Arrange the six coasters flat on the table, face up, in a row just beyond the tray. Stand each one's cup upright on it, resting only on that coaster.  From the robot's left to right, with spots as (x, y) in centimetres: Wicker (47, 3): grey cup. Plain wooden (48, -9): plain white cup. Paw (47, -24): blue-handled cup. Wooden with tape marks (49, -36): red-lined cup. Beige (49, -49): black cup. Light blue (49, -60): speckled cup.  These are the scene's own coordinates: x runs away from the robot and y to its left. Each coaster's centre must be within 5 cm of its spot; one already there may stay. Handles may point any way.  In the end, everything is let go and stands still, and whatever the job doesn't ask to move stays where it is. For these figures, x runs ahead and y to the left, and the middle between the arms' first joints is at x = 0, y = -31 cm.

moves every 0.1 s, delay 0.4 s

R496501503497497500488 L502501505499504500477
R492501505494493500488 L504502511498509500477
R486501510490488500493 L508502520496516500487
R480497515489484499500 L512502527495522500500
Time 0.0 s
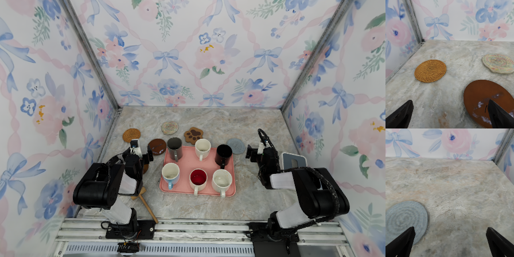C553 R592697378509540591600494493093 L431698375483528594599505516094

R478495516487481498500 L517505529494526500500
R476499513485479498500 L520509527492529501500
R476503510483479497500 L522512525491530501500
R475506508482478497500 L523511525491531501500
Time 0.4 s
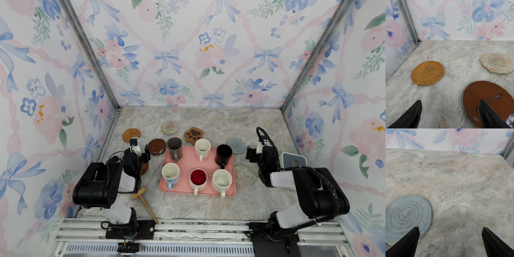C553 R590700379503547588600494500081 L431698378489529595599505510071

R475511507480478496500 L523511524491531501500
R475514506479478495500 L523512522491531501500
R475515504479478494500 L522513520491530502500
R475513503480478494500 L521514519491530502500
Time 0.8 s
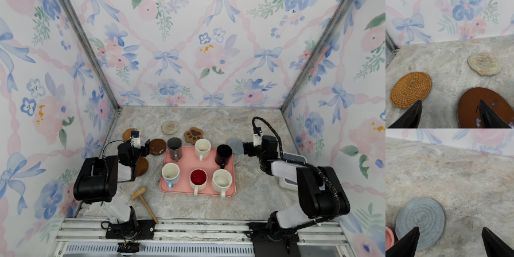C553 R583697386488556582598494518081 L434698389511534593599506486071

R475512502480478493500 L520514518491530502500
R473512501480478493500 L519513517490530502500
R472512500480477492500 L519513516490530502500
R472512499480477492500 L519514514490530502500
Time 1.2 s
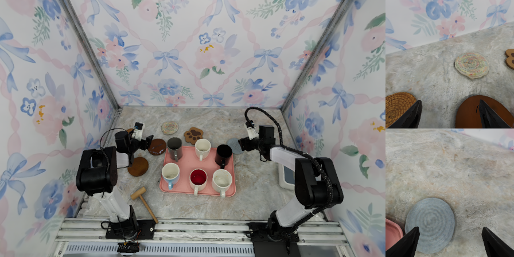C553 R577698392477570568593495537081 L439699399534540585591507460071

R474512497480478492500 L519516512490530501500
R476511495480479492500 L518517509489529501500
R480511492482482492500 L518517507489529501500
R483510490484484493500 L519515504489528501500
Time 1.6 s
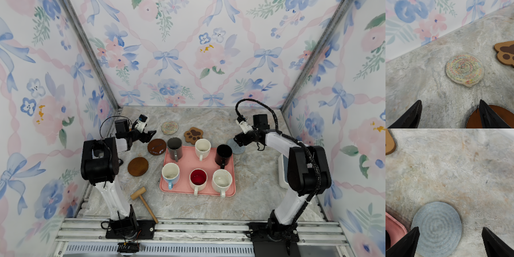C553 R570700398471581551583495555081 L443699409553546571577508437071

R488509487487488495500 L517513495490521499500
R491511488489490495500 L516513490489518499500
R492512491490492495500 L517512489489517498500
R493510493492494496500 L515509493492514497500
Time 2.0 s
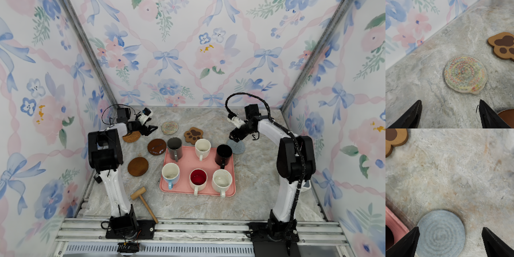C553 R563701402470589534572498569081 L445701420566552554559509419071

R494513494494495497500 L514510491492512497500
R497513492495496498500 L513512488492510496500
R497513494496497499500 L511511493493509496500
R498512495496497499500 L511512492494507496500
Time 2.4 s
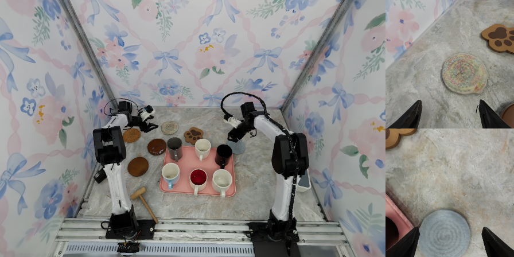C553 R560703401471592525566501575081 L447703423571557541545508411071

R497511495497498499500 L510512491494506495500
R497510495497498499500 L510512490495505495500
R497508495497498499500 L509511493496504495500
R497508495497498499500 L509508493496503495500
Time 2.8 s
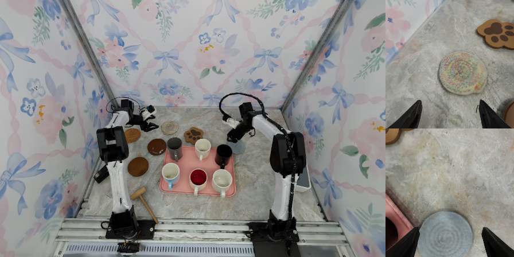C553 R559705400472593522565502576081 L448705424573560534538506408071

R497508494497498499500 L509505494497503495500
R498508495497498500500 L509503494497503495500
R499506495497499500500 L509503494497503495500
R500504496 L509503494497502495500
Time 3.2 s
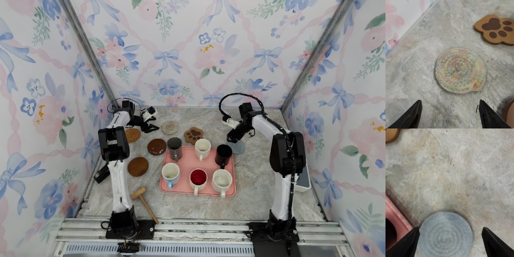C553 R559706401472593522564501577081 L448708423573561531536505407071

R500502497 L509504494496502495500
L508504495497502495500
L505504495497501496500
L502501498
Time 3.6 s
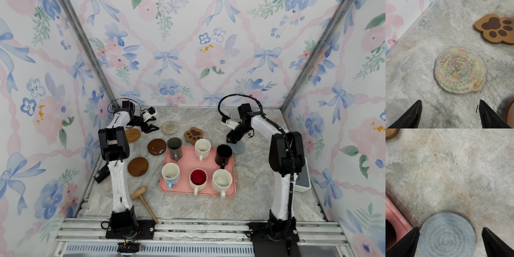C553 R559707400472594520563502577081 L449708423573561531536505407071

L500498499
L499498500
L499498500
L498498500
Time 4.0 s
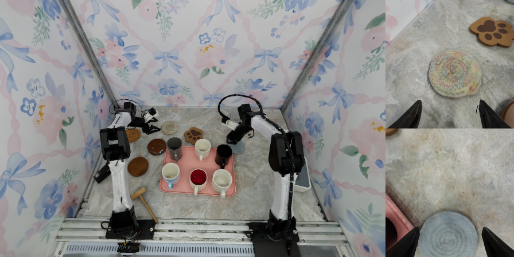C553 R559708399472594519563503577081 L451710421576558528534501406071

L499499500
hold
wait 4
L499498501
L499497501
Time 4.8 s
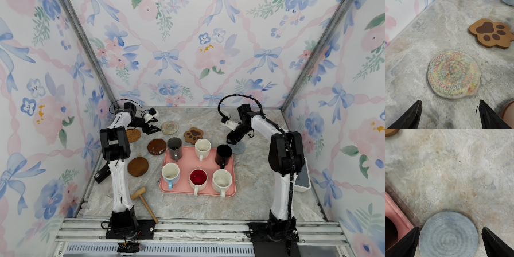C553 R559708399472594518563504577081 L451710421577558528534500406071

L499497501
L500497501
L500497501
L500497501
R493505508500504499493 L499497501
R486511514500508499493 L499497501
R484520515500508499500 L499498501
R486527512500508499500 L500497501
R495523509502506499500 L500498501
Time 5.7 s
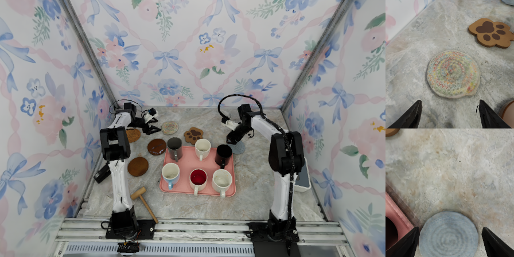C553 R559708399472594518563504577080 L451710421577558527534500406071

R501516510505505499500 L500498501
R506512505505503499500 L499498501
R508513499504502499500 L499498501
R511513494502501498500 L500498501
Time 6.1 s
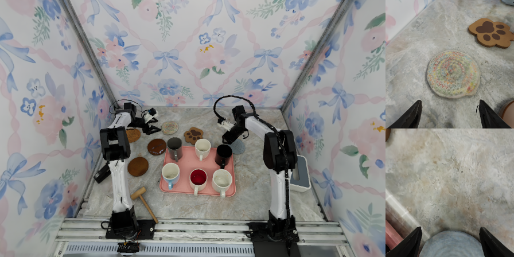C553 R554715402472594518567506574075 L451710421577558527534500406071

R514515486 L500498501
R518515481499498498500 L500498501
R522515477499495497500 L499498501
R526514474499491497500 L499498501
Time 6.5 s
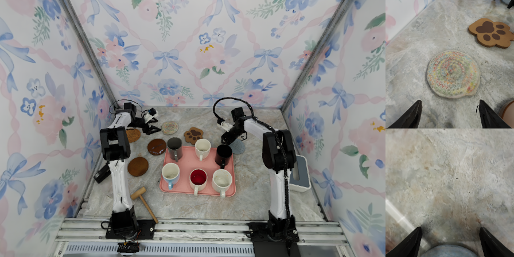C553 R553718404471593523568503574075 L451710421577558527534500406071

R529515472498488496500 L499498501
R529515471497485496500
R527516471497483495500
R525516470496482495500
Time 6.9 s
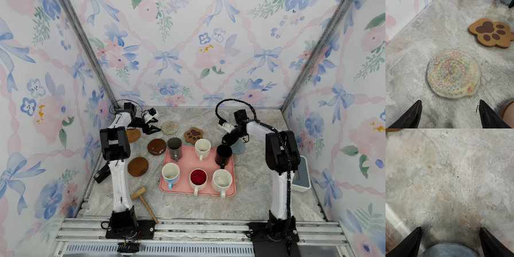C553 R554717404467590527566502575075 L451710421577558527534500406071

R524516469495481494500
R524517467494480494500
R523517466493479494500
R523517466492477494500
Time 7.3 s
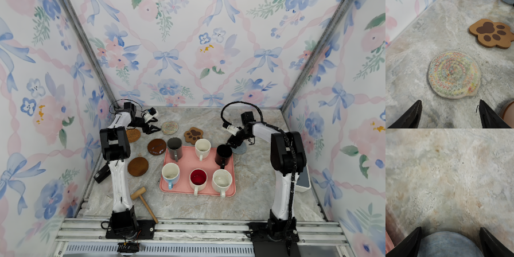C553 R559717400459588526555501584075 L451709421577558528534500406071

R522517467492475494500
R521517471492474494500
R520517472493474495500
R520516474493474496500
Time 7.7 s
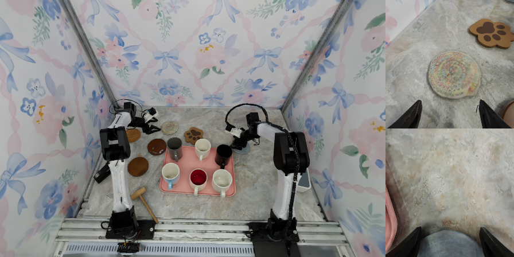C553 R562717397454587520539499592075 L451709421577558528534500406071

R521516475494474496500
R521516477494477495500
R522516478494479495500
R523516482493482494500
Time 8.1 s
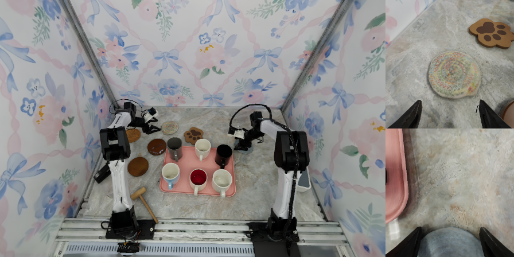C553 R565717394453587510519499598075 L451709421577558528534500406071

R525516485493485494500
R527517492494491494500
R528516498495497494500
R527516501496502494500
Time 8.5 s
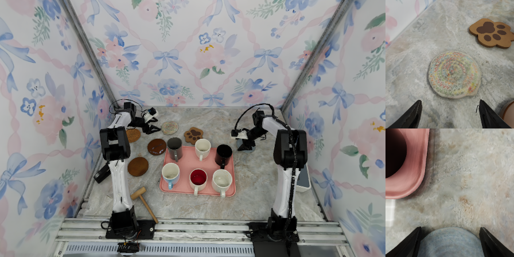C553 R568717392451587500495498600075 L451709421577558528534501406071

R524516504497506494500
R521516504497509494500
R519516505497511494500
R519516504497510494500
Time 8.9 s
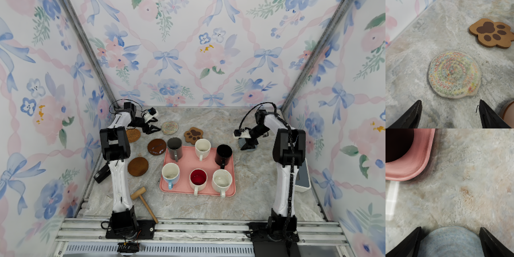C553 R572717393450587495489499599075 L451709421577558528534501406071

R519516503498508494500
R516508500498506494500
R515500499498504494500
R513487498498502494500
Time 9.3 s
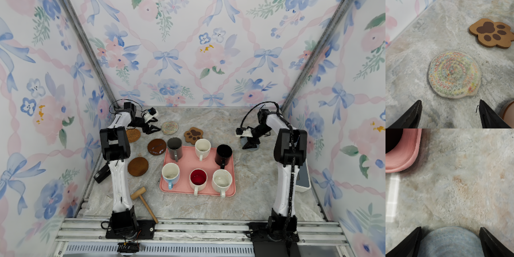C553 R575717395451587497495501600075 L451709421577558528534501406071

R513473500499502494500
R510466497498502496500
R507464492497502498500
R506474488496501498500
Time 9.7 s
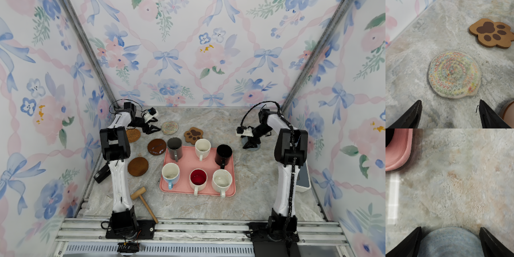C553 R577717396452588499500501600075 L451709421577558528534501406071

R505481488496501498500
R505485490497501498500
R505487492498501498500
R505488493
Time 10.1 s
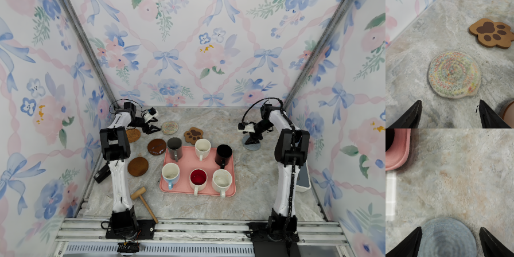C553 R578710399454589501500499600075 L451709421577558528534501406071

R505488493
R505488495
R504489497
R502491498
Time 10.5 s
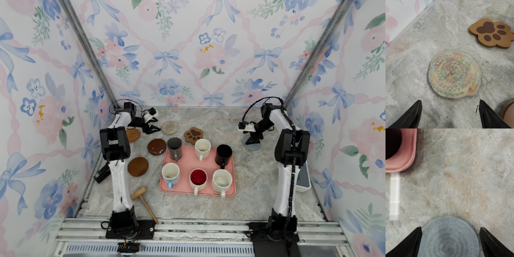C553 R578709397454589499500502600075 L451709421577558528534501406071

R500496499
R499500500
R499503500
R499503500
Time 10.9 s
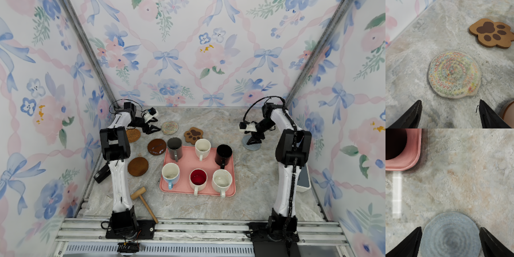C553 R580707396456590498501503600075 L451709421577558528534501406071

R499503500
R499503500
R499503500
R499503500
R499503500
R500503500
R500503500
R500503500
R500503500
R500503500
R500503500
R500502500
R488502505499502503506
R476501510500504506506
R464500516500506510500
R453500521501507512500
R450499523501507513500
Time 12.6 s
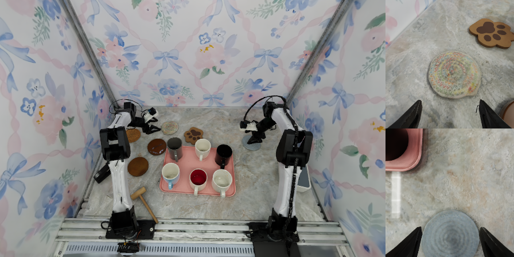C553 R580705396456590499501502600076 L451709421577558528534501406071

R450498524502508514500
R452496525502509514500
R453495526503509514500
R451496527503509515500
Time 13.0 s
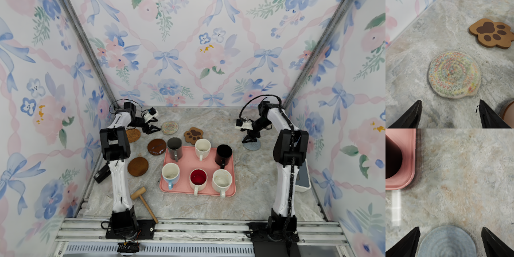C553 R572705399451587501506503600080 L451709421577558528534501406071

R450496527503508515500
R450495527503508515500
R450495526504508514500
R449493526505508514500
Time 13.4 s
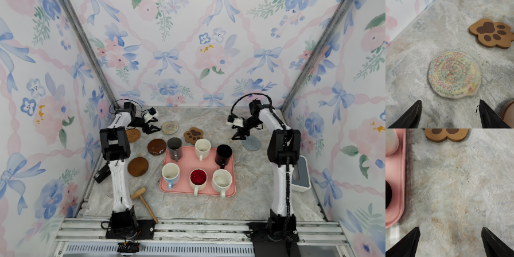C553 R559705405443582506514503599080 L451709421577558528534501406071

R450493525505508514500
R449496519504508513500
R449499515503508512500
R449500513502508510500
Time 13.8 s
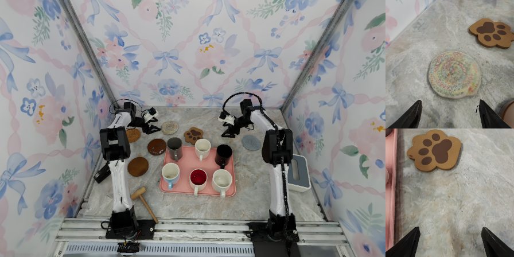C553 R545705411435575511521504598080 L451709421577558528534501406071

R448496513504508509500
R449495512504509508500
R452498510504509506500
R453498508504510505500
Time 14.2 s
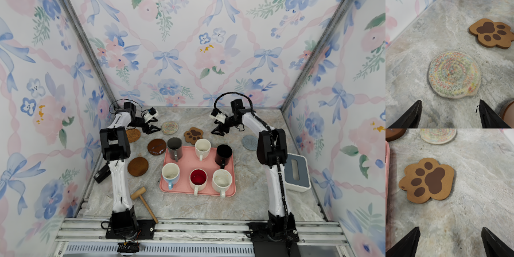C553 R531704415430569518528504596080 L451709421577558528534501406071

R453497508504510504500
R460499508504510504500
R464499508504509503500
R470500509504508503500
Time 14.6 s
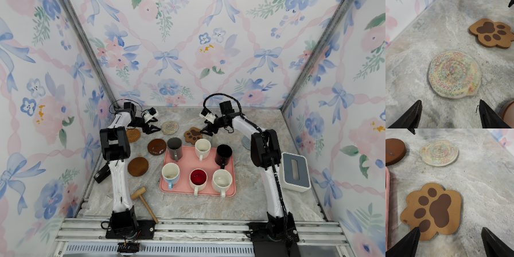C553 R516703415427565523534505594080 L451709421577558528534501406071

R475501509504508502500
R482499510504506502500
R483497511505505503500
R484495511506504503500
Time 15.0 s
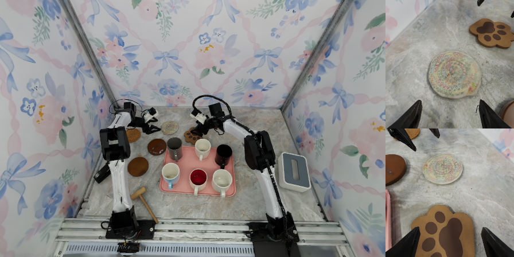C553 R503702415428563528540505592080 L451709421577558528534501406071

R483495511507503503500
R482495510507503503500
R484496510506502503500
R487498510506502504500
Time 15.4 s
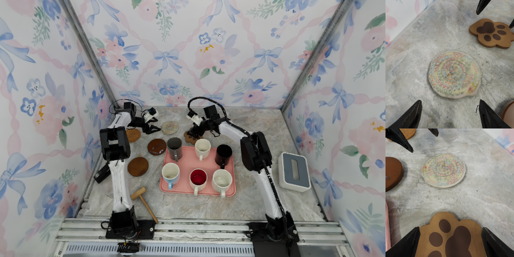C553 R499705414429564530543506590080 L451709421577558528534501406071

R489499510506502504500
R491499510506501503500
R492499508506501503500
R492500507505501502500
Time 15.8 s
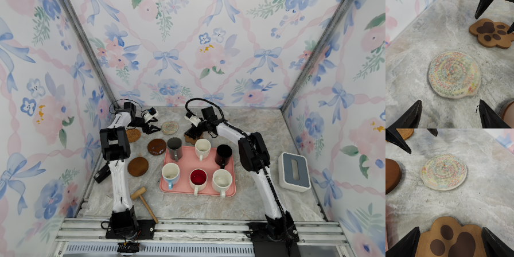C553 R496706414430564531546506589080 L451709421577558528534501406071

R492498507505501502500
R492499506505500502500
R492499505505500502500
R492498505505500502500
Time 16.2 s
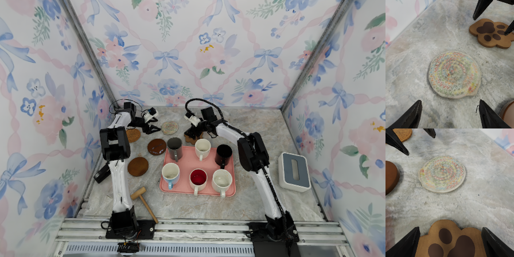C553 R496707415430563533546506588080 L451709421577558528534501406071

R493498505504500502500
R495498504503500501500
R498498503
R500497503
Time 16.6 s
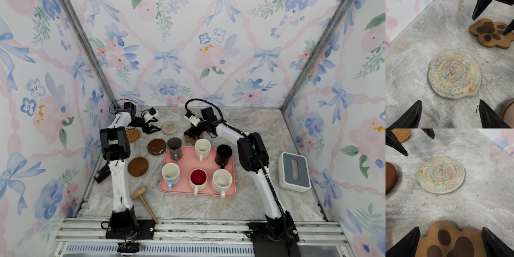C553 R495707416430562534547505588080 L451709421577558528534501406071

R500495502
R500496502
R500496501
R500496501
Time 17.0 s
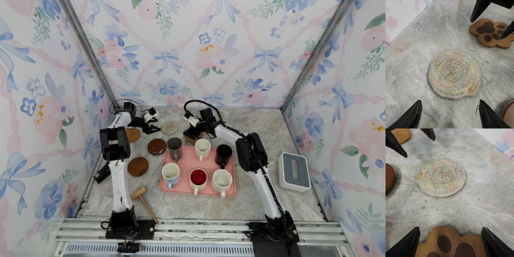C553 R494708416429561535547503588080 L451709421577558528534501406071

R501498501
R501498500
hold
hold
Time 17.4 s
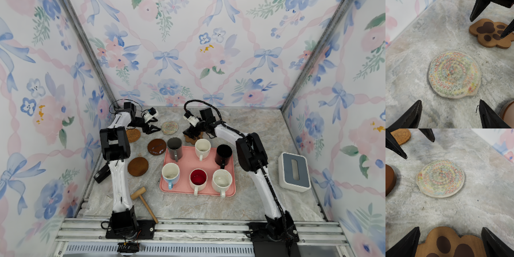C553 R494707417429561536547502588080 L451709421577558528534501406071

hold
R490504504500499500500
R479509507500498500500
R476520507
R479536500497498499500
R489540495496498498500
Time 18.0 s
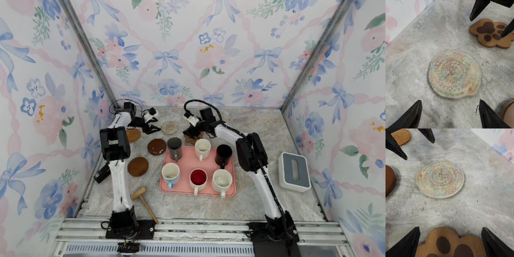C553 R494706417429560536547502588080 L451709421577558528534501406071

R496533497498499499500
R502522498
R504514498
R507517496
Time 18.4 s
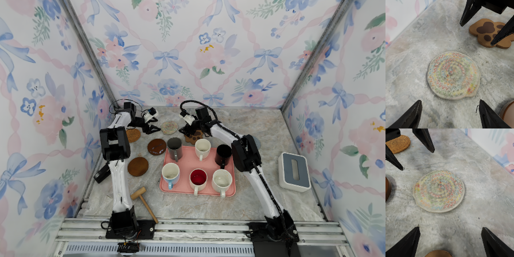C553 R487709420427558536545500590080 L451709421577558528534501406071

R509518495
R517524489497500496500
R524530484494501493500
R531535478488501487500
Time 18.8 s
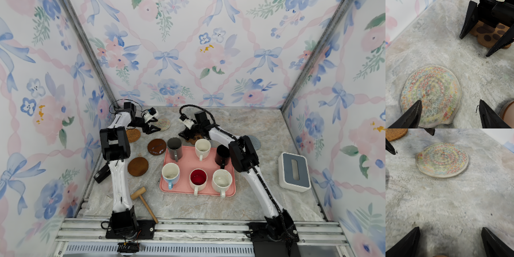C553 R486716420426557536544501590080 L451709421577558528534501406071

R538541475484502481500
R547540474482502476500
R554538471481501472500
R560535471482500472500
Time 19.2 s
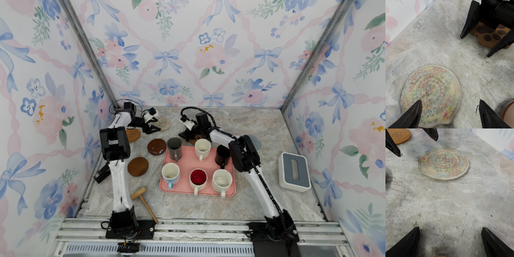C553 R487715419424554537543498590080 L451709421577558528534501406071

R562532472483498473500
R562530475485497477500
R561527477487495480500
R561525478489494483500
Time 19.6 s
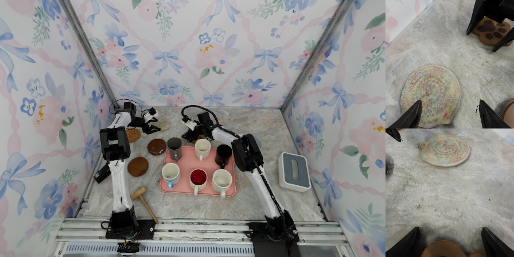C553 R492716416431564534543499590080 L451709421577558528534501406071

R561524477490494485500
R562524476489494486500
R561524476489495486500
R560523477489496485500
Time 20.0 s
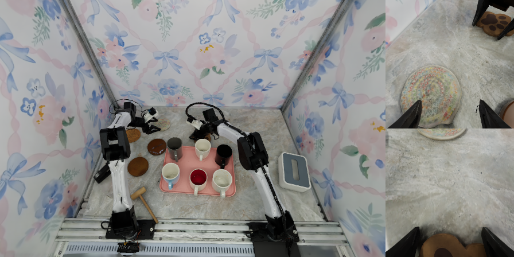C553 R504716414438573528540499592080 L451709421577558528534501406071

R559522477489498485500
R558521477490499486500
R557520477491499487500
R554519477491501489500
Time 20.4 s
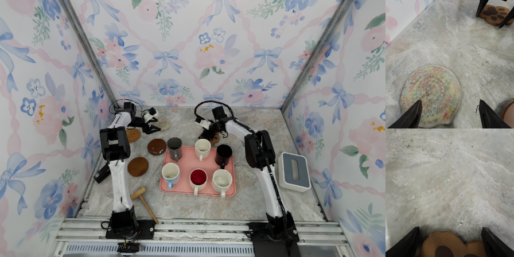C553 R517716414441577524536498593080 L451709421577558528534501406071

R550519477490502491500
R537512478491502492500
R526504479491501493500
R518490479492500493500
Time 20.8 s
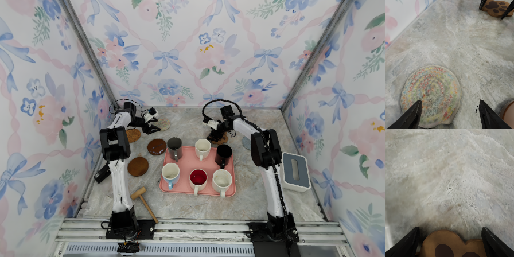C553 R530716413445581522535498594080 L451709421577558528534501406071

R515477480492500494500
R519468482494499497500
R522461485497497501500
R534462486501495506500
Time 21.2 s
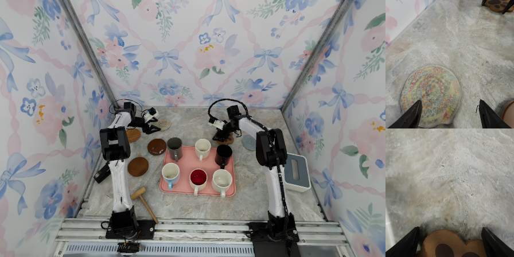C553 R537716412448583522537499593080 L451709421577558528534501406071

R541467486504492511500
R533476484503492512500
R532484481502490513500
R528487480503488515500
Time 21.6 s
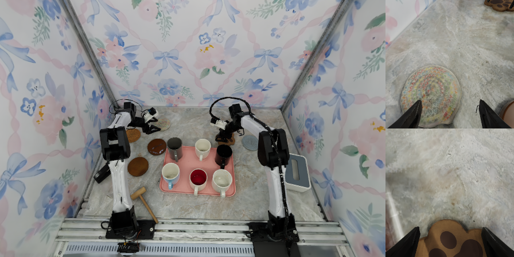C553 R541714408451586516536503593080 L451709421577558528534501406071

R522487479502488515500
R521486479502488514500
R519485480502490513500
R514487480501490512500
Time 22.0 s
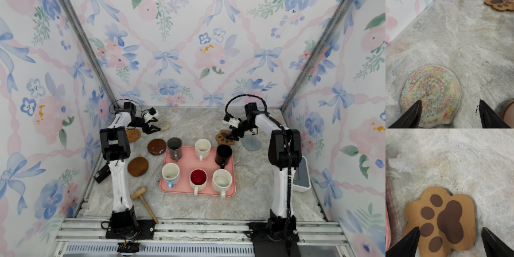C553 R556708408443580519533502594080 L451709421577558528534501406071

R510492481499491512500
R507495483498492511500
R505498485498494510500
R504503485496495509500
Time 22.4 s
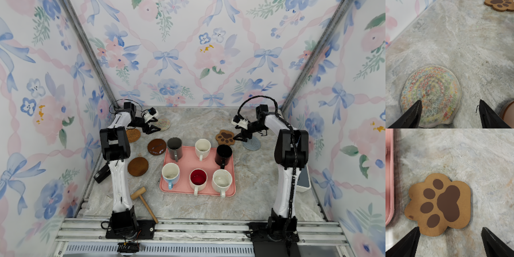C553 R565706406434573518526499597080 L451709421577558528534501406071

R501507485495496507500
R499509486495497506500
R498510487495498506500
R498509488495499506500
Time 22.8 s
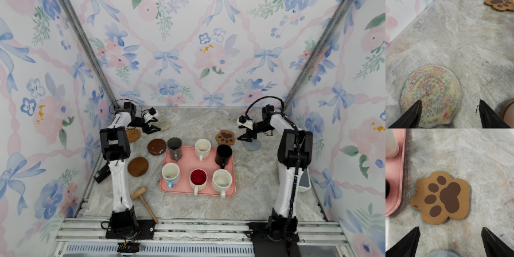C553 R569704404429568517520497598080 L451709421577558528534501406071

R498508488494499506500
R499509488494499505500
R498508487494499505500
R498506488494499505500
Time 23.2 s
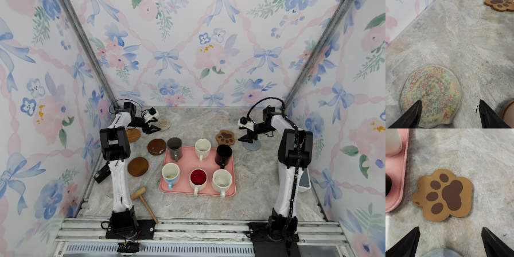C553 R570705403428567516518496598080 L451709421577558528534501406071

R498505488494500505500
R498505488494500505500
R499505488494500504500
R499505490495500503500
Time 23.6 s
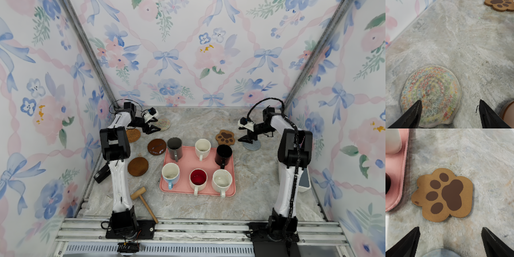C553 R570706403427567516517496598080 L451709421577558528534501406071

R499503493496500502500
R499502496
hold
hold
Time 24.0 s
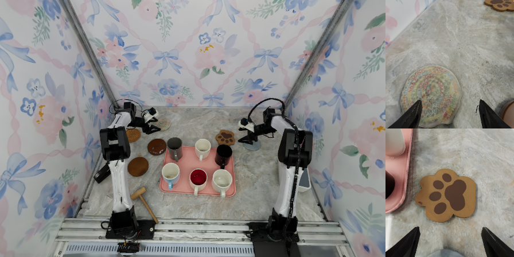C553 R570706402425565514518499598080 L451709421577558528534501406071

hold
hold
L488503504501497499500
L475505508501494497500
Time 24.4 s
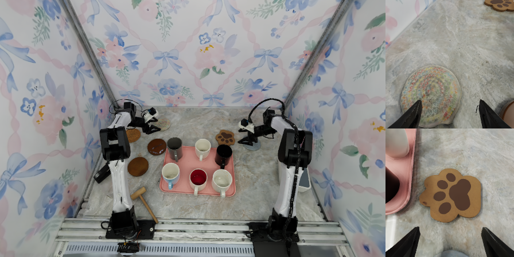C553 R570707400424564512518503598080 L451709421577558528534501406071

L468509510501492496500
L462513512501490495500
L472523510501492495500
L487533506500496495500
L498539503499499496500
L503543500497500496500
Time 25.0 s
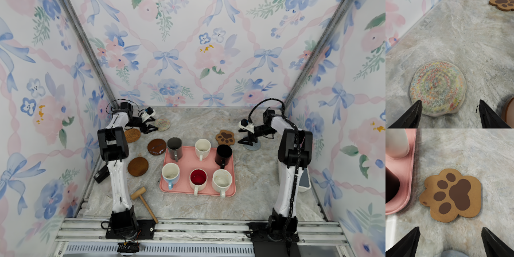C553 R570707400424564512518503598080 L445709423575557533538502408071

L504543498496500496500
L504540497495500496500
L511535499495500496500
L517531500494500496500
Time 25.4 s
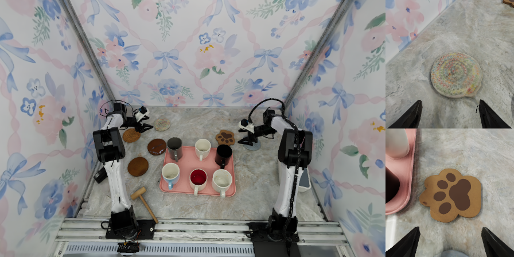C553 R570707400424564512518503598080 L438710427574554540544506411071

L526528502494502496500
L533528502493504496500
L539529503493505497500
L542526504494505498500
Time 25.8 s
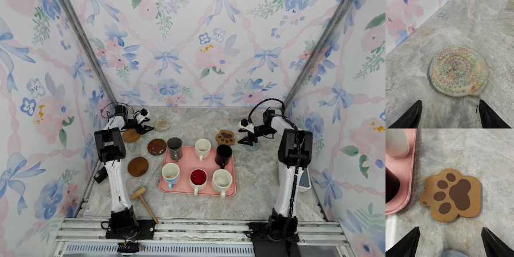C553 R570707400424564512518503598080 L438714427574554541545506411071

L545524502494504500500
L545523503494503501500
L544524503495502502500
L542523504496501503500
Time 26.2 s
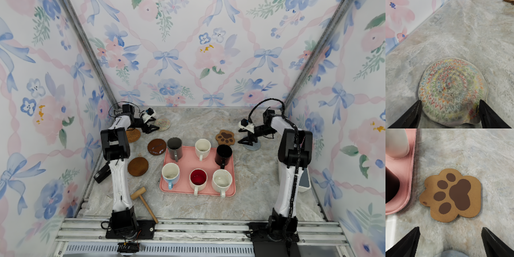C553 R570707400424564512518503598080 L448716429576554536541504409071

L526525503496499503500
L526524503496499503500
L529523503497499502500
L521523503497499502500
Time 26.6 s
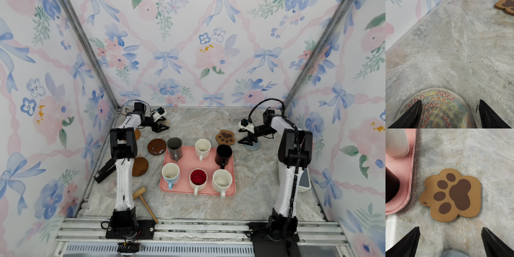C553 R570707400424564512518503598080 L464715429578554530535502406071

L526522504498499502500
L533522504498499501500
L540521505498497502500
L544521505498495502500
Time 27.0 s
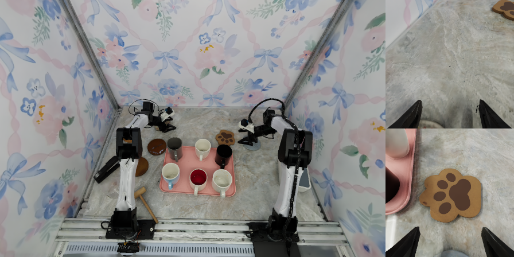C553 R570707400424564512518503598080 L475716430578556528533501406071

L544523505498492502500
L541524505497489503500
L537520505497486504500
L536513507498483504500
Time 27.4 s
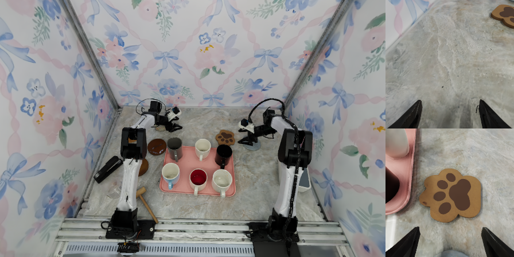C553 R570707400424564512518502598080 L486715430578556528532502405071

L534512504497482504500
L533512502496481505500
L532512502495481504500
L530513503495481503500
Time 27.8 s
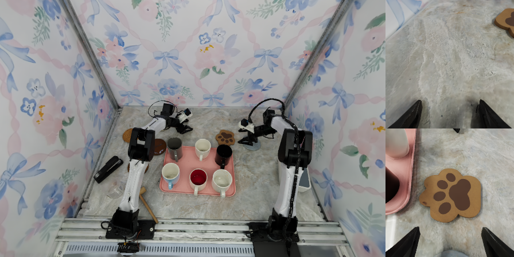C553 R570707400424564512518502598080 L501719429575559531538501407071

L532512505497482501500
L534511508498482500500
L538509512501484497500
L540509516504485495500
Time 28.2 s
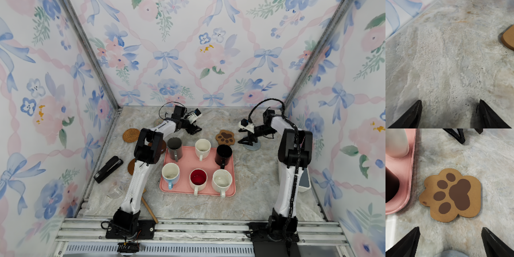C553 R570707400424564512518502598080 L514719428569561539549500413071

L526517515504488496500
L518526510502491498500
L516529506502494498500
L510517507503495499500
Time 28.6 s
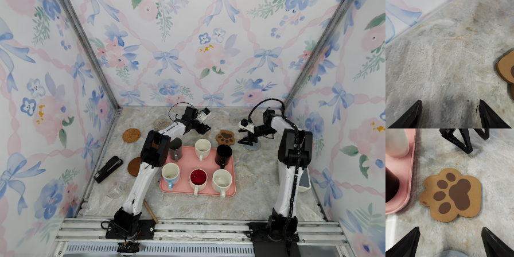C553 R570707400424564512518502598080 L527715428565560546559499419071

L504505508503496499500
L501487508503496500500
L501473507502497500500
L495464499501497501500
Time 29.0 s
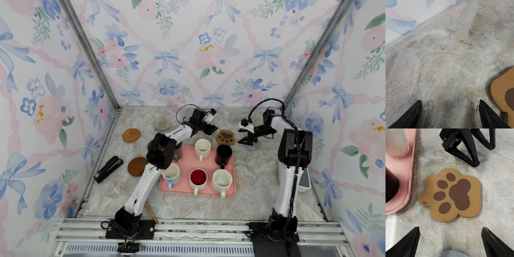C553 R570707400424564512518502598080 L536717428564558550562499422071

L489456491500497502500
L481456482500497504500
L476461478499497505500
L473474476498497506500
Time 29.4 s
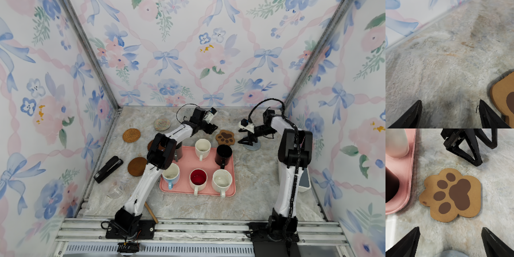C553 R570707400424564512518502598080 L536715429563559551564498423071

L471484475497498507500
L470491473496498508500
L468490473496498509500
L475492485498498507500
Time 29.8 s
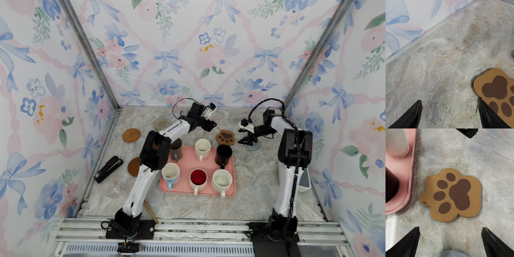C553 R570707400424564512518502598080 L531700422562561549564498423071

L474489486499497507500
L472490482498497507500
L467491474496498509500
L474492484498498507500
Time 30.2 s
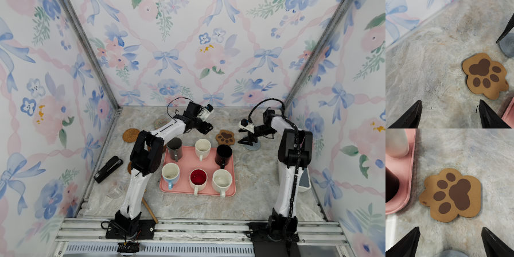C553 R570707400424564512518502598080 L524695411558568545563497423071

L474489485499498507500
L472492481498498508500
L469495476496498509500
L470492477496498508500
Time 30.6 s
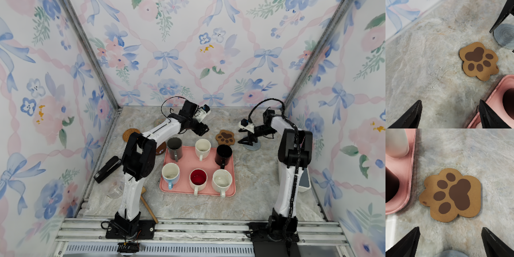C553 R570707400424564512518502598080 L517690404554573542564497423071

L473492482497498507500
L475496484497498507500
L481504491498498506500
L484506492498498506500
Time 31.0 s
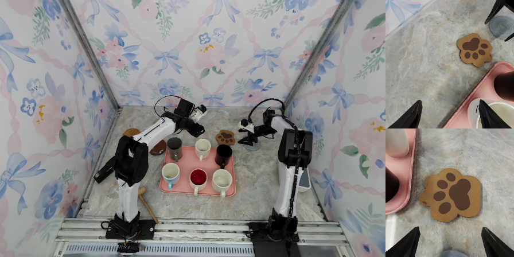C553 R570707400424564512518502598080 L510684397550577540564498423071

L485506494498498506500
L485504494498498505500
L485501495499498505500
L487502498500498504500
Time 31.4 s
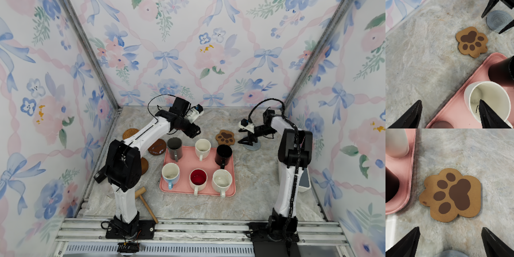C553 R570707400424564512518502598080 L505680391548579538564498423071

L488503499501498504500
L488504499500498504500
L488504498500498504500
L488502499500498504500
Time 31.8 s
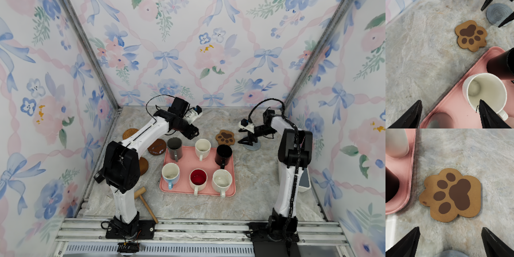C553 R570707400424564512518502598080 L503679388545582536564498423071

L490502501501498503500
L491504502501499503500
L492505504501499503500
L493506504501498503500
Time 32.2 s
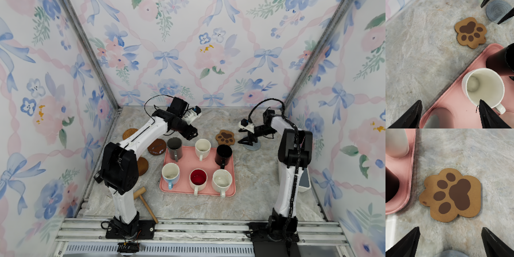C553 R570707400424564512518502598080 L502678387544582535564498424071

L494506504501498502500
L494505505502498502500
L495504505
L497501505
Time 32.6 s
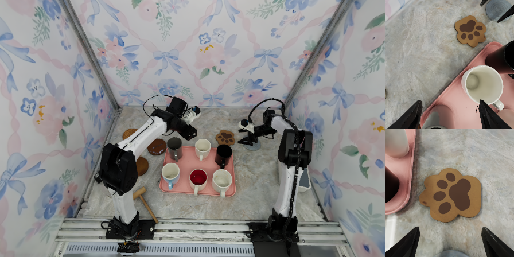C553 R570707400424564512518502598080 L500678386544583535564498423071

L499498505
L501498503
hold
hold
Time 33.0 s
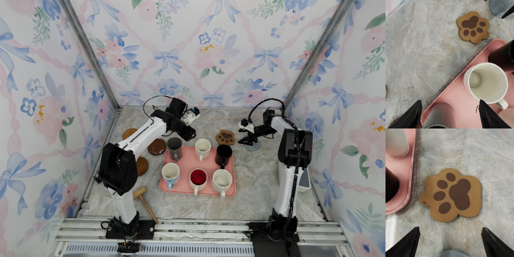C553 R570707400424564512518502598080 L499679386541584535565499424071

hold
hold
hold
L488504506501502498500
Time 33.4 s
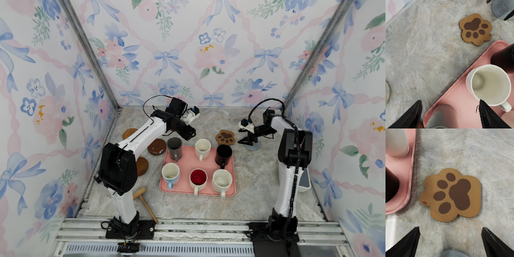C553 R570707400424564512518502598080 L499679387541583537566501425071

L476507513503503497500
L466509520504505495500
L466508523505506493500
L471506522506509492500
L486505514504509493500
L487510514504510493500
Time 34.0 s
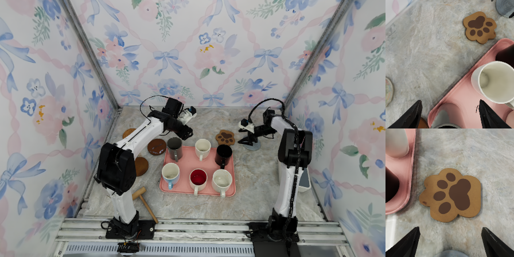C553 R570707400424564512518502598080 L493681390541583538566501425071

L484515516503510493500
L478522519502511492500
L481524516500508494500
L482524516500509493500
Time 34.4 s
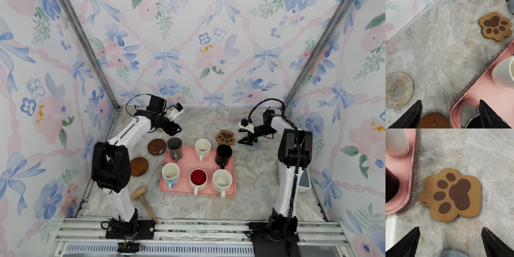C553 R570707400424564512518502598080 L480681397546578543565503424071

L483519517502510492500
L480518521503510491500
L484515518503508492500
L482516518503508492500
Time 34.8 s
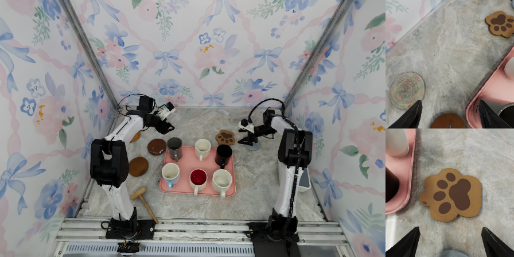C553 R570707400424564512518502598080 L470684403551574543562503421071

L483517518503510491500
L479520522503510491500
L483521515501508492500
L482523511500508492500
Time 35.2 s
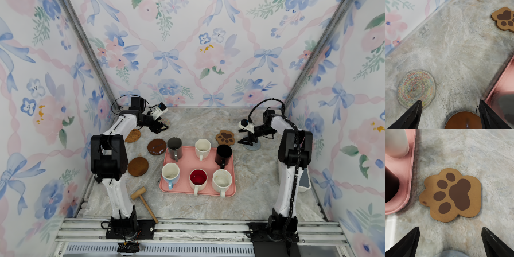C553 R570707400424564512518502598080 L462689408557570543558503419071

L484523511500509491500
L480525516501510489500
L477528514499509489500
L479528510498508490500
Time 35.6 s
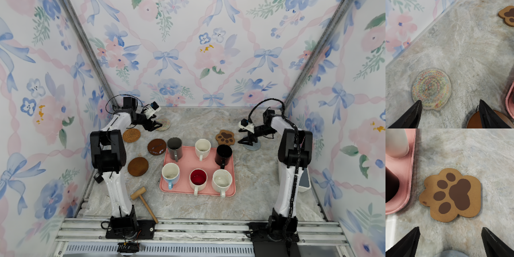C553 R570707400424564512518502598080 L453692415561565544555505416071

L487524505497508490500
L498518499497507491500
L502518498496506491500
L503519497496505491500
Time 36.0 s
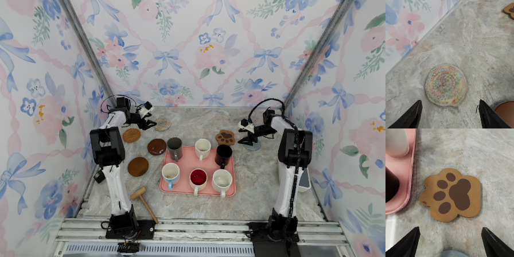C553 R570707400424564512518502598080 L444697422567560544551507414071

L500521500496505492500
L499522498495504492500
L500520497495503493500
L503520495494503493500
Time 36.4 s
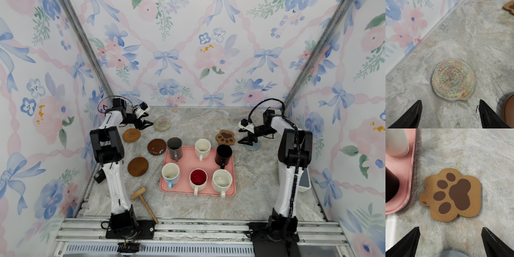C553 R570707400424564512518502598080 L439700425570558542547507412071

L505520495495503493500
L506522496495503493500
L505524495495502493500
L505522495495502493500
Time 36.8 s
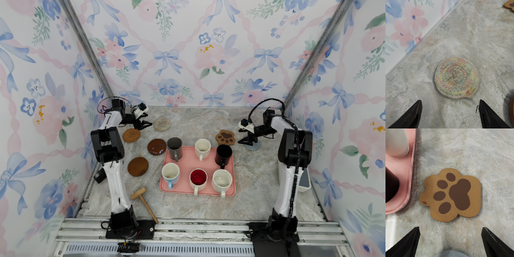C553 R570707400424564512518502598080 L437702426571556541546507411071

L505519495495502493500
L505519495495502493500
L505519494494502493500
L505519495494502494500
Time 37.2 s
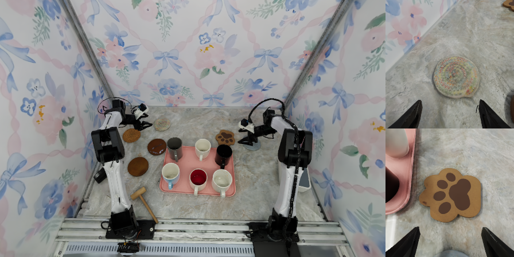C553 R570707400424564512518502598080 L437704426572556541545507411071

L505518495494502494500
L505515495495501495500
L503507496497501496500
L502499498
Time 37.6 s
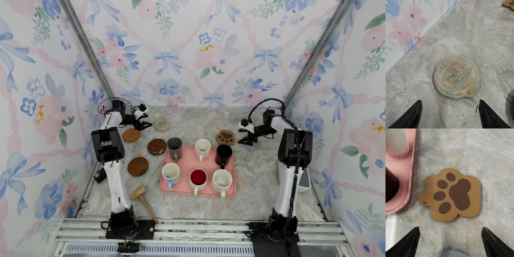C553 R570707400424564512518502598080 L437704426573556541545507411071

L501498499
hold
hold
hold
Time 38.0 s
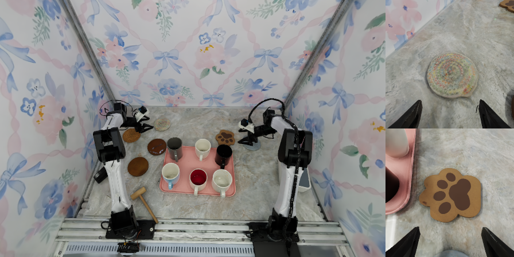C553 R570707400424564512518502598080 L439709425575554537544501410071

hold
L500503501
L499506501
L499509501
L499512501
L499514500
L500515500
L500514499
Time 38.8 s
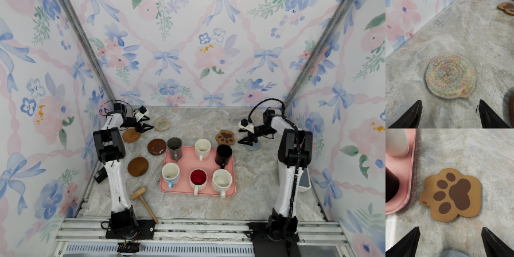C553 R570707400424564512518502598080 L439709425576553537544500410071

L500515498
L500516498
L500517498
L500516498
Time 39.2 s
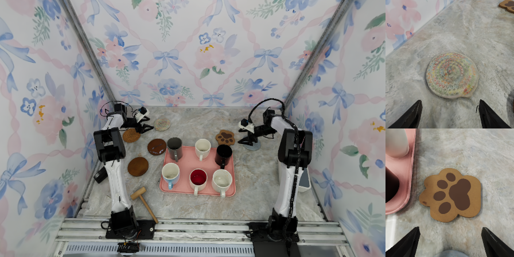C553 R570707400424564512518502598080 L439710425576553537544501410071

L500517498
L500517498
L500515498
L500516497
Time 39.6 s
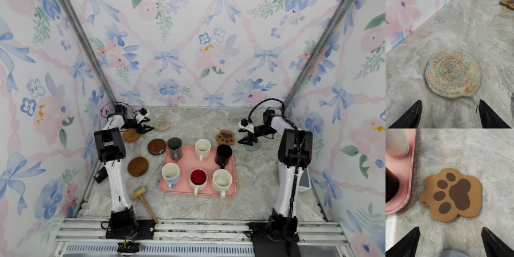C553 R570707400424564512518502598080 L439713426576553538544501410071

L500516497
L500515497
L500516497
L500517497
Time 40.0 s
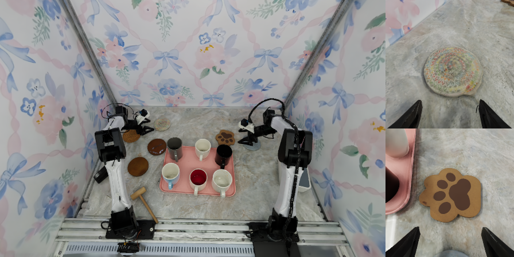C553 R570707400424564512518502598080 L439715426576553537544501410071

L500515498
L500516498
L500516498
L500516498
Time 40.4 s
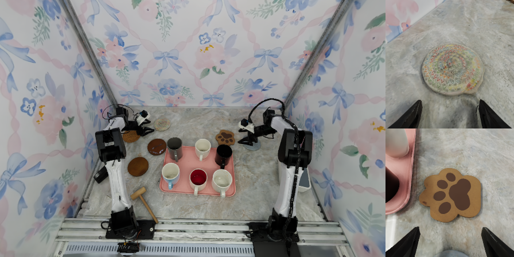C553 R570707400424564512518502598080 L439717425576553537544501410071

L500516497
L500516496498499502500
L500516496497499502500
L500500500500500500500
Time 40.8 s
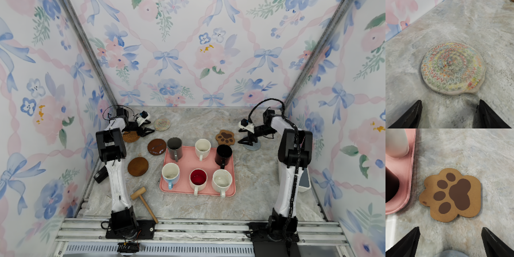C553 R570707400424564512518502598080 L439719426577552538543501410071

hold
hold
hold
L499504499498499502500
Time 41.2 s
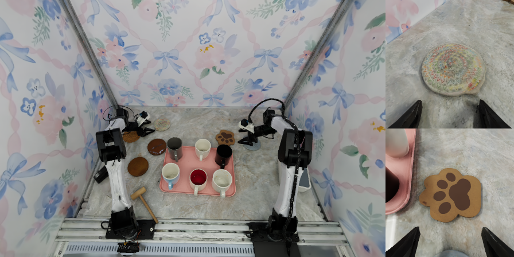C553 R570707400424564512518502598080 L439718426577550538543502410071

L498509498497498503500
L502509500496498503500
L507510502496497503500
L514509505496498503500
L518509507497499503500
L525509505497501503500
L528509504497503502500
L529508505497504502500
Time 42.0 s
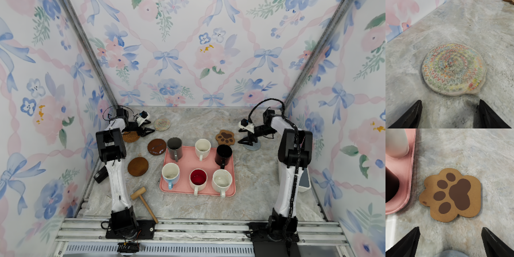C553 R570707400424564512518502598080 L439719426577551538544501410071

L529508506498503501500
L528508505498503501500
L526508503498502501500
L523508503
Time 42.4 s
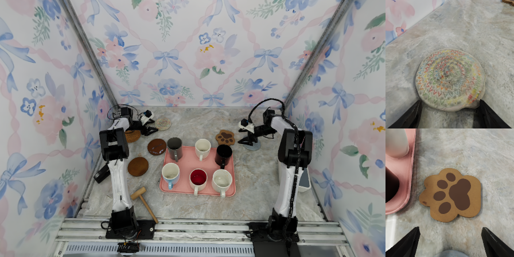C553 R570707400424564512518502598080 L446719428578551536542501409071

L519508503498501501500
L515509502
L513509501498501501500
L513509500
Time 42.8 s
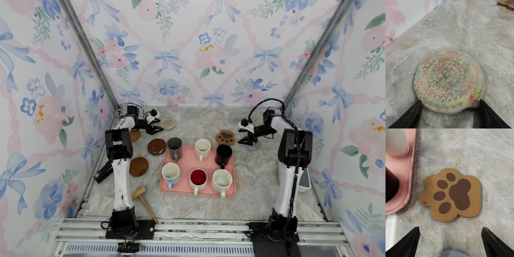C553 R570707400424564512518502598080 L454719429580551533538501407071

L514509499
L515509499498501502500
L514509499
L510509499
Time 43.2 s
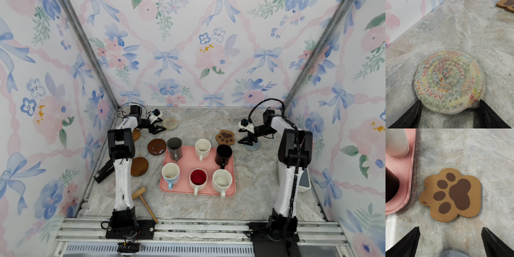C553 R570707400424564512518502598080 L457719430580550532537501407071

L506509499
L504509499
L504509499
L504509499
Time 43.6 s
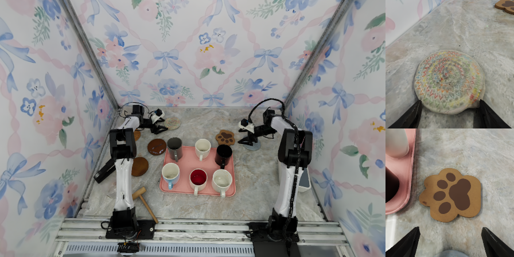C553 R570707400424564512518502598080 L460719430581550531535501406071

L504509499
L504509499
L503509498
L501509498
L500509497
L500509497
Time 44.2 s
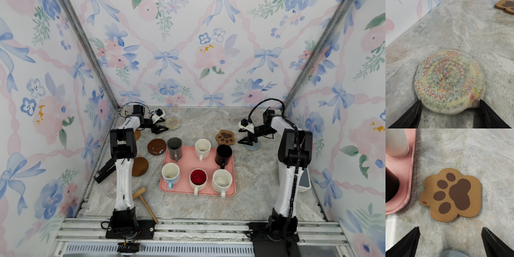C553 R570707400424564512518502598080 L461719430581550531535501406071

L500508497
L507509499
L514509501
L521509500498502501500
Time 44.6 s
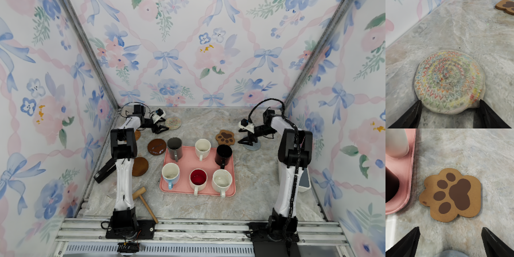C553 R570707400424564512518502598080 L462719430581550531535501407071

L524509498498503501500
L525509498498503501500
L525509499498502501500
L529509501
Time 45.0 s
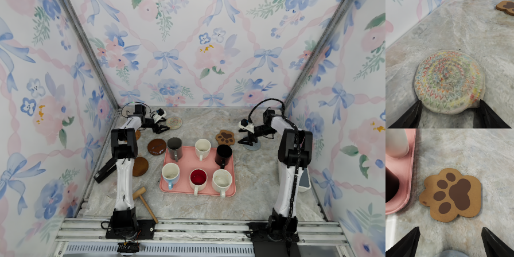C553 R570707400424564512518502598080 L464718431581550531535501406071

L532508501499501501500
L537507502
L540506502500500501500
L541506501500497500500
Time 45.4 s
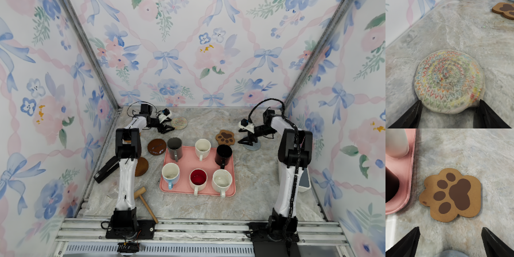C553 R570707400424564512518502598080 L472718430581551528532501405071

L541506501500495500500
L540507499499493502500
L540508499498491505500
L541509498496490506500
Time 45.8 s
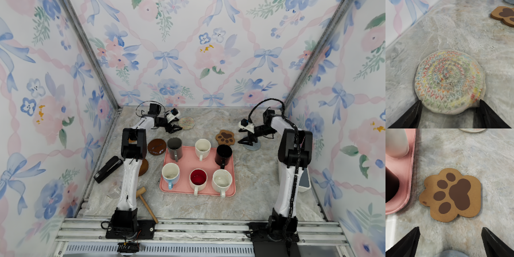C553 R570707400424564512518502598080 L485718431582550527531501405071

L539511498494489508500
L537512500494488508500
L535512502494487509500
L533511504494486508500
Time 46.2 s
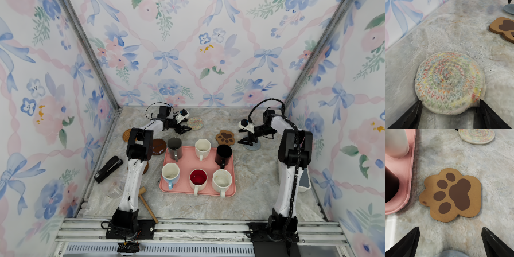C553 R570707400424564512518502598080 L500718430582548530533501406071

L532512505494485506500
L528511506495486504500
L523511507496486503500
L519510507497486502500
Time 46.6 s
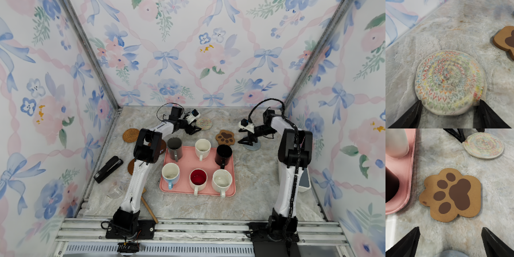C553 R570707400424564512518502598080 L514718429577553535541501409071

L517510506497486501500
L515510504497487501500
L515510503497488501500
L515511500498491501500
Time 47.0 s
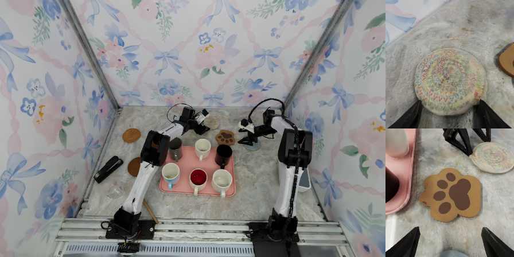C553 R570707400424564512518502598080 L526718430571556543551501414071

L515511497498494501500
L509503497498497501500
L504495498497498501500
L499480499497499501500
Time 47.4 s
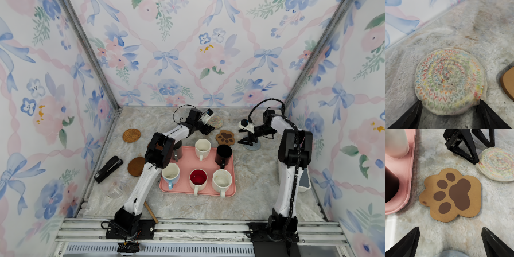C553 R570707400424564512518502598080 L532718430566556551560501420071

L498465499
L491452493499500500522
L484440487500499499522
L472429477501498498512
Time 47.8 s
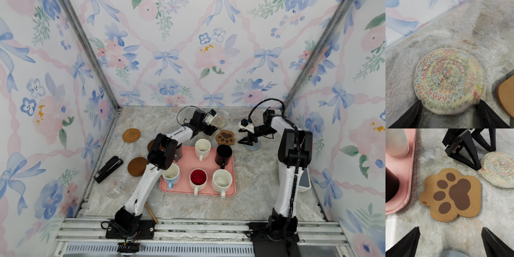C553 R570707400424564512518502598080 L536718429563556553564501423071

L478430487505498496500
L475420487508498494500
L485426500511498493500
L475426490510497493500
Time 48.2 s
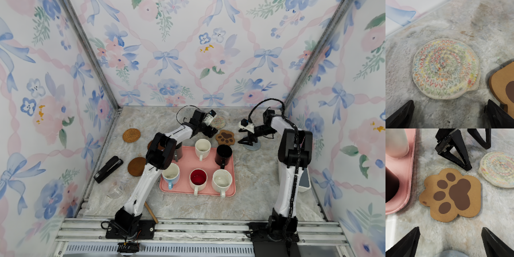C553 R570707400424564512518502598080 L533718424560564549565499424091

L482431500511497493500
L473427490510497493500
L482430501512498492500
L478431495511497493500
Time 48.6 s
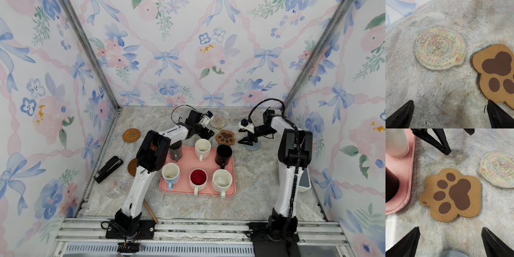C553 R570707400424564512518502598080 L526711415557567547566497425091

L477430494511497493500
L473431486510497493500
L481436492510498493500
L478438493510498493500
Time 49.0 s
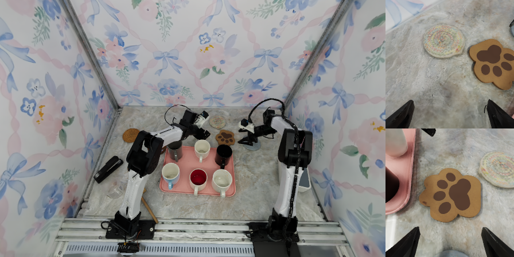C553 R570707400424564512518502598080 L519704409555567549568498427091

L474443490509498494500
L467446483508497495500
L475447490509498494500
L475449490509499494500
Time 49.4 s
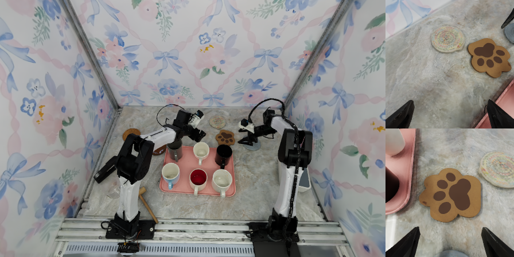C553 R570707400424564512518502598080 L511696403554566552570499428091

L472453488509499495500
L465457483508499495500
L474456489509500495500
L475457489510500494500
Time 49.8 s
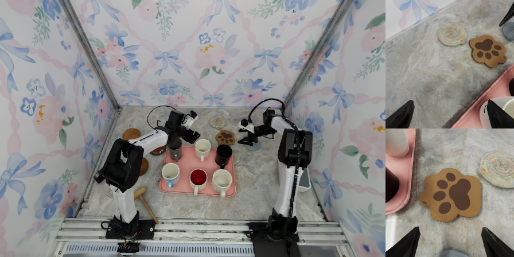C553 R570707400424564512518502598080 L503691397552566554573499431091

L473461487509501495500
L466465482508500495500
L474462490509501495500
L476463489510501495500
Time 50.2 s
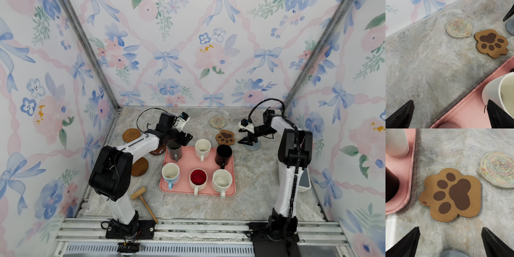C553 R570707400424564512518502598080 L492689392549567556576499435091

L475466486510502496500
L466469481509501496500
L475467488509501496500
L476468489509502496500
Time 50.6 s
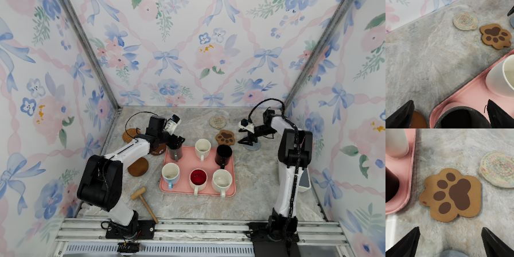C553 R570707400424564512518502598080 L482688386547567557578499438091

L475472487509502496500
L467477481508502497500
L475475487509502497500
L479480492509503497500
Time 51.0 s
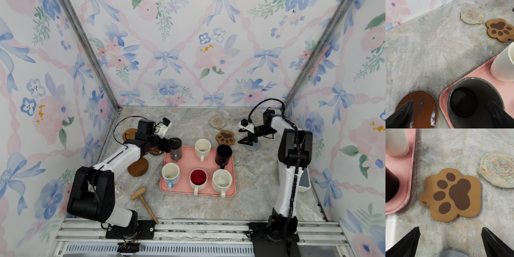C553 R570707400424564512518502598080 L471687381545567559580499441091

L478489494509504497500
L472497493509503497500
L479489498510503497500
L485489506513504498500
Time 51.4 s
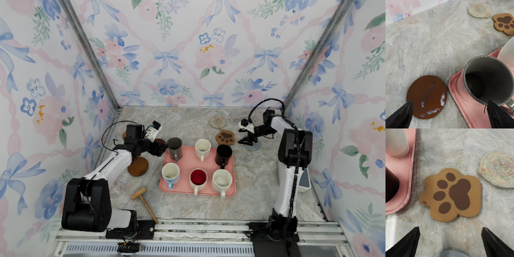C553 R570707400424564512518502598080 L460688376543567560582498444091

L487493512514505498500
L483504512512504498500
L481508513511503498500
L485502515512504499500
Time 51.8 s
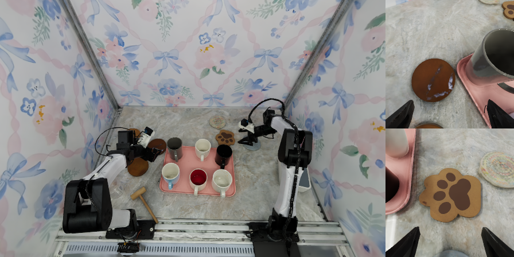C553 R570707400424564512518502598080 L451695372541569559584496446091

L489494517514505499500
L494485517514505499500
L495484515514504499500
L496485514513504498500
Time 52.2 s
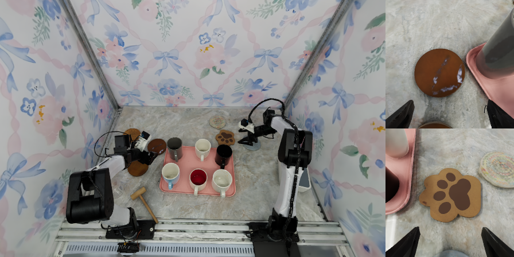C553 R570707400424564512518502598080 L445705372541570558584495446091

L496487512511503498500
L496488511511503498500
L497483511511503499500
L498483512511503499500
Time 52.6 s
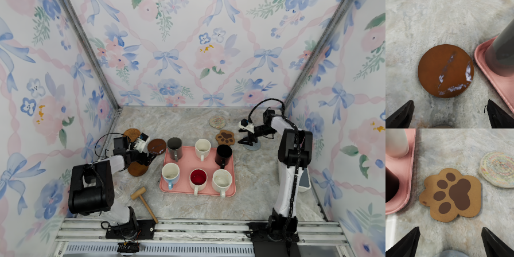C553 R570707400424564512518502598080 L443709374542568560584497445091

L498484512511503499500
L498486511510503498500
L499487510510503498500
L499483510510503498500
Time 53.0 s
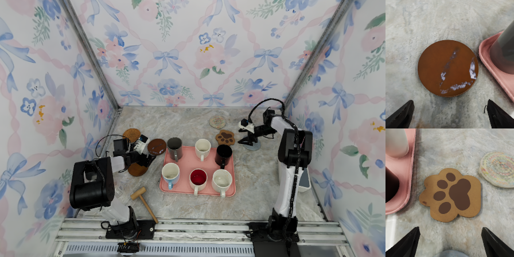C553 R570707400424564512518502598080 L442712374542568560584497445091

L499480510510503498500
L499477511510503498500
L499478511510503498500
L499478511510503498500
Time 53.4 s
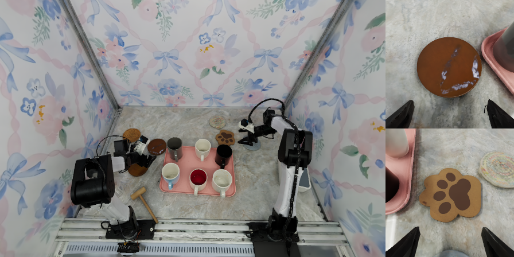C553 R570707400424564512518502598080 L442714374542568560584497445091

L499478510510503498500
L499480509509502499500
L500483508507502500500
L501485506505501500500
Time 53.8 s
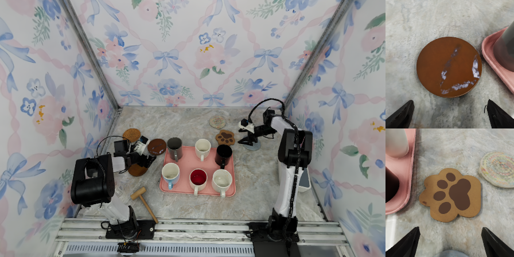C553 R570707400424564512518502598080 L442714375542567561583497445091

L500489505504501500500
L499493504
L499497503
L499499501
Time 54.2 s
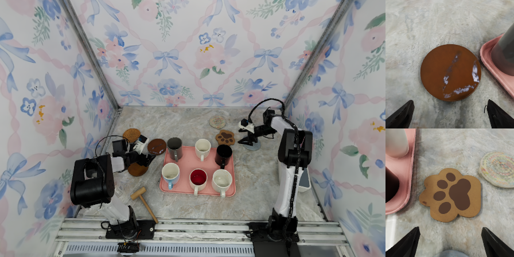C553 R570707400424564512518502598080 L442712376544564563582498443091

hold
hold
R498511501501500501500
R496521502501501503500
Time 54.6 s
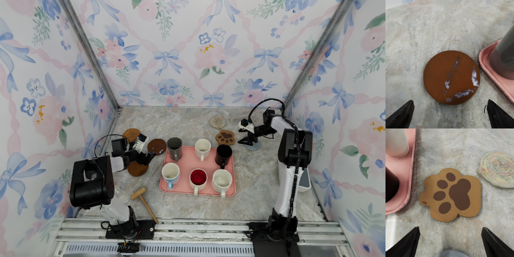C553 R570707400424564512518502598080 L442709377545561565582500442091

R496526501501501503500
R496526502500501503500
R497522504501501503500
R497518506502501503500
R492514505501501503500
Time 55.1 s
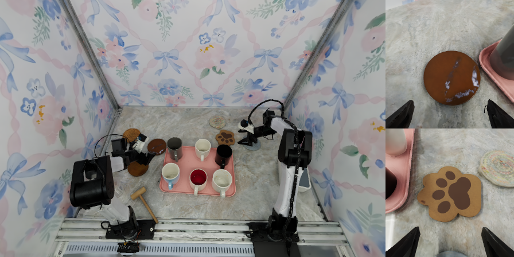C553 R570710400424564513518501598080 L442709377545561565582500442091

R487513505500501503500
R481510503499501503500
R474510501498499503500
R469510498498497503500
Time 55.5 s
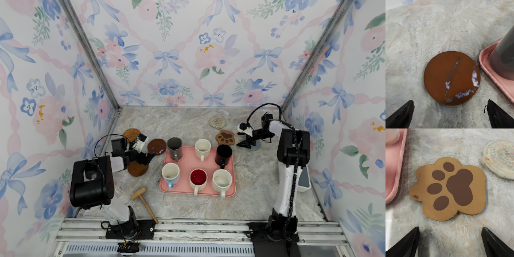C553 R570715401424564514519500598080 L442709377545561565582500442091

R468510496498495503500
R467510497498496504500
R467509498498497504500
R461509501499498504500
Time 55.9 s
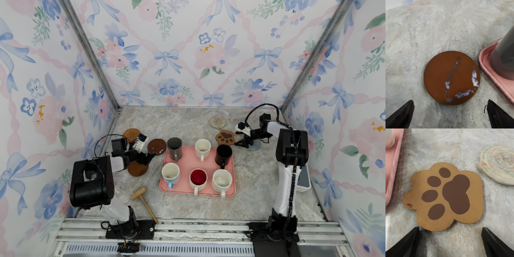C553 R566716403423562516520499598080 L442709377545561565582500442091

R456509502499498504500
R452508504499499504500
R451509505498500504500
R466509504498501503500
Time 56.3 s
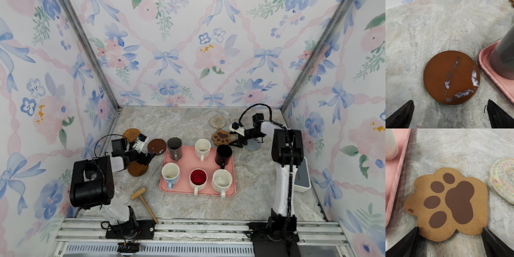C553 R557716403421560513516500599080 L442709377545561565582500442091

R467509503498502503500
R465509504498502502500
R473509503
R465509501498500501500
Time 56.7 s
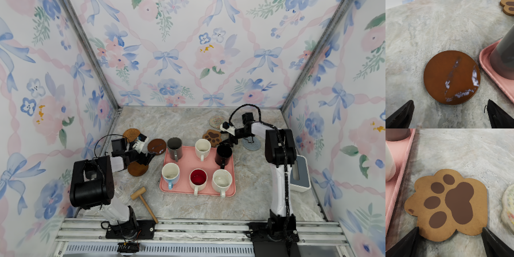C553 R543715404419557511513500599080 L442709377545561565582500443091

R461509501498499501500
R471509503
R466510501498498501500
R463511500498497501500
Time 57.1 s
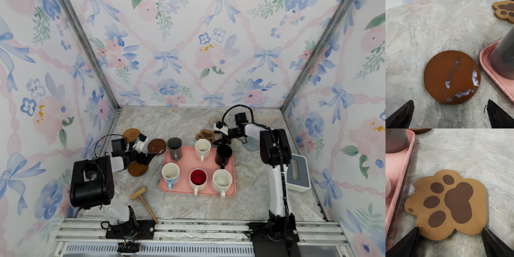C553 R533716404417555510513502599080 L442709377545561565582500443091

R456511499498496501500
R451512496497494501500
R455512497498494500500
R463511499499494500500
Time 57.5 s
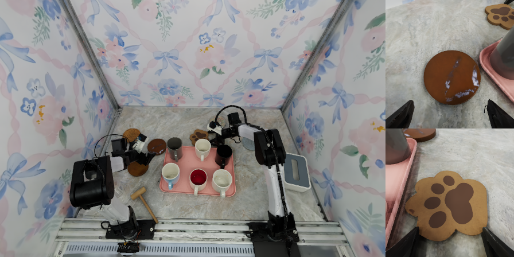C553 R524715404416553508511502599080 L442709377545561565582500443091

R479503499499497499500
R491496499
R497482499
R498467501
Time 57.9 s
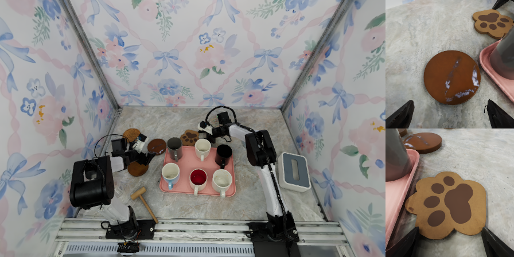C553 R509715405414551502503501600080 L442709377545561565582500443092

R500460505500504499500
R502454510502506499500
R508457519504513499500
R513463526505518500500
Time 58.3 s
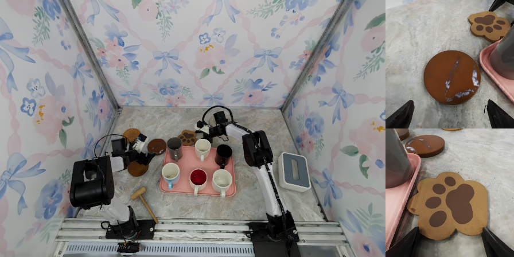C553 R506715404414552499501504600080 L442709377545561565582500443092

R517472532505523500500
R521478538505526499500
R524479543506528499500
R524476544507529499500
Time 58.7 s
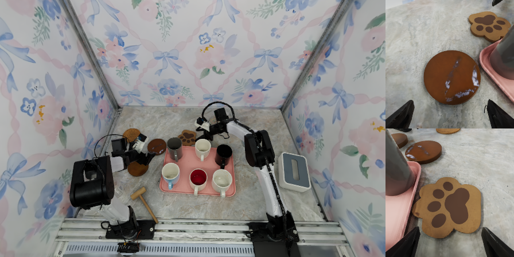C553 R507709405416554502507507599080 L442709377545561565582500443092

R523471544508529500500
R523468545508529500500
R524467546508530501500
R525468545508530501500
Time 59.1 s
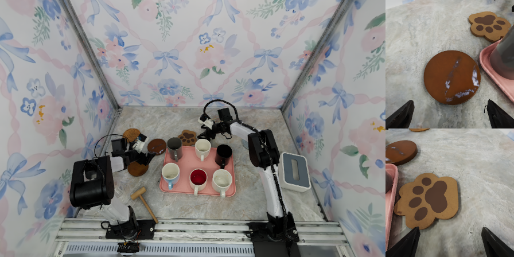C553 R514710412421558519530509595080 L442709377545561565582500443092

R527469544508531500500
R528469543508531500500
R528468543508531500500
R528467545508531501500
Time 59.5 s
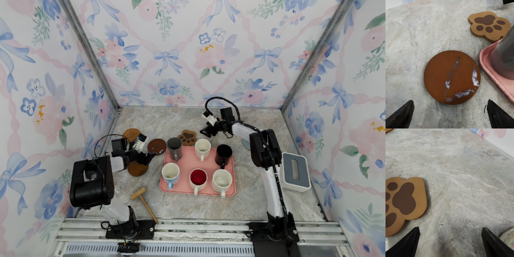C553 R521710421430561538553508584080 L442709377545561565582500443092

R527465546509530501500
R526469544508528501500
R522481532505522500500
R521495526502519500500
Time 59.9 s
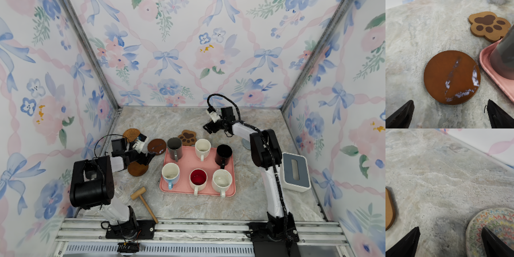C553 R529710430446564554574506567080 L442709377545561565582500443092

R520503521500518499500
R516504518501514499500
R515502517502513500500
R512499516503511500500
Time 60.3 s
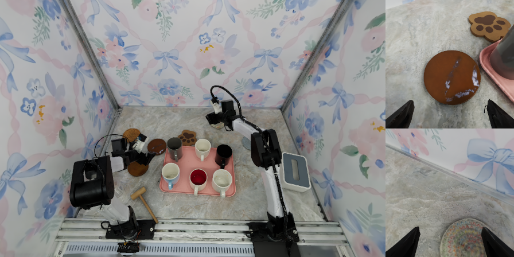C553 R534701440459560569587502549080 L442709377545561565582500443092

R511497517504510500500
R509499515504508500500
R507502513504507500500
R506504511504506501500
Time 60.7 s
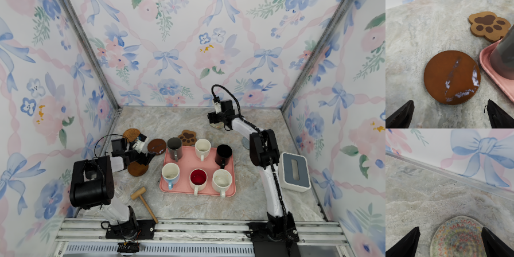C553 R538704442468563571592503539080 L442709377545561565582500443092

R505503511504505501500
R504499511505504501500
R504496511506503501500
R503494511506503501500
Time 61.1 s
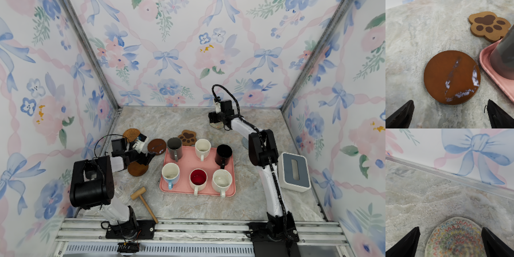C553 R540705444472563572594502535080 L442709377545561565582500443092

R503494511506503501500
R503494511506503500500
R503494511506503500500
R503495510505503501500
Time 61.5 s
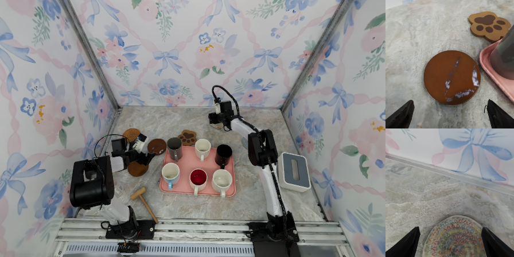C553 R540707444472564572594503534080 L442709377545561565582500443092

R502495508504502501500
R501494506503501501500
R500493504
R500494502
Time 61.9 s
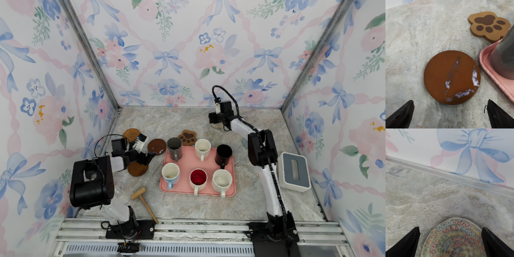C553 R540707445473562573595502533080 L442709377545561565582500443092

R499497500
hold
hold
R499505510499501500506
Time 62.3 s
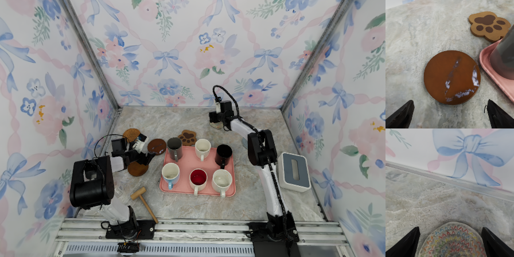C553 R541706447474560576595501531080 L442709377545561565582500443092

R499511522499501500506
R499523523
R502540513495501498500
R503543501494501498500
R502533497497500499500
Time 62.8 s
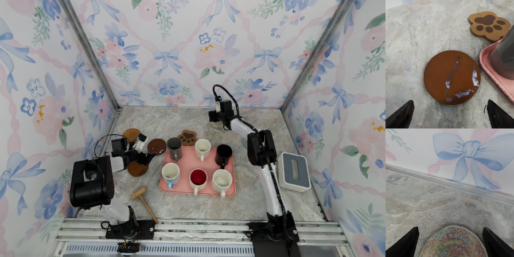C553 R540704449474558577595502531084 L442709377545561565582500443092

R501521494
R501516493
R502515492
R503516489
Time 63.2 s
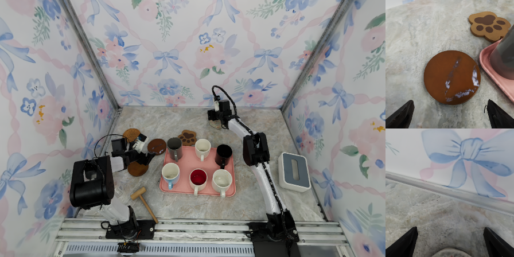C553 R540712455475557578595501530086 L442709377545561565582500443092

R505523480493500498500
R507530472489500496500
R511535462480500494500
R514540454473499491500
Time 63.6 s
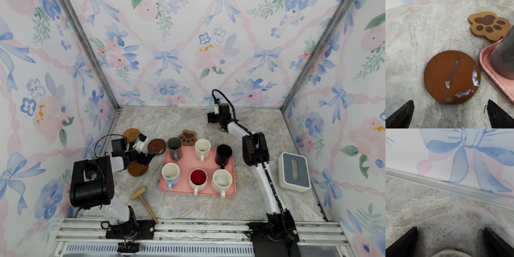C553 R540716455474554580595501530086 L442709377545561565582500443092

R517539446467498490500
R520538438464498489500
R521534435465497489500
R522531435467496489500
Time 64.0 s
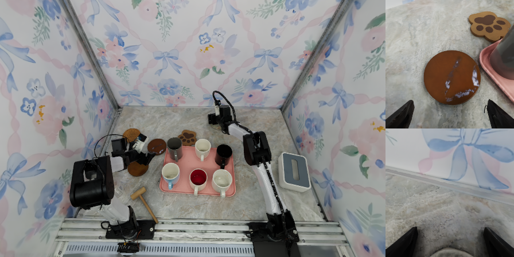C553 R541716452474554580595501530086 L442709377545561565582500443092

R521526438472494490500
R520522440477493492500
R520519441481493493500
R520516443485493494500
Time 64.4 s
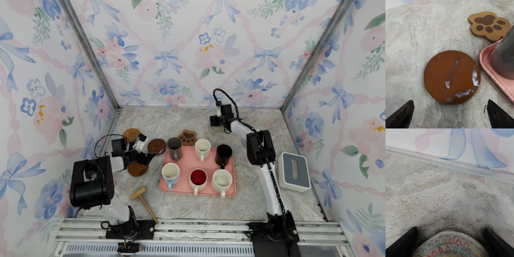C553 R545716444477569569596502529086 L442709377545561565582500443092

R520516443486494494500
R520515442488495495500
R519516445488497495500
R518517447487498495500
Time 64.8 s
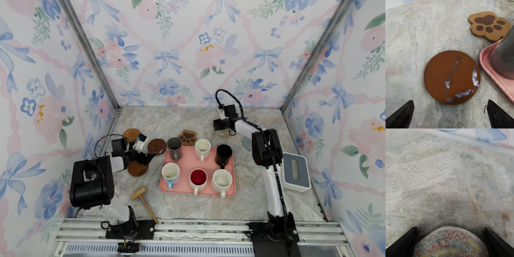C553 R549717433478577559595502532086 L442709377545561565582500443092

R513509459488498496500
R509500468489498496500
R507485474490498496500
R506471477491498497500
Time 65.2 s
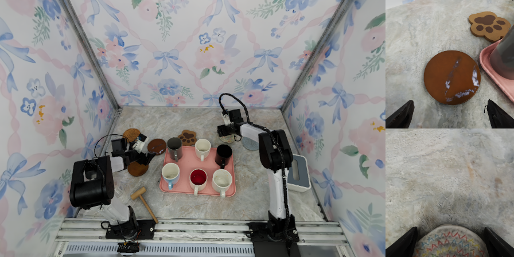C553 R554717421479581555594502533086 L442709377545561565582500443092

R504462480494498498500
R501454484497498498500
R495451476
R489453467
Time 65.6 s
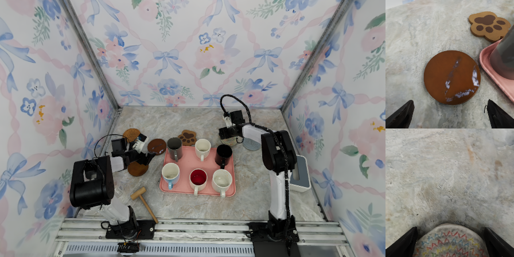C553 R556717415480584550594502533086 L442709377545561565582500443092

R486457459
R482464454497498500500
R485474456496498500500
R489481461496499499500
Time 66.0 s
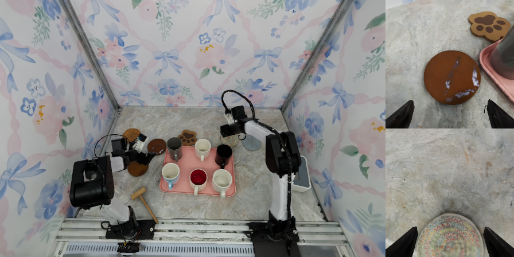C553 R557707413481586548594502533086 L442709377545561565582500443092

R494486466496500499500
R495488469496500499500
R497491475496500499500
R499493480497500499500
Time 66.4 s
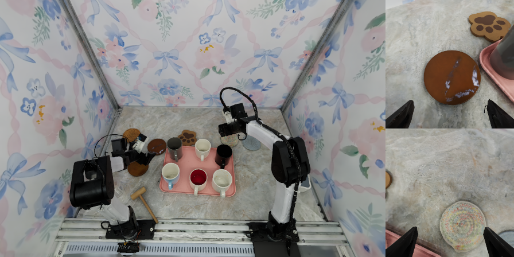C553 R551695404479584549594502535086 L442709377545561565582500443092

R500496483497499499500
R500496484497499499500
R499496485
R499495485
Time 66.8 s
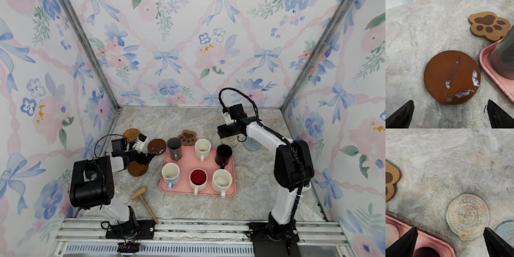C553 R550692400480585549594503534086 L442709377545561565582500443092

R499495487
R499497491
R500500496
R500503498
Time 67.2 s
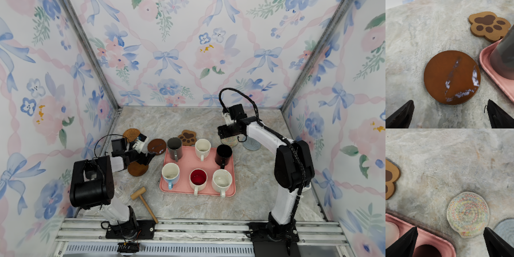C553 R550692399480586547594503534086 L442709377545561565582500443092

R501503500
R500502500
hold
hold
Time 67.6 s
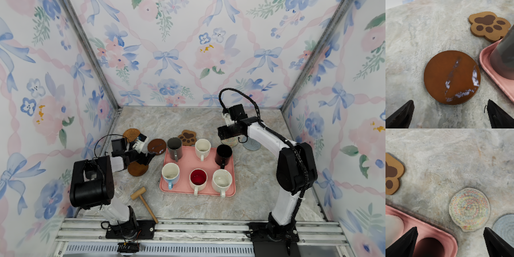C553 R549690396480586546594503535086 L442709377545561565582500443092

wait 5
L501512501
L503523501499500501500
L504529500
L504533497
L503526498
L501520502501499501500
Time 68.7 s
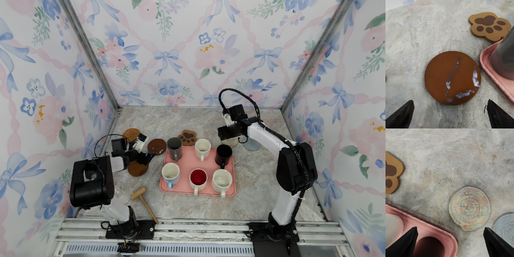C553 R549690396480587546594503535086 L442709378545561566582501443092

L505516506500498500500
L509516508498497500500
L513514514496498500500
L512512521496499500500
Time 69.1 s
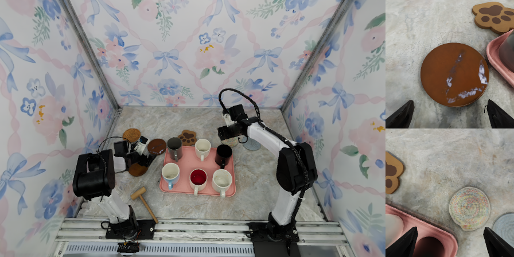C553 R549690396480587546594503535086 L441716378544561565582501443092

L510510531496501500500
L510512534495502500500
L512513535494504500500
L514515534494506500500
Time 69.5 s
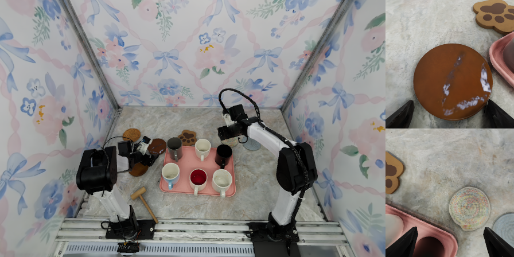C553 R549690396480587546594503535086 L444719382544561565582501443092

L516516533493506499500
L518517532493507499500
L522517530493509499500
L525518528493510499500
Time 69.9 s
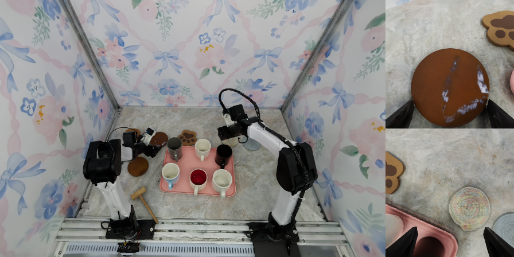C553 R549690396480587546594503535086 L447717396546561565580503440092

L527519525493513498500
L529521522492515498500
L530521522492517499500
L532521521491518499500
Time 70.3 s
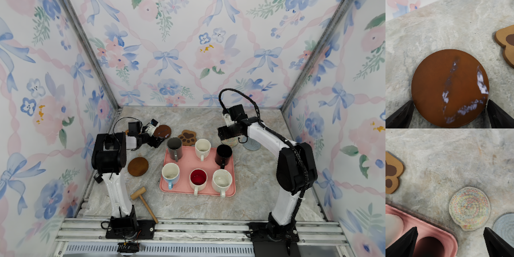C553 R549690396480587546594503535086 L451717410549561562577503436092

L534522519491518498500
L536521517491516497500
L528523504491512497500
L530522503493509496500
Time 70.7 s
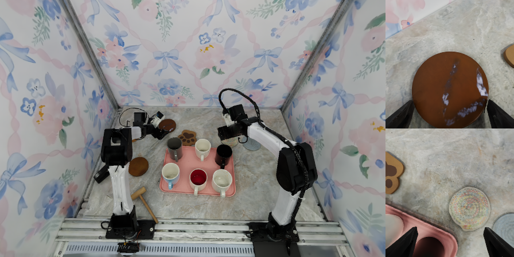C553 R549690396480586546594503535086 L458716424557561556568503427092

L532520507495507495500
L529520509496506496500
L536519507496506495500
L541518505496506494500
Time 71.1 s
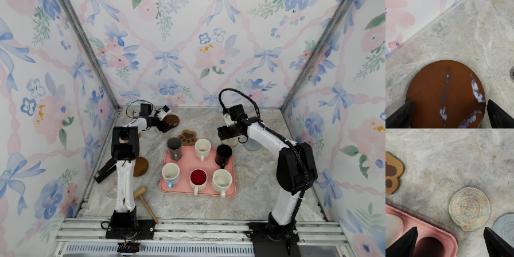C553 R549690396480586546594503535086 L466716434564560548559503419092

L544519503496506494500
L546521499496506495500
L544522494495506496500
L540521493495506497500
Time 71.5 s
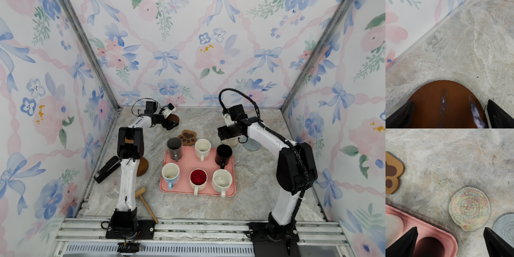C553 R549690396480586546594503535086 L475715440568557546554504416092

L538519492496506498500
L536519490495505498500
L536520487495504499500
L537521487495504499500
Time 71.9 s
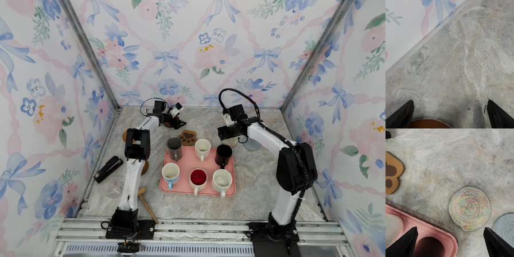C553 R549691396480587546594503535086 L488716441572554543550503413092

L537521488495503500500
L535521490496501500500
L534521491497499501500
L532521492497497501500
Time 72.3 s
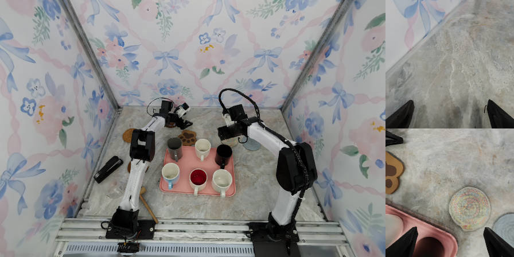C553 R549691396480587546594503535086 L499715439575553539545503411092

L532521492497495502500
L531522491496494502500
L531520491496492502500
L531516492497491502500
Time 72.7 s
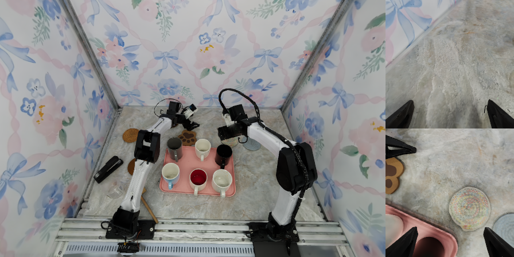C553 R549691396480587546594503535086 L510715436577553537542502409092

L529513489497492502500
L528511486497494502500
L517503488496496502500
L508495492496497502500
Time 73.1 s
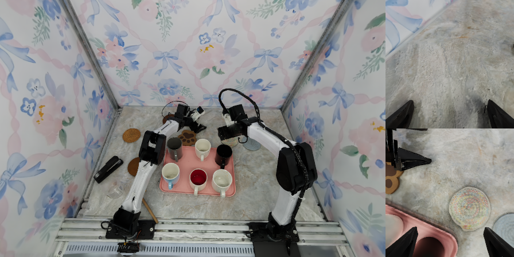C553 R549691396480587546594503535086 L520718433575554539546501411092

L501482495497497502500
L499468496497497502500
L500460498498498501500
L500455500
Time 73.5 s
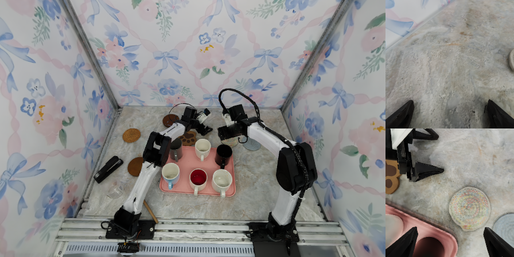C553 R549691396480587546594503535086 L529718430573555541548501412092

L501463501
L501476499
L501487499
L501493499
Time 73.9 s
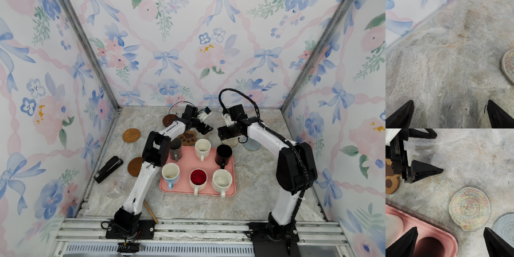C553 R549691396480587546594503535086 L528713429572557540550498413092

L501492500
L502491501
L501490502
L501490501
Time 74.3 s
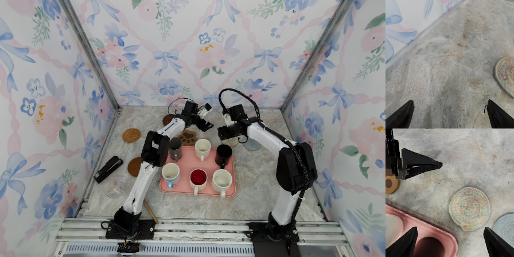C553 R549691396480587546594503535086 L528708429572557540550498413092

L501492501
L501495500
L501498499
hold
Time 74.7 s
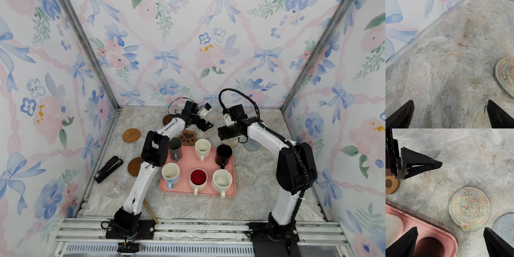C553 R549691396480587546594503535086 L528707429571558540550498414092

hold
hold
hold
L500502499
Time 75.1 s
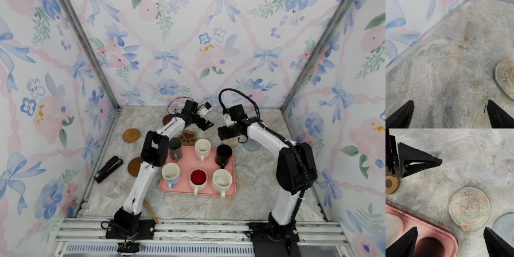C553 R549691396480587546594503535086 L528706430571557541551499414092

L500502499
L500502500
L500502500
L500502500
L500502500
L500502500
L500502500
L500502500
L500502500
L486502500502500498500
L473502501503500496500
L461500502504501495500
L454491509506501495500
L450484513507501496500
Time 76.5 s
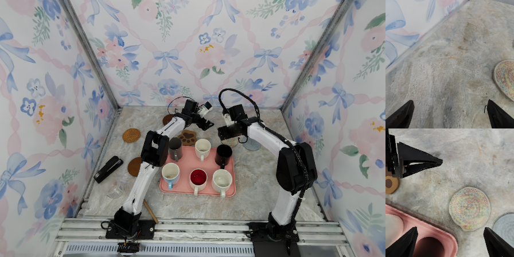C553 R549691396480587546594503535086 L528705429571557541551499414092

L467483509507502496500
L471486504505504498500
L470491501503504499500
L463496498502505500500
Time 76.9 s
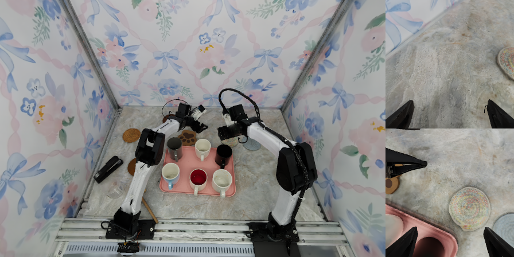C553 R549691396480587546594503535086 L520710428572557540551496414092

L471499496500504500500
L464500498
L462500498499503500500
L458500496499504501500
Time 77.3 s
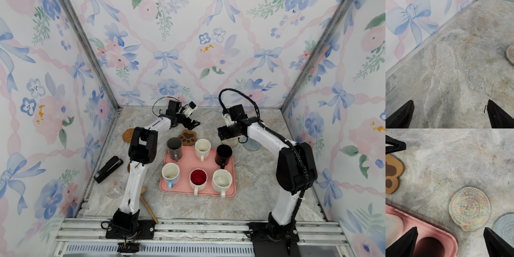C553 R549691396480587546594503535086 L507706432572554544552500415092

L468500495499504500500
L466499496499504500500
L466498495499504500500
L461498495500504500500
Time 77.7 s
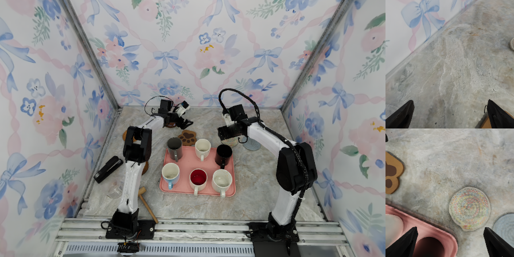C553 R549691396480587546594503535086 L495705433572554544552500415092

L470495497500504499500
L466493499501503498500
L465491499502504498500
L465494498501505498500
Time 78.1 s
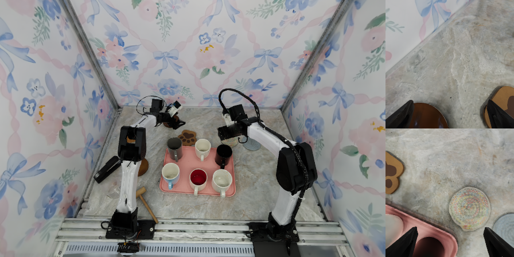C553 R549691396480587546594503535086 L484707433571556543552500415092

L463496499501504498500
L466500498500504498500
L473509495498504498500
L486515493496504497500
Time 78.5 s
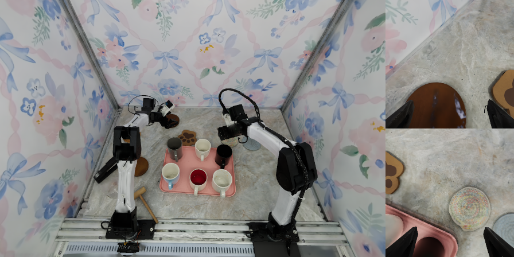C553 R549691396480587546594503535086 L472705434571556544552501415092

L490521493495504497500
L491525493495504497500
L489526495495503497500
L487527495495503497500
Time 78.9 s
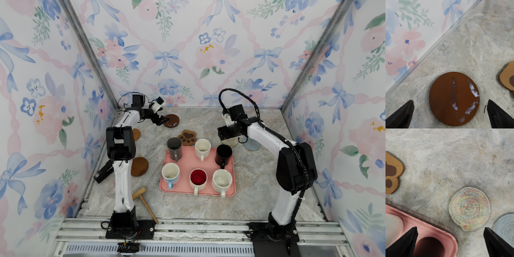C553 R549691396480587546594503535086 L461699436570554546552506415092

L490526496495502497500
L494527495495502497500
L497529495495503497500
L497531495495503496500
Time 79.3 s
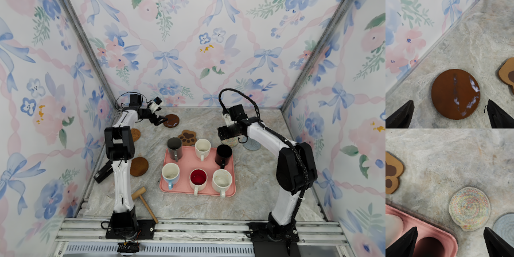C553 R549691396480587546594503535086 L458699435571554545551506414092

L497533495494502496500
L497530495495502497500
L497526495495502497500
L497524496496502497500
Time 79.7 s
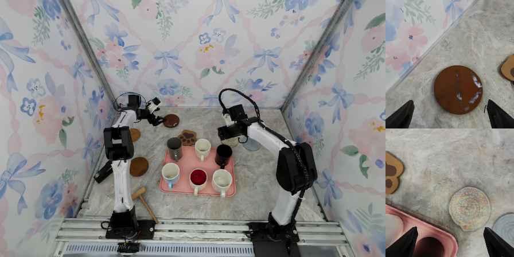C553 R549691396480587546594503535086 L456701436571554545550506414092

L497524496495501497500
L497524496495501497500
L497524496495501497500
L497521496496501497500
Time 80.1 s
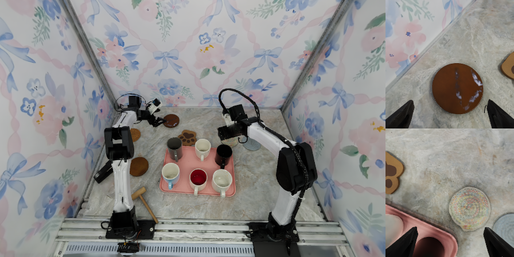C553 R549691396480587546594503535086 L456703435571554544550505413092

L498512497497501498500
L500501498
L502496499
L502496500
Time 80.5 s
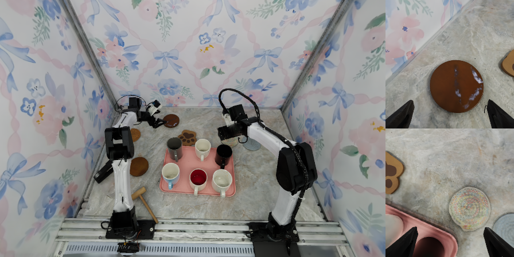C553 R549691396480587546594503535086 L456707435572554543550502413092

L502497500
L501497500
L501497500
L501497501
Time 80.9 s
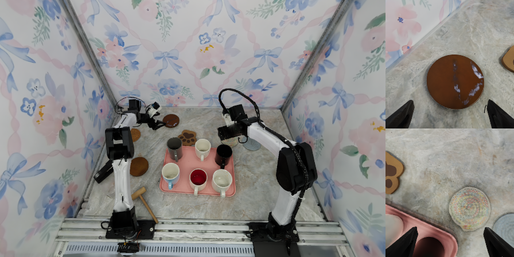C553 R549691396480587546594503535086 L455709434573554541549500413092

L501497501
L501498501
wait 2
L502510496
L503521493500499500500
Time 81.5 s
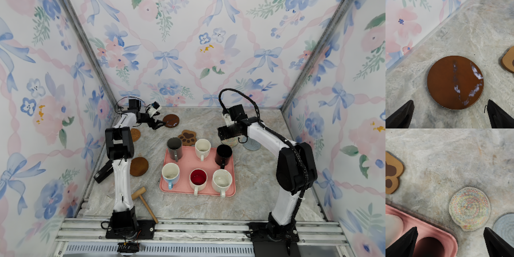C553 R549691396480587546594503535086 L455709434573554541549500413092

L503526492
L501520495
L499508503504498501500
L499506506505498501500
L504507506502497500500
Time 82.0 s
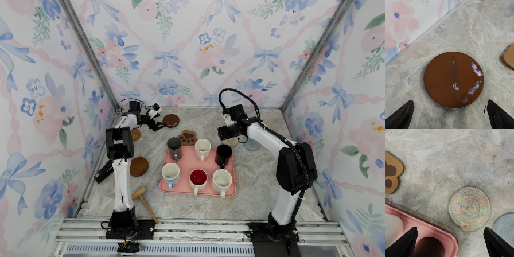C553 R549691396480587546594503535086 L456714432574554540549498413092

L509508508
L516508510
L521510511498498500500
L524511513497498501500
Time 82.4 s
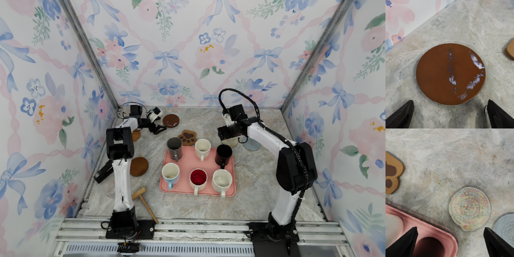C553 R549691396480587546594503535086 L456717432573553542549500413092

L523511514497497501500
L522512512497497501500
L523513510497497501500
L523513509497497501500
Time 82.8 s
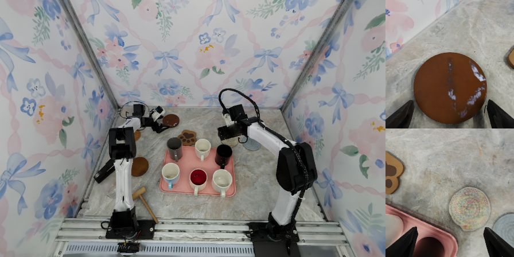C553 R549691396480587546594503535086 L461716434574552542549501413092

L524513509498498501500
L525513508
L525514507498499501500
L525514505
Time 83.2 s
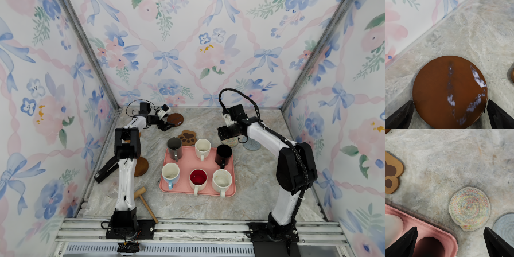C553 R549691396480587546594503535086 L468716437575552541548500413092

L525513505498499502500
L525513503498499502500
L526513503498500502500
L526513501497499502500
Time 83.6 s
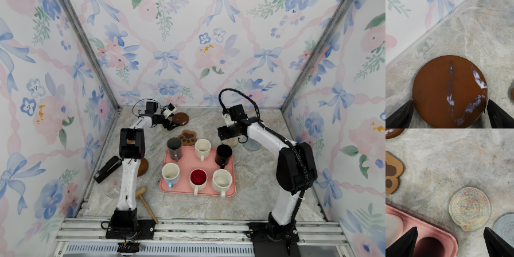C553 R549691396480587546594503535086 L478716439576552540547499412092

L525514500497499502500
L525515498497498502500
L524515498497498502500
L523515498497497503500
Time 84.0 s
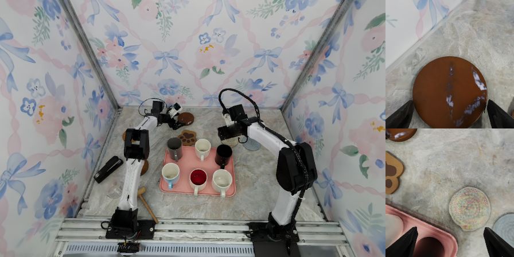C553 R549691396480587546594503535086 L487716440577551538544501410092

L523515498497497503500
L524515498497497503500
L525515497497497502500
L525516497498497502500
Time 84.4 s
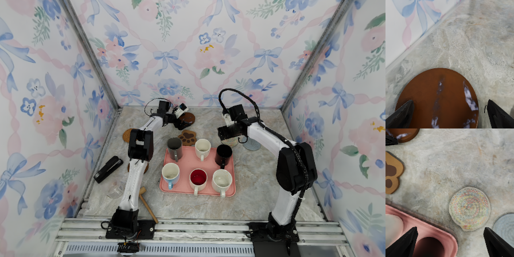C553 R549691396480587546594503535086 L496715438578552536542500409092

L524516498498496502500
L523516498498496502500
L523516498498496502500
L522516498498495502500
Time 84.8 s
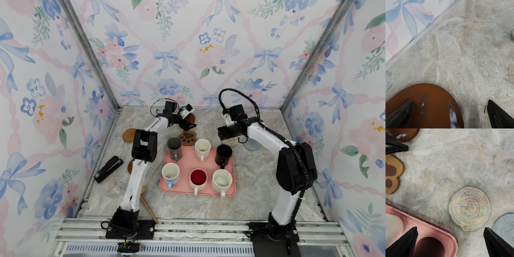C553 R549691396480587546594503535086 L505715436578552535541500409092

L523516499499495502500
L523515499499494502500
L523514499499494502500
L523513499500493502500
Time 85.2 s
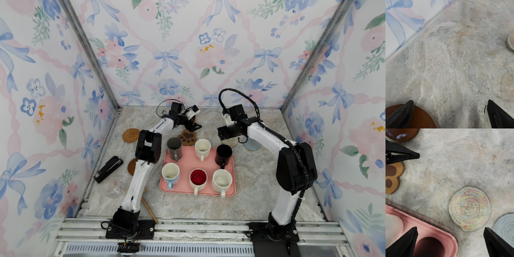C553 R549691396480587546594503535086 L513715434578553534540499409092

L522513499500493502500
L521514498500494501500
L520515496499495502500
L511508498499496502500
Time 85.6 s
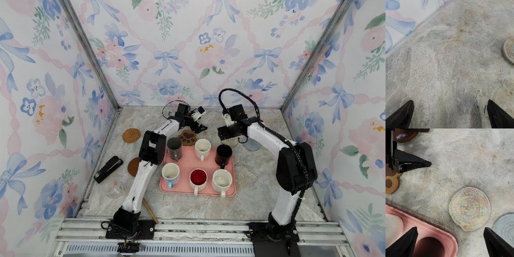C553 R549691396480587546594503535086 L522716431577554534541499409092

L503501501499496502500
L498487504499495501500
L496473506500495501500
L497462507501496501500
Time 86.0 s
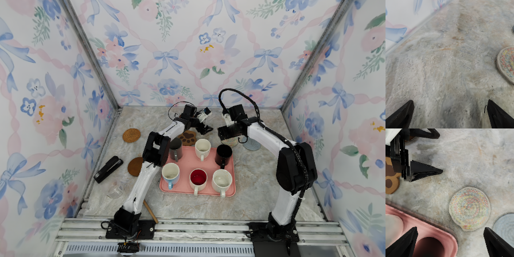C553 R549691396480587546594503535086 L530715429577554535542499409092

L497452508503496500500
L497458508503496500500
L497468506503496500500
L497475506503496500500
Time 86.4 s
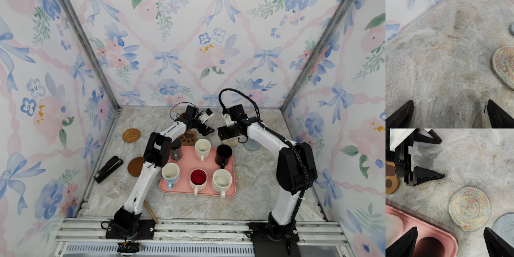C553 R549691396480587546594503535086 L531716427576556533542496409092

L497478506503496500500
L497477507504496500500
L497476507504496500500
L498477507505497499500
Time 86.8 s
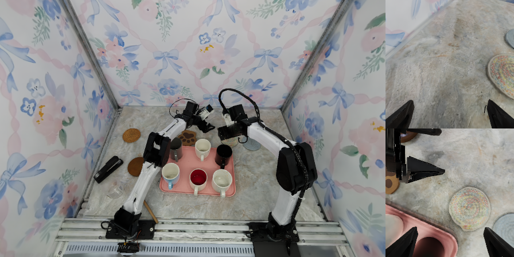C553 R549691396480587546594503535086 L532710427576557533542496409092

L499481506504498499500
L499490504
L500501502
L500506501
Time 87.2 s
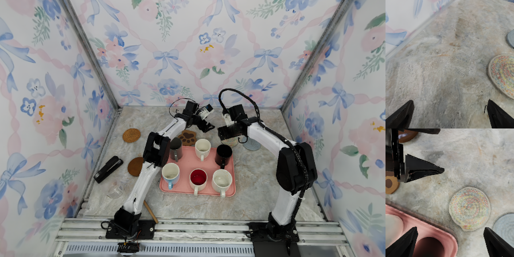C553 R549691396480587546594503535086 L531708428575557535544497410092

L501505500
L501506500
L501506500
L500506500
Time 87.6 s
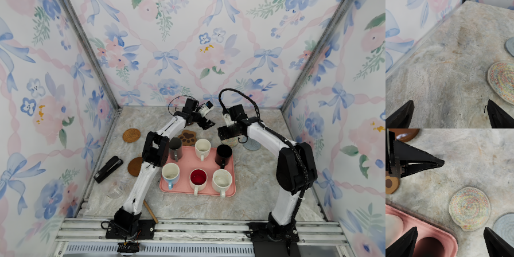C553 R549691396480587546594503535086 L531703429574555537545499411092

L500507499
L500507499
L500507499
L500507499
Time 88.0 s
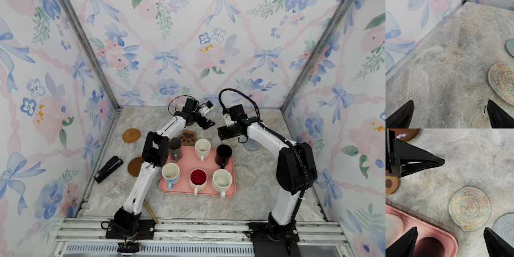C553 R549691396480587546594503535086 L531702429575555538545500411092

L500507499
L500507499
L500507499
L500507499
L500506499
L500506499
L500506499
L500504499
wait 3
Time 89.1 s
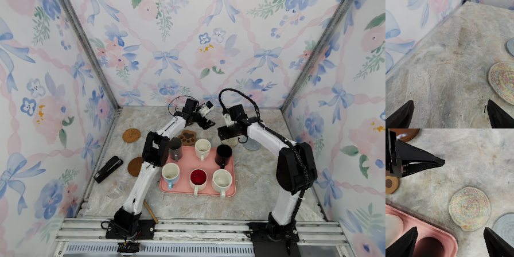C553 R549691396480587546594503535086 L531703429575555538545500411092

L486500501
L471501503
L459500504
L450488509503500499500
L453470512507501497500
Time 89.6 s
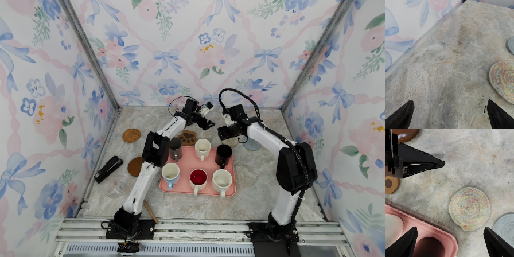C553 R549691396480587546594503535086 L531704429574555537545499411092

L458459511509502496500
L461459509509503496500
L464464506508504497500
L462469505507504497500
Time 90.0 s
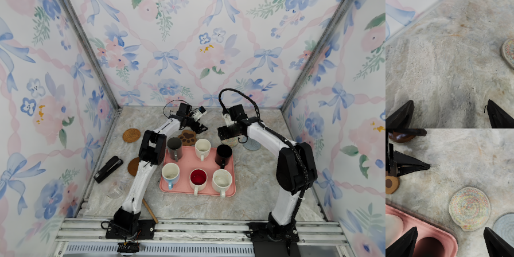C553 R549691396480587546594503535086 L518715429572560534547494412092

L460471503506504497500
L461472501505504498500
L459472501505504498500
L459472501505504498500
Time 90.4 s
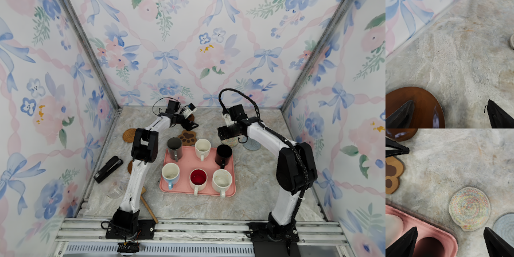C553 R549691396480587546594503535086 L504713434573557537547496412092

L464471501505504498500
L470478502505504498500
L476486502505504498500
L487501499503504498500
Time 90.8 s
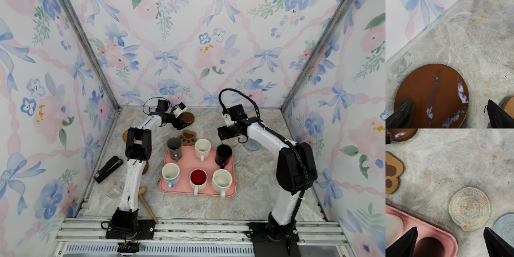C553 R549691396480587546594503535086 L491713436574556537547496412092

L495513496501504498500
L500517495500503499500
L501520495500503499500
L501518496500503499500
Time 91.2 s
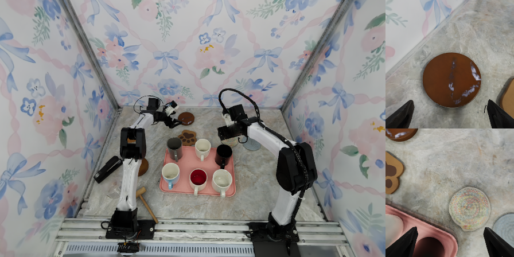C553 R549691396480587546594503535086 L480710438575554539546499411092

L501516497500503499500
L501514496499504498500
L500510497499504498500
L500506498499504498500
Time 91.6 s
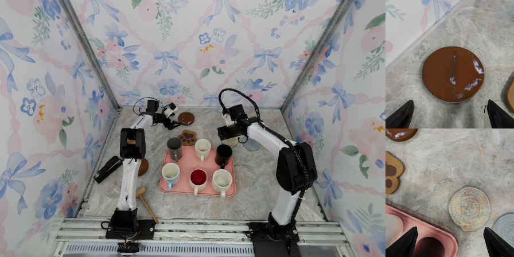C553 R549691396480587546594503535086 L479715438575554538545500411092

L499509496497504498500
L498511494495505498500
L498513494495504498500
L497513492494503499500
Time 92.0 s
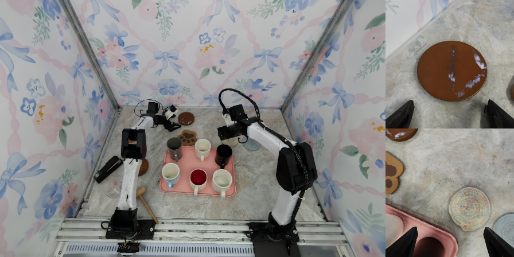C553 R549691396480587546594503535086 L479718438577553536543500410092

L497513491494502500500
L497513491494501500500
L497513491494500500500
L497513492494500500500
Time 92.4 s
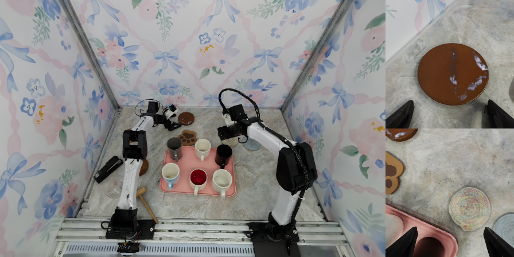C553 R549691396480587546594503535086 L480718439579551534539501408092

L497513492494500500500
L497513492494500500500
L497513492494500500500
L498512493494499501500
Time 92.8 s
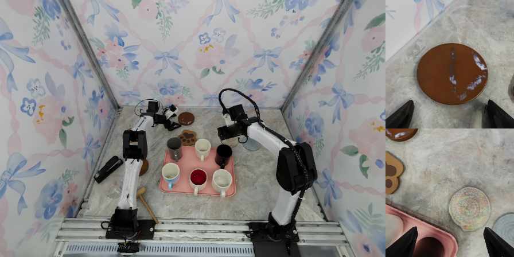C553 R549691396480587546594503535086 L480718439580551533538501408092

L498512495495499501500
L499512495495499501500
L499511495495499501500
L499511495495499501500
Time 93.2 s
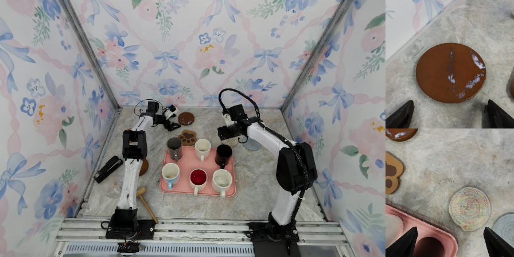C553 R549691396480587546594503535086 L480718438580550532537501407092

L499511495495499501500
L503511497495499501500
L507511499495499501500
L512511501495499501500
L515511503495499501500
L516511503496499501500
L520511502496499501500
L522511499496499502500
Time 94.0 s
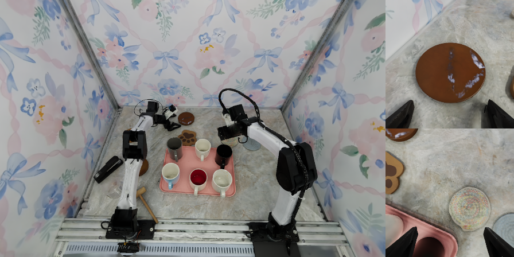C553 R549691396480587546594503535086 L480718438580550532537500407092

L525511498496500502500
L527511496496500502500
L528512495496500502500
L527511494496500502500
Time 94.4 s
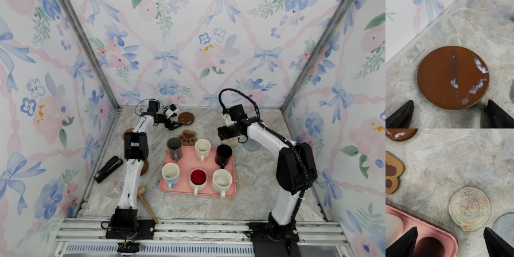C553 R549691396480587546594503535086 L481718440581549532537499407092

L527511493496500502500
L527512492495500502500
L528511491494500502500
L525511491494500502500
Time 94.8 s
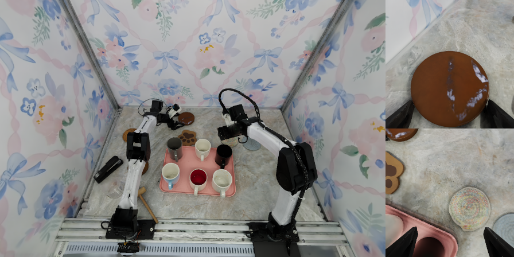C553 R549691396480587546594503535086 L486718440581550532537500407092

L524511490494500502500
L523511490494499502500
L522511490494499502500
L521511490493500503500
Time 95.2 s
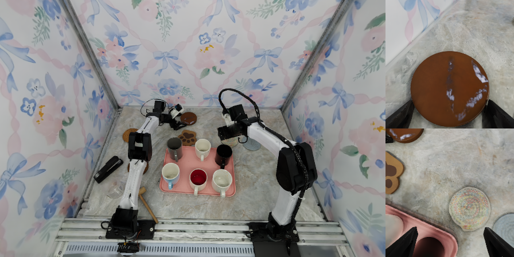C553 R549691396480587546594503535086 L490718440581549532536501407092

L523511490493500503500
L523511489493500503500
L523511490494500502500
L520511490495500502500
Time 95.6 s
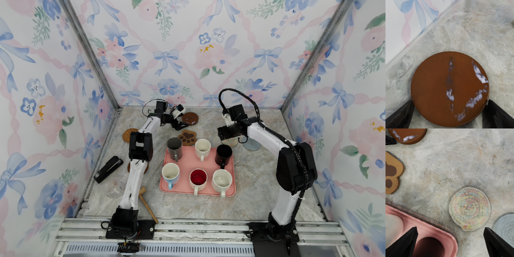C553 R549691396480587546594503535086 L492718440581549532536501407092

L517511490495500502500
L515511490494500502500
L515511490494500502500
L515511490494500502500
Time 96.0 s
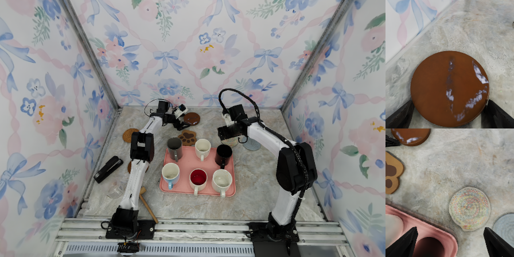C553 R549691396480587546594503535086 L495718439580550532536501407092

L514511490494500502500
L515511490494501502500
L514511490494501502500
L520511488494500502500
L525511487494500502500
L530511486494500502500
L535510485493501502500
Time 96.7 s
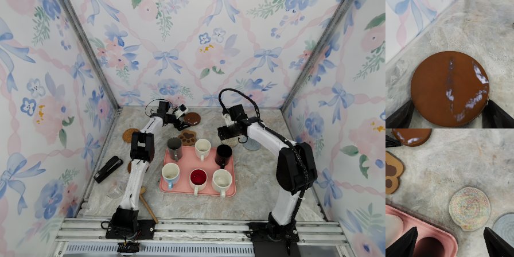C553 R549691396480587546594503535086 L495718439581550532537501407092

L536511485493500503500
L535511485493500503500
L533511485493500503500
L533511485494500503500
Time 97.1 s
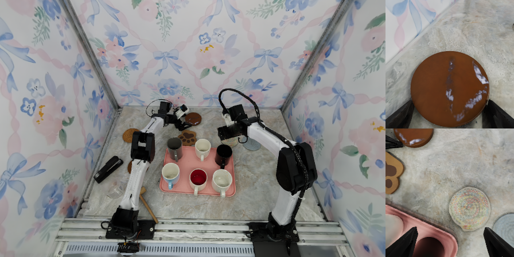C553 R549691396480587546594503535086 L498718439581549532537501407092

L532511484494500503500
L532511484493499503500
L532511484493499503500
L532511484493498503500
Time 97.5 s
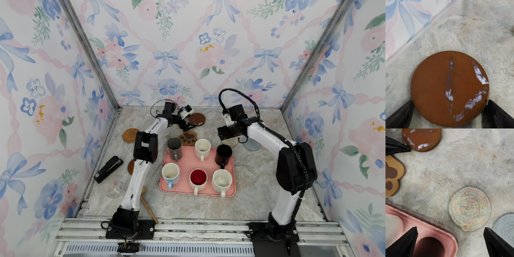C553 R549691396480587546594503535086 L504718438580550532537501407092

L532511483493497503500
L531511483493497503500
L531511483493497503500
L531511483493497503500
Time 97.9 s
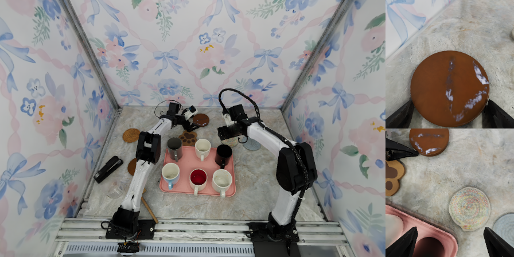C553 R549691396480587546594503535086 L510718437580551532537501407092

L531511483493497503500
L531511483493497503500
L531511482493497503500
L530511482493496503500
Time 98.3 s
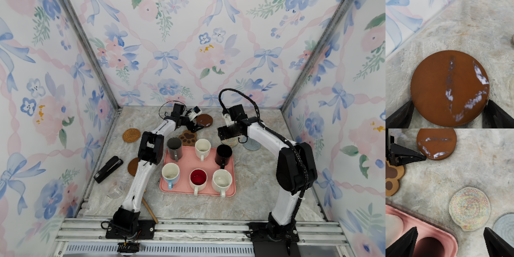C553 R549691396480587546594503535086 L516718435578552535540501408092

L530511482493496503500
L530511482493496503500
L530511482493496502500
L529511482493496502500
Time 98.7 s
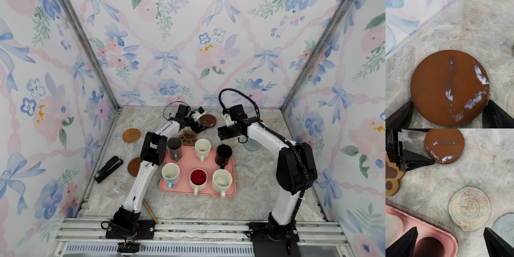C553 R549691396480587546594503535086 L522718434577552537543501410092

L523505483493497502500
L517498483493499502500
L511487483494498502500
L509475483495497503500
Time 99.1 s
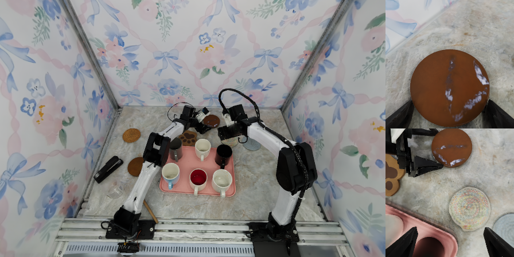C553 R549691396480587546594503535086 L528718433574553541548501412092

L507465484497496503500
L507455489500495502500
L507456494502497500500
L508457499504498498500
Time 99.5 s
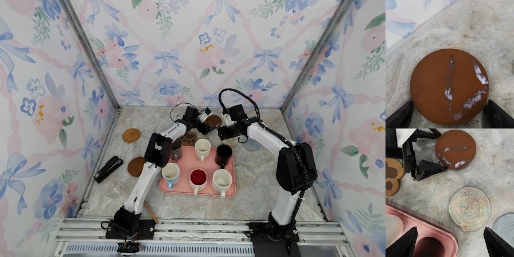C553 R549691396480587546594503535086 L530718432572555542551500414092

L509457504507499496500
L509457504507499496500
L509458504508500496500
L509458505508500496500
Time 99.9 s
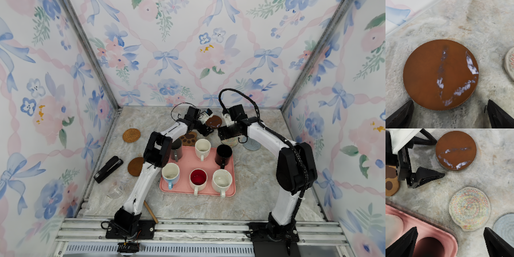C553 R549691396480587546594503535086 L529718427567563540554497416092

L509458506508500496500
L509459508509501495500
L509461509510501495500
L506465510510501495500
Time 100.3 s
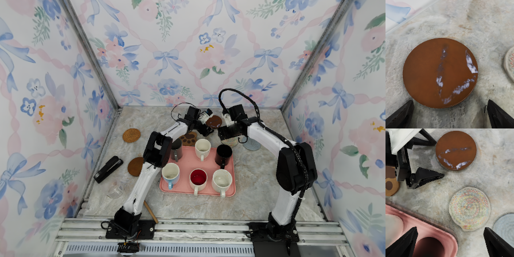C553 R549691396480587546594503535086 L529718426565564540555496417092

L505475510508501496500
L503487507505501498500
L502497504
L501502502
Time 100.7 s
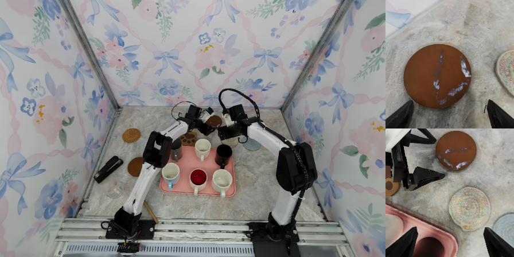C553 R549691396480587546594503535086 L530713426566563541555496417092

L500505500
L500507499
L500508499
L500508499
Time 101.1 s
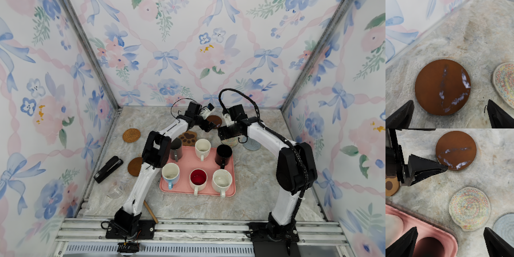C553 R549691396480587546594503535086 L531706428568558545555500417092

L500508499
L500508499
L499508499
L499508499
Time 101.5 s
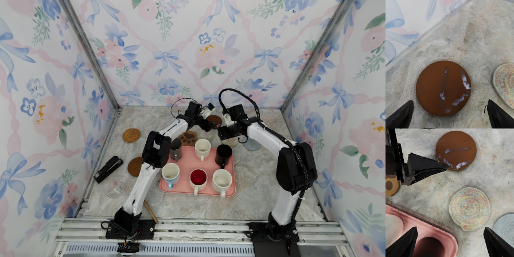C553 R549691396480587546594503535086 L531706428568558545555500416092

L500508499
L500508499
L499507499
L499505500
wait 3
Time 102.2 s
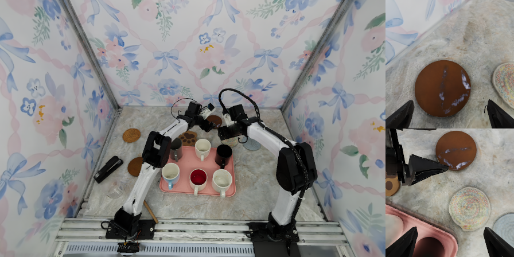C553 R549691396480587546594503535086 L531707428568558544554500416092

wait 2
L487497495499498502488
L474494491497497504488
L462490485495496507493
L455472488497495507500
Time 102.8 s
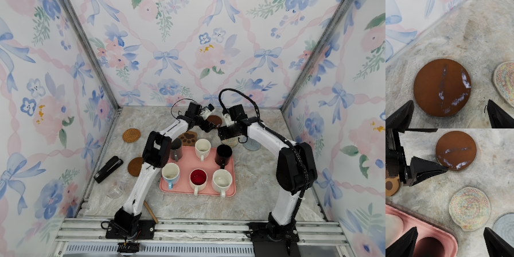C553 R549691396480587546594503535086 L531708428568558544554500416092

L450455492501494507500
L463454497503495505500
R498502509502500500506 L464462493502496506500
R495504518504500501506 L463473488499496507500
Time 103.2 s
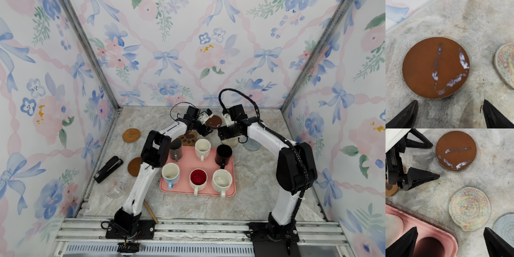C553 R549691396480587546594503535086 L526715422564566539555495417081

R493505526506500502500 L455481482495495509500
R494505523506501502500 L462481487497496507500
R492504530508501502500 L459476488498495507500
R490503538510501503500 L458475485497495508500
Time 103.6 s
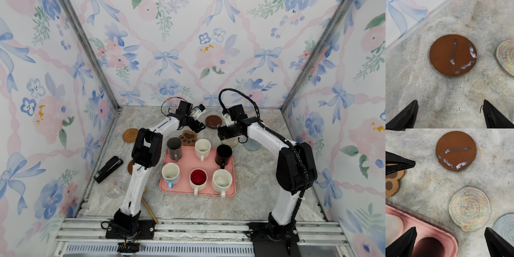C553 R549691396480586546594503535090 L514706422560568542558498419081

R488504548512501504500 L454475481496495509500
R492504538509501503500 L463476485497496508500
R492504538510502503500 L461477484497496508500
R491502541511502504500 L458479481496496508500
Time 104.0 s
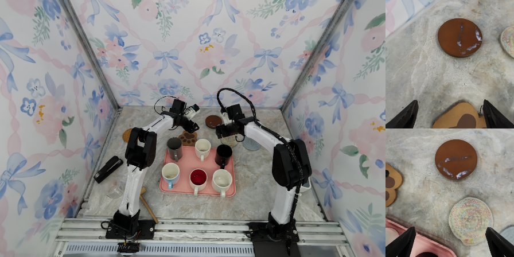C553 R548693401479585549594503535091 L505705419555573540561497421081

R489502549513502504500 L453479478495495509500
R493503539510502503500 L460479481496496508500
R493504537510502503500 L460479481496496508500
R493502539510502504500 L460481477495496509500
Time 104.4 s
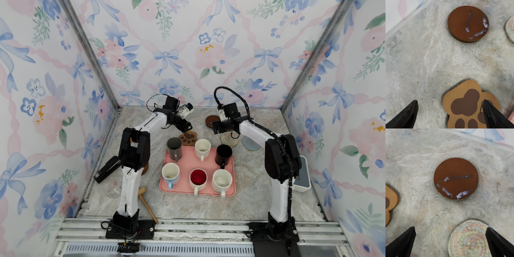C553 R543696414477579557594502535091 L493701416548579538564498423081

R491502547512502504500 L455480474494496509500
R495502536510502504500 L462481478496496508500
R497504530508502503500 L462483474495496508500
R499503528507502503500 L462488468494496509500
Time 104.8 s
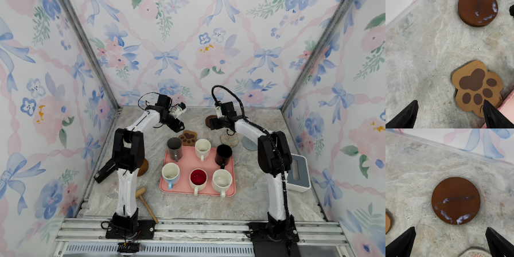C553 R540698425475573563594502535091 L482698412542584535567498426081

R497501535509502503500 L459490462492496510500
R500502527507502503500 L465489469494496508500
R502505522506502502500 L466490468494496508500
R503507519505502502500 L468494463494496508500
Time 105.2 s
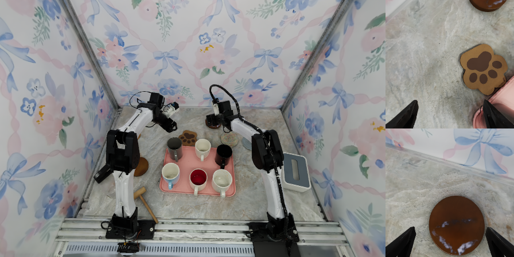C553 R536700434473567569594501535091 L471695409535588533570499428081

R501506522506502502500 L465498455492495509500
R503505518505502502500 L471495464494496508500
R504508513503502501500 L471495464495496508500
R505509509502502501500 L472498462495496508500
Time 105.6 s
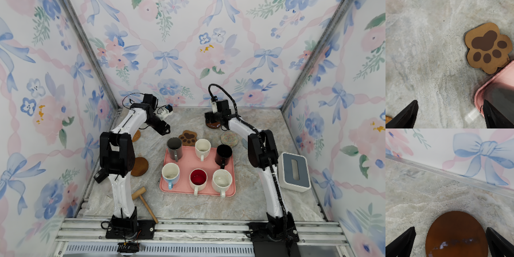C553 R534701441472563573594501535091 L461695402529592528572498431081

R505509510503502501500 L469502453493496509500
R506508509503502501500 L474498464495496507500
R506506508502502501500 L474498464495496508500
R506504507502502501500 L473499461494496508500
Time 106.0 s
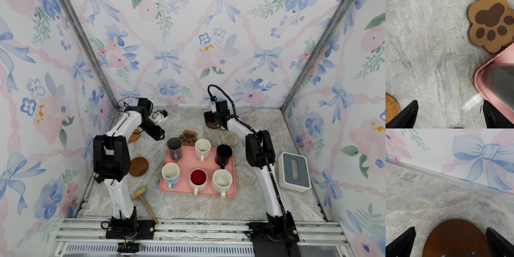C553 R533703444472561574594501535091 L454697392523595523575498433081

R506503506502502501500 L470503454492496509500
R507503507502502501500 L475499462494496507500
R507504506 L475500462494496507500
R506505505 L474501459493496508500
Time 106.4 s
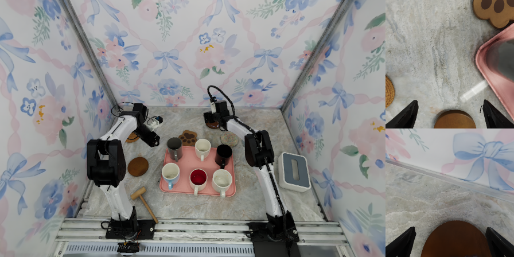C553 R533705445472560575594501535091 L447699383517597518577498436081

R504504503 L470504452492496508500
R501501501 L475501461494497507500
L475501460493497507500
R498498500 L475502458492497508500
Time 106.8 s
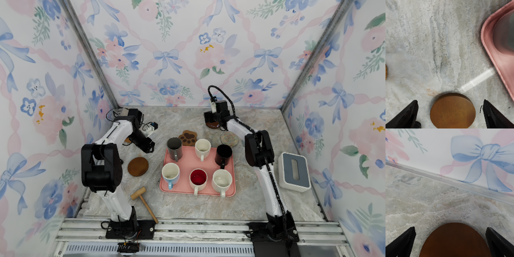C553 R534705446472559576594501534091 L440701374511599512579498439081

R499498500 L473504453491496508500
R499499499 L473504452491496508500
L476503456492497507500
L479502461492498507500
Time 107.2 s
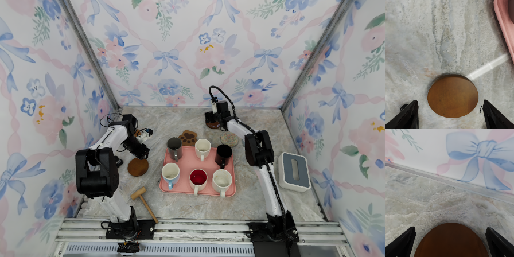C553 R535706446473559576594501533091 L433703365506600507582499442081

L486499469494499505500
L488500472494499505500
L490501473495499504500
L490502473495499504500
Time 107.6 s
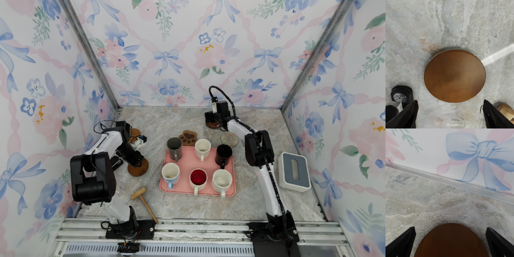C553 R535706447473559576594501533091 L425706355501600501584500446081

L491502475495499504500
L493500480496500503500
L494501483497500503500
L495503484498500503500
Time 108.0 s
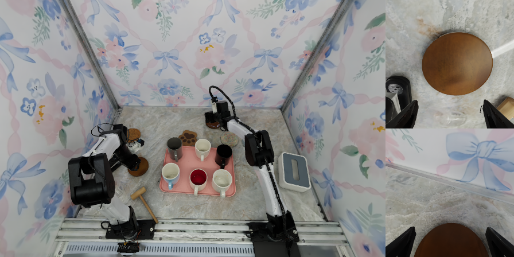C553 R535706447473559576594501533091 L422707351499600498585500447081

L496505484497499503500
L496505484497499503500
L496502486498499503500
L497501486497499502500
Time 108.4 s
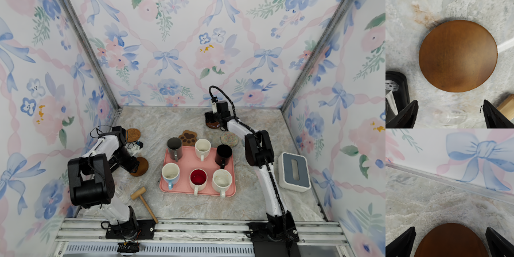C553 R535706447473559576594501533091 L421709349498600496585500447081

L497500486497499502500
L497499486497499502500
L497499485497499502500
L497499485497499502500
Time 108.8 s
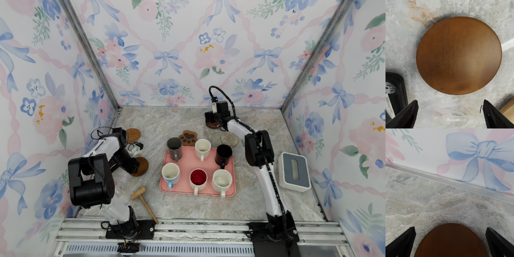C553 R535706447473559576594501533091 L420710348497600496585500447081

R499498500 L498498487497499502500
R499498500 L498496491
R500498501 L499497495
R500498501 L500499496
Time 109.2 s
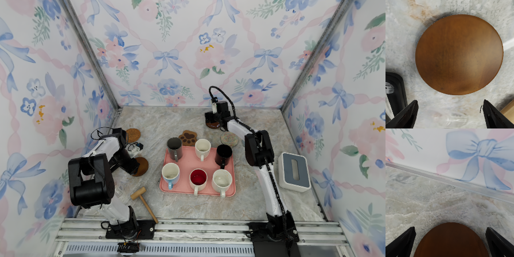C553 R535706446473559576594501533091 L420711347497600495585500447081

R500498501 L501501497
R499498500
hold
R500498501
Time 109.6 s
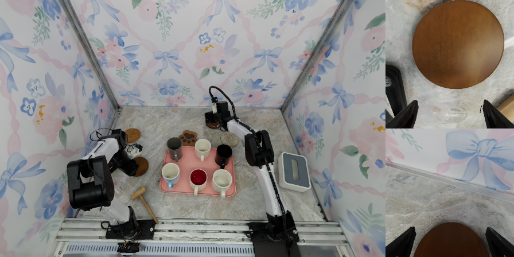C553 R535706446473559576594501533091 L419710345495600494585501447081

R500498501
hold
hold
hold
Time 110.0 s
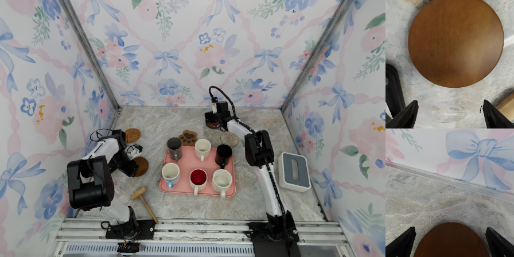C553 R535706446473559576594501533091 L419710344495600493585501447081

R500498501
hold
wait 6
R497507510 L501510498
R494511521 L502521495
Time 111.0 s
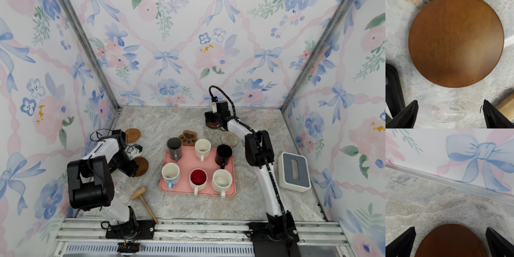C553 R535706447473558576594501533091 L419710344495600493585501448081

R493524524 L502527494500499500500
R495547514496500498500 L502526497
R500558501492501497500 L502519507502498500500
R502553496492501497500 L503516512502497500500
R502535497496500498500 L506512516
R501520500500500500500 L510509518499499500500
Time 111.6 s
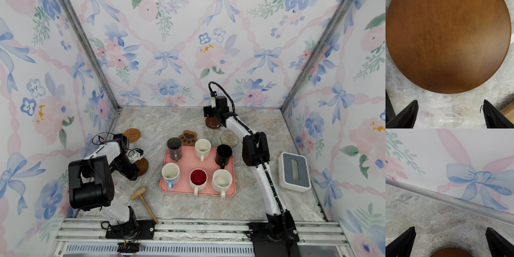C553 R533700455471552581594501533091 L420715341495600492585500448081

R502520498 L511506522
R502525494 L510503526500500500500
R503530490 L510504525
R503521491 L509504524499501499500
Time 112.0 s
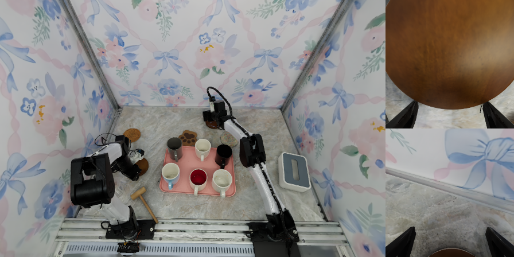C553 R533711455472557578594501533091 L421719343495600494587501450081

R507523483497501500500 L510504523
R510528476494502499500 L510505523498502499500
R512532471488507497500 L511504522
R513536469483511496500 L511505521498502499500
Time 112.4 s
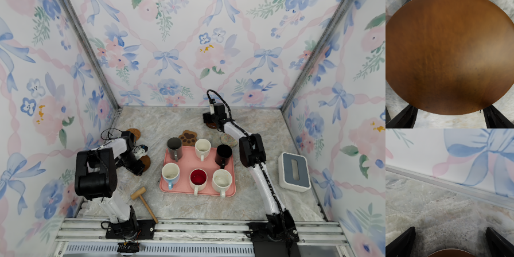C553 R533715454472554579595501533091 L424719350495600495586502449081

R514537463479516496500 L511505521498502499500
R513538454475520495500 L512505520497502499500
R508537446473521495500 L512505520497503499500
R502535442472520495500 L512505520497503499500
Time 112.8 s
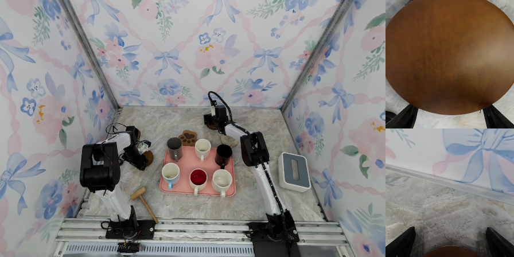C553 R535714451474552581595501530091 L427719358494600495585502448081

R495531441474516496500 L512506519497503498500
R491528442476512497500 L512507519497503498500
R489525444479506497500 L513507519497503498500
R488523445482502498500 L513507519497503498500
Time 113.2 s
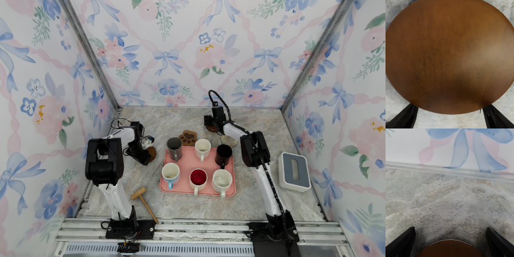C553 R537715444488562577599503513091 L430719365494600496584503445081

R490522444483498497500 L514507519497504498500
R492521444484496496500 L514508518497504498500
R496520447485495496500 L515508517497504499500
R499520450486494495500 L516508517497504498500
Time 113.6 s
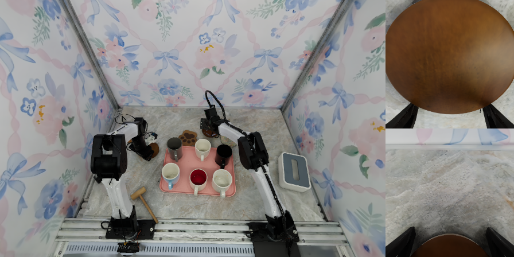C553 R533716433495572569600504503092 L433719372494600496582502443081

R502512461488495496500 L516508517497504498500
R503504471490497496500 L516509517497504498500
R503490478492497496500 L516509517497504498500
R502476482493498497500 L517509516497504498500
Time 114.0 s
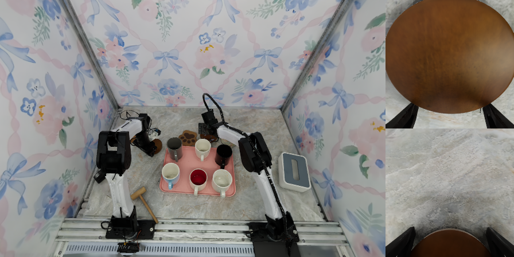C553 R530716422494578563600505504092 L437719379494600497580502440081

R502466484495497497460 L518510516497505498500
R501457487498497499460 L518510515497505497500
R507458477498493499463 L519510514497505497500
R513463468497490499483 L519511514497505497500
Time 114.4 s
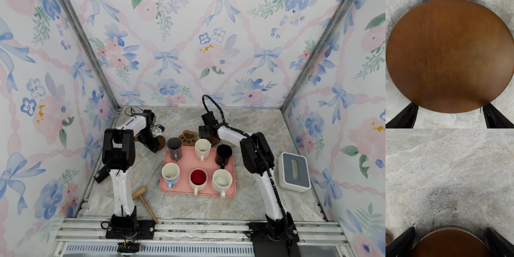C553 R530716417494582557600503506092 L441718386495600498578502437081

R512477470496491498491 L515511508497504498500
R515484467495490497500 L513511507497503498500
R518489466494489497500 L512511507498503498500
R524491460493488496500 L512512510499503498500
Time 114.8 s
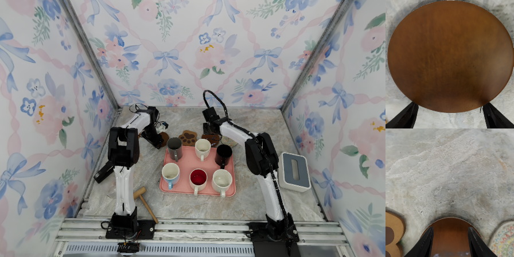C553 R531705413493583555600503508041 L445718392496600499576502435081

R525483460494488497500 L510507507498503498500
R523478460495487498500 L508501503498503499500
R521480460495486498500 L506497501497502499500
R522483458494486497500 L505489499497502499500
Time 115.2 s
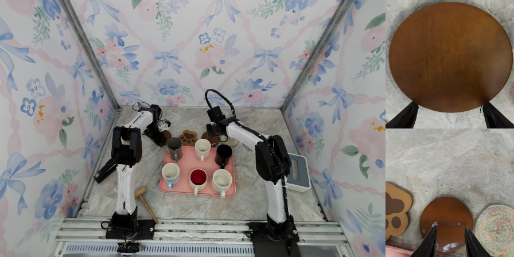C553 R534699404489585552598502518037 L449718395497600500574502433081

R522487457494486497500 L504481499497502499500
R520492461493488497500 L504482498497502499500
R517494464494489497500 L504482496496502499500
R515496469494490497500 L504485495496502499500
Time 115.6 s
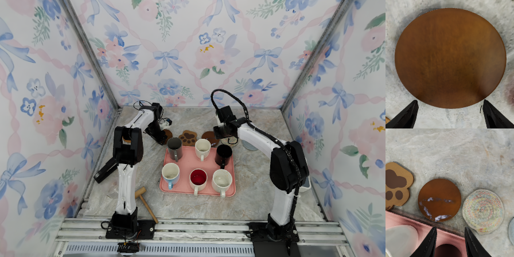C553 R540691396485586549596502526037 L450716397497600501574502432081

R514500470494491497500 L504486495496502499500
R510502476494493497500 L504494496497502499500
R509504478495494498500 L504500496497502499500
R508506479495494498500 L504504497497502499500
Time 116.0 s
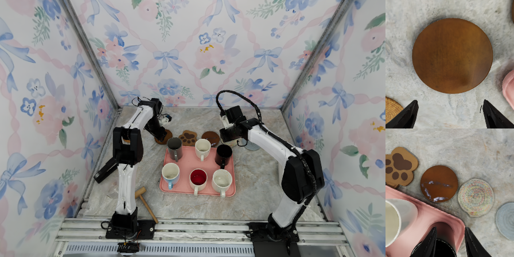C553 R546684386481587545593501537037 L450708398498600501574503432081

R509506479495494498500 L504504498497502499500
R509505481496495499500 L504504499
R507508484497496499500 L504505500
R506512486497497499500 L503508499
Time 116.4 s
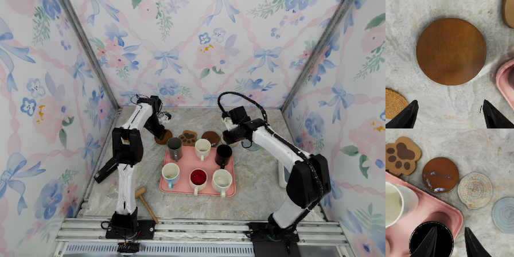C553 R548682381480589542591501542037 L450705397497600500574502432081

R504514488497497499500 L501508499
R503512491498498500500 L500505500
R502508493
R502505495 L499498501
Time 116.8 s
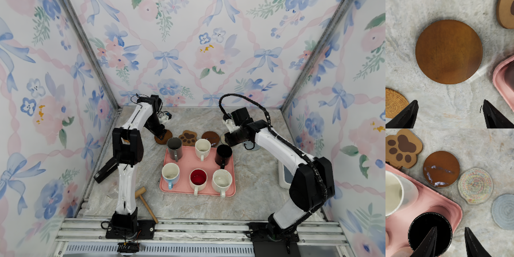C553 R550682378479589540589501545037 L451704397498600499573501431081

R502503495 L499498501
R502503495
R502503494
R502503494
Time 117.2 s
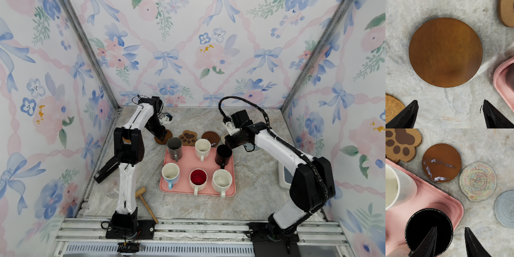C553 R550685377480590538589501546037 L451706397498600497572499431081

R502502495
R501501497
hold
hold
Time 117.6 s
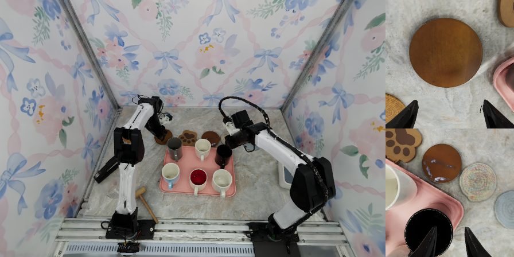C553 R550686377479590538589501546037 L451706397498600497572499431081

hold
hold
R500510502 L495499502502495499500
R500519503 L491499504503490498500
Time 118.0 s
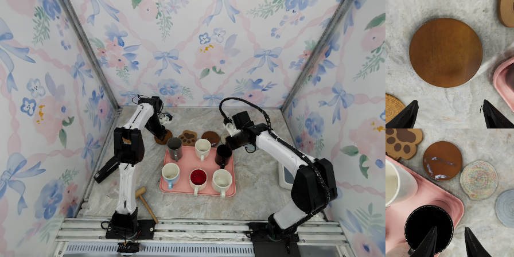C553 R551686376479590537588501547037 L451706397498600497572499431081

R500528504 L484499506505483497500
R500532506 L477497508506477496500
R499531508 L472493510508474496500
R499531509499501499500 L473488513511472496500
R498527508 L475486514512472497500
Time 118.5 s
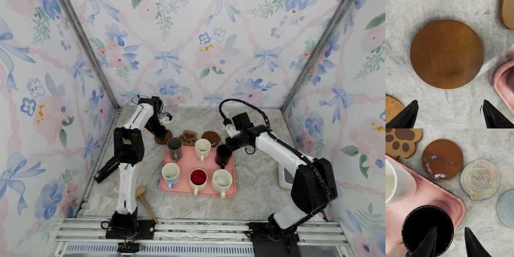C553 R551689375479590537588502547037 L451707397499600498574499433081

R498524506 L476487515512472497500
R499518504 L476488516512472498500
R500515502 L474490514512471498500
R500512502498501499464 L473490514512471499500
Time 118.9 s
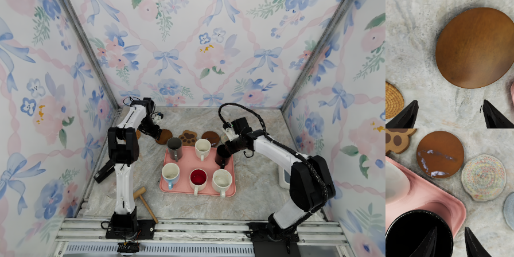C553 R551696376479590538589501547037 L442709398502600501588499453081

R501512501498501499464 L472488515512471499500
R501512500498501499485 L471487516513471501500
R502513499497501498494 L470487515513471502500
R502512499497501498494 L469487514513471503500
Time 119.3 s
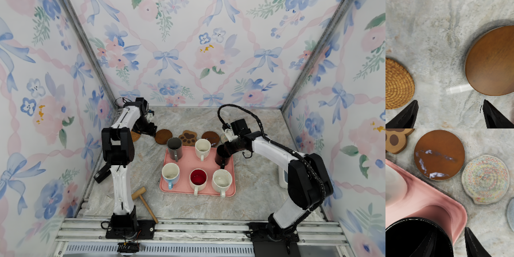C553 R551698377478589539588501547026 L435709400502600509597500477081

R502511499497501498494 L468487515513470504500
R502502498497501498494 L466487515513470505500
R502495496497501499494 L465486515512470505500
R503481494497501499494 L465486514512470506500
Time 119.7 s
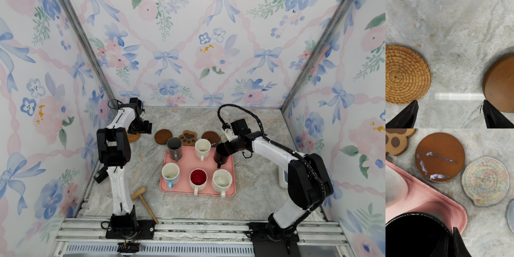C553 R550698377477589540588501547008 L429709403500599517600499503081

R504468492497501499494 L464486514512469506500
R505459496 L463487514512469507500
R504449505502502501494 L463488514511469508500
R507453522505504503494 L462489514511469509500
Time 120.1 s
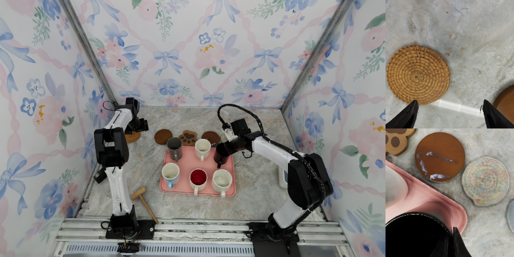C553 R551698377478589539588501547008 L421709406493597523596500529081

R512462533506506503494 L462492515510470509500
R515476541505507502494 L467500511507474508500
R515488544503507502494 L471506507504478507500
R514492543503507502494 L475506504503482506500
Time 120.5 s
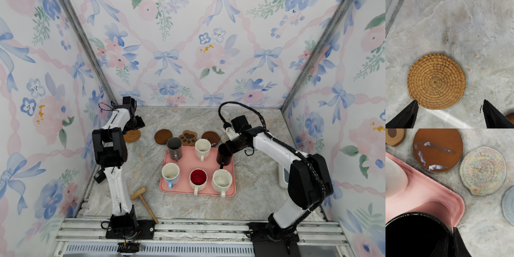C553 R553693375482593533589501545008 L414706409482595527585501553081

R513489544504507502494 L478506503502484506500
R513484546506507503494 L479506502502486506500
R510481543507506503494 L481507501501488506500
R509482538507506502494 L483512499500490505500
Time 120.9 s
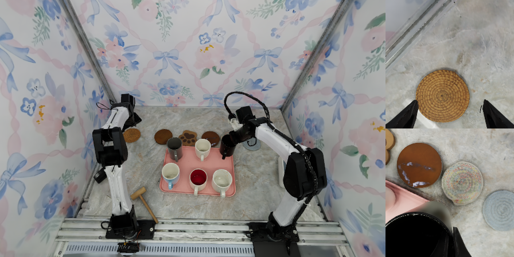C553 R558690385484592535592501538008 L408704413473592529573500569081

R507483532506505502494 L485514499500492505500
R505483529505505502494 L486515499501494504500
R504486524505504503494 L487512500501495504500
R503487520505503503494 L488511499500495504500
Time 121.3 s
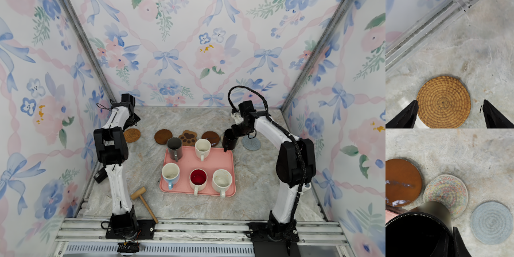C553 R565694398488593536595501531008 L405705414467590528564500577081

R502488516505503502494 L489508499500496504500
R499486516506502503494 L489508498500496504500
R498484515507502502494 L489508498500496504500
R498487514507502502494 L489509498499496504500
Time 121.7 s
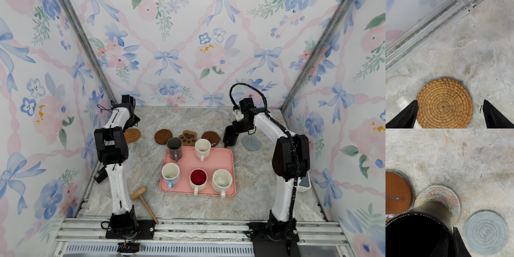C553 R568696405489593536596501527008 L404707414466590527562500578081

R499490514506502502494 L491508498499497503500
R499493513506501502494 L494506498499498502500
R499494511505501502494 L497503499
R499494510505501502494
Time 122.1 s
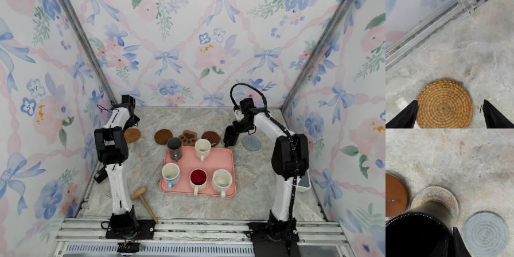C553 R568698406490593536597501526008 L403708414465589528561500579081

R499494508504501502494
R499494507503501502494
R499494506503501502494
R499494506503501502494
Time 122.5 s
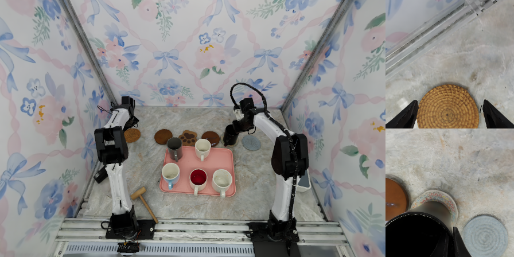C553 R568698407489592538597501526008 L401709414462589526559502580081

R499494506503501502494
R499494505
R498494503
R497495502
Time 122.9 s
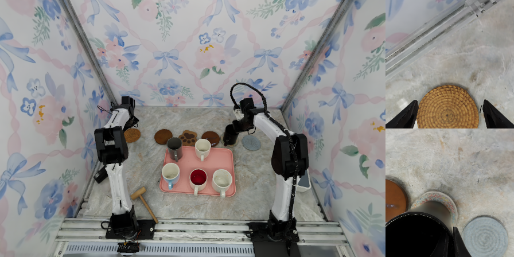C553 R568698408489592539597501525008 L401709414462589526559502581081

R497495502
R497495501
R498496501
R498496501
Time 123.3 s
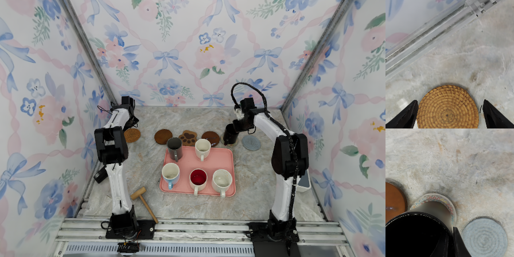C553 R569697408489591540597501524008 L401709414462589526559502581081

R499496501
R499496501
R499496501
R500496501
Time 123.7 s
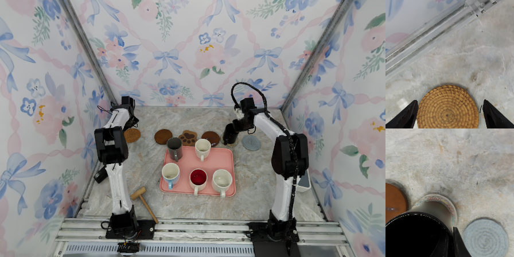C553 R568697409489591540597502524008 L401709414462589526559502580081

R500496501
R500496501
R500496501
R500496501
R500496501
R500496501
R500496501
R500497501
R499499500 L489506502500498500500
R500502500 L479511504500495500500
R500505500 L476521505500495500500
R500508500 L477524507501495501500
R500511499 L488517508504497501500
R500514498 L497508512507499502500
R501514496 L502506509507499502500
R501513495 L506509502505499501500
R501512495498500499524 L510511494
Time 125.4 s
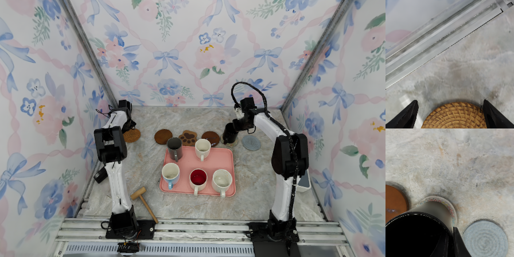C553 R568697410488590542597501524008 L395718413462590521556505583081

R501512495498500499524 L514514489
R502512494497500499517 L523513485499499497500
R504514491495500498500 L531514478497498496500
R503504489495500498500 L541515473495499495500
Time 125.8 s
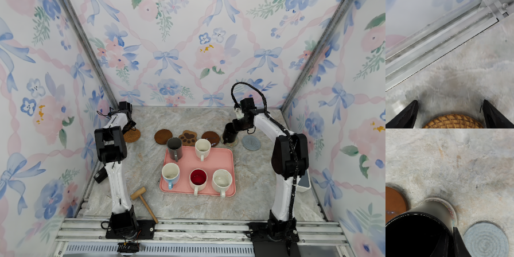C553 R568697410488590543597501524010 L394719415458587527555500584081

R503493489496500499500 L548515471495499494500
R503478488496500499500 L551515472495500494500
R504463488 L551515473495500493500
R500453485499499499506 L548515475495501493500
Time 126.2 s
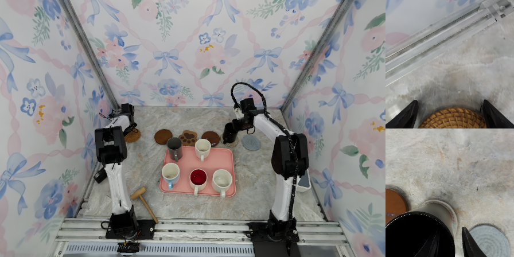C553 R568698411487589544597502525030 L396719413455584529553499585081

R498451480499498499506 L544515476494503493500
R494467466497496498500 L533508480494502492500
R489482457494493498500 L524501484494502492500
R487496457493492497500 L518498486494501493500
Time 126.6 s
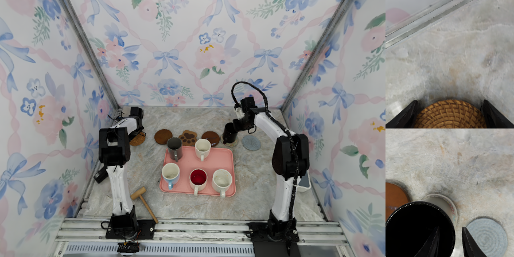C553 R568694408488590541597502525031 L408719408454584529554500584081

R485504454492491497500 L515488488494501493500
R485507454492490497500 L514479490495502494500
R485507451493490497500 L513469492496502496500
R489502464495492497500 L510469495499502498500
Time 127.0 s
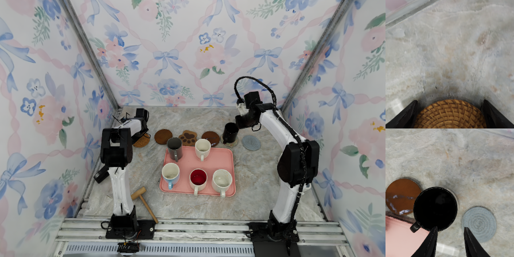C553 R567681401487590542596502527035 L414719405455585529555501584081

R488500465496492497500 L511463498501504498460
R488501463495491497500 L512459501503506499460
R486505454494490496500 L514454503505507499475
R490504463494492497500 L512458506506507499495
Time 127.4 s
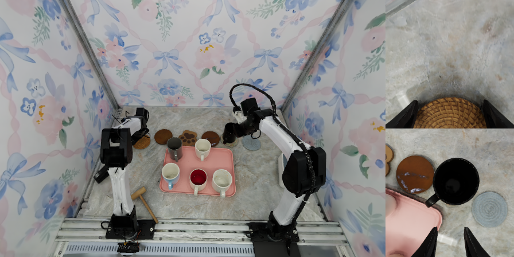C553 R562682388485592536594502534035 L416719401460589522555504583081

R490503463495492497500 L516461505505510499500
R490504461494492496500 L519466502504513499500
R488506453493490495500 L523467499503516499500
R491504463495492496500 L520471499503513499500
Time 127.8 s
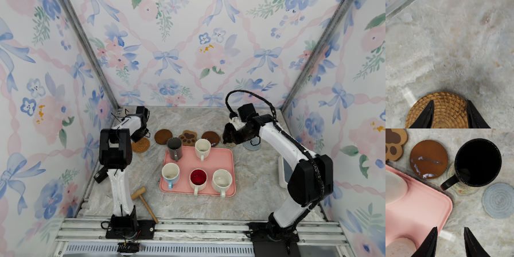C553 R557682378483593532591502541035 L419714399462590521558506581039

R493504463495493495500 L521471498503514499500
R494505461494493495500 L522471497503516498500
R491506456493492494500 L525471494502517498500
R491505453493492494500 L531466494502521498500
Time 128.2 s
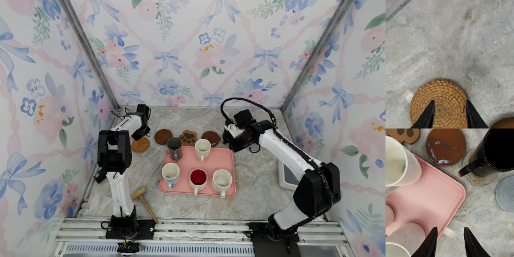C553 R552682367481594528587503549035 L423709398466591525567505574038

R492505453494493494500 L536464493502525498500
R495508458494495494500 L539464490501527497500
R498511464495496494500 L540464489500528497500
R502515477495498494500 L539464488500529498500
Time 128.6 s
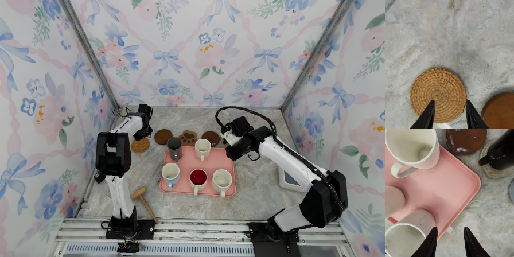C553 R547681356480595524582503557035 L429706396472592527577504564038

R505519485496500494500 L540465487500529498500
R506515492497500495500 L540465486500529498500
R505510495498500496500 L540465486500529498500
R503504498 L539464487500529498500
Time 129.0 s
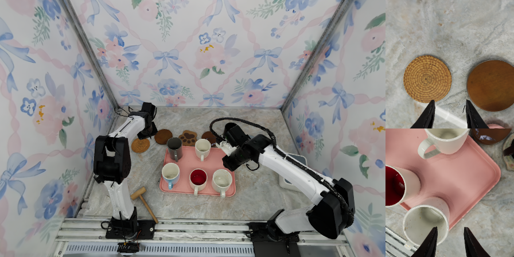C553 R543682344480596520578503563035 L439700393482593531590503543038

R502503498 L539461488501529498500
R503503498 L539458490502529498500
R503503498499500497500 L536459490502527498500
R503503497 L527464492503520498500
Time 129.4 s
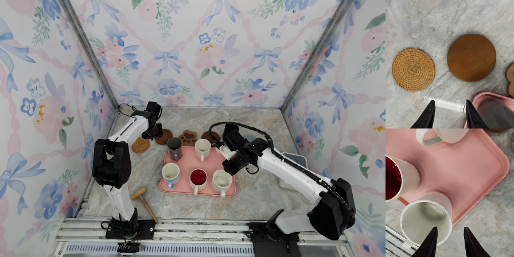C553 R543686342482597517578504563035 L450695388492595529599503517038

R502503497 L523468492503517498500
R502503497 L519470493503515498500
R502503498 L518470495504513498500
R502503498 L518472497504512498500
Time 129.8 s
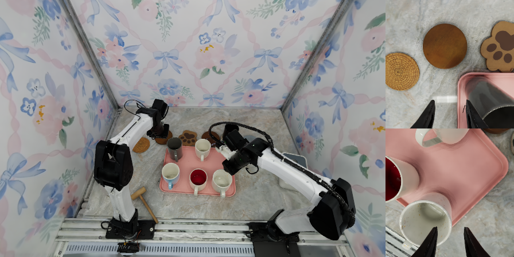C553 R543686342482597518578503563035 L461690385500596527600502490038

R501502499 L516476497504510498500
R500502499 L514478498504509498500
L511483499504507498500
L509486501505505498500
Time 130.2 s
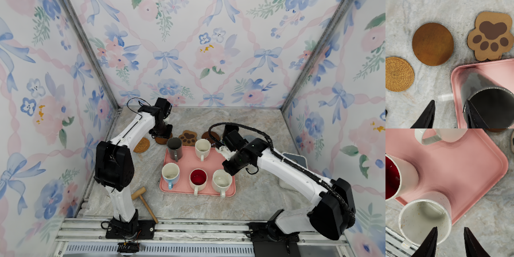C553 R544686342483597517578502563035 L465687383503597524597502477038

L508489502505504498500
L508492502505503497500
L508491501505503497500
L507489502505502497500
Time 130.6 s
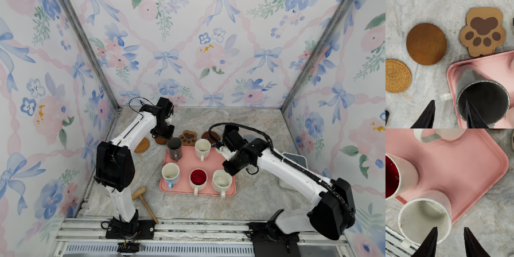C553 R544686341484597517578502563035 L468686381504597523596502471038

L507485503506502497500
L507485503506502497500
L507485502505502497500
L507485502505502498500
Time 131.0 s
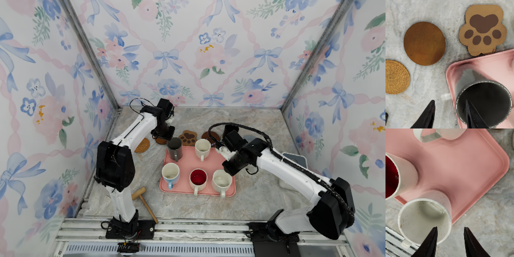C553 R544687341484597517578502563035 L468687381505597522595502470038

L506485502505502498500
L504486502504501498500
L502491503503500499500
L500496502
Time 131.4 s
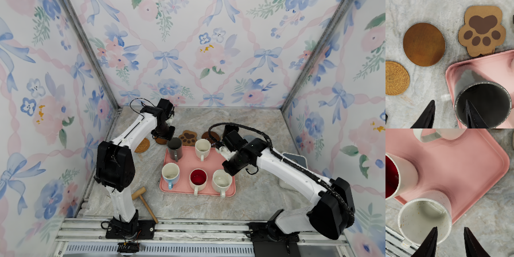C553 R544687341484597517578502563035 L468687381505597523595502469038

L500499503
L500499502
L500499502
hold
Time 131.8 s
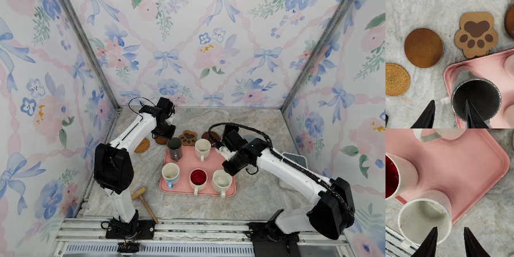C553 R544687341484597517578502563035 L470684381507596526595502468038

hold
hold
hold
hold
R500509501 L500511499
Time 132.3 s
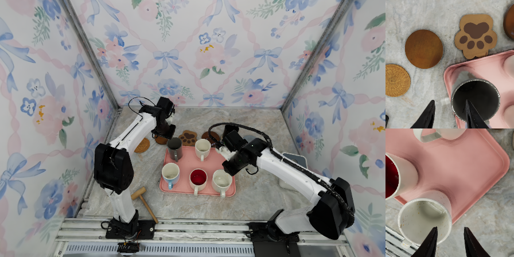C553 R544687341484597517578502563035 L470683382507596527595502468038

R500519501 L500520498
R500528501 L499531496
R498530503 L499537494
R496525506503500502500 L499532496
R495520508504500503500 L501526499
R494515509504500503500 L501520501
R494512508503500503500 L500517500
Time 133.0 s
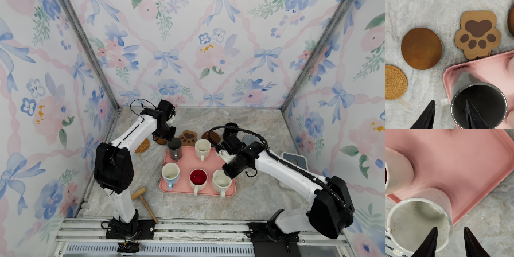C553 R545694340486598514578502563035 L470689381507596526595501468038

R495506507503500502500 L500513499
R497502506503500502500 L499510498
R498499505502500501465 L499507497499501500463
R498499504502500501465 L499507496499501500463
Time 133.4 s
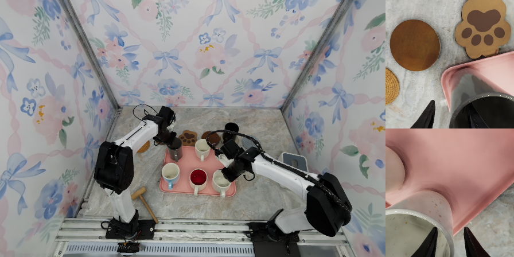C553 R545701340486598515578502563035 L470697381507596526595501468038

R499499503501500501485 L497507495498500501485
R499499503501500501493 L497507496498500501493
R499498503501500501493 L497506496498500501493
R499497503501500501493 L498505496498500500493
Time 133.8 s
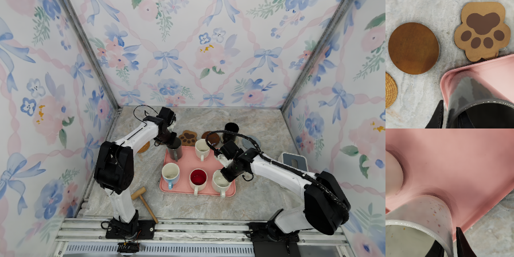C553 R544702341485598516578502563012 L470698381508596528595501468012

R500489502 L498497494
R501480500 L498488493
R502465498 L497474491
R503451497 L496459489
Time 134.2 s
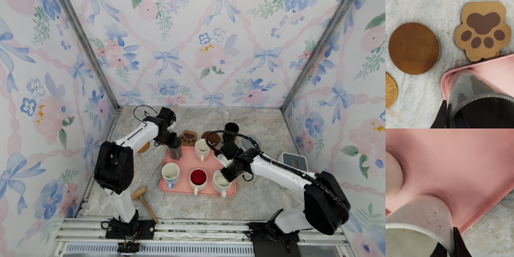C553 R544702341485598516578502563008 L470698381508596528595501467008

R505444504503502503493 L496451496
R509445508504503504493 L497444508504499499493
R519461517503506503493 L495453522506498498493
R528476524502509502493 L490467530505496499493
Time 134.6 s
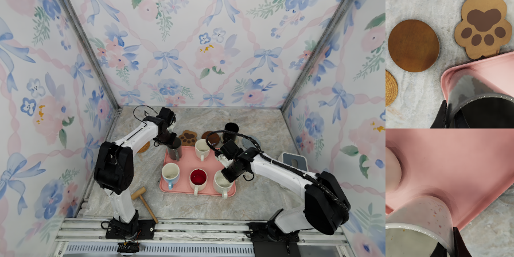C553 R546701340488598513578501563008 L469697379507597525595502467008

R527484524502508502493 L488483529502496499493
R524487528502507503493 L481495525500495500493
R521488532502507503493 L477499520499495500493
R522489537503508503493 L473495519501494499493
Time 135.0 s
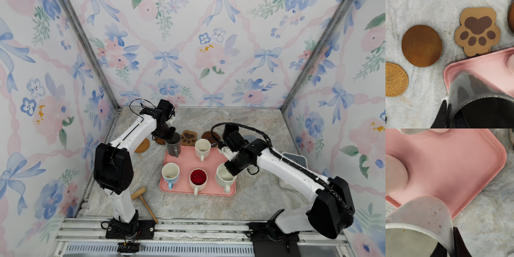C553 R549690343487598516581501558008 L469685382507596526595502468008

R515488529504506504493 L480490518503495499493
R515487530504505504493 L476489517504494498493
R517486533505506504493 L471490517504493498493
R521487540505508504493 L463493518504492499493
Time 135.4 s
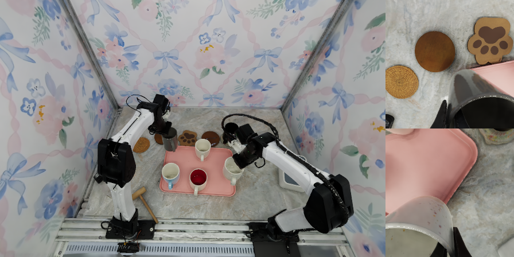C553 R560690351491598516588500548008 L463686388504597524596502474008

R517488532505506504493 L469493517504493499493
R517488532505506504493 L469493515505494499493
R518487534505506504493 L469492514505494499493
R522487540505508504493 L463493513505493499493
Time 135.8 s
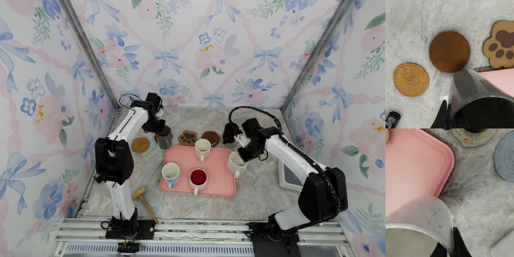C553 R568691359493598516592500540008 L454687390502597524598502481008

R518487533505507503493 L470494511505494499493
R518487532505507503493 L469495507504494499493
R520487533505507503493 L470497503504494499493
R524487539505509503493 L465497500504493499493
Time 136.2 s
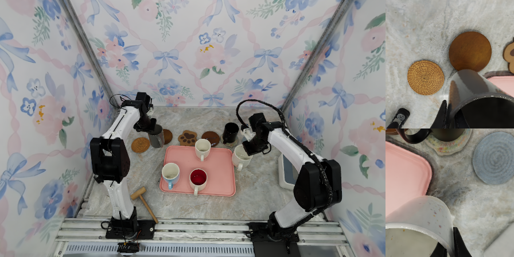C553 R576692367494598517595500531008 L442688392500597524599503490008

R521487531505508503493 L473494502504495498493
R521488530504508502493 L474489503506496499493
R521487530504509502493 L478486504507497499493
R525487536504510502493 L478488502506497499493
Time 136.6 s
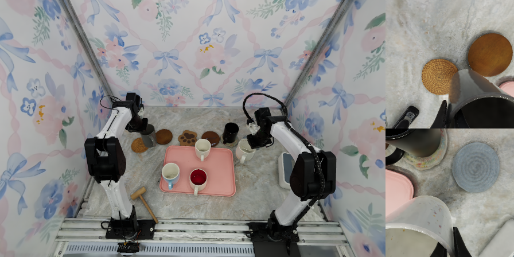C553 R583693376495598518597500523008 L431690392497597523600503498008

R527489535504511502493 L480490501506497499493
R526489530503511502493 L483491503507497499493
R521489524503509502493 L489492505507498499493
R512487515503506502493 L495487507508500499493
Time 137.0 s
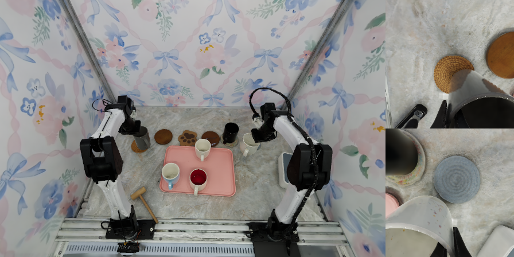C553 R590693384497598519599500516008 L423692391496597522600504503008

R508490511503505502493 L497485509509500499493
R507493510503504501493 L498486509508500499493
R508494512503504501493 L498488508508500499493
R509495513504504501493 L498490508507500499493
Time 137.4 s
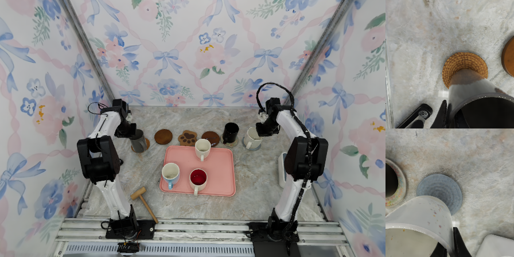C553 R599695394499598520600501505008 L417696388495598520600504508008

R508491512505504501493 L498490507506500499493
R506490511506503501493 L498489507506500499493
R504490511506502501493 L499489507505500500493
R504494511505502501493 L499489506505500500493
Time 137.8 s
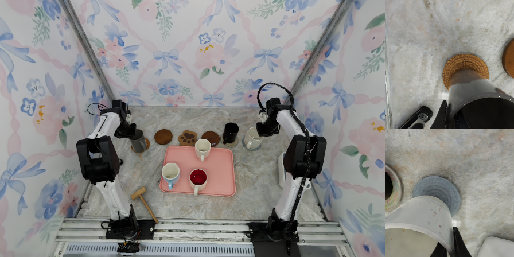C553 R600697395499598518600501502008 L417697389495597522600503508008

R504496509505502501493 L499489506505500500493
R504496507504502501493 L499489506505500500493
R504495506504502501493 L499489506504500500493
R503493505503502501493 L499490505504500500493
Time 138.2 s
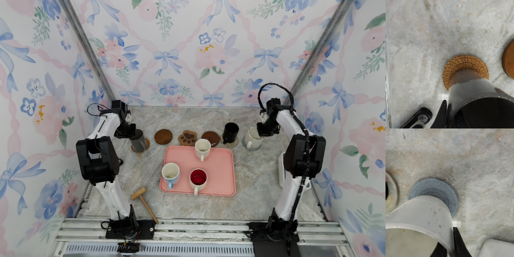C553 R601698396499598519600501501008 L416697389495597523600503508008

R503493505503502501493 L499490504503500499493
R504493505503502501493 L499490503503500499493
R503493505503502501493 L499491503
R503493505503501501493 L500492503
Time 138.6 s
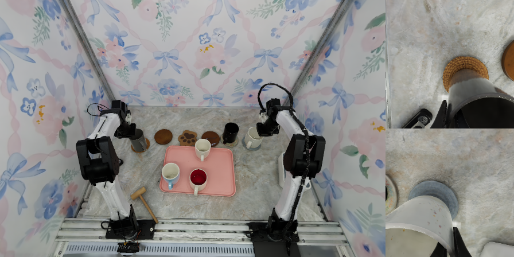C553 R601699396499598520600500501008 L416697389495597524600503508008

R501493505503501501493 L501495503
R500494504 L501497502
R499494504 L501498501
R498494504
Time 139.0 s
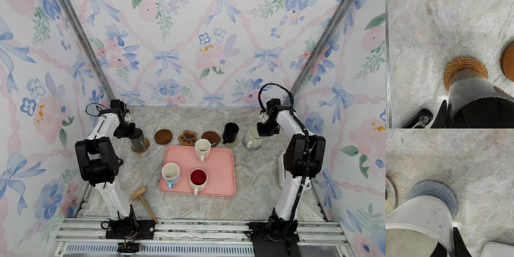C553 R602699397500598520600500500008 L416696390496596526600502508008

R498494503
R499494502
R499495502
R499497501
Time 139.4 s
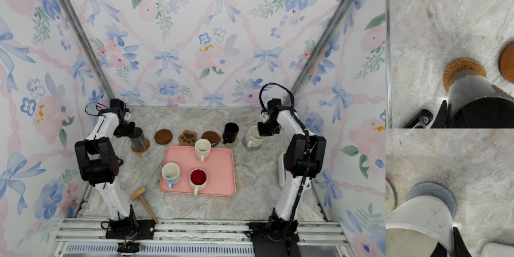C553 R603699397500598521600501499008 L416694390496596527600502508008

R500497500
R500498500
R500498500
R500498500
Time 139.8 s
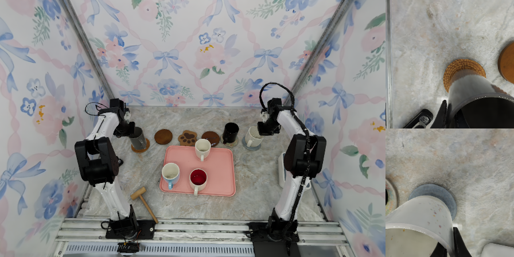C553 R602698398499598522600501499008 L416694390496596527600502508008

R500498500
hold
R500498500
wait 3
R500501500 L499504500
R500504500 L499507499
R500507500 L498510499
R500510500 L498512499
R500513498 L497515498
R500516497 L497517496
R500518495 L497515497
R500518496 L497513497
R500516496 L497509498500500500523
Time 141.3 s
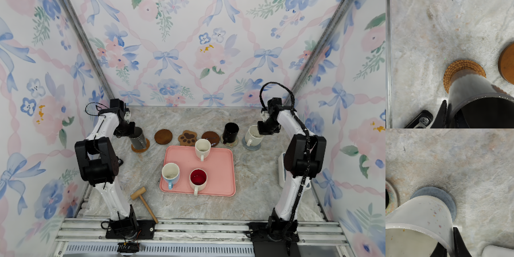C553 R603698399499597524600501499008 L416695391496596528600502508008

R500514496 L497509498499500500523
R500512496498500501523 L497509496499499500518
R500512495497500501523 L497512493497499500500
R500512494497500500518 L498506491496499500500
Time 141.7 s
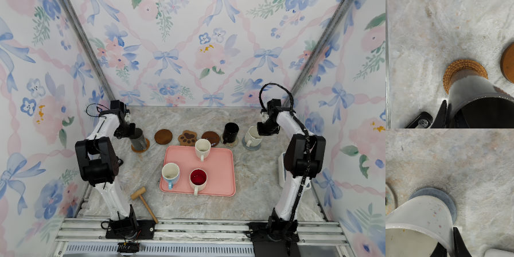C553 R603700399499597524600501499008 L416696391496596528600502508010

R502513492496500499500 L499495490496500500500
R502506490496500499500 L500478490497500501500
R502498489496500499500 L501463490
R502496492497500499500 L500466493
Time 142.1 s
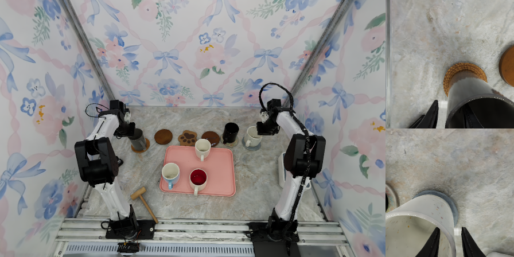C553 R602700400498596526600502500029 L416696392496595530600501508029

R501486491497500499500 L506468491499501501507
R501477491 L513475488496502500507
R501469491 L527485488495505500500
R501464491 L539490491497508500500
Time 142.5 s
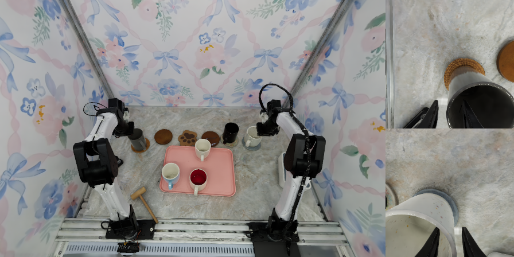C553 R602701399498597525600503499030 L415690390496595530600501508029

R501469490 L541496491497508501500
R501477489497500499500 L542501492497508501500
R501485488496500499500 L540506491496507501500
R501488489495500499500 L542509491496507501500
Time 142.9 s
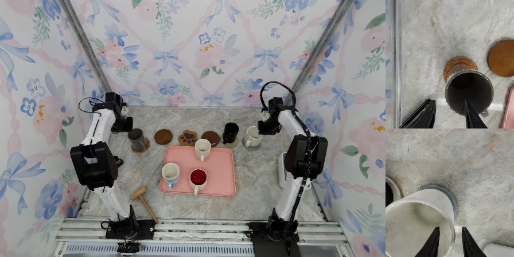C553 R602694398498597525600503499030 L419682389497595531600502505035

R501490491496500499500 L532508493497505501500
R502493494 L531505494498504501500
R502499494497500499500 L533504496499505502500
R502500494497500499500 L539504496500506502500
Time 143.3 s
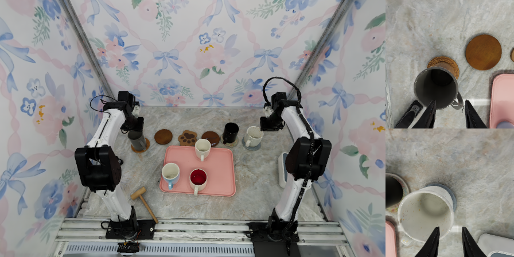C553 R602687397498597525600503499030 L433680388501595532600501494035

R502500495 L532504496500505502500
R502500496 L532504496500505502500
R502499497 L532503497500505502500
R501499499 L538504497500506502500
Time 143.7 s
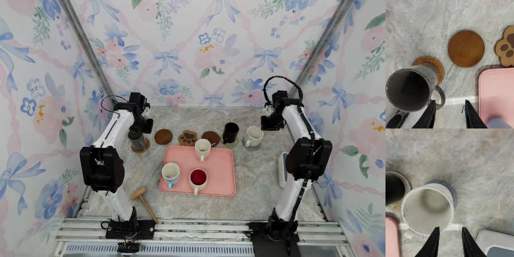C553 R602685396498597525600503499030 L445681387504595531599501485035

L530504498500505502500
L532504500500505502500
L533504501500505502500
L540505502500506502500
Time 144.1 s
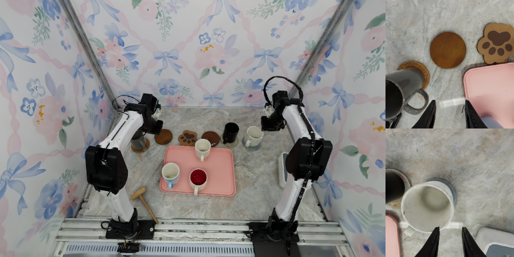C553 R602684395497597523600503499030 L457681386507595531597501477035

L533508503499505502500
L533512503498505503500
L534514503498505503500
L540512502499506503500
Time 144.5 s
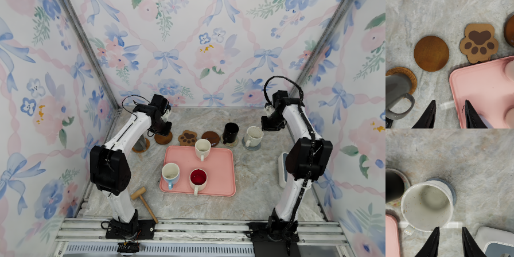C553 R602684395498597523600502499030 L468680384510594532595501469035

L532512501498505503500
L534512500498505503500
L535512502498505503500
L539513501498506503500
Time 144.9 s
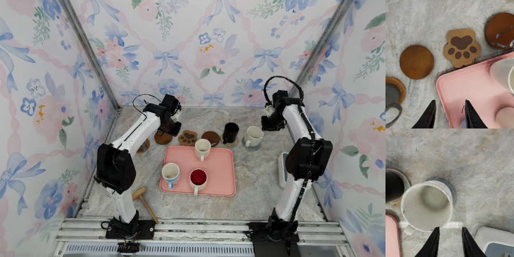C553 R602684395498597523600502499030 L480679384513594532592501461035

L540515499498507504500
L535516497497506504500
L527516498497504504500
L515515499497502505500
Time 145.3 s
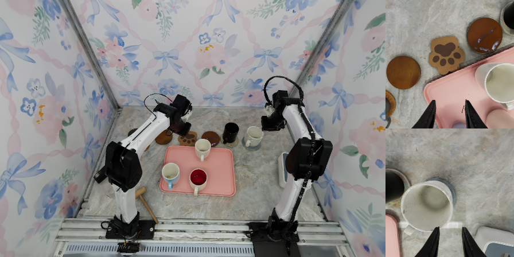C553 R602684395498597523600502499030 L492679385517593533588500453035

L512517499497501505500
L512518499497501505500
L513520499497501505500
L512520499497501504500
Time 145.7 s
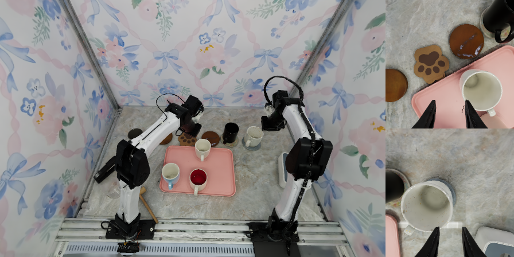C553 R602684395498597523600502499030 L503679384520592532584500446035

L508519499497500504500
L505520501498500504500
L504521501498500504500
L505524501498500504500
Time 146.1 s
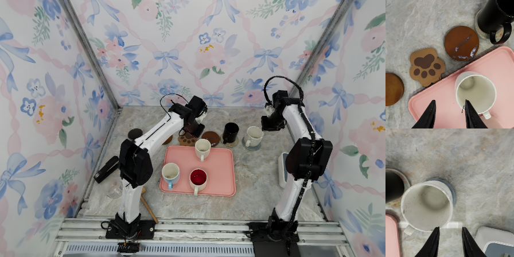C553 R602684395498597523600502499030 L507679384521593532583501444035

L505527500498500504500
L504527499497500505500
L503524499497500505500
L503521500497499504500
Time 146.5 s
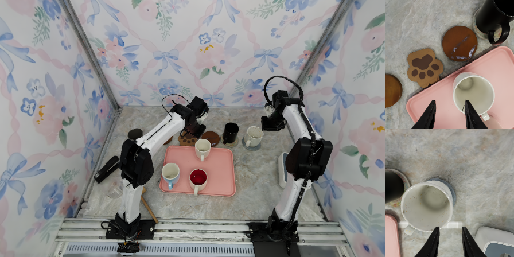C553 R602684395498597523600502499030 L508680384521592532582501443035

L502520500498499504500
L502520500498499504500
L502521500497499505500
L501519499497499504500
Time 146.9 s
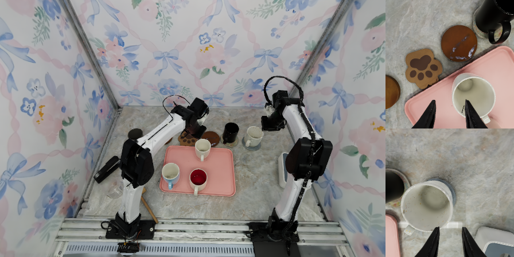C553 R602684395498597523600502499030 L509682384521593532582501443035

L500513499498500503500
L499503500
L499498500
L499497500
L500497500
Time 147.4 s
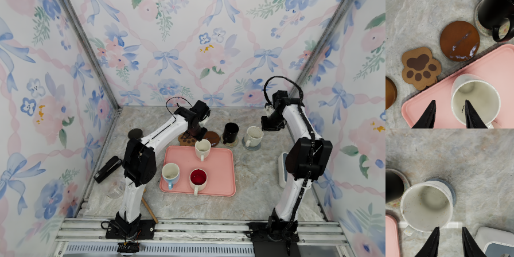C553 R602684395498597523600502499030 L509687383518594530582502443035

L500497499
L500497500
L500498500
L500498500
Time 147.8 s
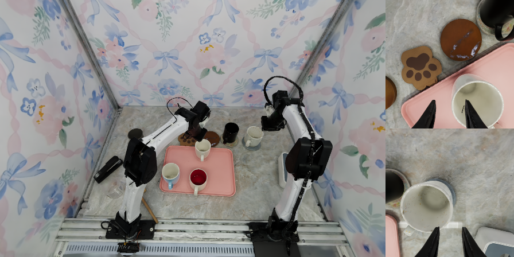C553 R602684395498597523600502499030 L509687384517594529582503443035

L500498500
L500498500
L500498500
L500498500
L500498500
L500498500
L500498499
L500498500
L500498500
L500510499
L500522498
L499532497501500499500
L501532499
L504520503504500497500
L507509508506499496500
L507500508506500496500
L505498505505500497500
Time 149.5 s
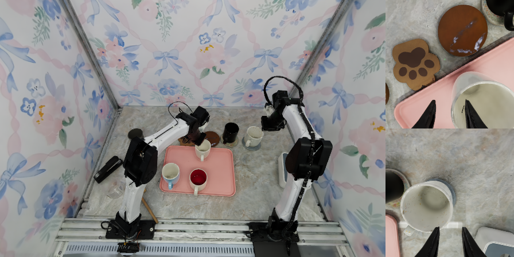C553 R602684395498597523600502499030 L507697381515595526582503443035

L503496503503500498465
L503495502503500498465
L502494502502499499485
L500496502502499499492
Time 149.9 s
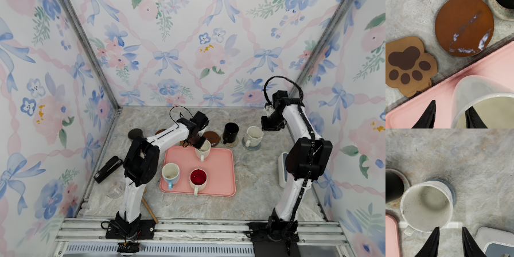C553 R602684395498597523600502499030 L508702382516595528582503443035

L500495502502499499492
L500495502502499499492
L500487501
L499479500
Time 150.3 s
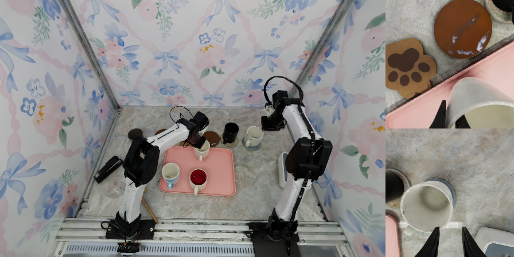C553 R602684395498597523600502499030 L509702382517594529582502443010

L497465498
L497451497
L494442501503499497492
L490440504504497496492
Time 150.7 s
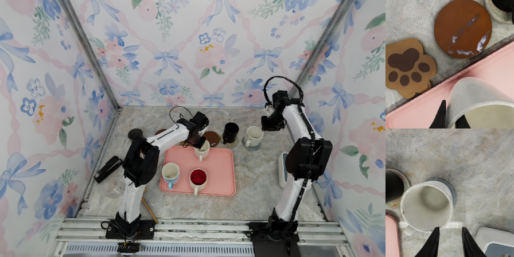C553 R602684395498597523600502499030 L508702382517594529582502443010

L477456508503494497492
L466473513502491498492
L465486514501491499492
L463492516501490499492
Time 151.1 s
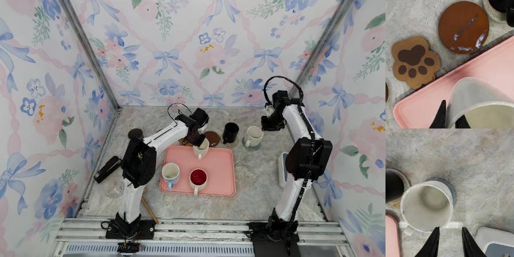C553 R602684395498597523600502499030 L507694381516595528582504443010

L464494515501491498492
L462493517501490498492
L473490515502492497492
L473489516503492497492
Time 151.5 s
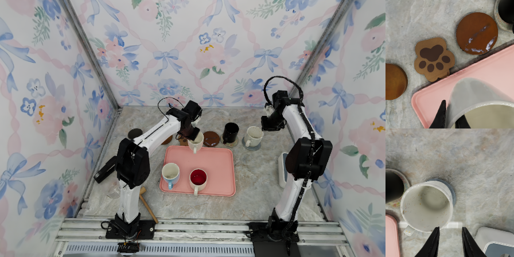C553 R602684395498597523600502499030 L498687384513594531587504450010

L472490516503492497492
L466491519503491497492
L474491516503493497492
L471491518504492497492
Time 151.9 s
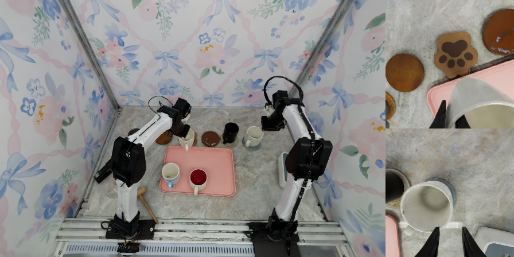C553 R602684395498597523600502499030 L486689389509595531591505460010

L471493518504492497492
L466494521503491497492
L475494517503493497492
L472496519503492497492
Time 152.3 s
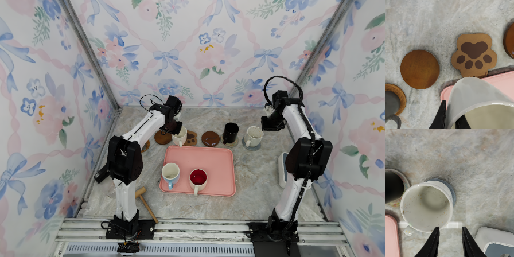C553 R602684395498597523600502499030 L475689393506595531595505468010

L472497522503492497492
L470498524503492497492
L470499526503492497492
L472502524502492498492
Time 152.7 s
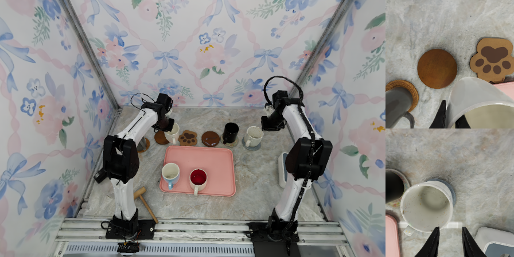C553 R602684395498597523600502499030 L465689397503594533597505477010

L479504521501494498492
L489504516501497498492
L493506513501498498492
L494508511501498498492
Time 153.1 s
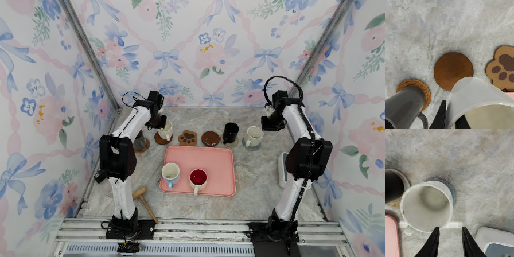C553 R602684395498597523600502499030 L455688401500594534599505486010

L494511512501498498492
L493513513501498498492
L495512511501498498492
L497514509
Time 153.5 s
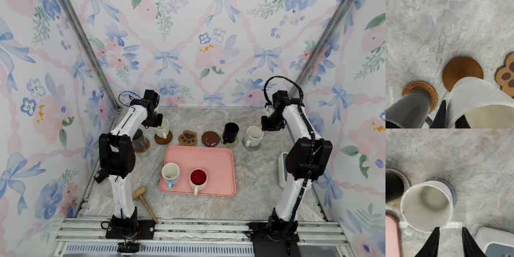C553 R602684395498597523600502499030 L450689404499594534599505490010

L498515508
L498517507
L498515508
L499512508
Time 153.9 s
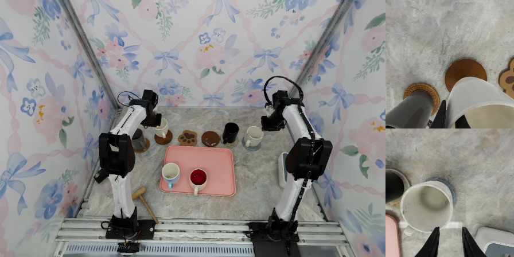C553 R602684395498597523600502499030 L448690405498594535600505492010

L499509508
L499509508
L499509507
L499509506
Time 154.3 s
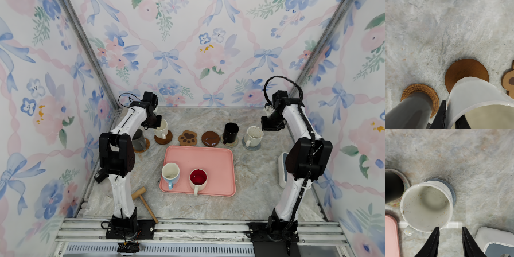C553 R602684395498597523600502499030 L448692405498594535600505492010

L499508505
L500504504
L502500502
L502498501
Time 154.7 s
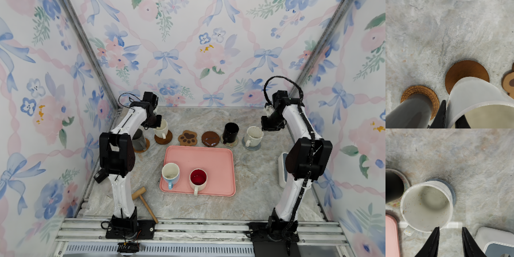C553 R602684395498597523600502499030 L448693406498593536600505492010

L502498501
L501498501
L501498501
L501498501
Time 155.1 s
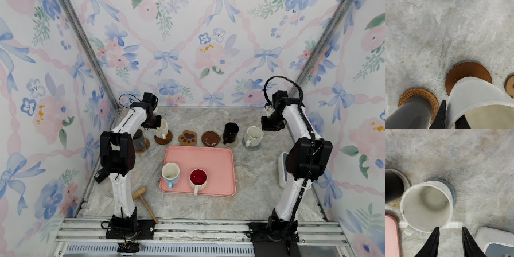C553 R602684395498597523600502499030 L448695407499594535600504493010

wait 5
R488500493501496500506 L500501500
R476501485502493500506 L500505499
R465501478503490500500 L499507499
R457492476506488500500 L500509498
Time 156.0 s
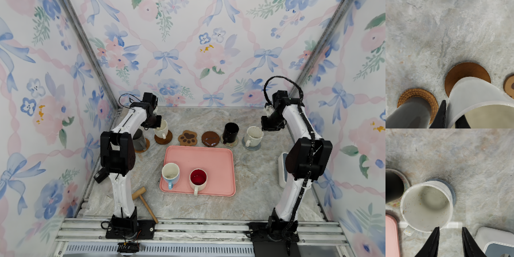C553 R602684395498597523600502499030 L448695407500594535600503493010

R456483480510487501500 L500512497
R470483487510491501500 L499512495
R471488487508491501500 L499512495
R468492485507490502500 L499511496
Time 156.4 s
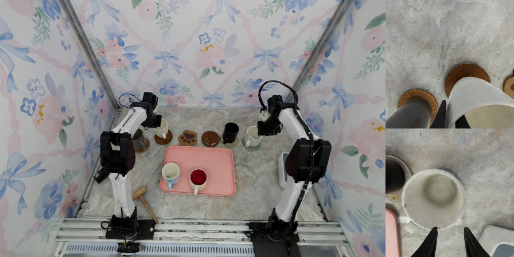C553 R596689390497598519600502505035 L448695407500593536600503493010

R460495478506488502500 L500512496
R467493482506490502500 L500510496
R467490483507491502500 L499511496
R466490483507491503500 L499511495
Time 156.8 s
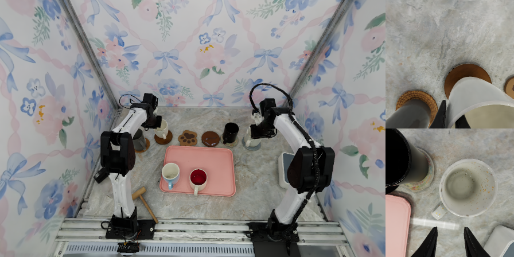C553 R586686386495597525599501515035 L448696407500593536600503493010

R461493478506489503500 L499513495
R469493482506492503500 L499511495
R470493483506492503500 L499509496
R468493481506492503500 L499507497
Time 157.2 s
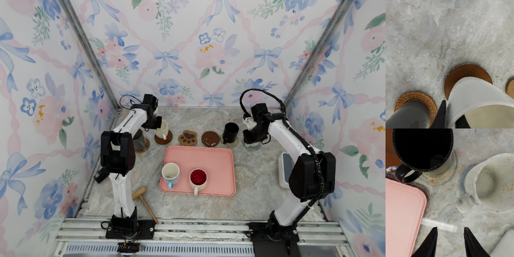C553 R574687379491596527596501527035 L448698407500593537600503493010

R460494477506490504500 L499507496
R469493482505493503500 L499507495
R471493483505494504500 L499507495498500500522
R470494482505494504500 L499505495498500500522
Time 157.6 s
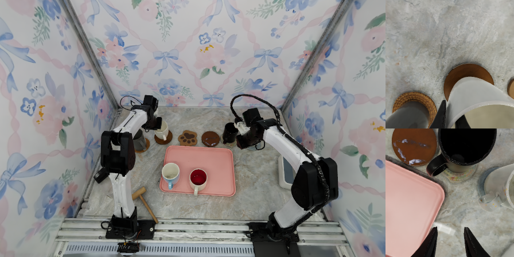C553 R564687374487595529593501538035 L448699407500593537600503493010

R463496476505491504500 L499504496498500500517
R470494480505493504500 L498505494
R471493482505494504500 L498504494
R470493482505494504500 L498503494
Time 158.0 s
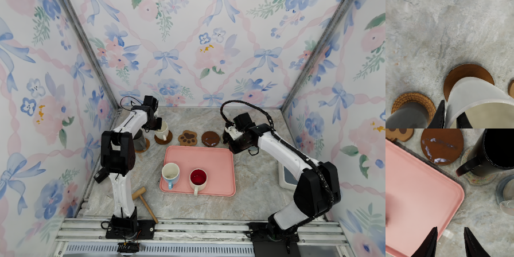C553 R553686368483594530588501548035 L448699407500593537600503493021

R463495477505492505500 L498503495
R471495481504493504500 L499502496
R473494482504494505500 L498497495
R470493482505494505500 L498491495
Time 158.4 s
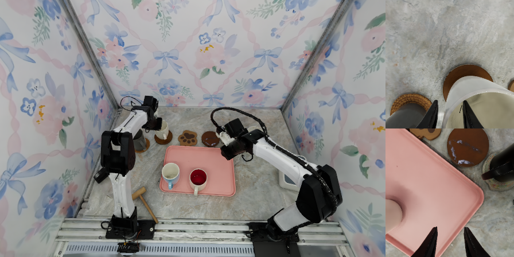C553 R542686362478593531582501557035 L448700407500593537600502493030

R464494477505492506500 L498485496
R461494475505490506500 L499469496
R463494477504491506500 L499453497
R475494485503495505500 L499455499504500500500
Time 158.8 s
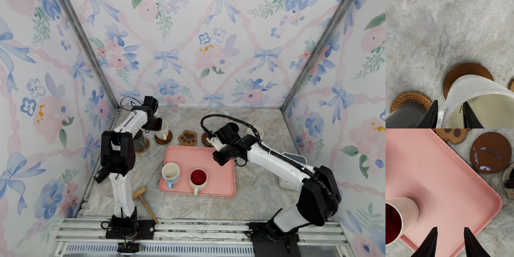C553 R531687356473591530576501565035 L448700406500594535600502493030

R479498488503496504500 L501454491504501500507
R481502490503497504500 L503454484504503500507
R484507492502498503500 L509462474505507500500
R489512494 L516469467506510500500
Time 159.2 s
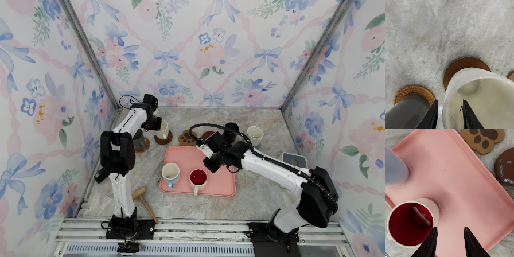C553 R519686348466590529567501574035 L448696404500595532600503493030

R495514497 L517479466506511500500
R498511498 L522485469507513499500
R498507498 L524488472508514499500
R498504498 L524489469509515499500
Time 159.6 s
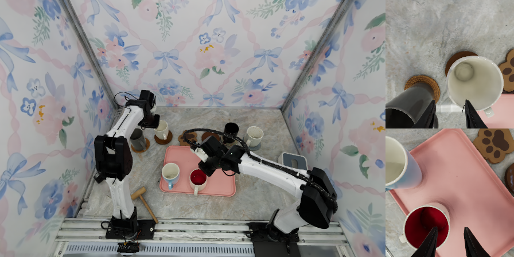C553 R513686345462588530563501578035 L447687398500594533600503491036

R498504497 L520487481509512499500
R499504497 L520485482510512498500
R499505497 L521486480510513498500
R500504497 L523490470508515498500
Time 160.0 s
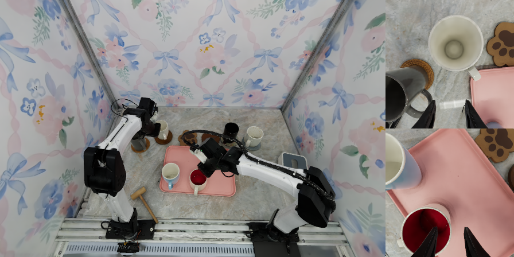C553 R513688345462588530563501577035 L452685384504594533598503481036

L520488478508512498500
L520487480508512497500
R499498501 L521490477508513497500
R500498501 L524492468508514497500
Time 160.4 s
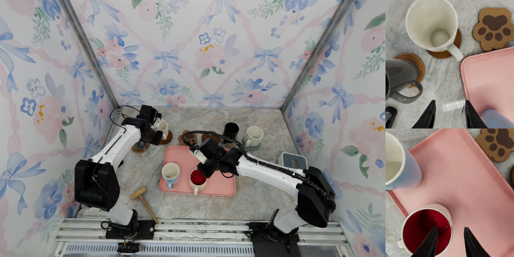C553 R512689345462588530564501577035 L456685374509593536595503470036

L520490479507511498500
L518488483507510497500
L516491485506509497500
L516495480505510498500
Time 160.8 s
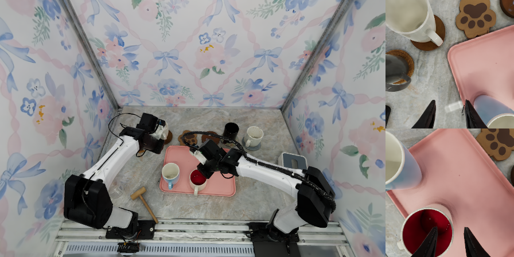C553 R512689345462588530564501577035 L461684363514592537592502460036

L514493487505508498500
L512493491505507498500
L511496492504506498500
L511498491504506498500
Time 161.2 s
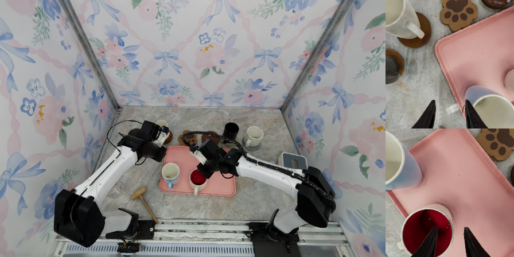C553 R512689345462588530564501577035 L465683355519590539588502452036

L511496493505506498500
L510494498505505498500
L509496501505504498500
L508498503505503498500
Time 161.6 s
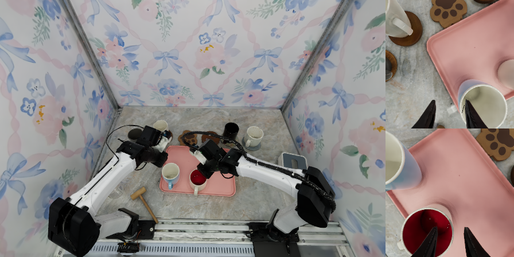C553 R512689345462588530564501577035 L467683350521590538585502448036

L507501502505503498500
L507500503505503498500
L507497505505503498500
L508493506505503498500
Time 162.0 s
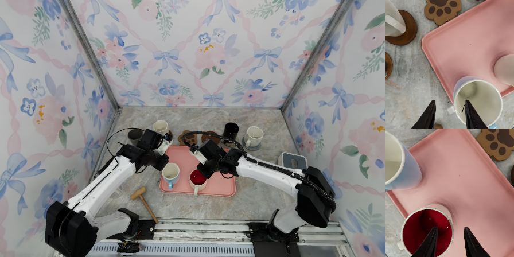C553 R512689345462588530564501577035 L468685348523590538584502445036

L508492506505503498500
L507493506505503498500
L507493505505503498500
L507493505505502498500
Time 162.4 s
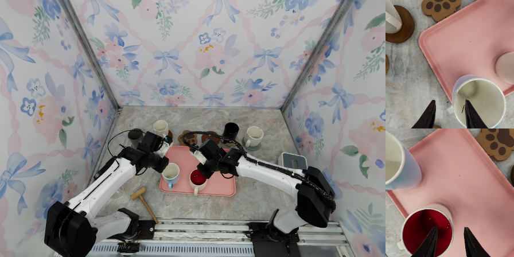C553 R512689345462588530564501577035 L468687347523590538583502445036

L506494504504502498500
L504495503503501499500
L501498502
hold
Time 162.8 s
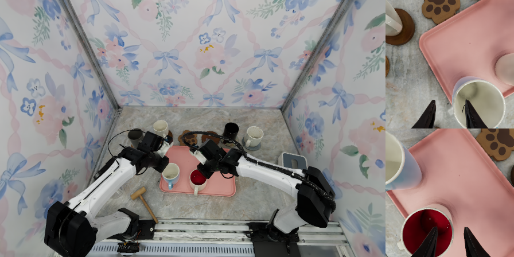C553 R512689345462588530564501577035 L469686348524589539583503444036

hold
hold
hold
hold
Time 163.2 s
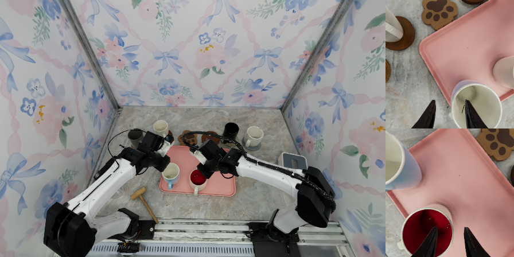C553 R512689345462588530564501577035 L470685349525587541582503443036

R499508501 L499510499
R499517502 L500519498
R499528503 L500527498499501500500
R499537503 L501529499
R499538504 L502524503
R498536505 L503522504
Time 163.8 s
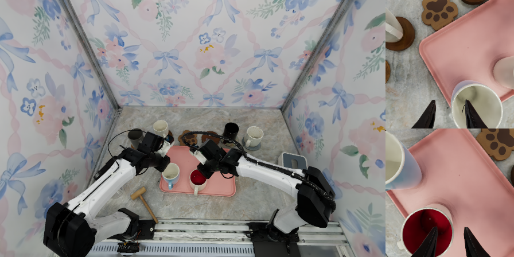C553 R512690345462587530564501577035 L470687348525587541582503443036

R498531505 L503516506
R498527504 L503514506
R498522503 L503509505
R500518502 L502505504
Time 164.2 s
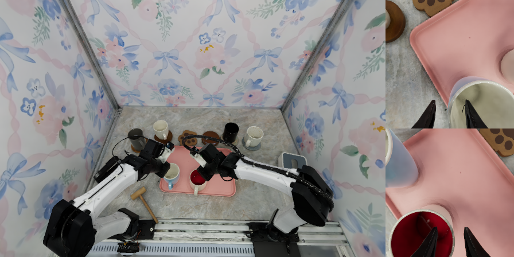C553 R512695345462587530564501577035 L469695346525589539582503442036

R501516501499500499465 L502503503500500499464
R502515500499500499465 L501503502500500500464
R503516500499501498485 L500503501499500500485
R503515500499501498495 L499504500499500501490
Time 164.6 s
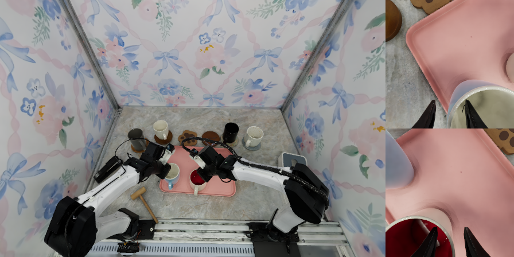C553 R512700346461587531564501577035 L470700347525588541582503442036

R503514500499501498494 L499504500499500501490
R503513499498501498494 L499503500499500501490
R505505498498501497494 L499494499
R507497496498501497494 L498486498
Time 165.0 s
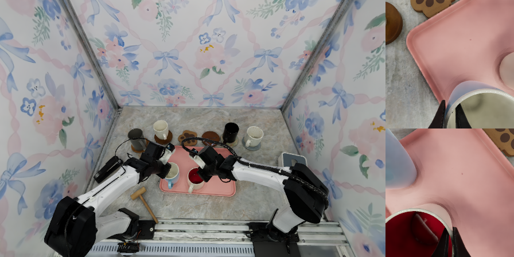C553 R511701346460586531564502577007 L470699347527587542582503442011

R509483495498501497494 L497472496
R511469493498501497494 L496458494
R513459497498503497494 L498451501501499499492
R510449504500504500494 L501448509504498498492
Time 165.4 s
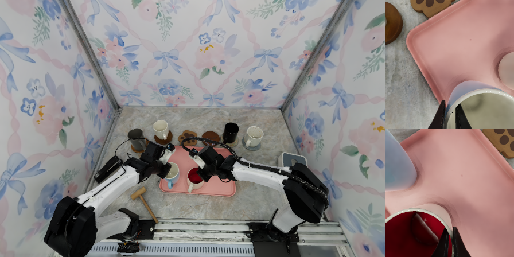C553 R511700346459585532564502577007 L470699347527587542582503442011

R508452520502509504494 L506460524504496498492
R509460532504514506494 L509474535503495498492
R507469528504513506494 L508485533502495498492
R506476530503513505494 L509488538503494498492
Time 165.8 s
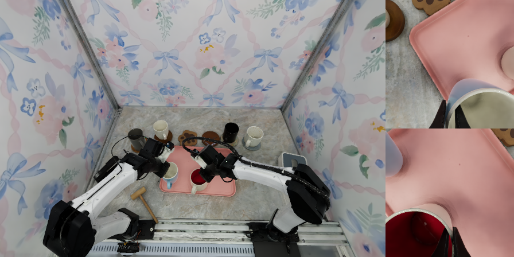C553 R515699344466590528565500576007 L469692346524589538581503442010

R504479532503514505494 L510483545506492497492
R503481538503516505494 L513480555507491496492
R501482531503513505494 L510479546508492495492
R502481532504513505494 L509479546508492495492
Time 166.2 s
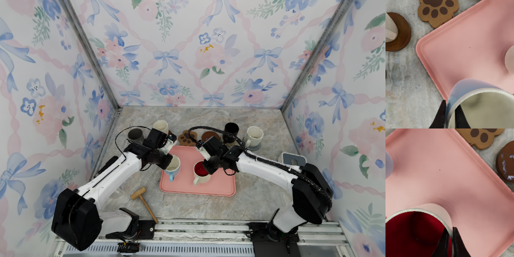C553 R520693352470590533573499568007 L472689352522591536582503443010

R503481534504514505494 L510480547508492496492
R504480540504516506494 L513481555507492496492
R502480533504513506494 L510482544507493496492
R503481532505514505494 L509481544508492496492
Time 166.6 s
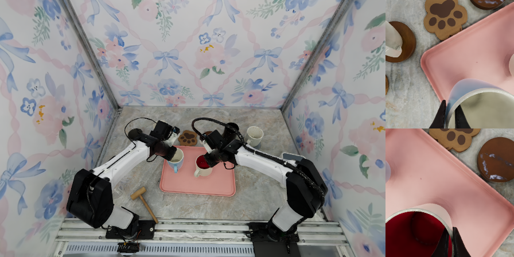C553 R524694360475590536582499558007 L475691363520591536584503447010

R503481534505514505494 L508481546507492496492
R504481540505516505494 L511481554507491496492
R502480534505513505494 L508482543506492497492
R506480535505515504494 L507483541506492497492
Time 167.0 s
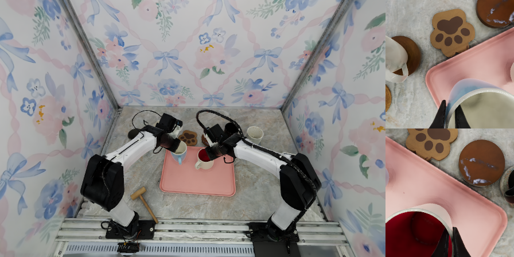C553 R528695369480590539589499546007 L478692374518591538587503450010

R506481537504516504494 L507483543505492497492
R506481541504517504494 L509483549506492497492
R510483546505520504494 L508485549505491497492
R514483545505521503494 L506486543504491498492
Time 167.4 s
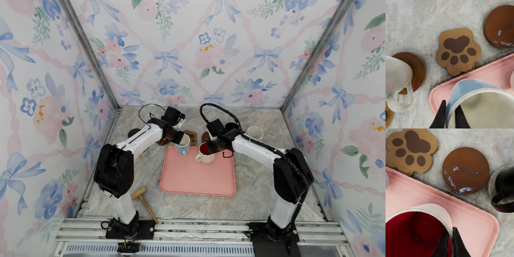C553 R531695377485590542594499535007 L482692385517590540589503455010

R511483537505518503494 L503485534504492498492
R509482534505516503494 L501489527504493498492
R507482529504514502494 L499493520504494498492
R505482527504512502494 L499494519504495498492
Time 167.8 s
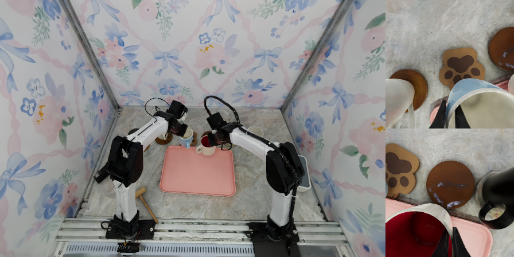C553 R535696388492590544598500519007 L486693398516590542591503459010

R504486522505510502494 L499494517504496498492
R504489517505509502494 L500491517505496497492
R503491514504507502494 L500487517507496497492
R501490515505506502494 L500487516507496496492
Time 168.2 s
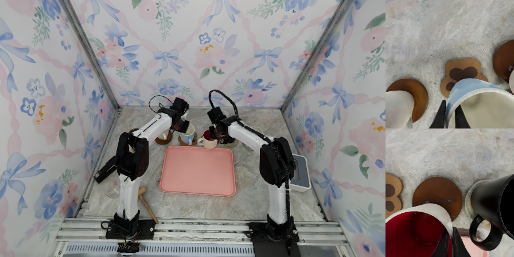C553 R539697397498589545600499505007 L487696403514590541592503462010

R500487514505505502494 L500487515507496497492
R500490512505504502494 L499488514506497497492
R500493511505504502494 L499489512505497497492
R500496511505503502494 L498489511504497498492
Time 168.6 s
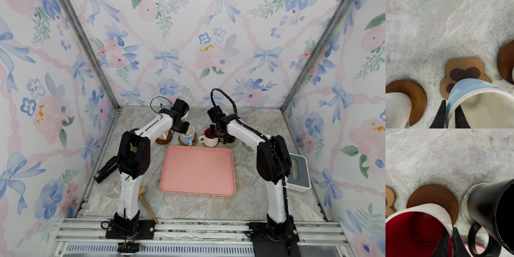C553 R540699400502589545600499499007 L487698404513590540593503462010

R500497510504503501494 L498490510504497498492
R500497509504503501494 L498490510504497498492
R500497507503503501494 L499489510504497498492
R500496506503503501494 L500489509504498498492
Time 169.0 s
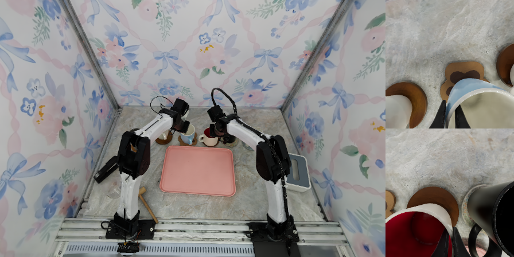C553 R541699401502589545600500497007 L487698405514590542593503463010

R500496506503502500494 L501490507503499498492
R500496506502502500494 L502492505503499499492
R500496505502502500494 L502494503
R500496505502502500494 L501497501
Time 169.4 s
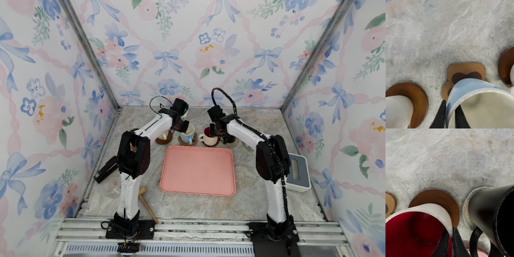C553 R540699402501588547600501496007 L487698406513589543593503465010

R500496505 L501498500
R500496504 L501498499
R500497503
R500497501
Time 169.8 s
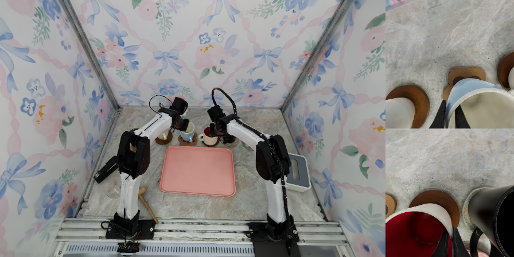C553 R540699402501588547600501496007 L487696408514588545594503466010

R500497501
R500497501
R500497501
R500497501
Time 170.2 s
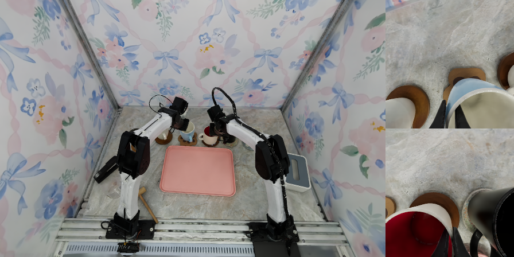C553 R541699403503588548600500494007 L487696408514588546594503466010

R500497501
R500497501
R499497500
R499497500
R499497500
R499497500
R499498500
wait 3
R500501501 L500502499
R500503502 L499504499
R500505502 L499507499
R500507503 L499509499
R500509503 L499511498
R499511504 L500512498
R499511503 L500509499
R499511502 L500506499
R499510501500499500524 L500504500501501499522
R499510500499499500524 L500504499500501500522
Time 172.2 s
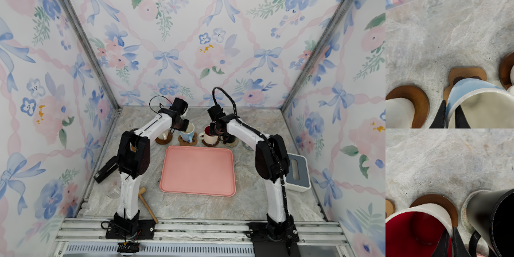C553 R541699404503587548600500494007 L487697407514588545594503466010

R500511499499499500518 L500504498500501500517
R502513496497499499500 L499507494
R502506493496499499500 L498500492497501501500
R503498490496499498500 L497492491497500501500
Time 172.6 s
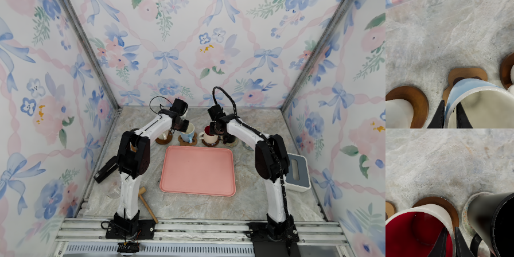C553 R541699405502587549600501493012 L487698408514588546594503466013

R504483488496499498500 L496477490497500501500
R505469486496499498500 L496463490
R509456484498499499540 L491456488499500500540
R513450481499499500540 L486458483498499500540
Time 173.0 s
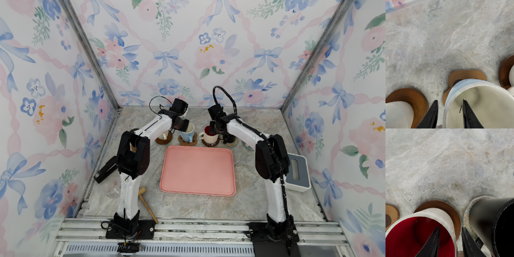C553 R541698406501586552600503493029 L487697408514587548594503466030

R525458473499498500522 L476474473496496501521
R534466470 L467489470495494501500
R536478469 L465502471495494501500
R535487469499497499500 L463509470494493501500
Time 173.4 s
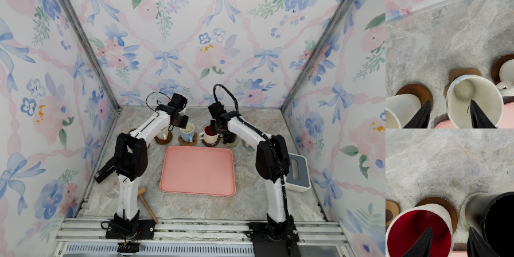C553 R542693404502587549600501493058 L486686407515586549594503466059

R532491470499496500500 L464510473495493501500
R533491469500496500500 L464507472497492500500
R522488479501496501500 L474504482498494500500
R522486480502496501500 L474502482499494499500
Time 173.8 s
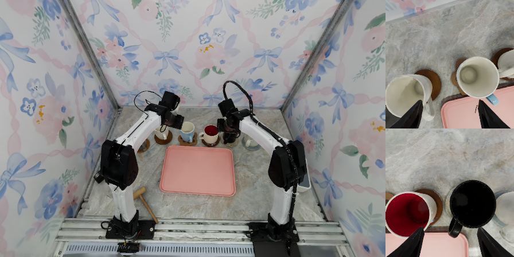C553 R552684397503587549600501493070 L477678398513586549596503471069

R523488479502495501500 L472503481499494499500
R530492471500495501500 L465508473497492500500
R524491478501497501500 L473505481498494500500
R522489479502496501500 L475503482498494499500
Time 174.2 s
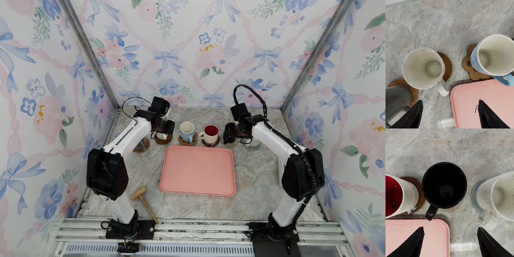C553 R562683389503588548600500494070 L467679390509587548597502477069

R523491477501495501500 L473506479498494499500
R527494472500495501500 L468509474497493499500
R529492473500496501500 L468506474497494500500
R524492475500495500500 L474504479497495500500
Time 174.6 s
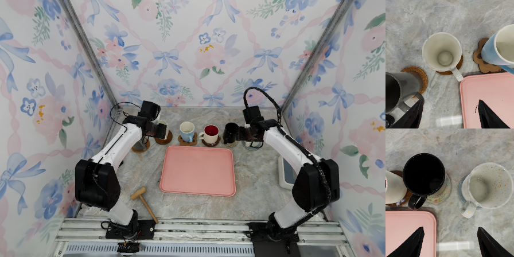C553 R572681383502588548600501494070 L457678384506587550599502484069

R517495477499495500500 L479507481496497500500
R508499482498495500500 L487511486495499500500
R506501482498495501500 L489513486494500500500
R506501483498496501500 L491512487495500500500
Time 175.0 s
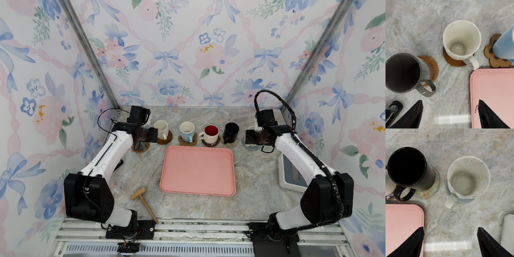C553 R582678377501587550600501495070 L447677377503586551600501492069

R508501482498497501500 L490511486495499500500
R506498484498497501500 L491509487495499500500
R502499486498497501500 L493509490495500499500
R501501486498497501500 L494510490495500499500
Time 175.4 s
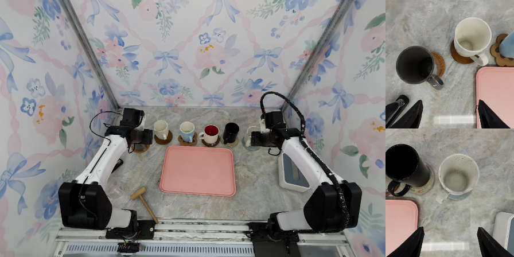C553 R587677373500586550600501497070 L442676374501585552600501495069

R502502485498497501500 L493512489494500500500
R504501485498497501500 L493511488494500500500
R504500485498497501500 L493510489495500500500
R501500487498497501500 L496510490495500500500
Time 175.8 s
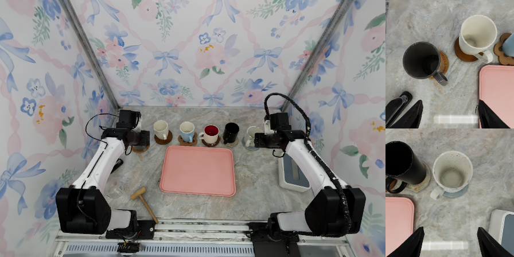C553 R590677372500586551600501497070 L439676372501585552600501497069

R498501488498497501500 L498511492495501499500
R496502489498497501500 L500511494495501499500
R496502490498498501500 L500512494494501499500
R497502490 L500511494495501500500
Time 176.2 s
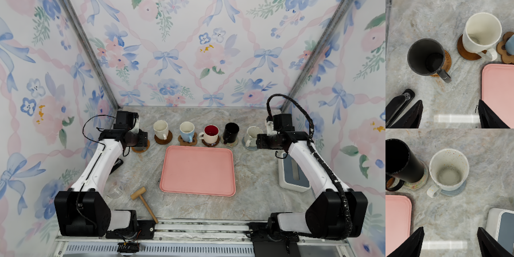C553 R592676370500586551600502498070 L437676370500585552600501499069

R497501490 L500511494495501500500
R497501492 L499510495495500500500
R498501495 L499508497496500500500
R498502497 L499506499
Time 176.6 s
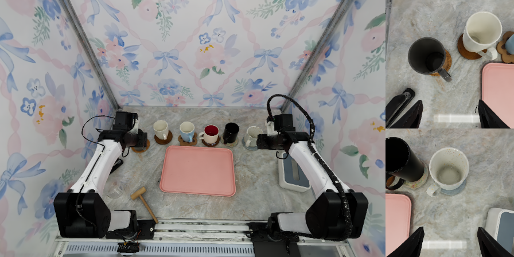C553 R592676370499586550600502499070 L437676370500585552600501498069

R499502498 L500505500
L500503501
hold
hold
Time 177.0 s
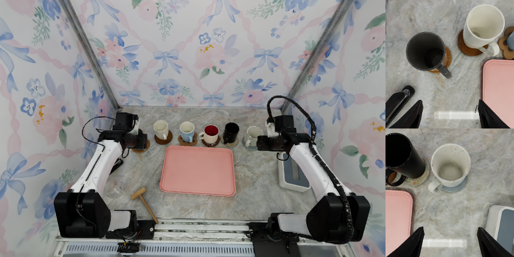C553 R591676368498587549600502500070 L437678368500587549600501498069

hold
hold
hold
hold
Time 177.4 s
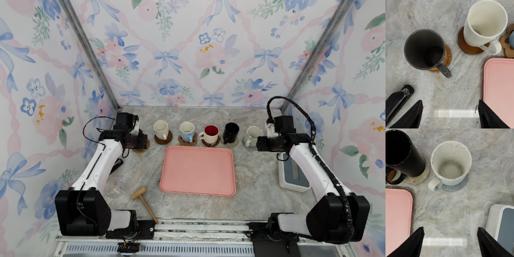C553 R591677367498587549600502500070 L437679368500588548600501498069

hold
hold
hold
hold
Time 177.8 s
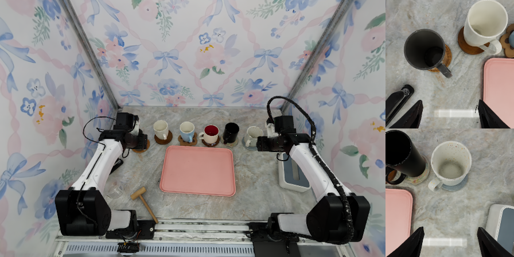C553 R591677367498587549600502500070 L437679368500588548600501498069

hold
hold
hold
hold
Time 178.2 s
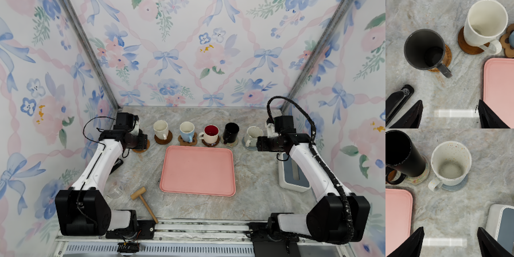C553 R591677367498587549600502500070 L437679368500588548600501498069

hold
hold
hold
hold
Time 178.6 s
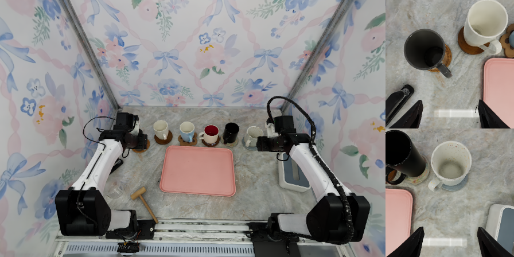C553 R591677367498587549600502500070 L437679368500588548600501498069

done
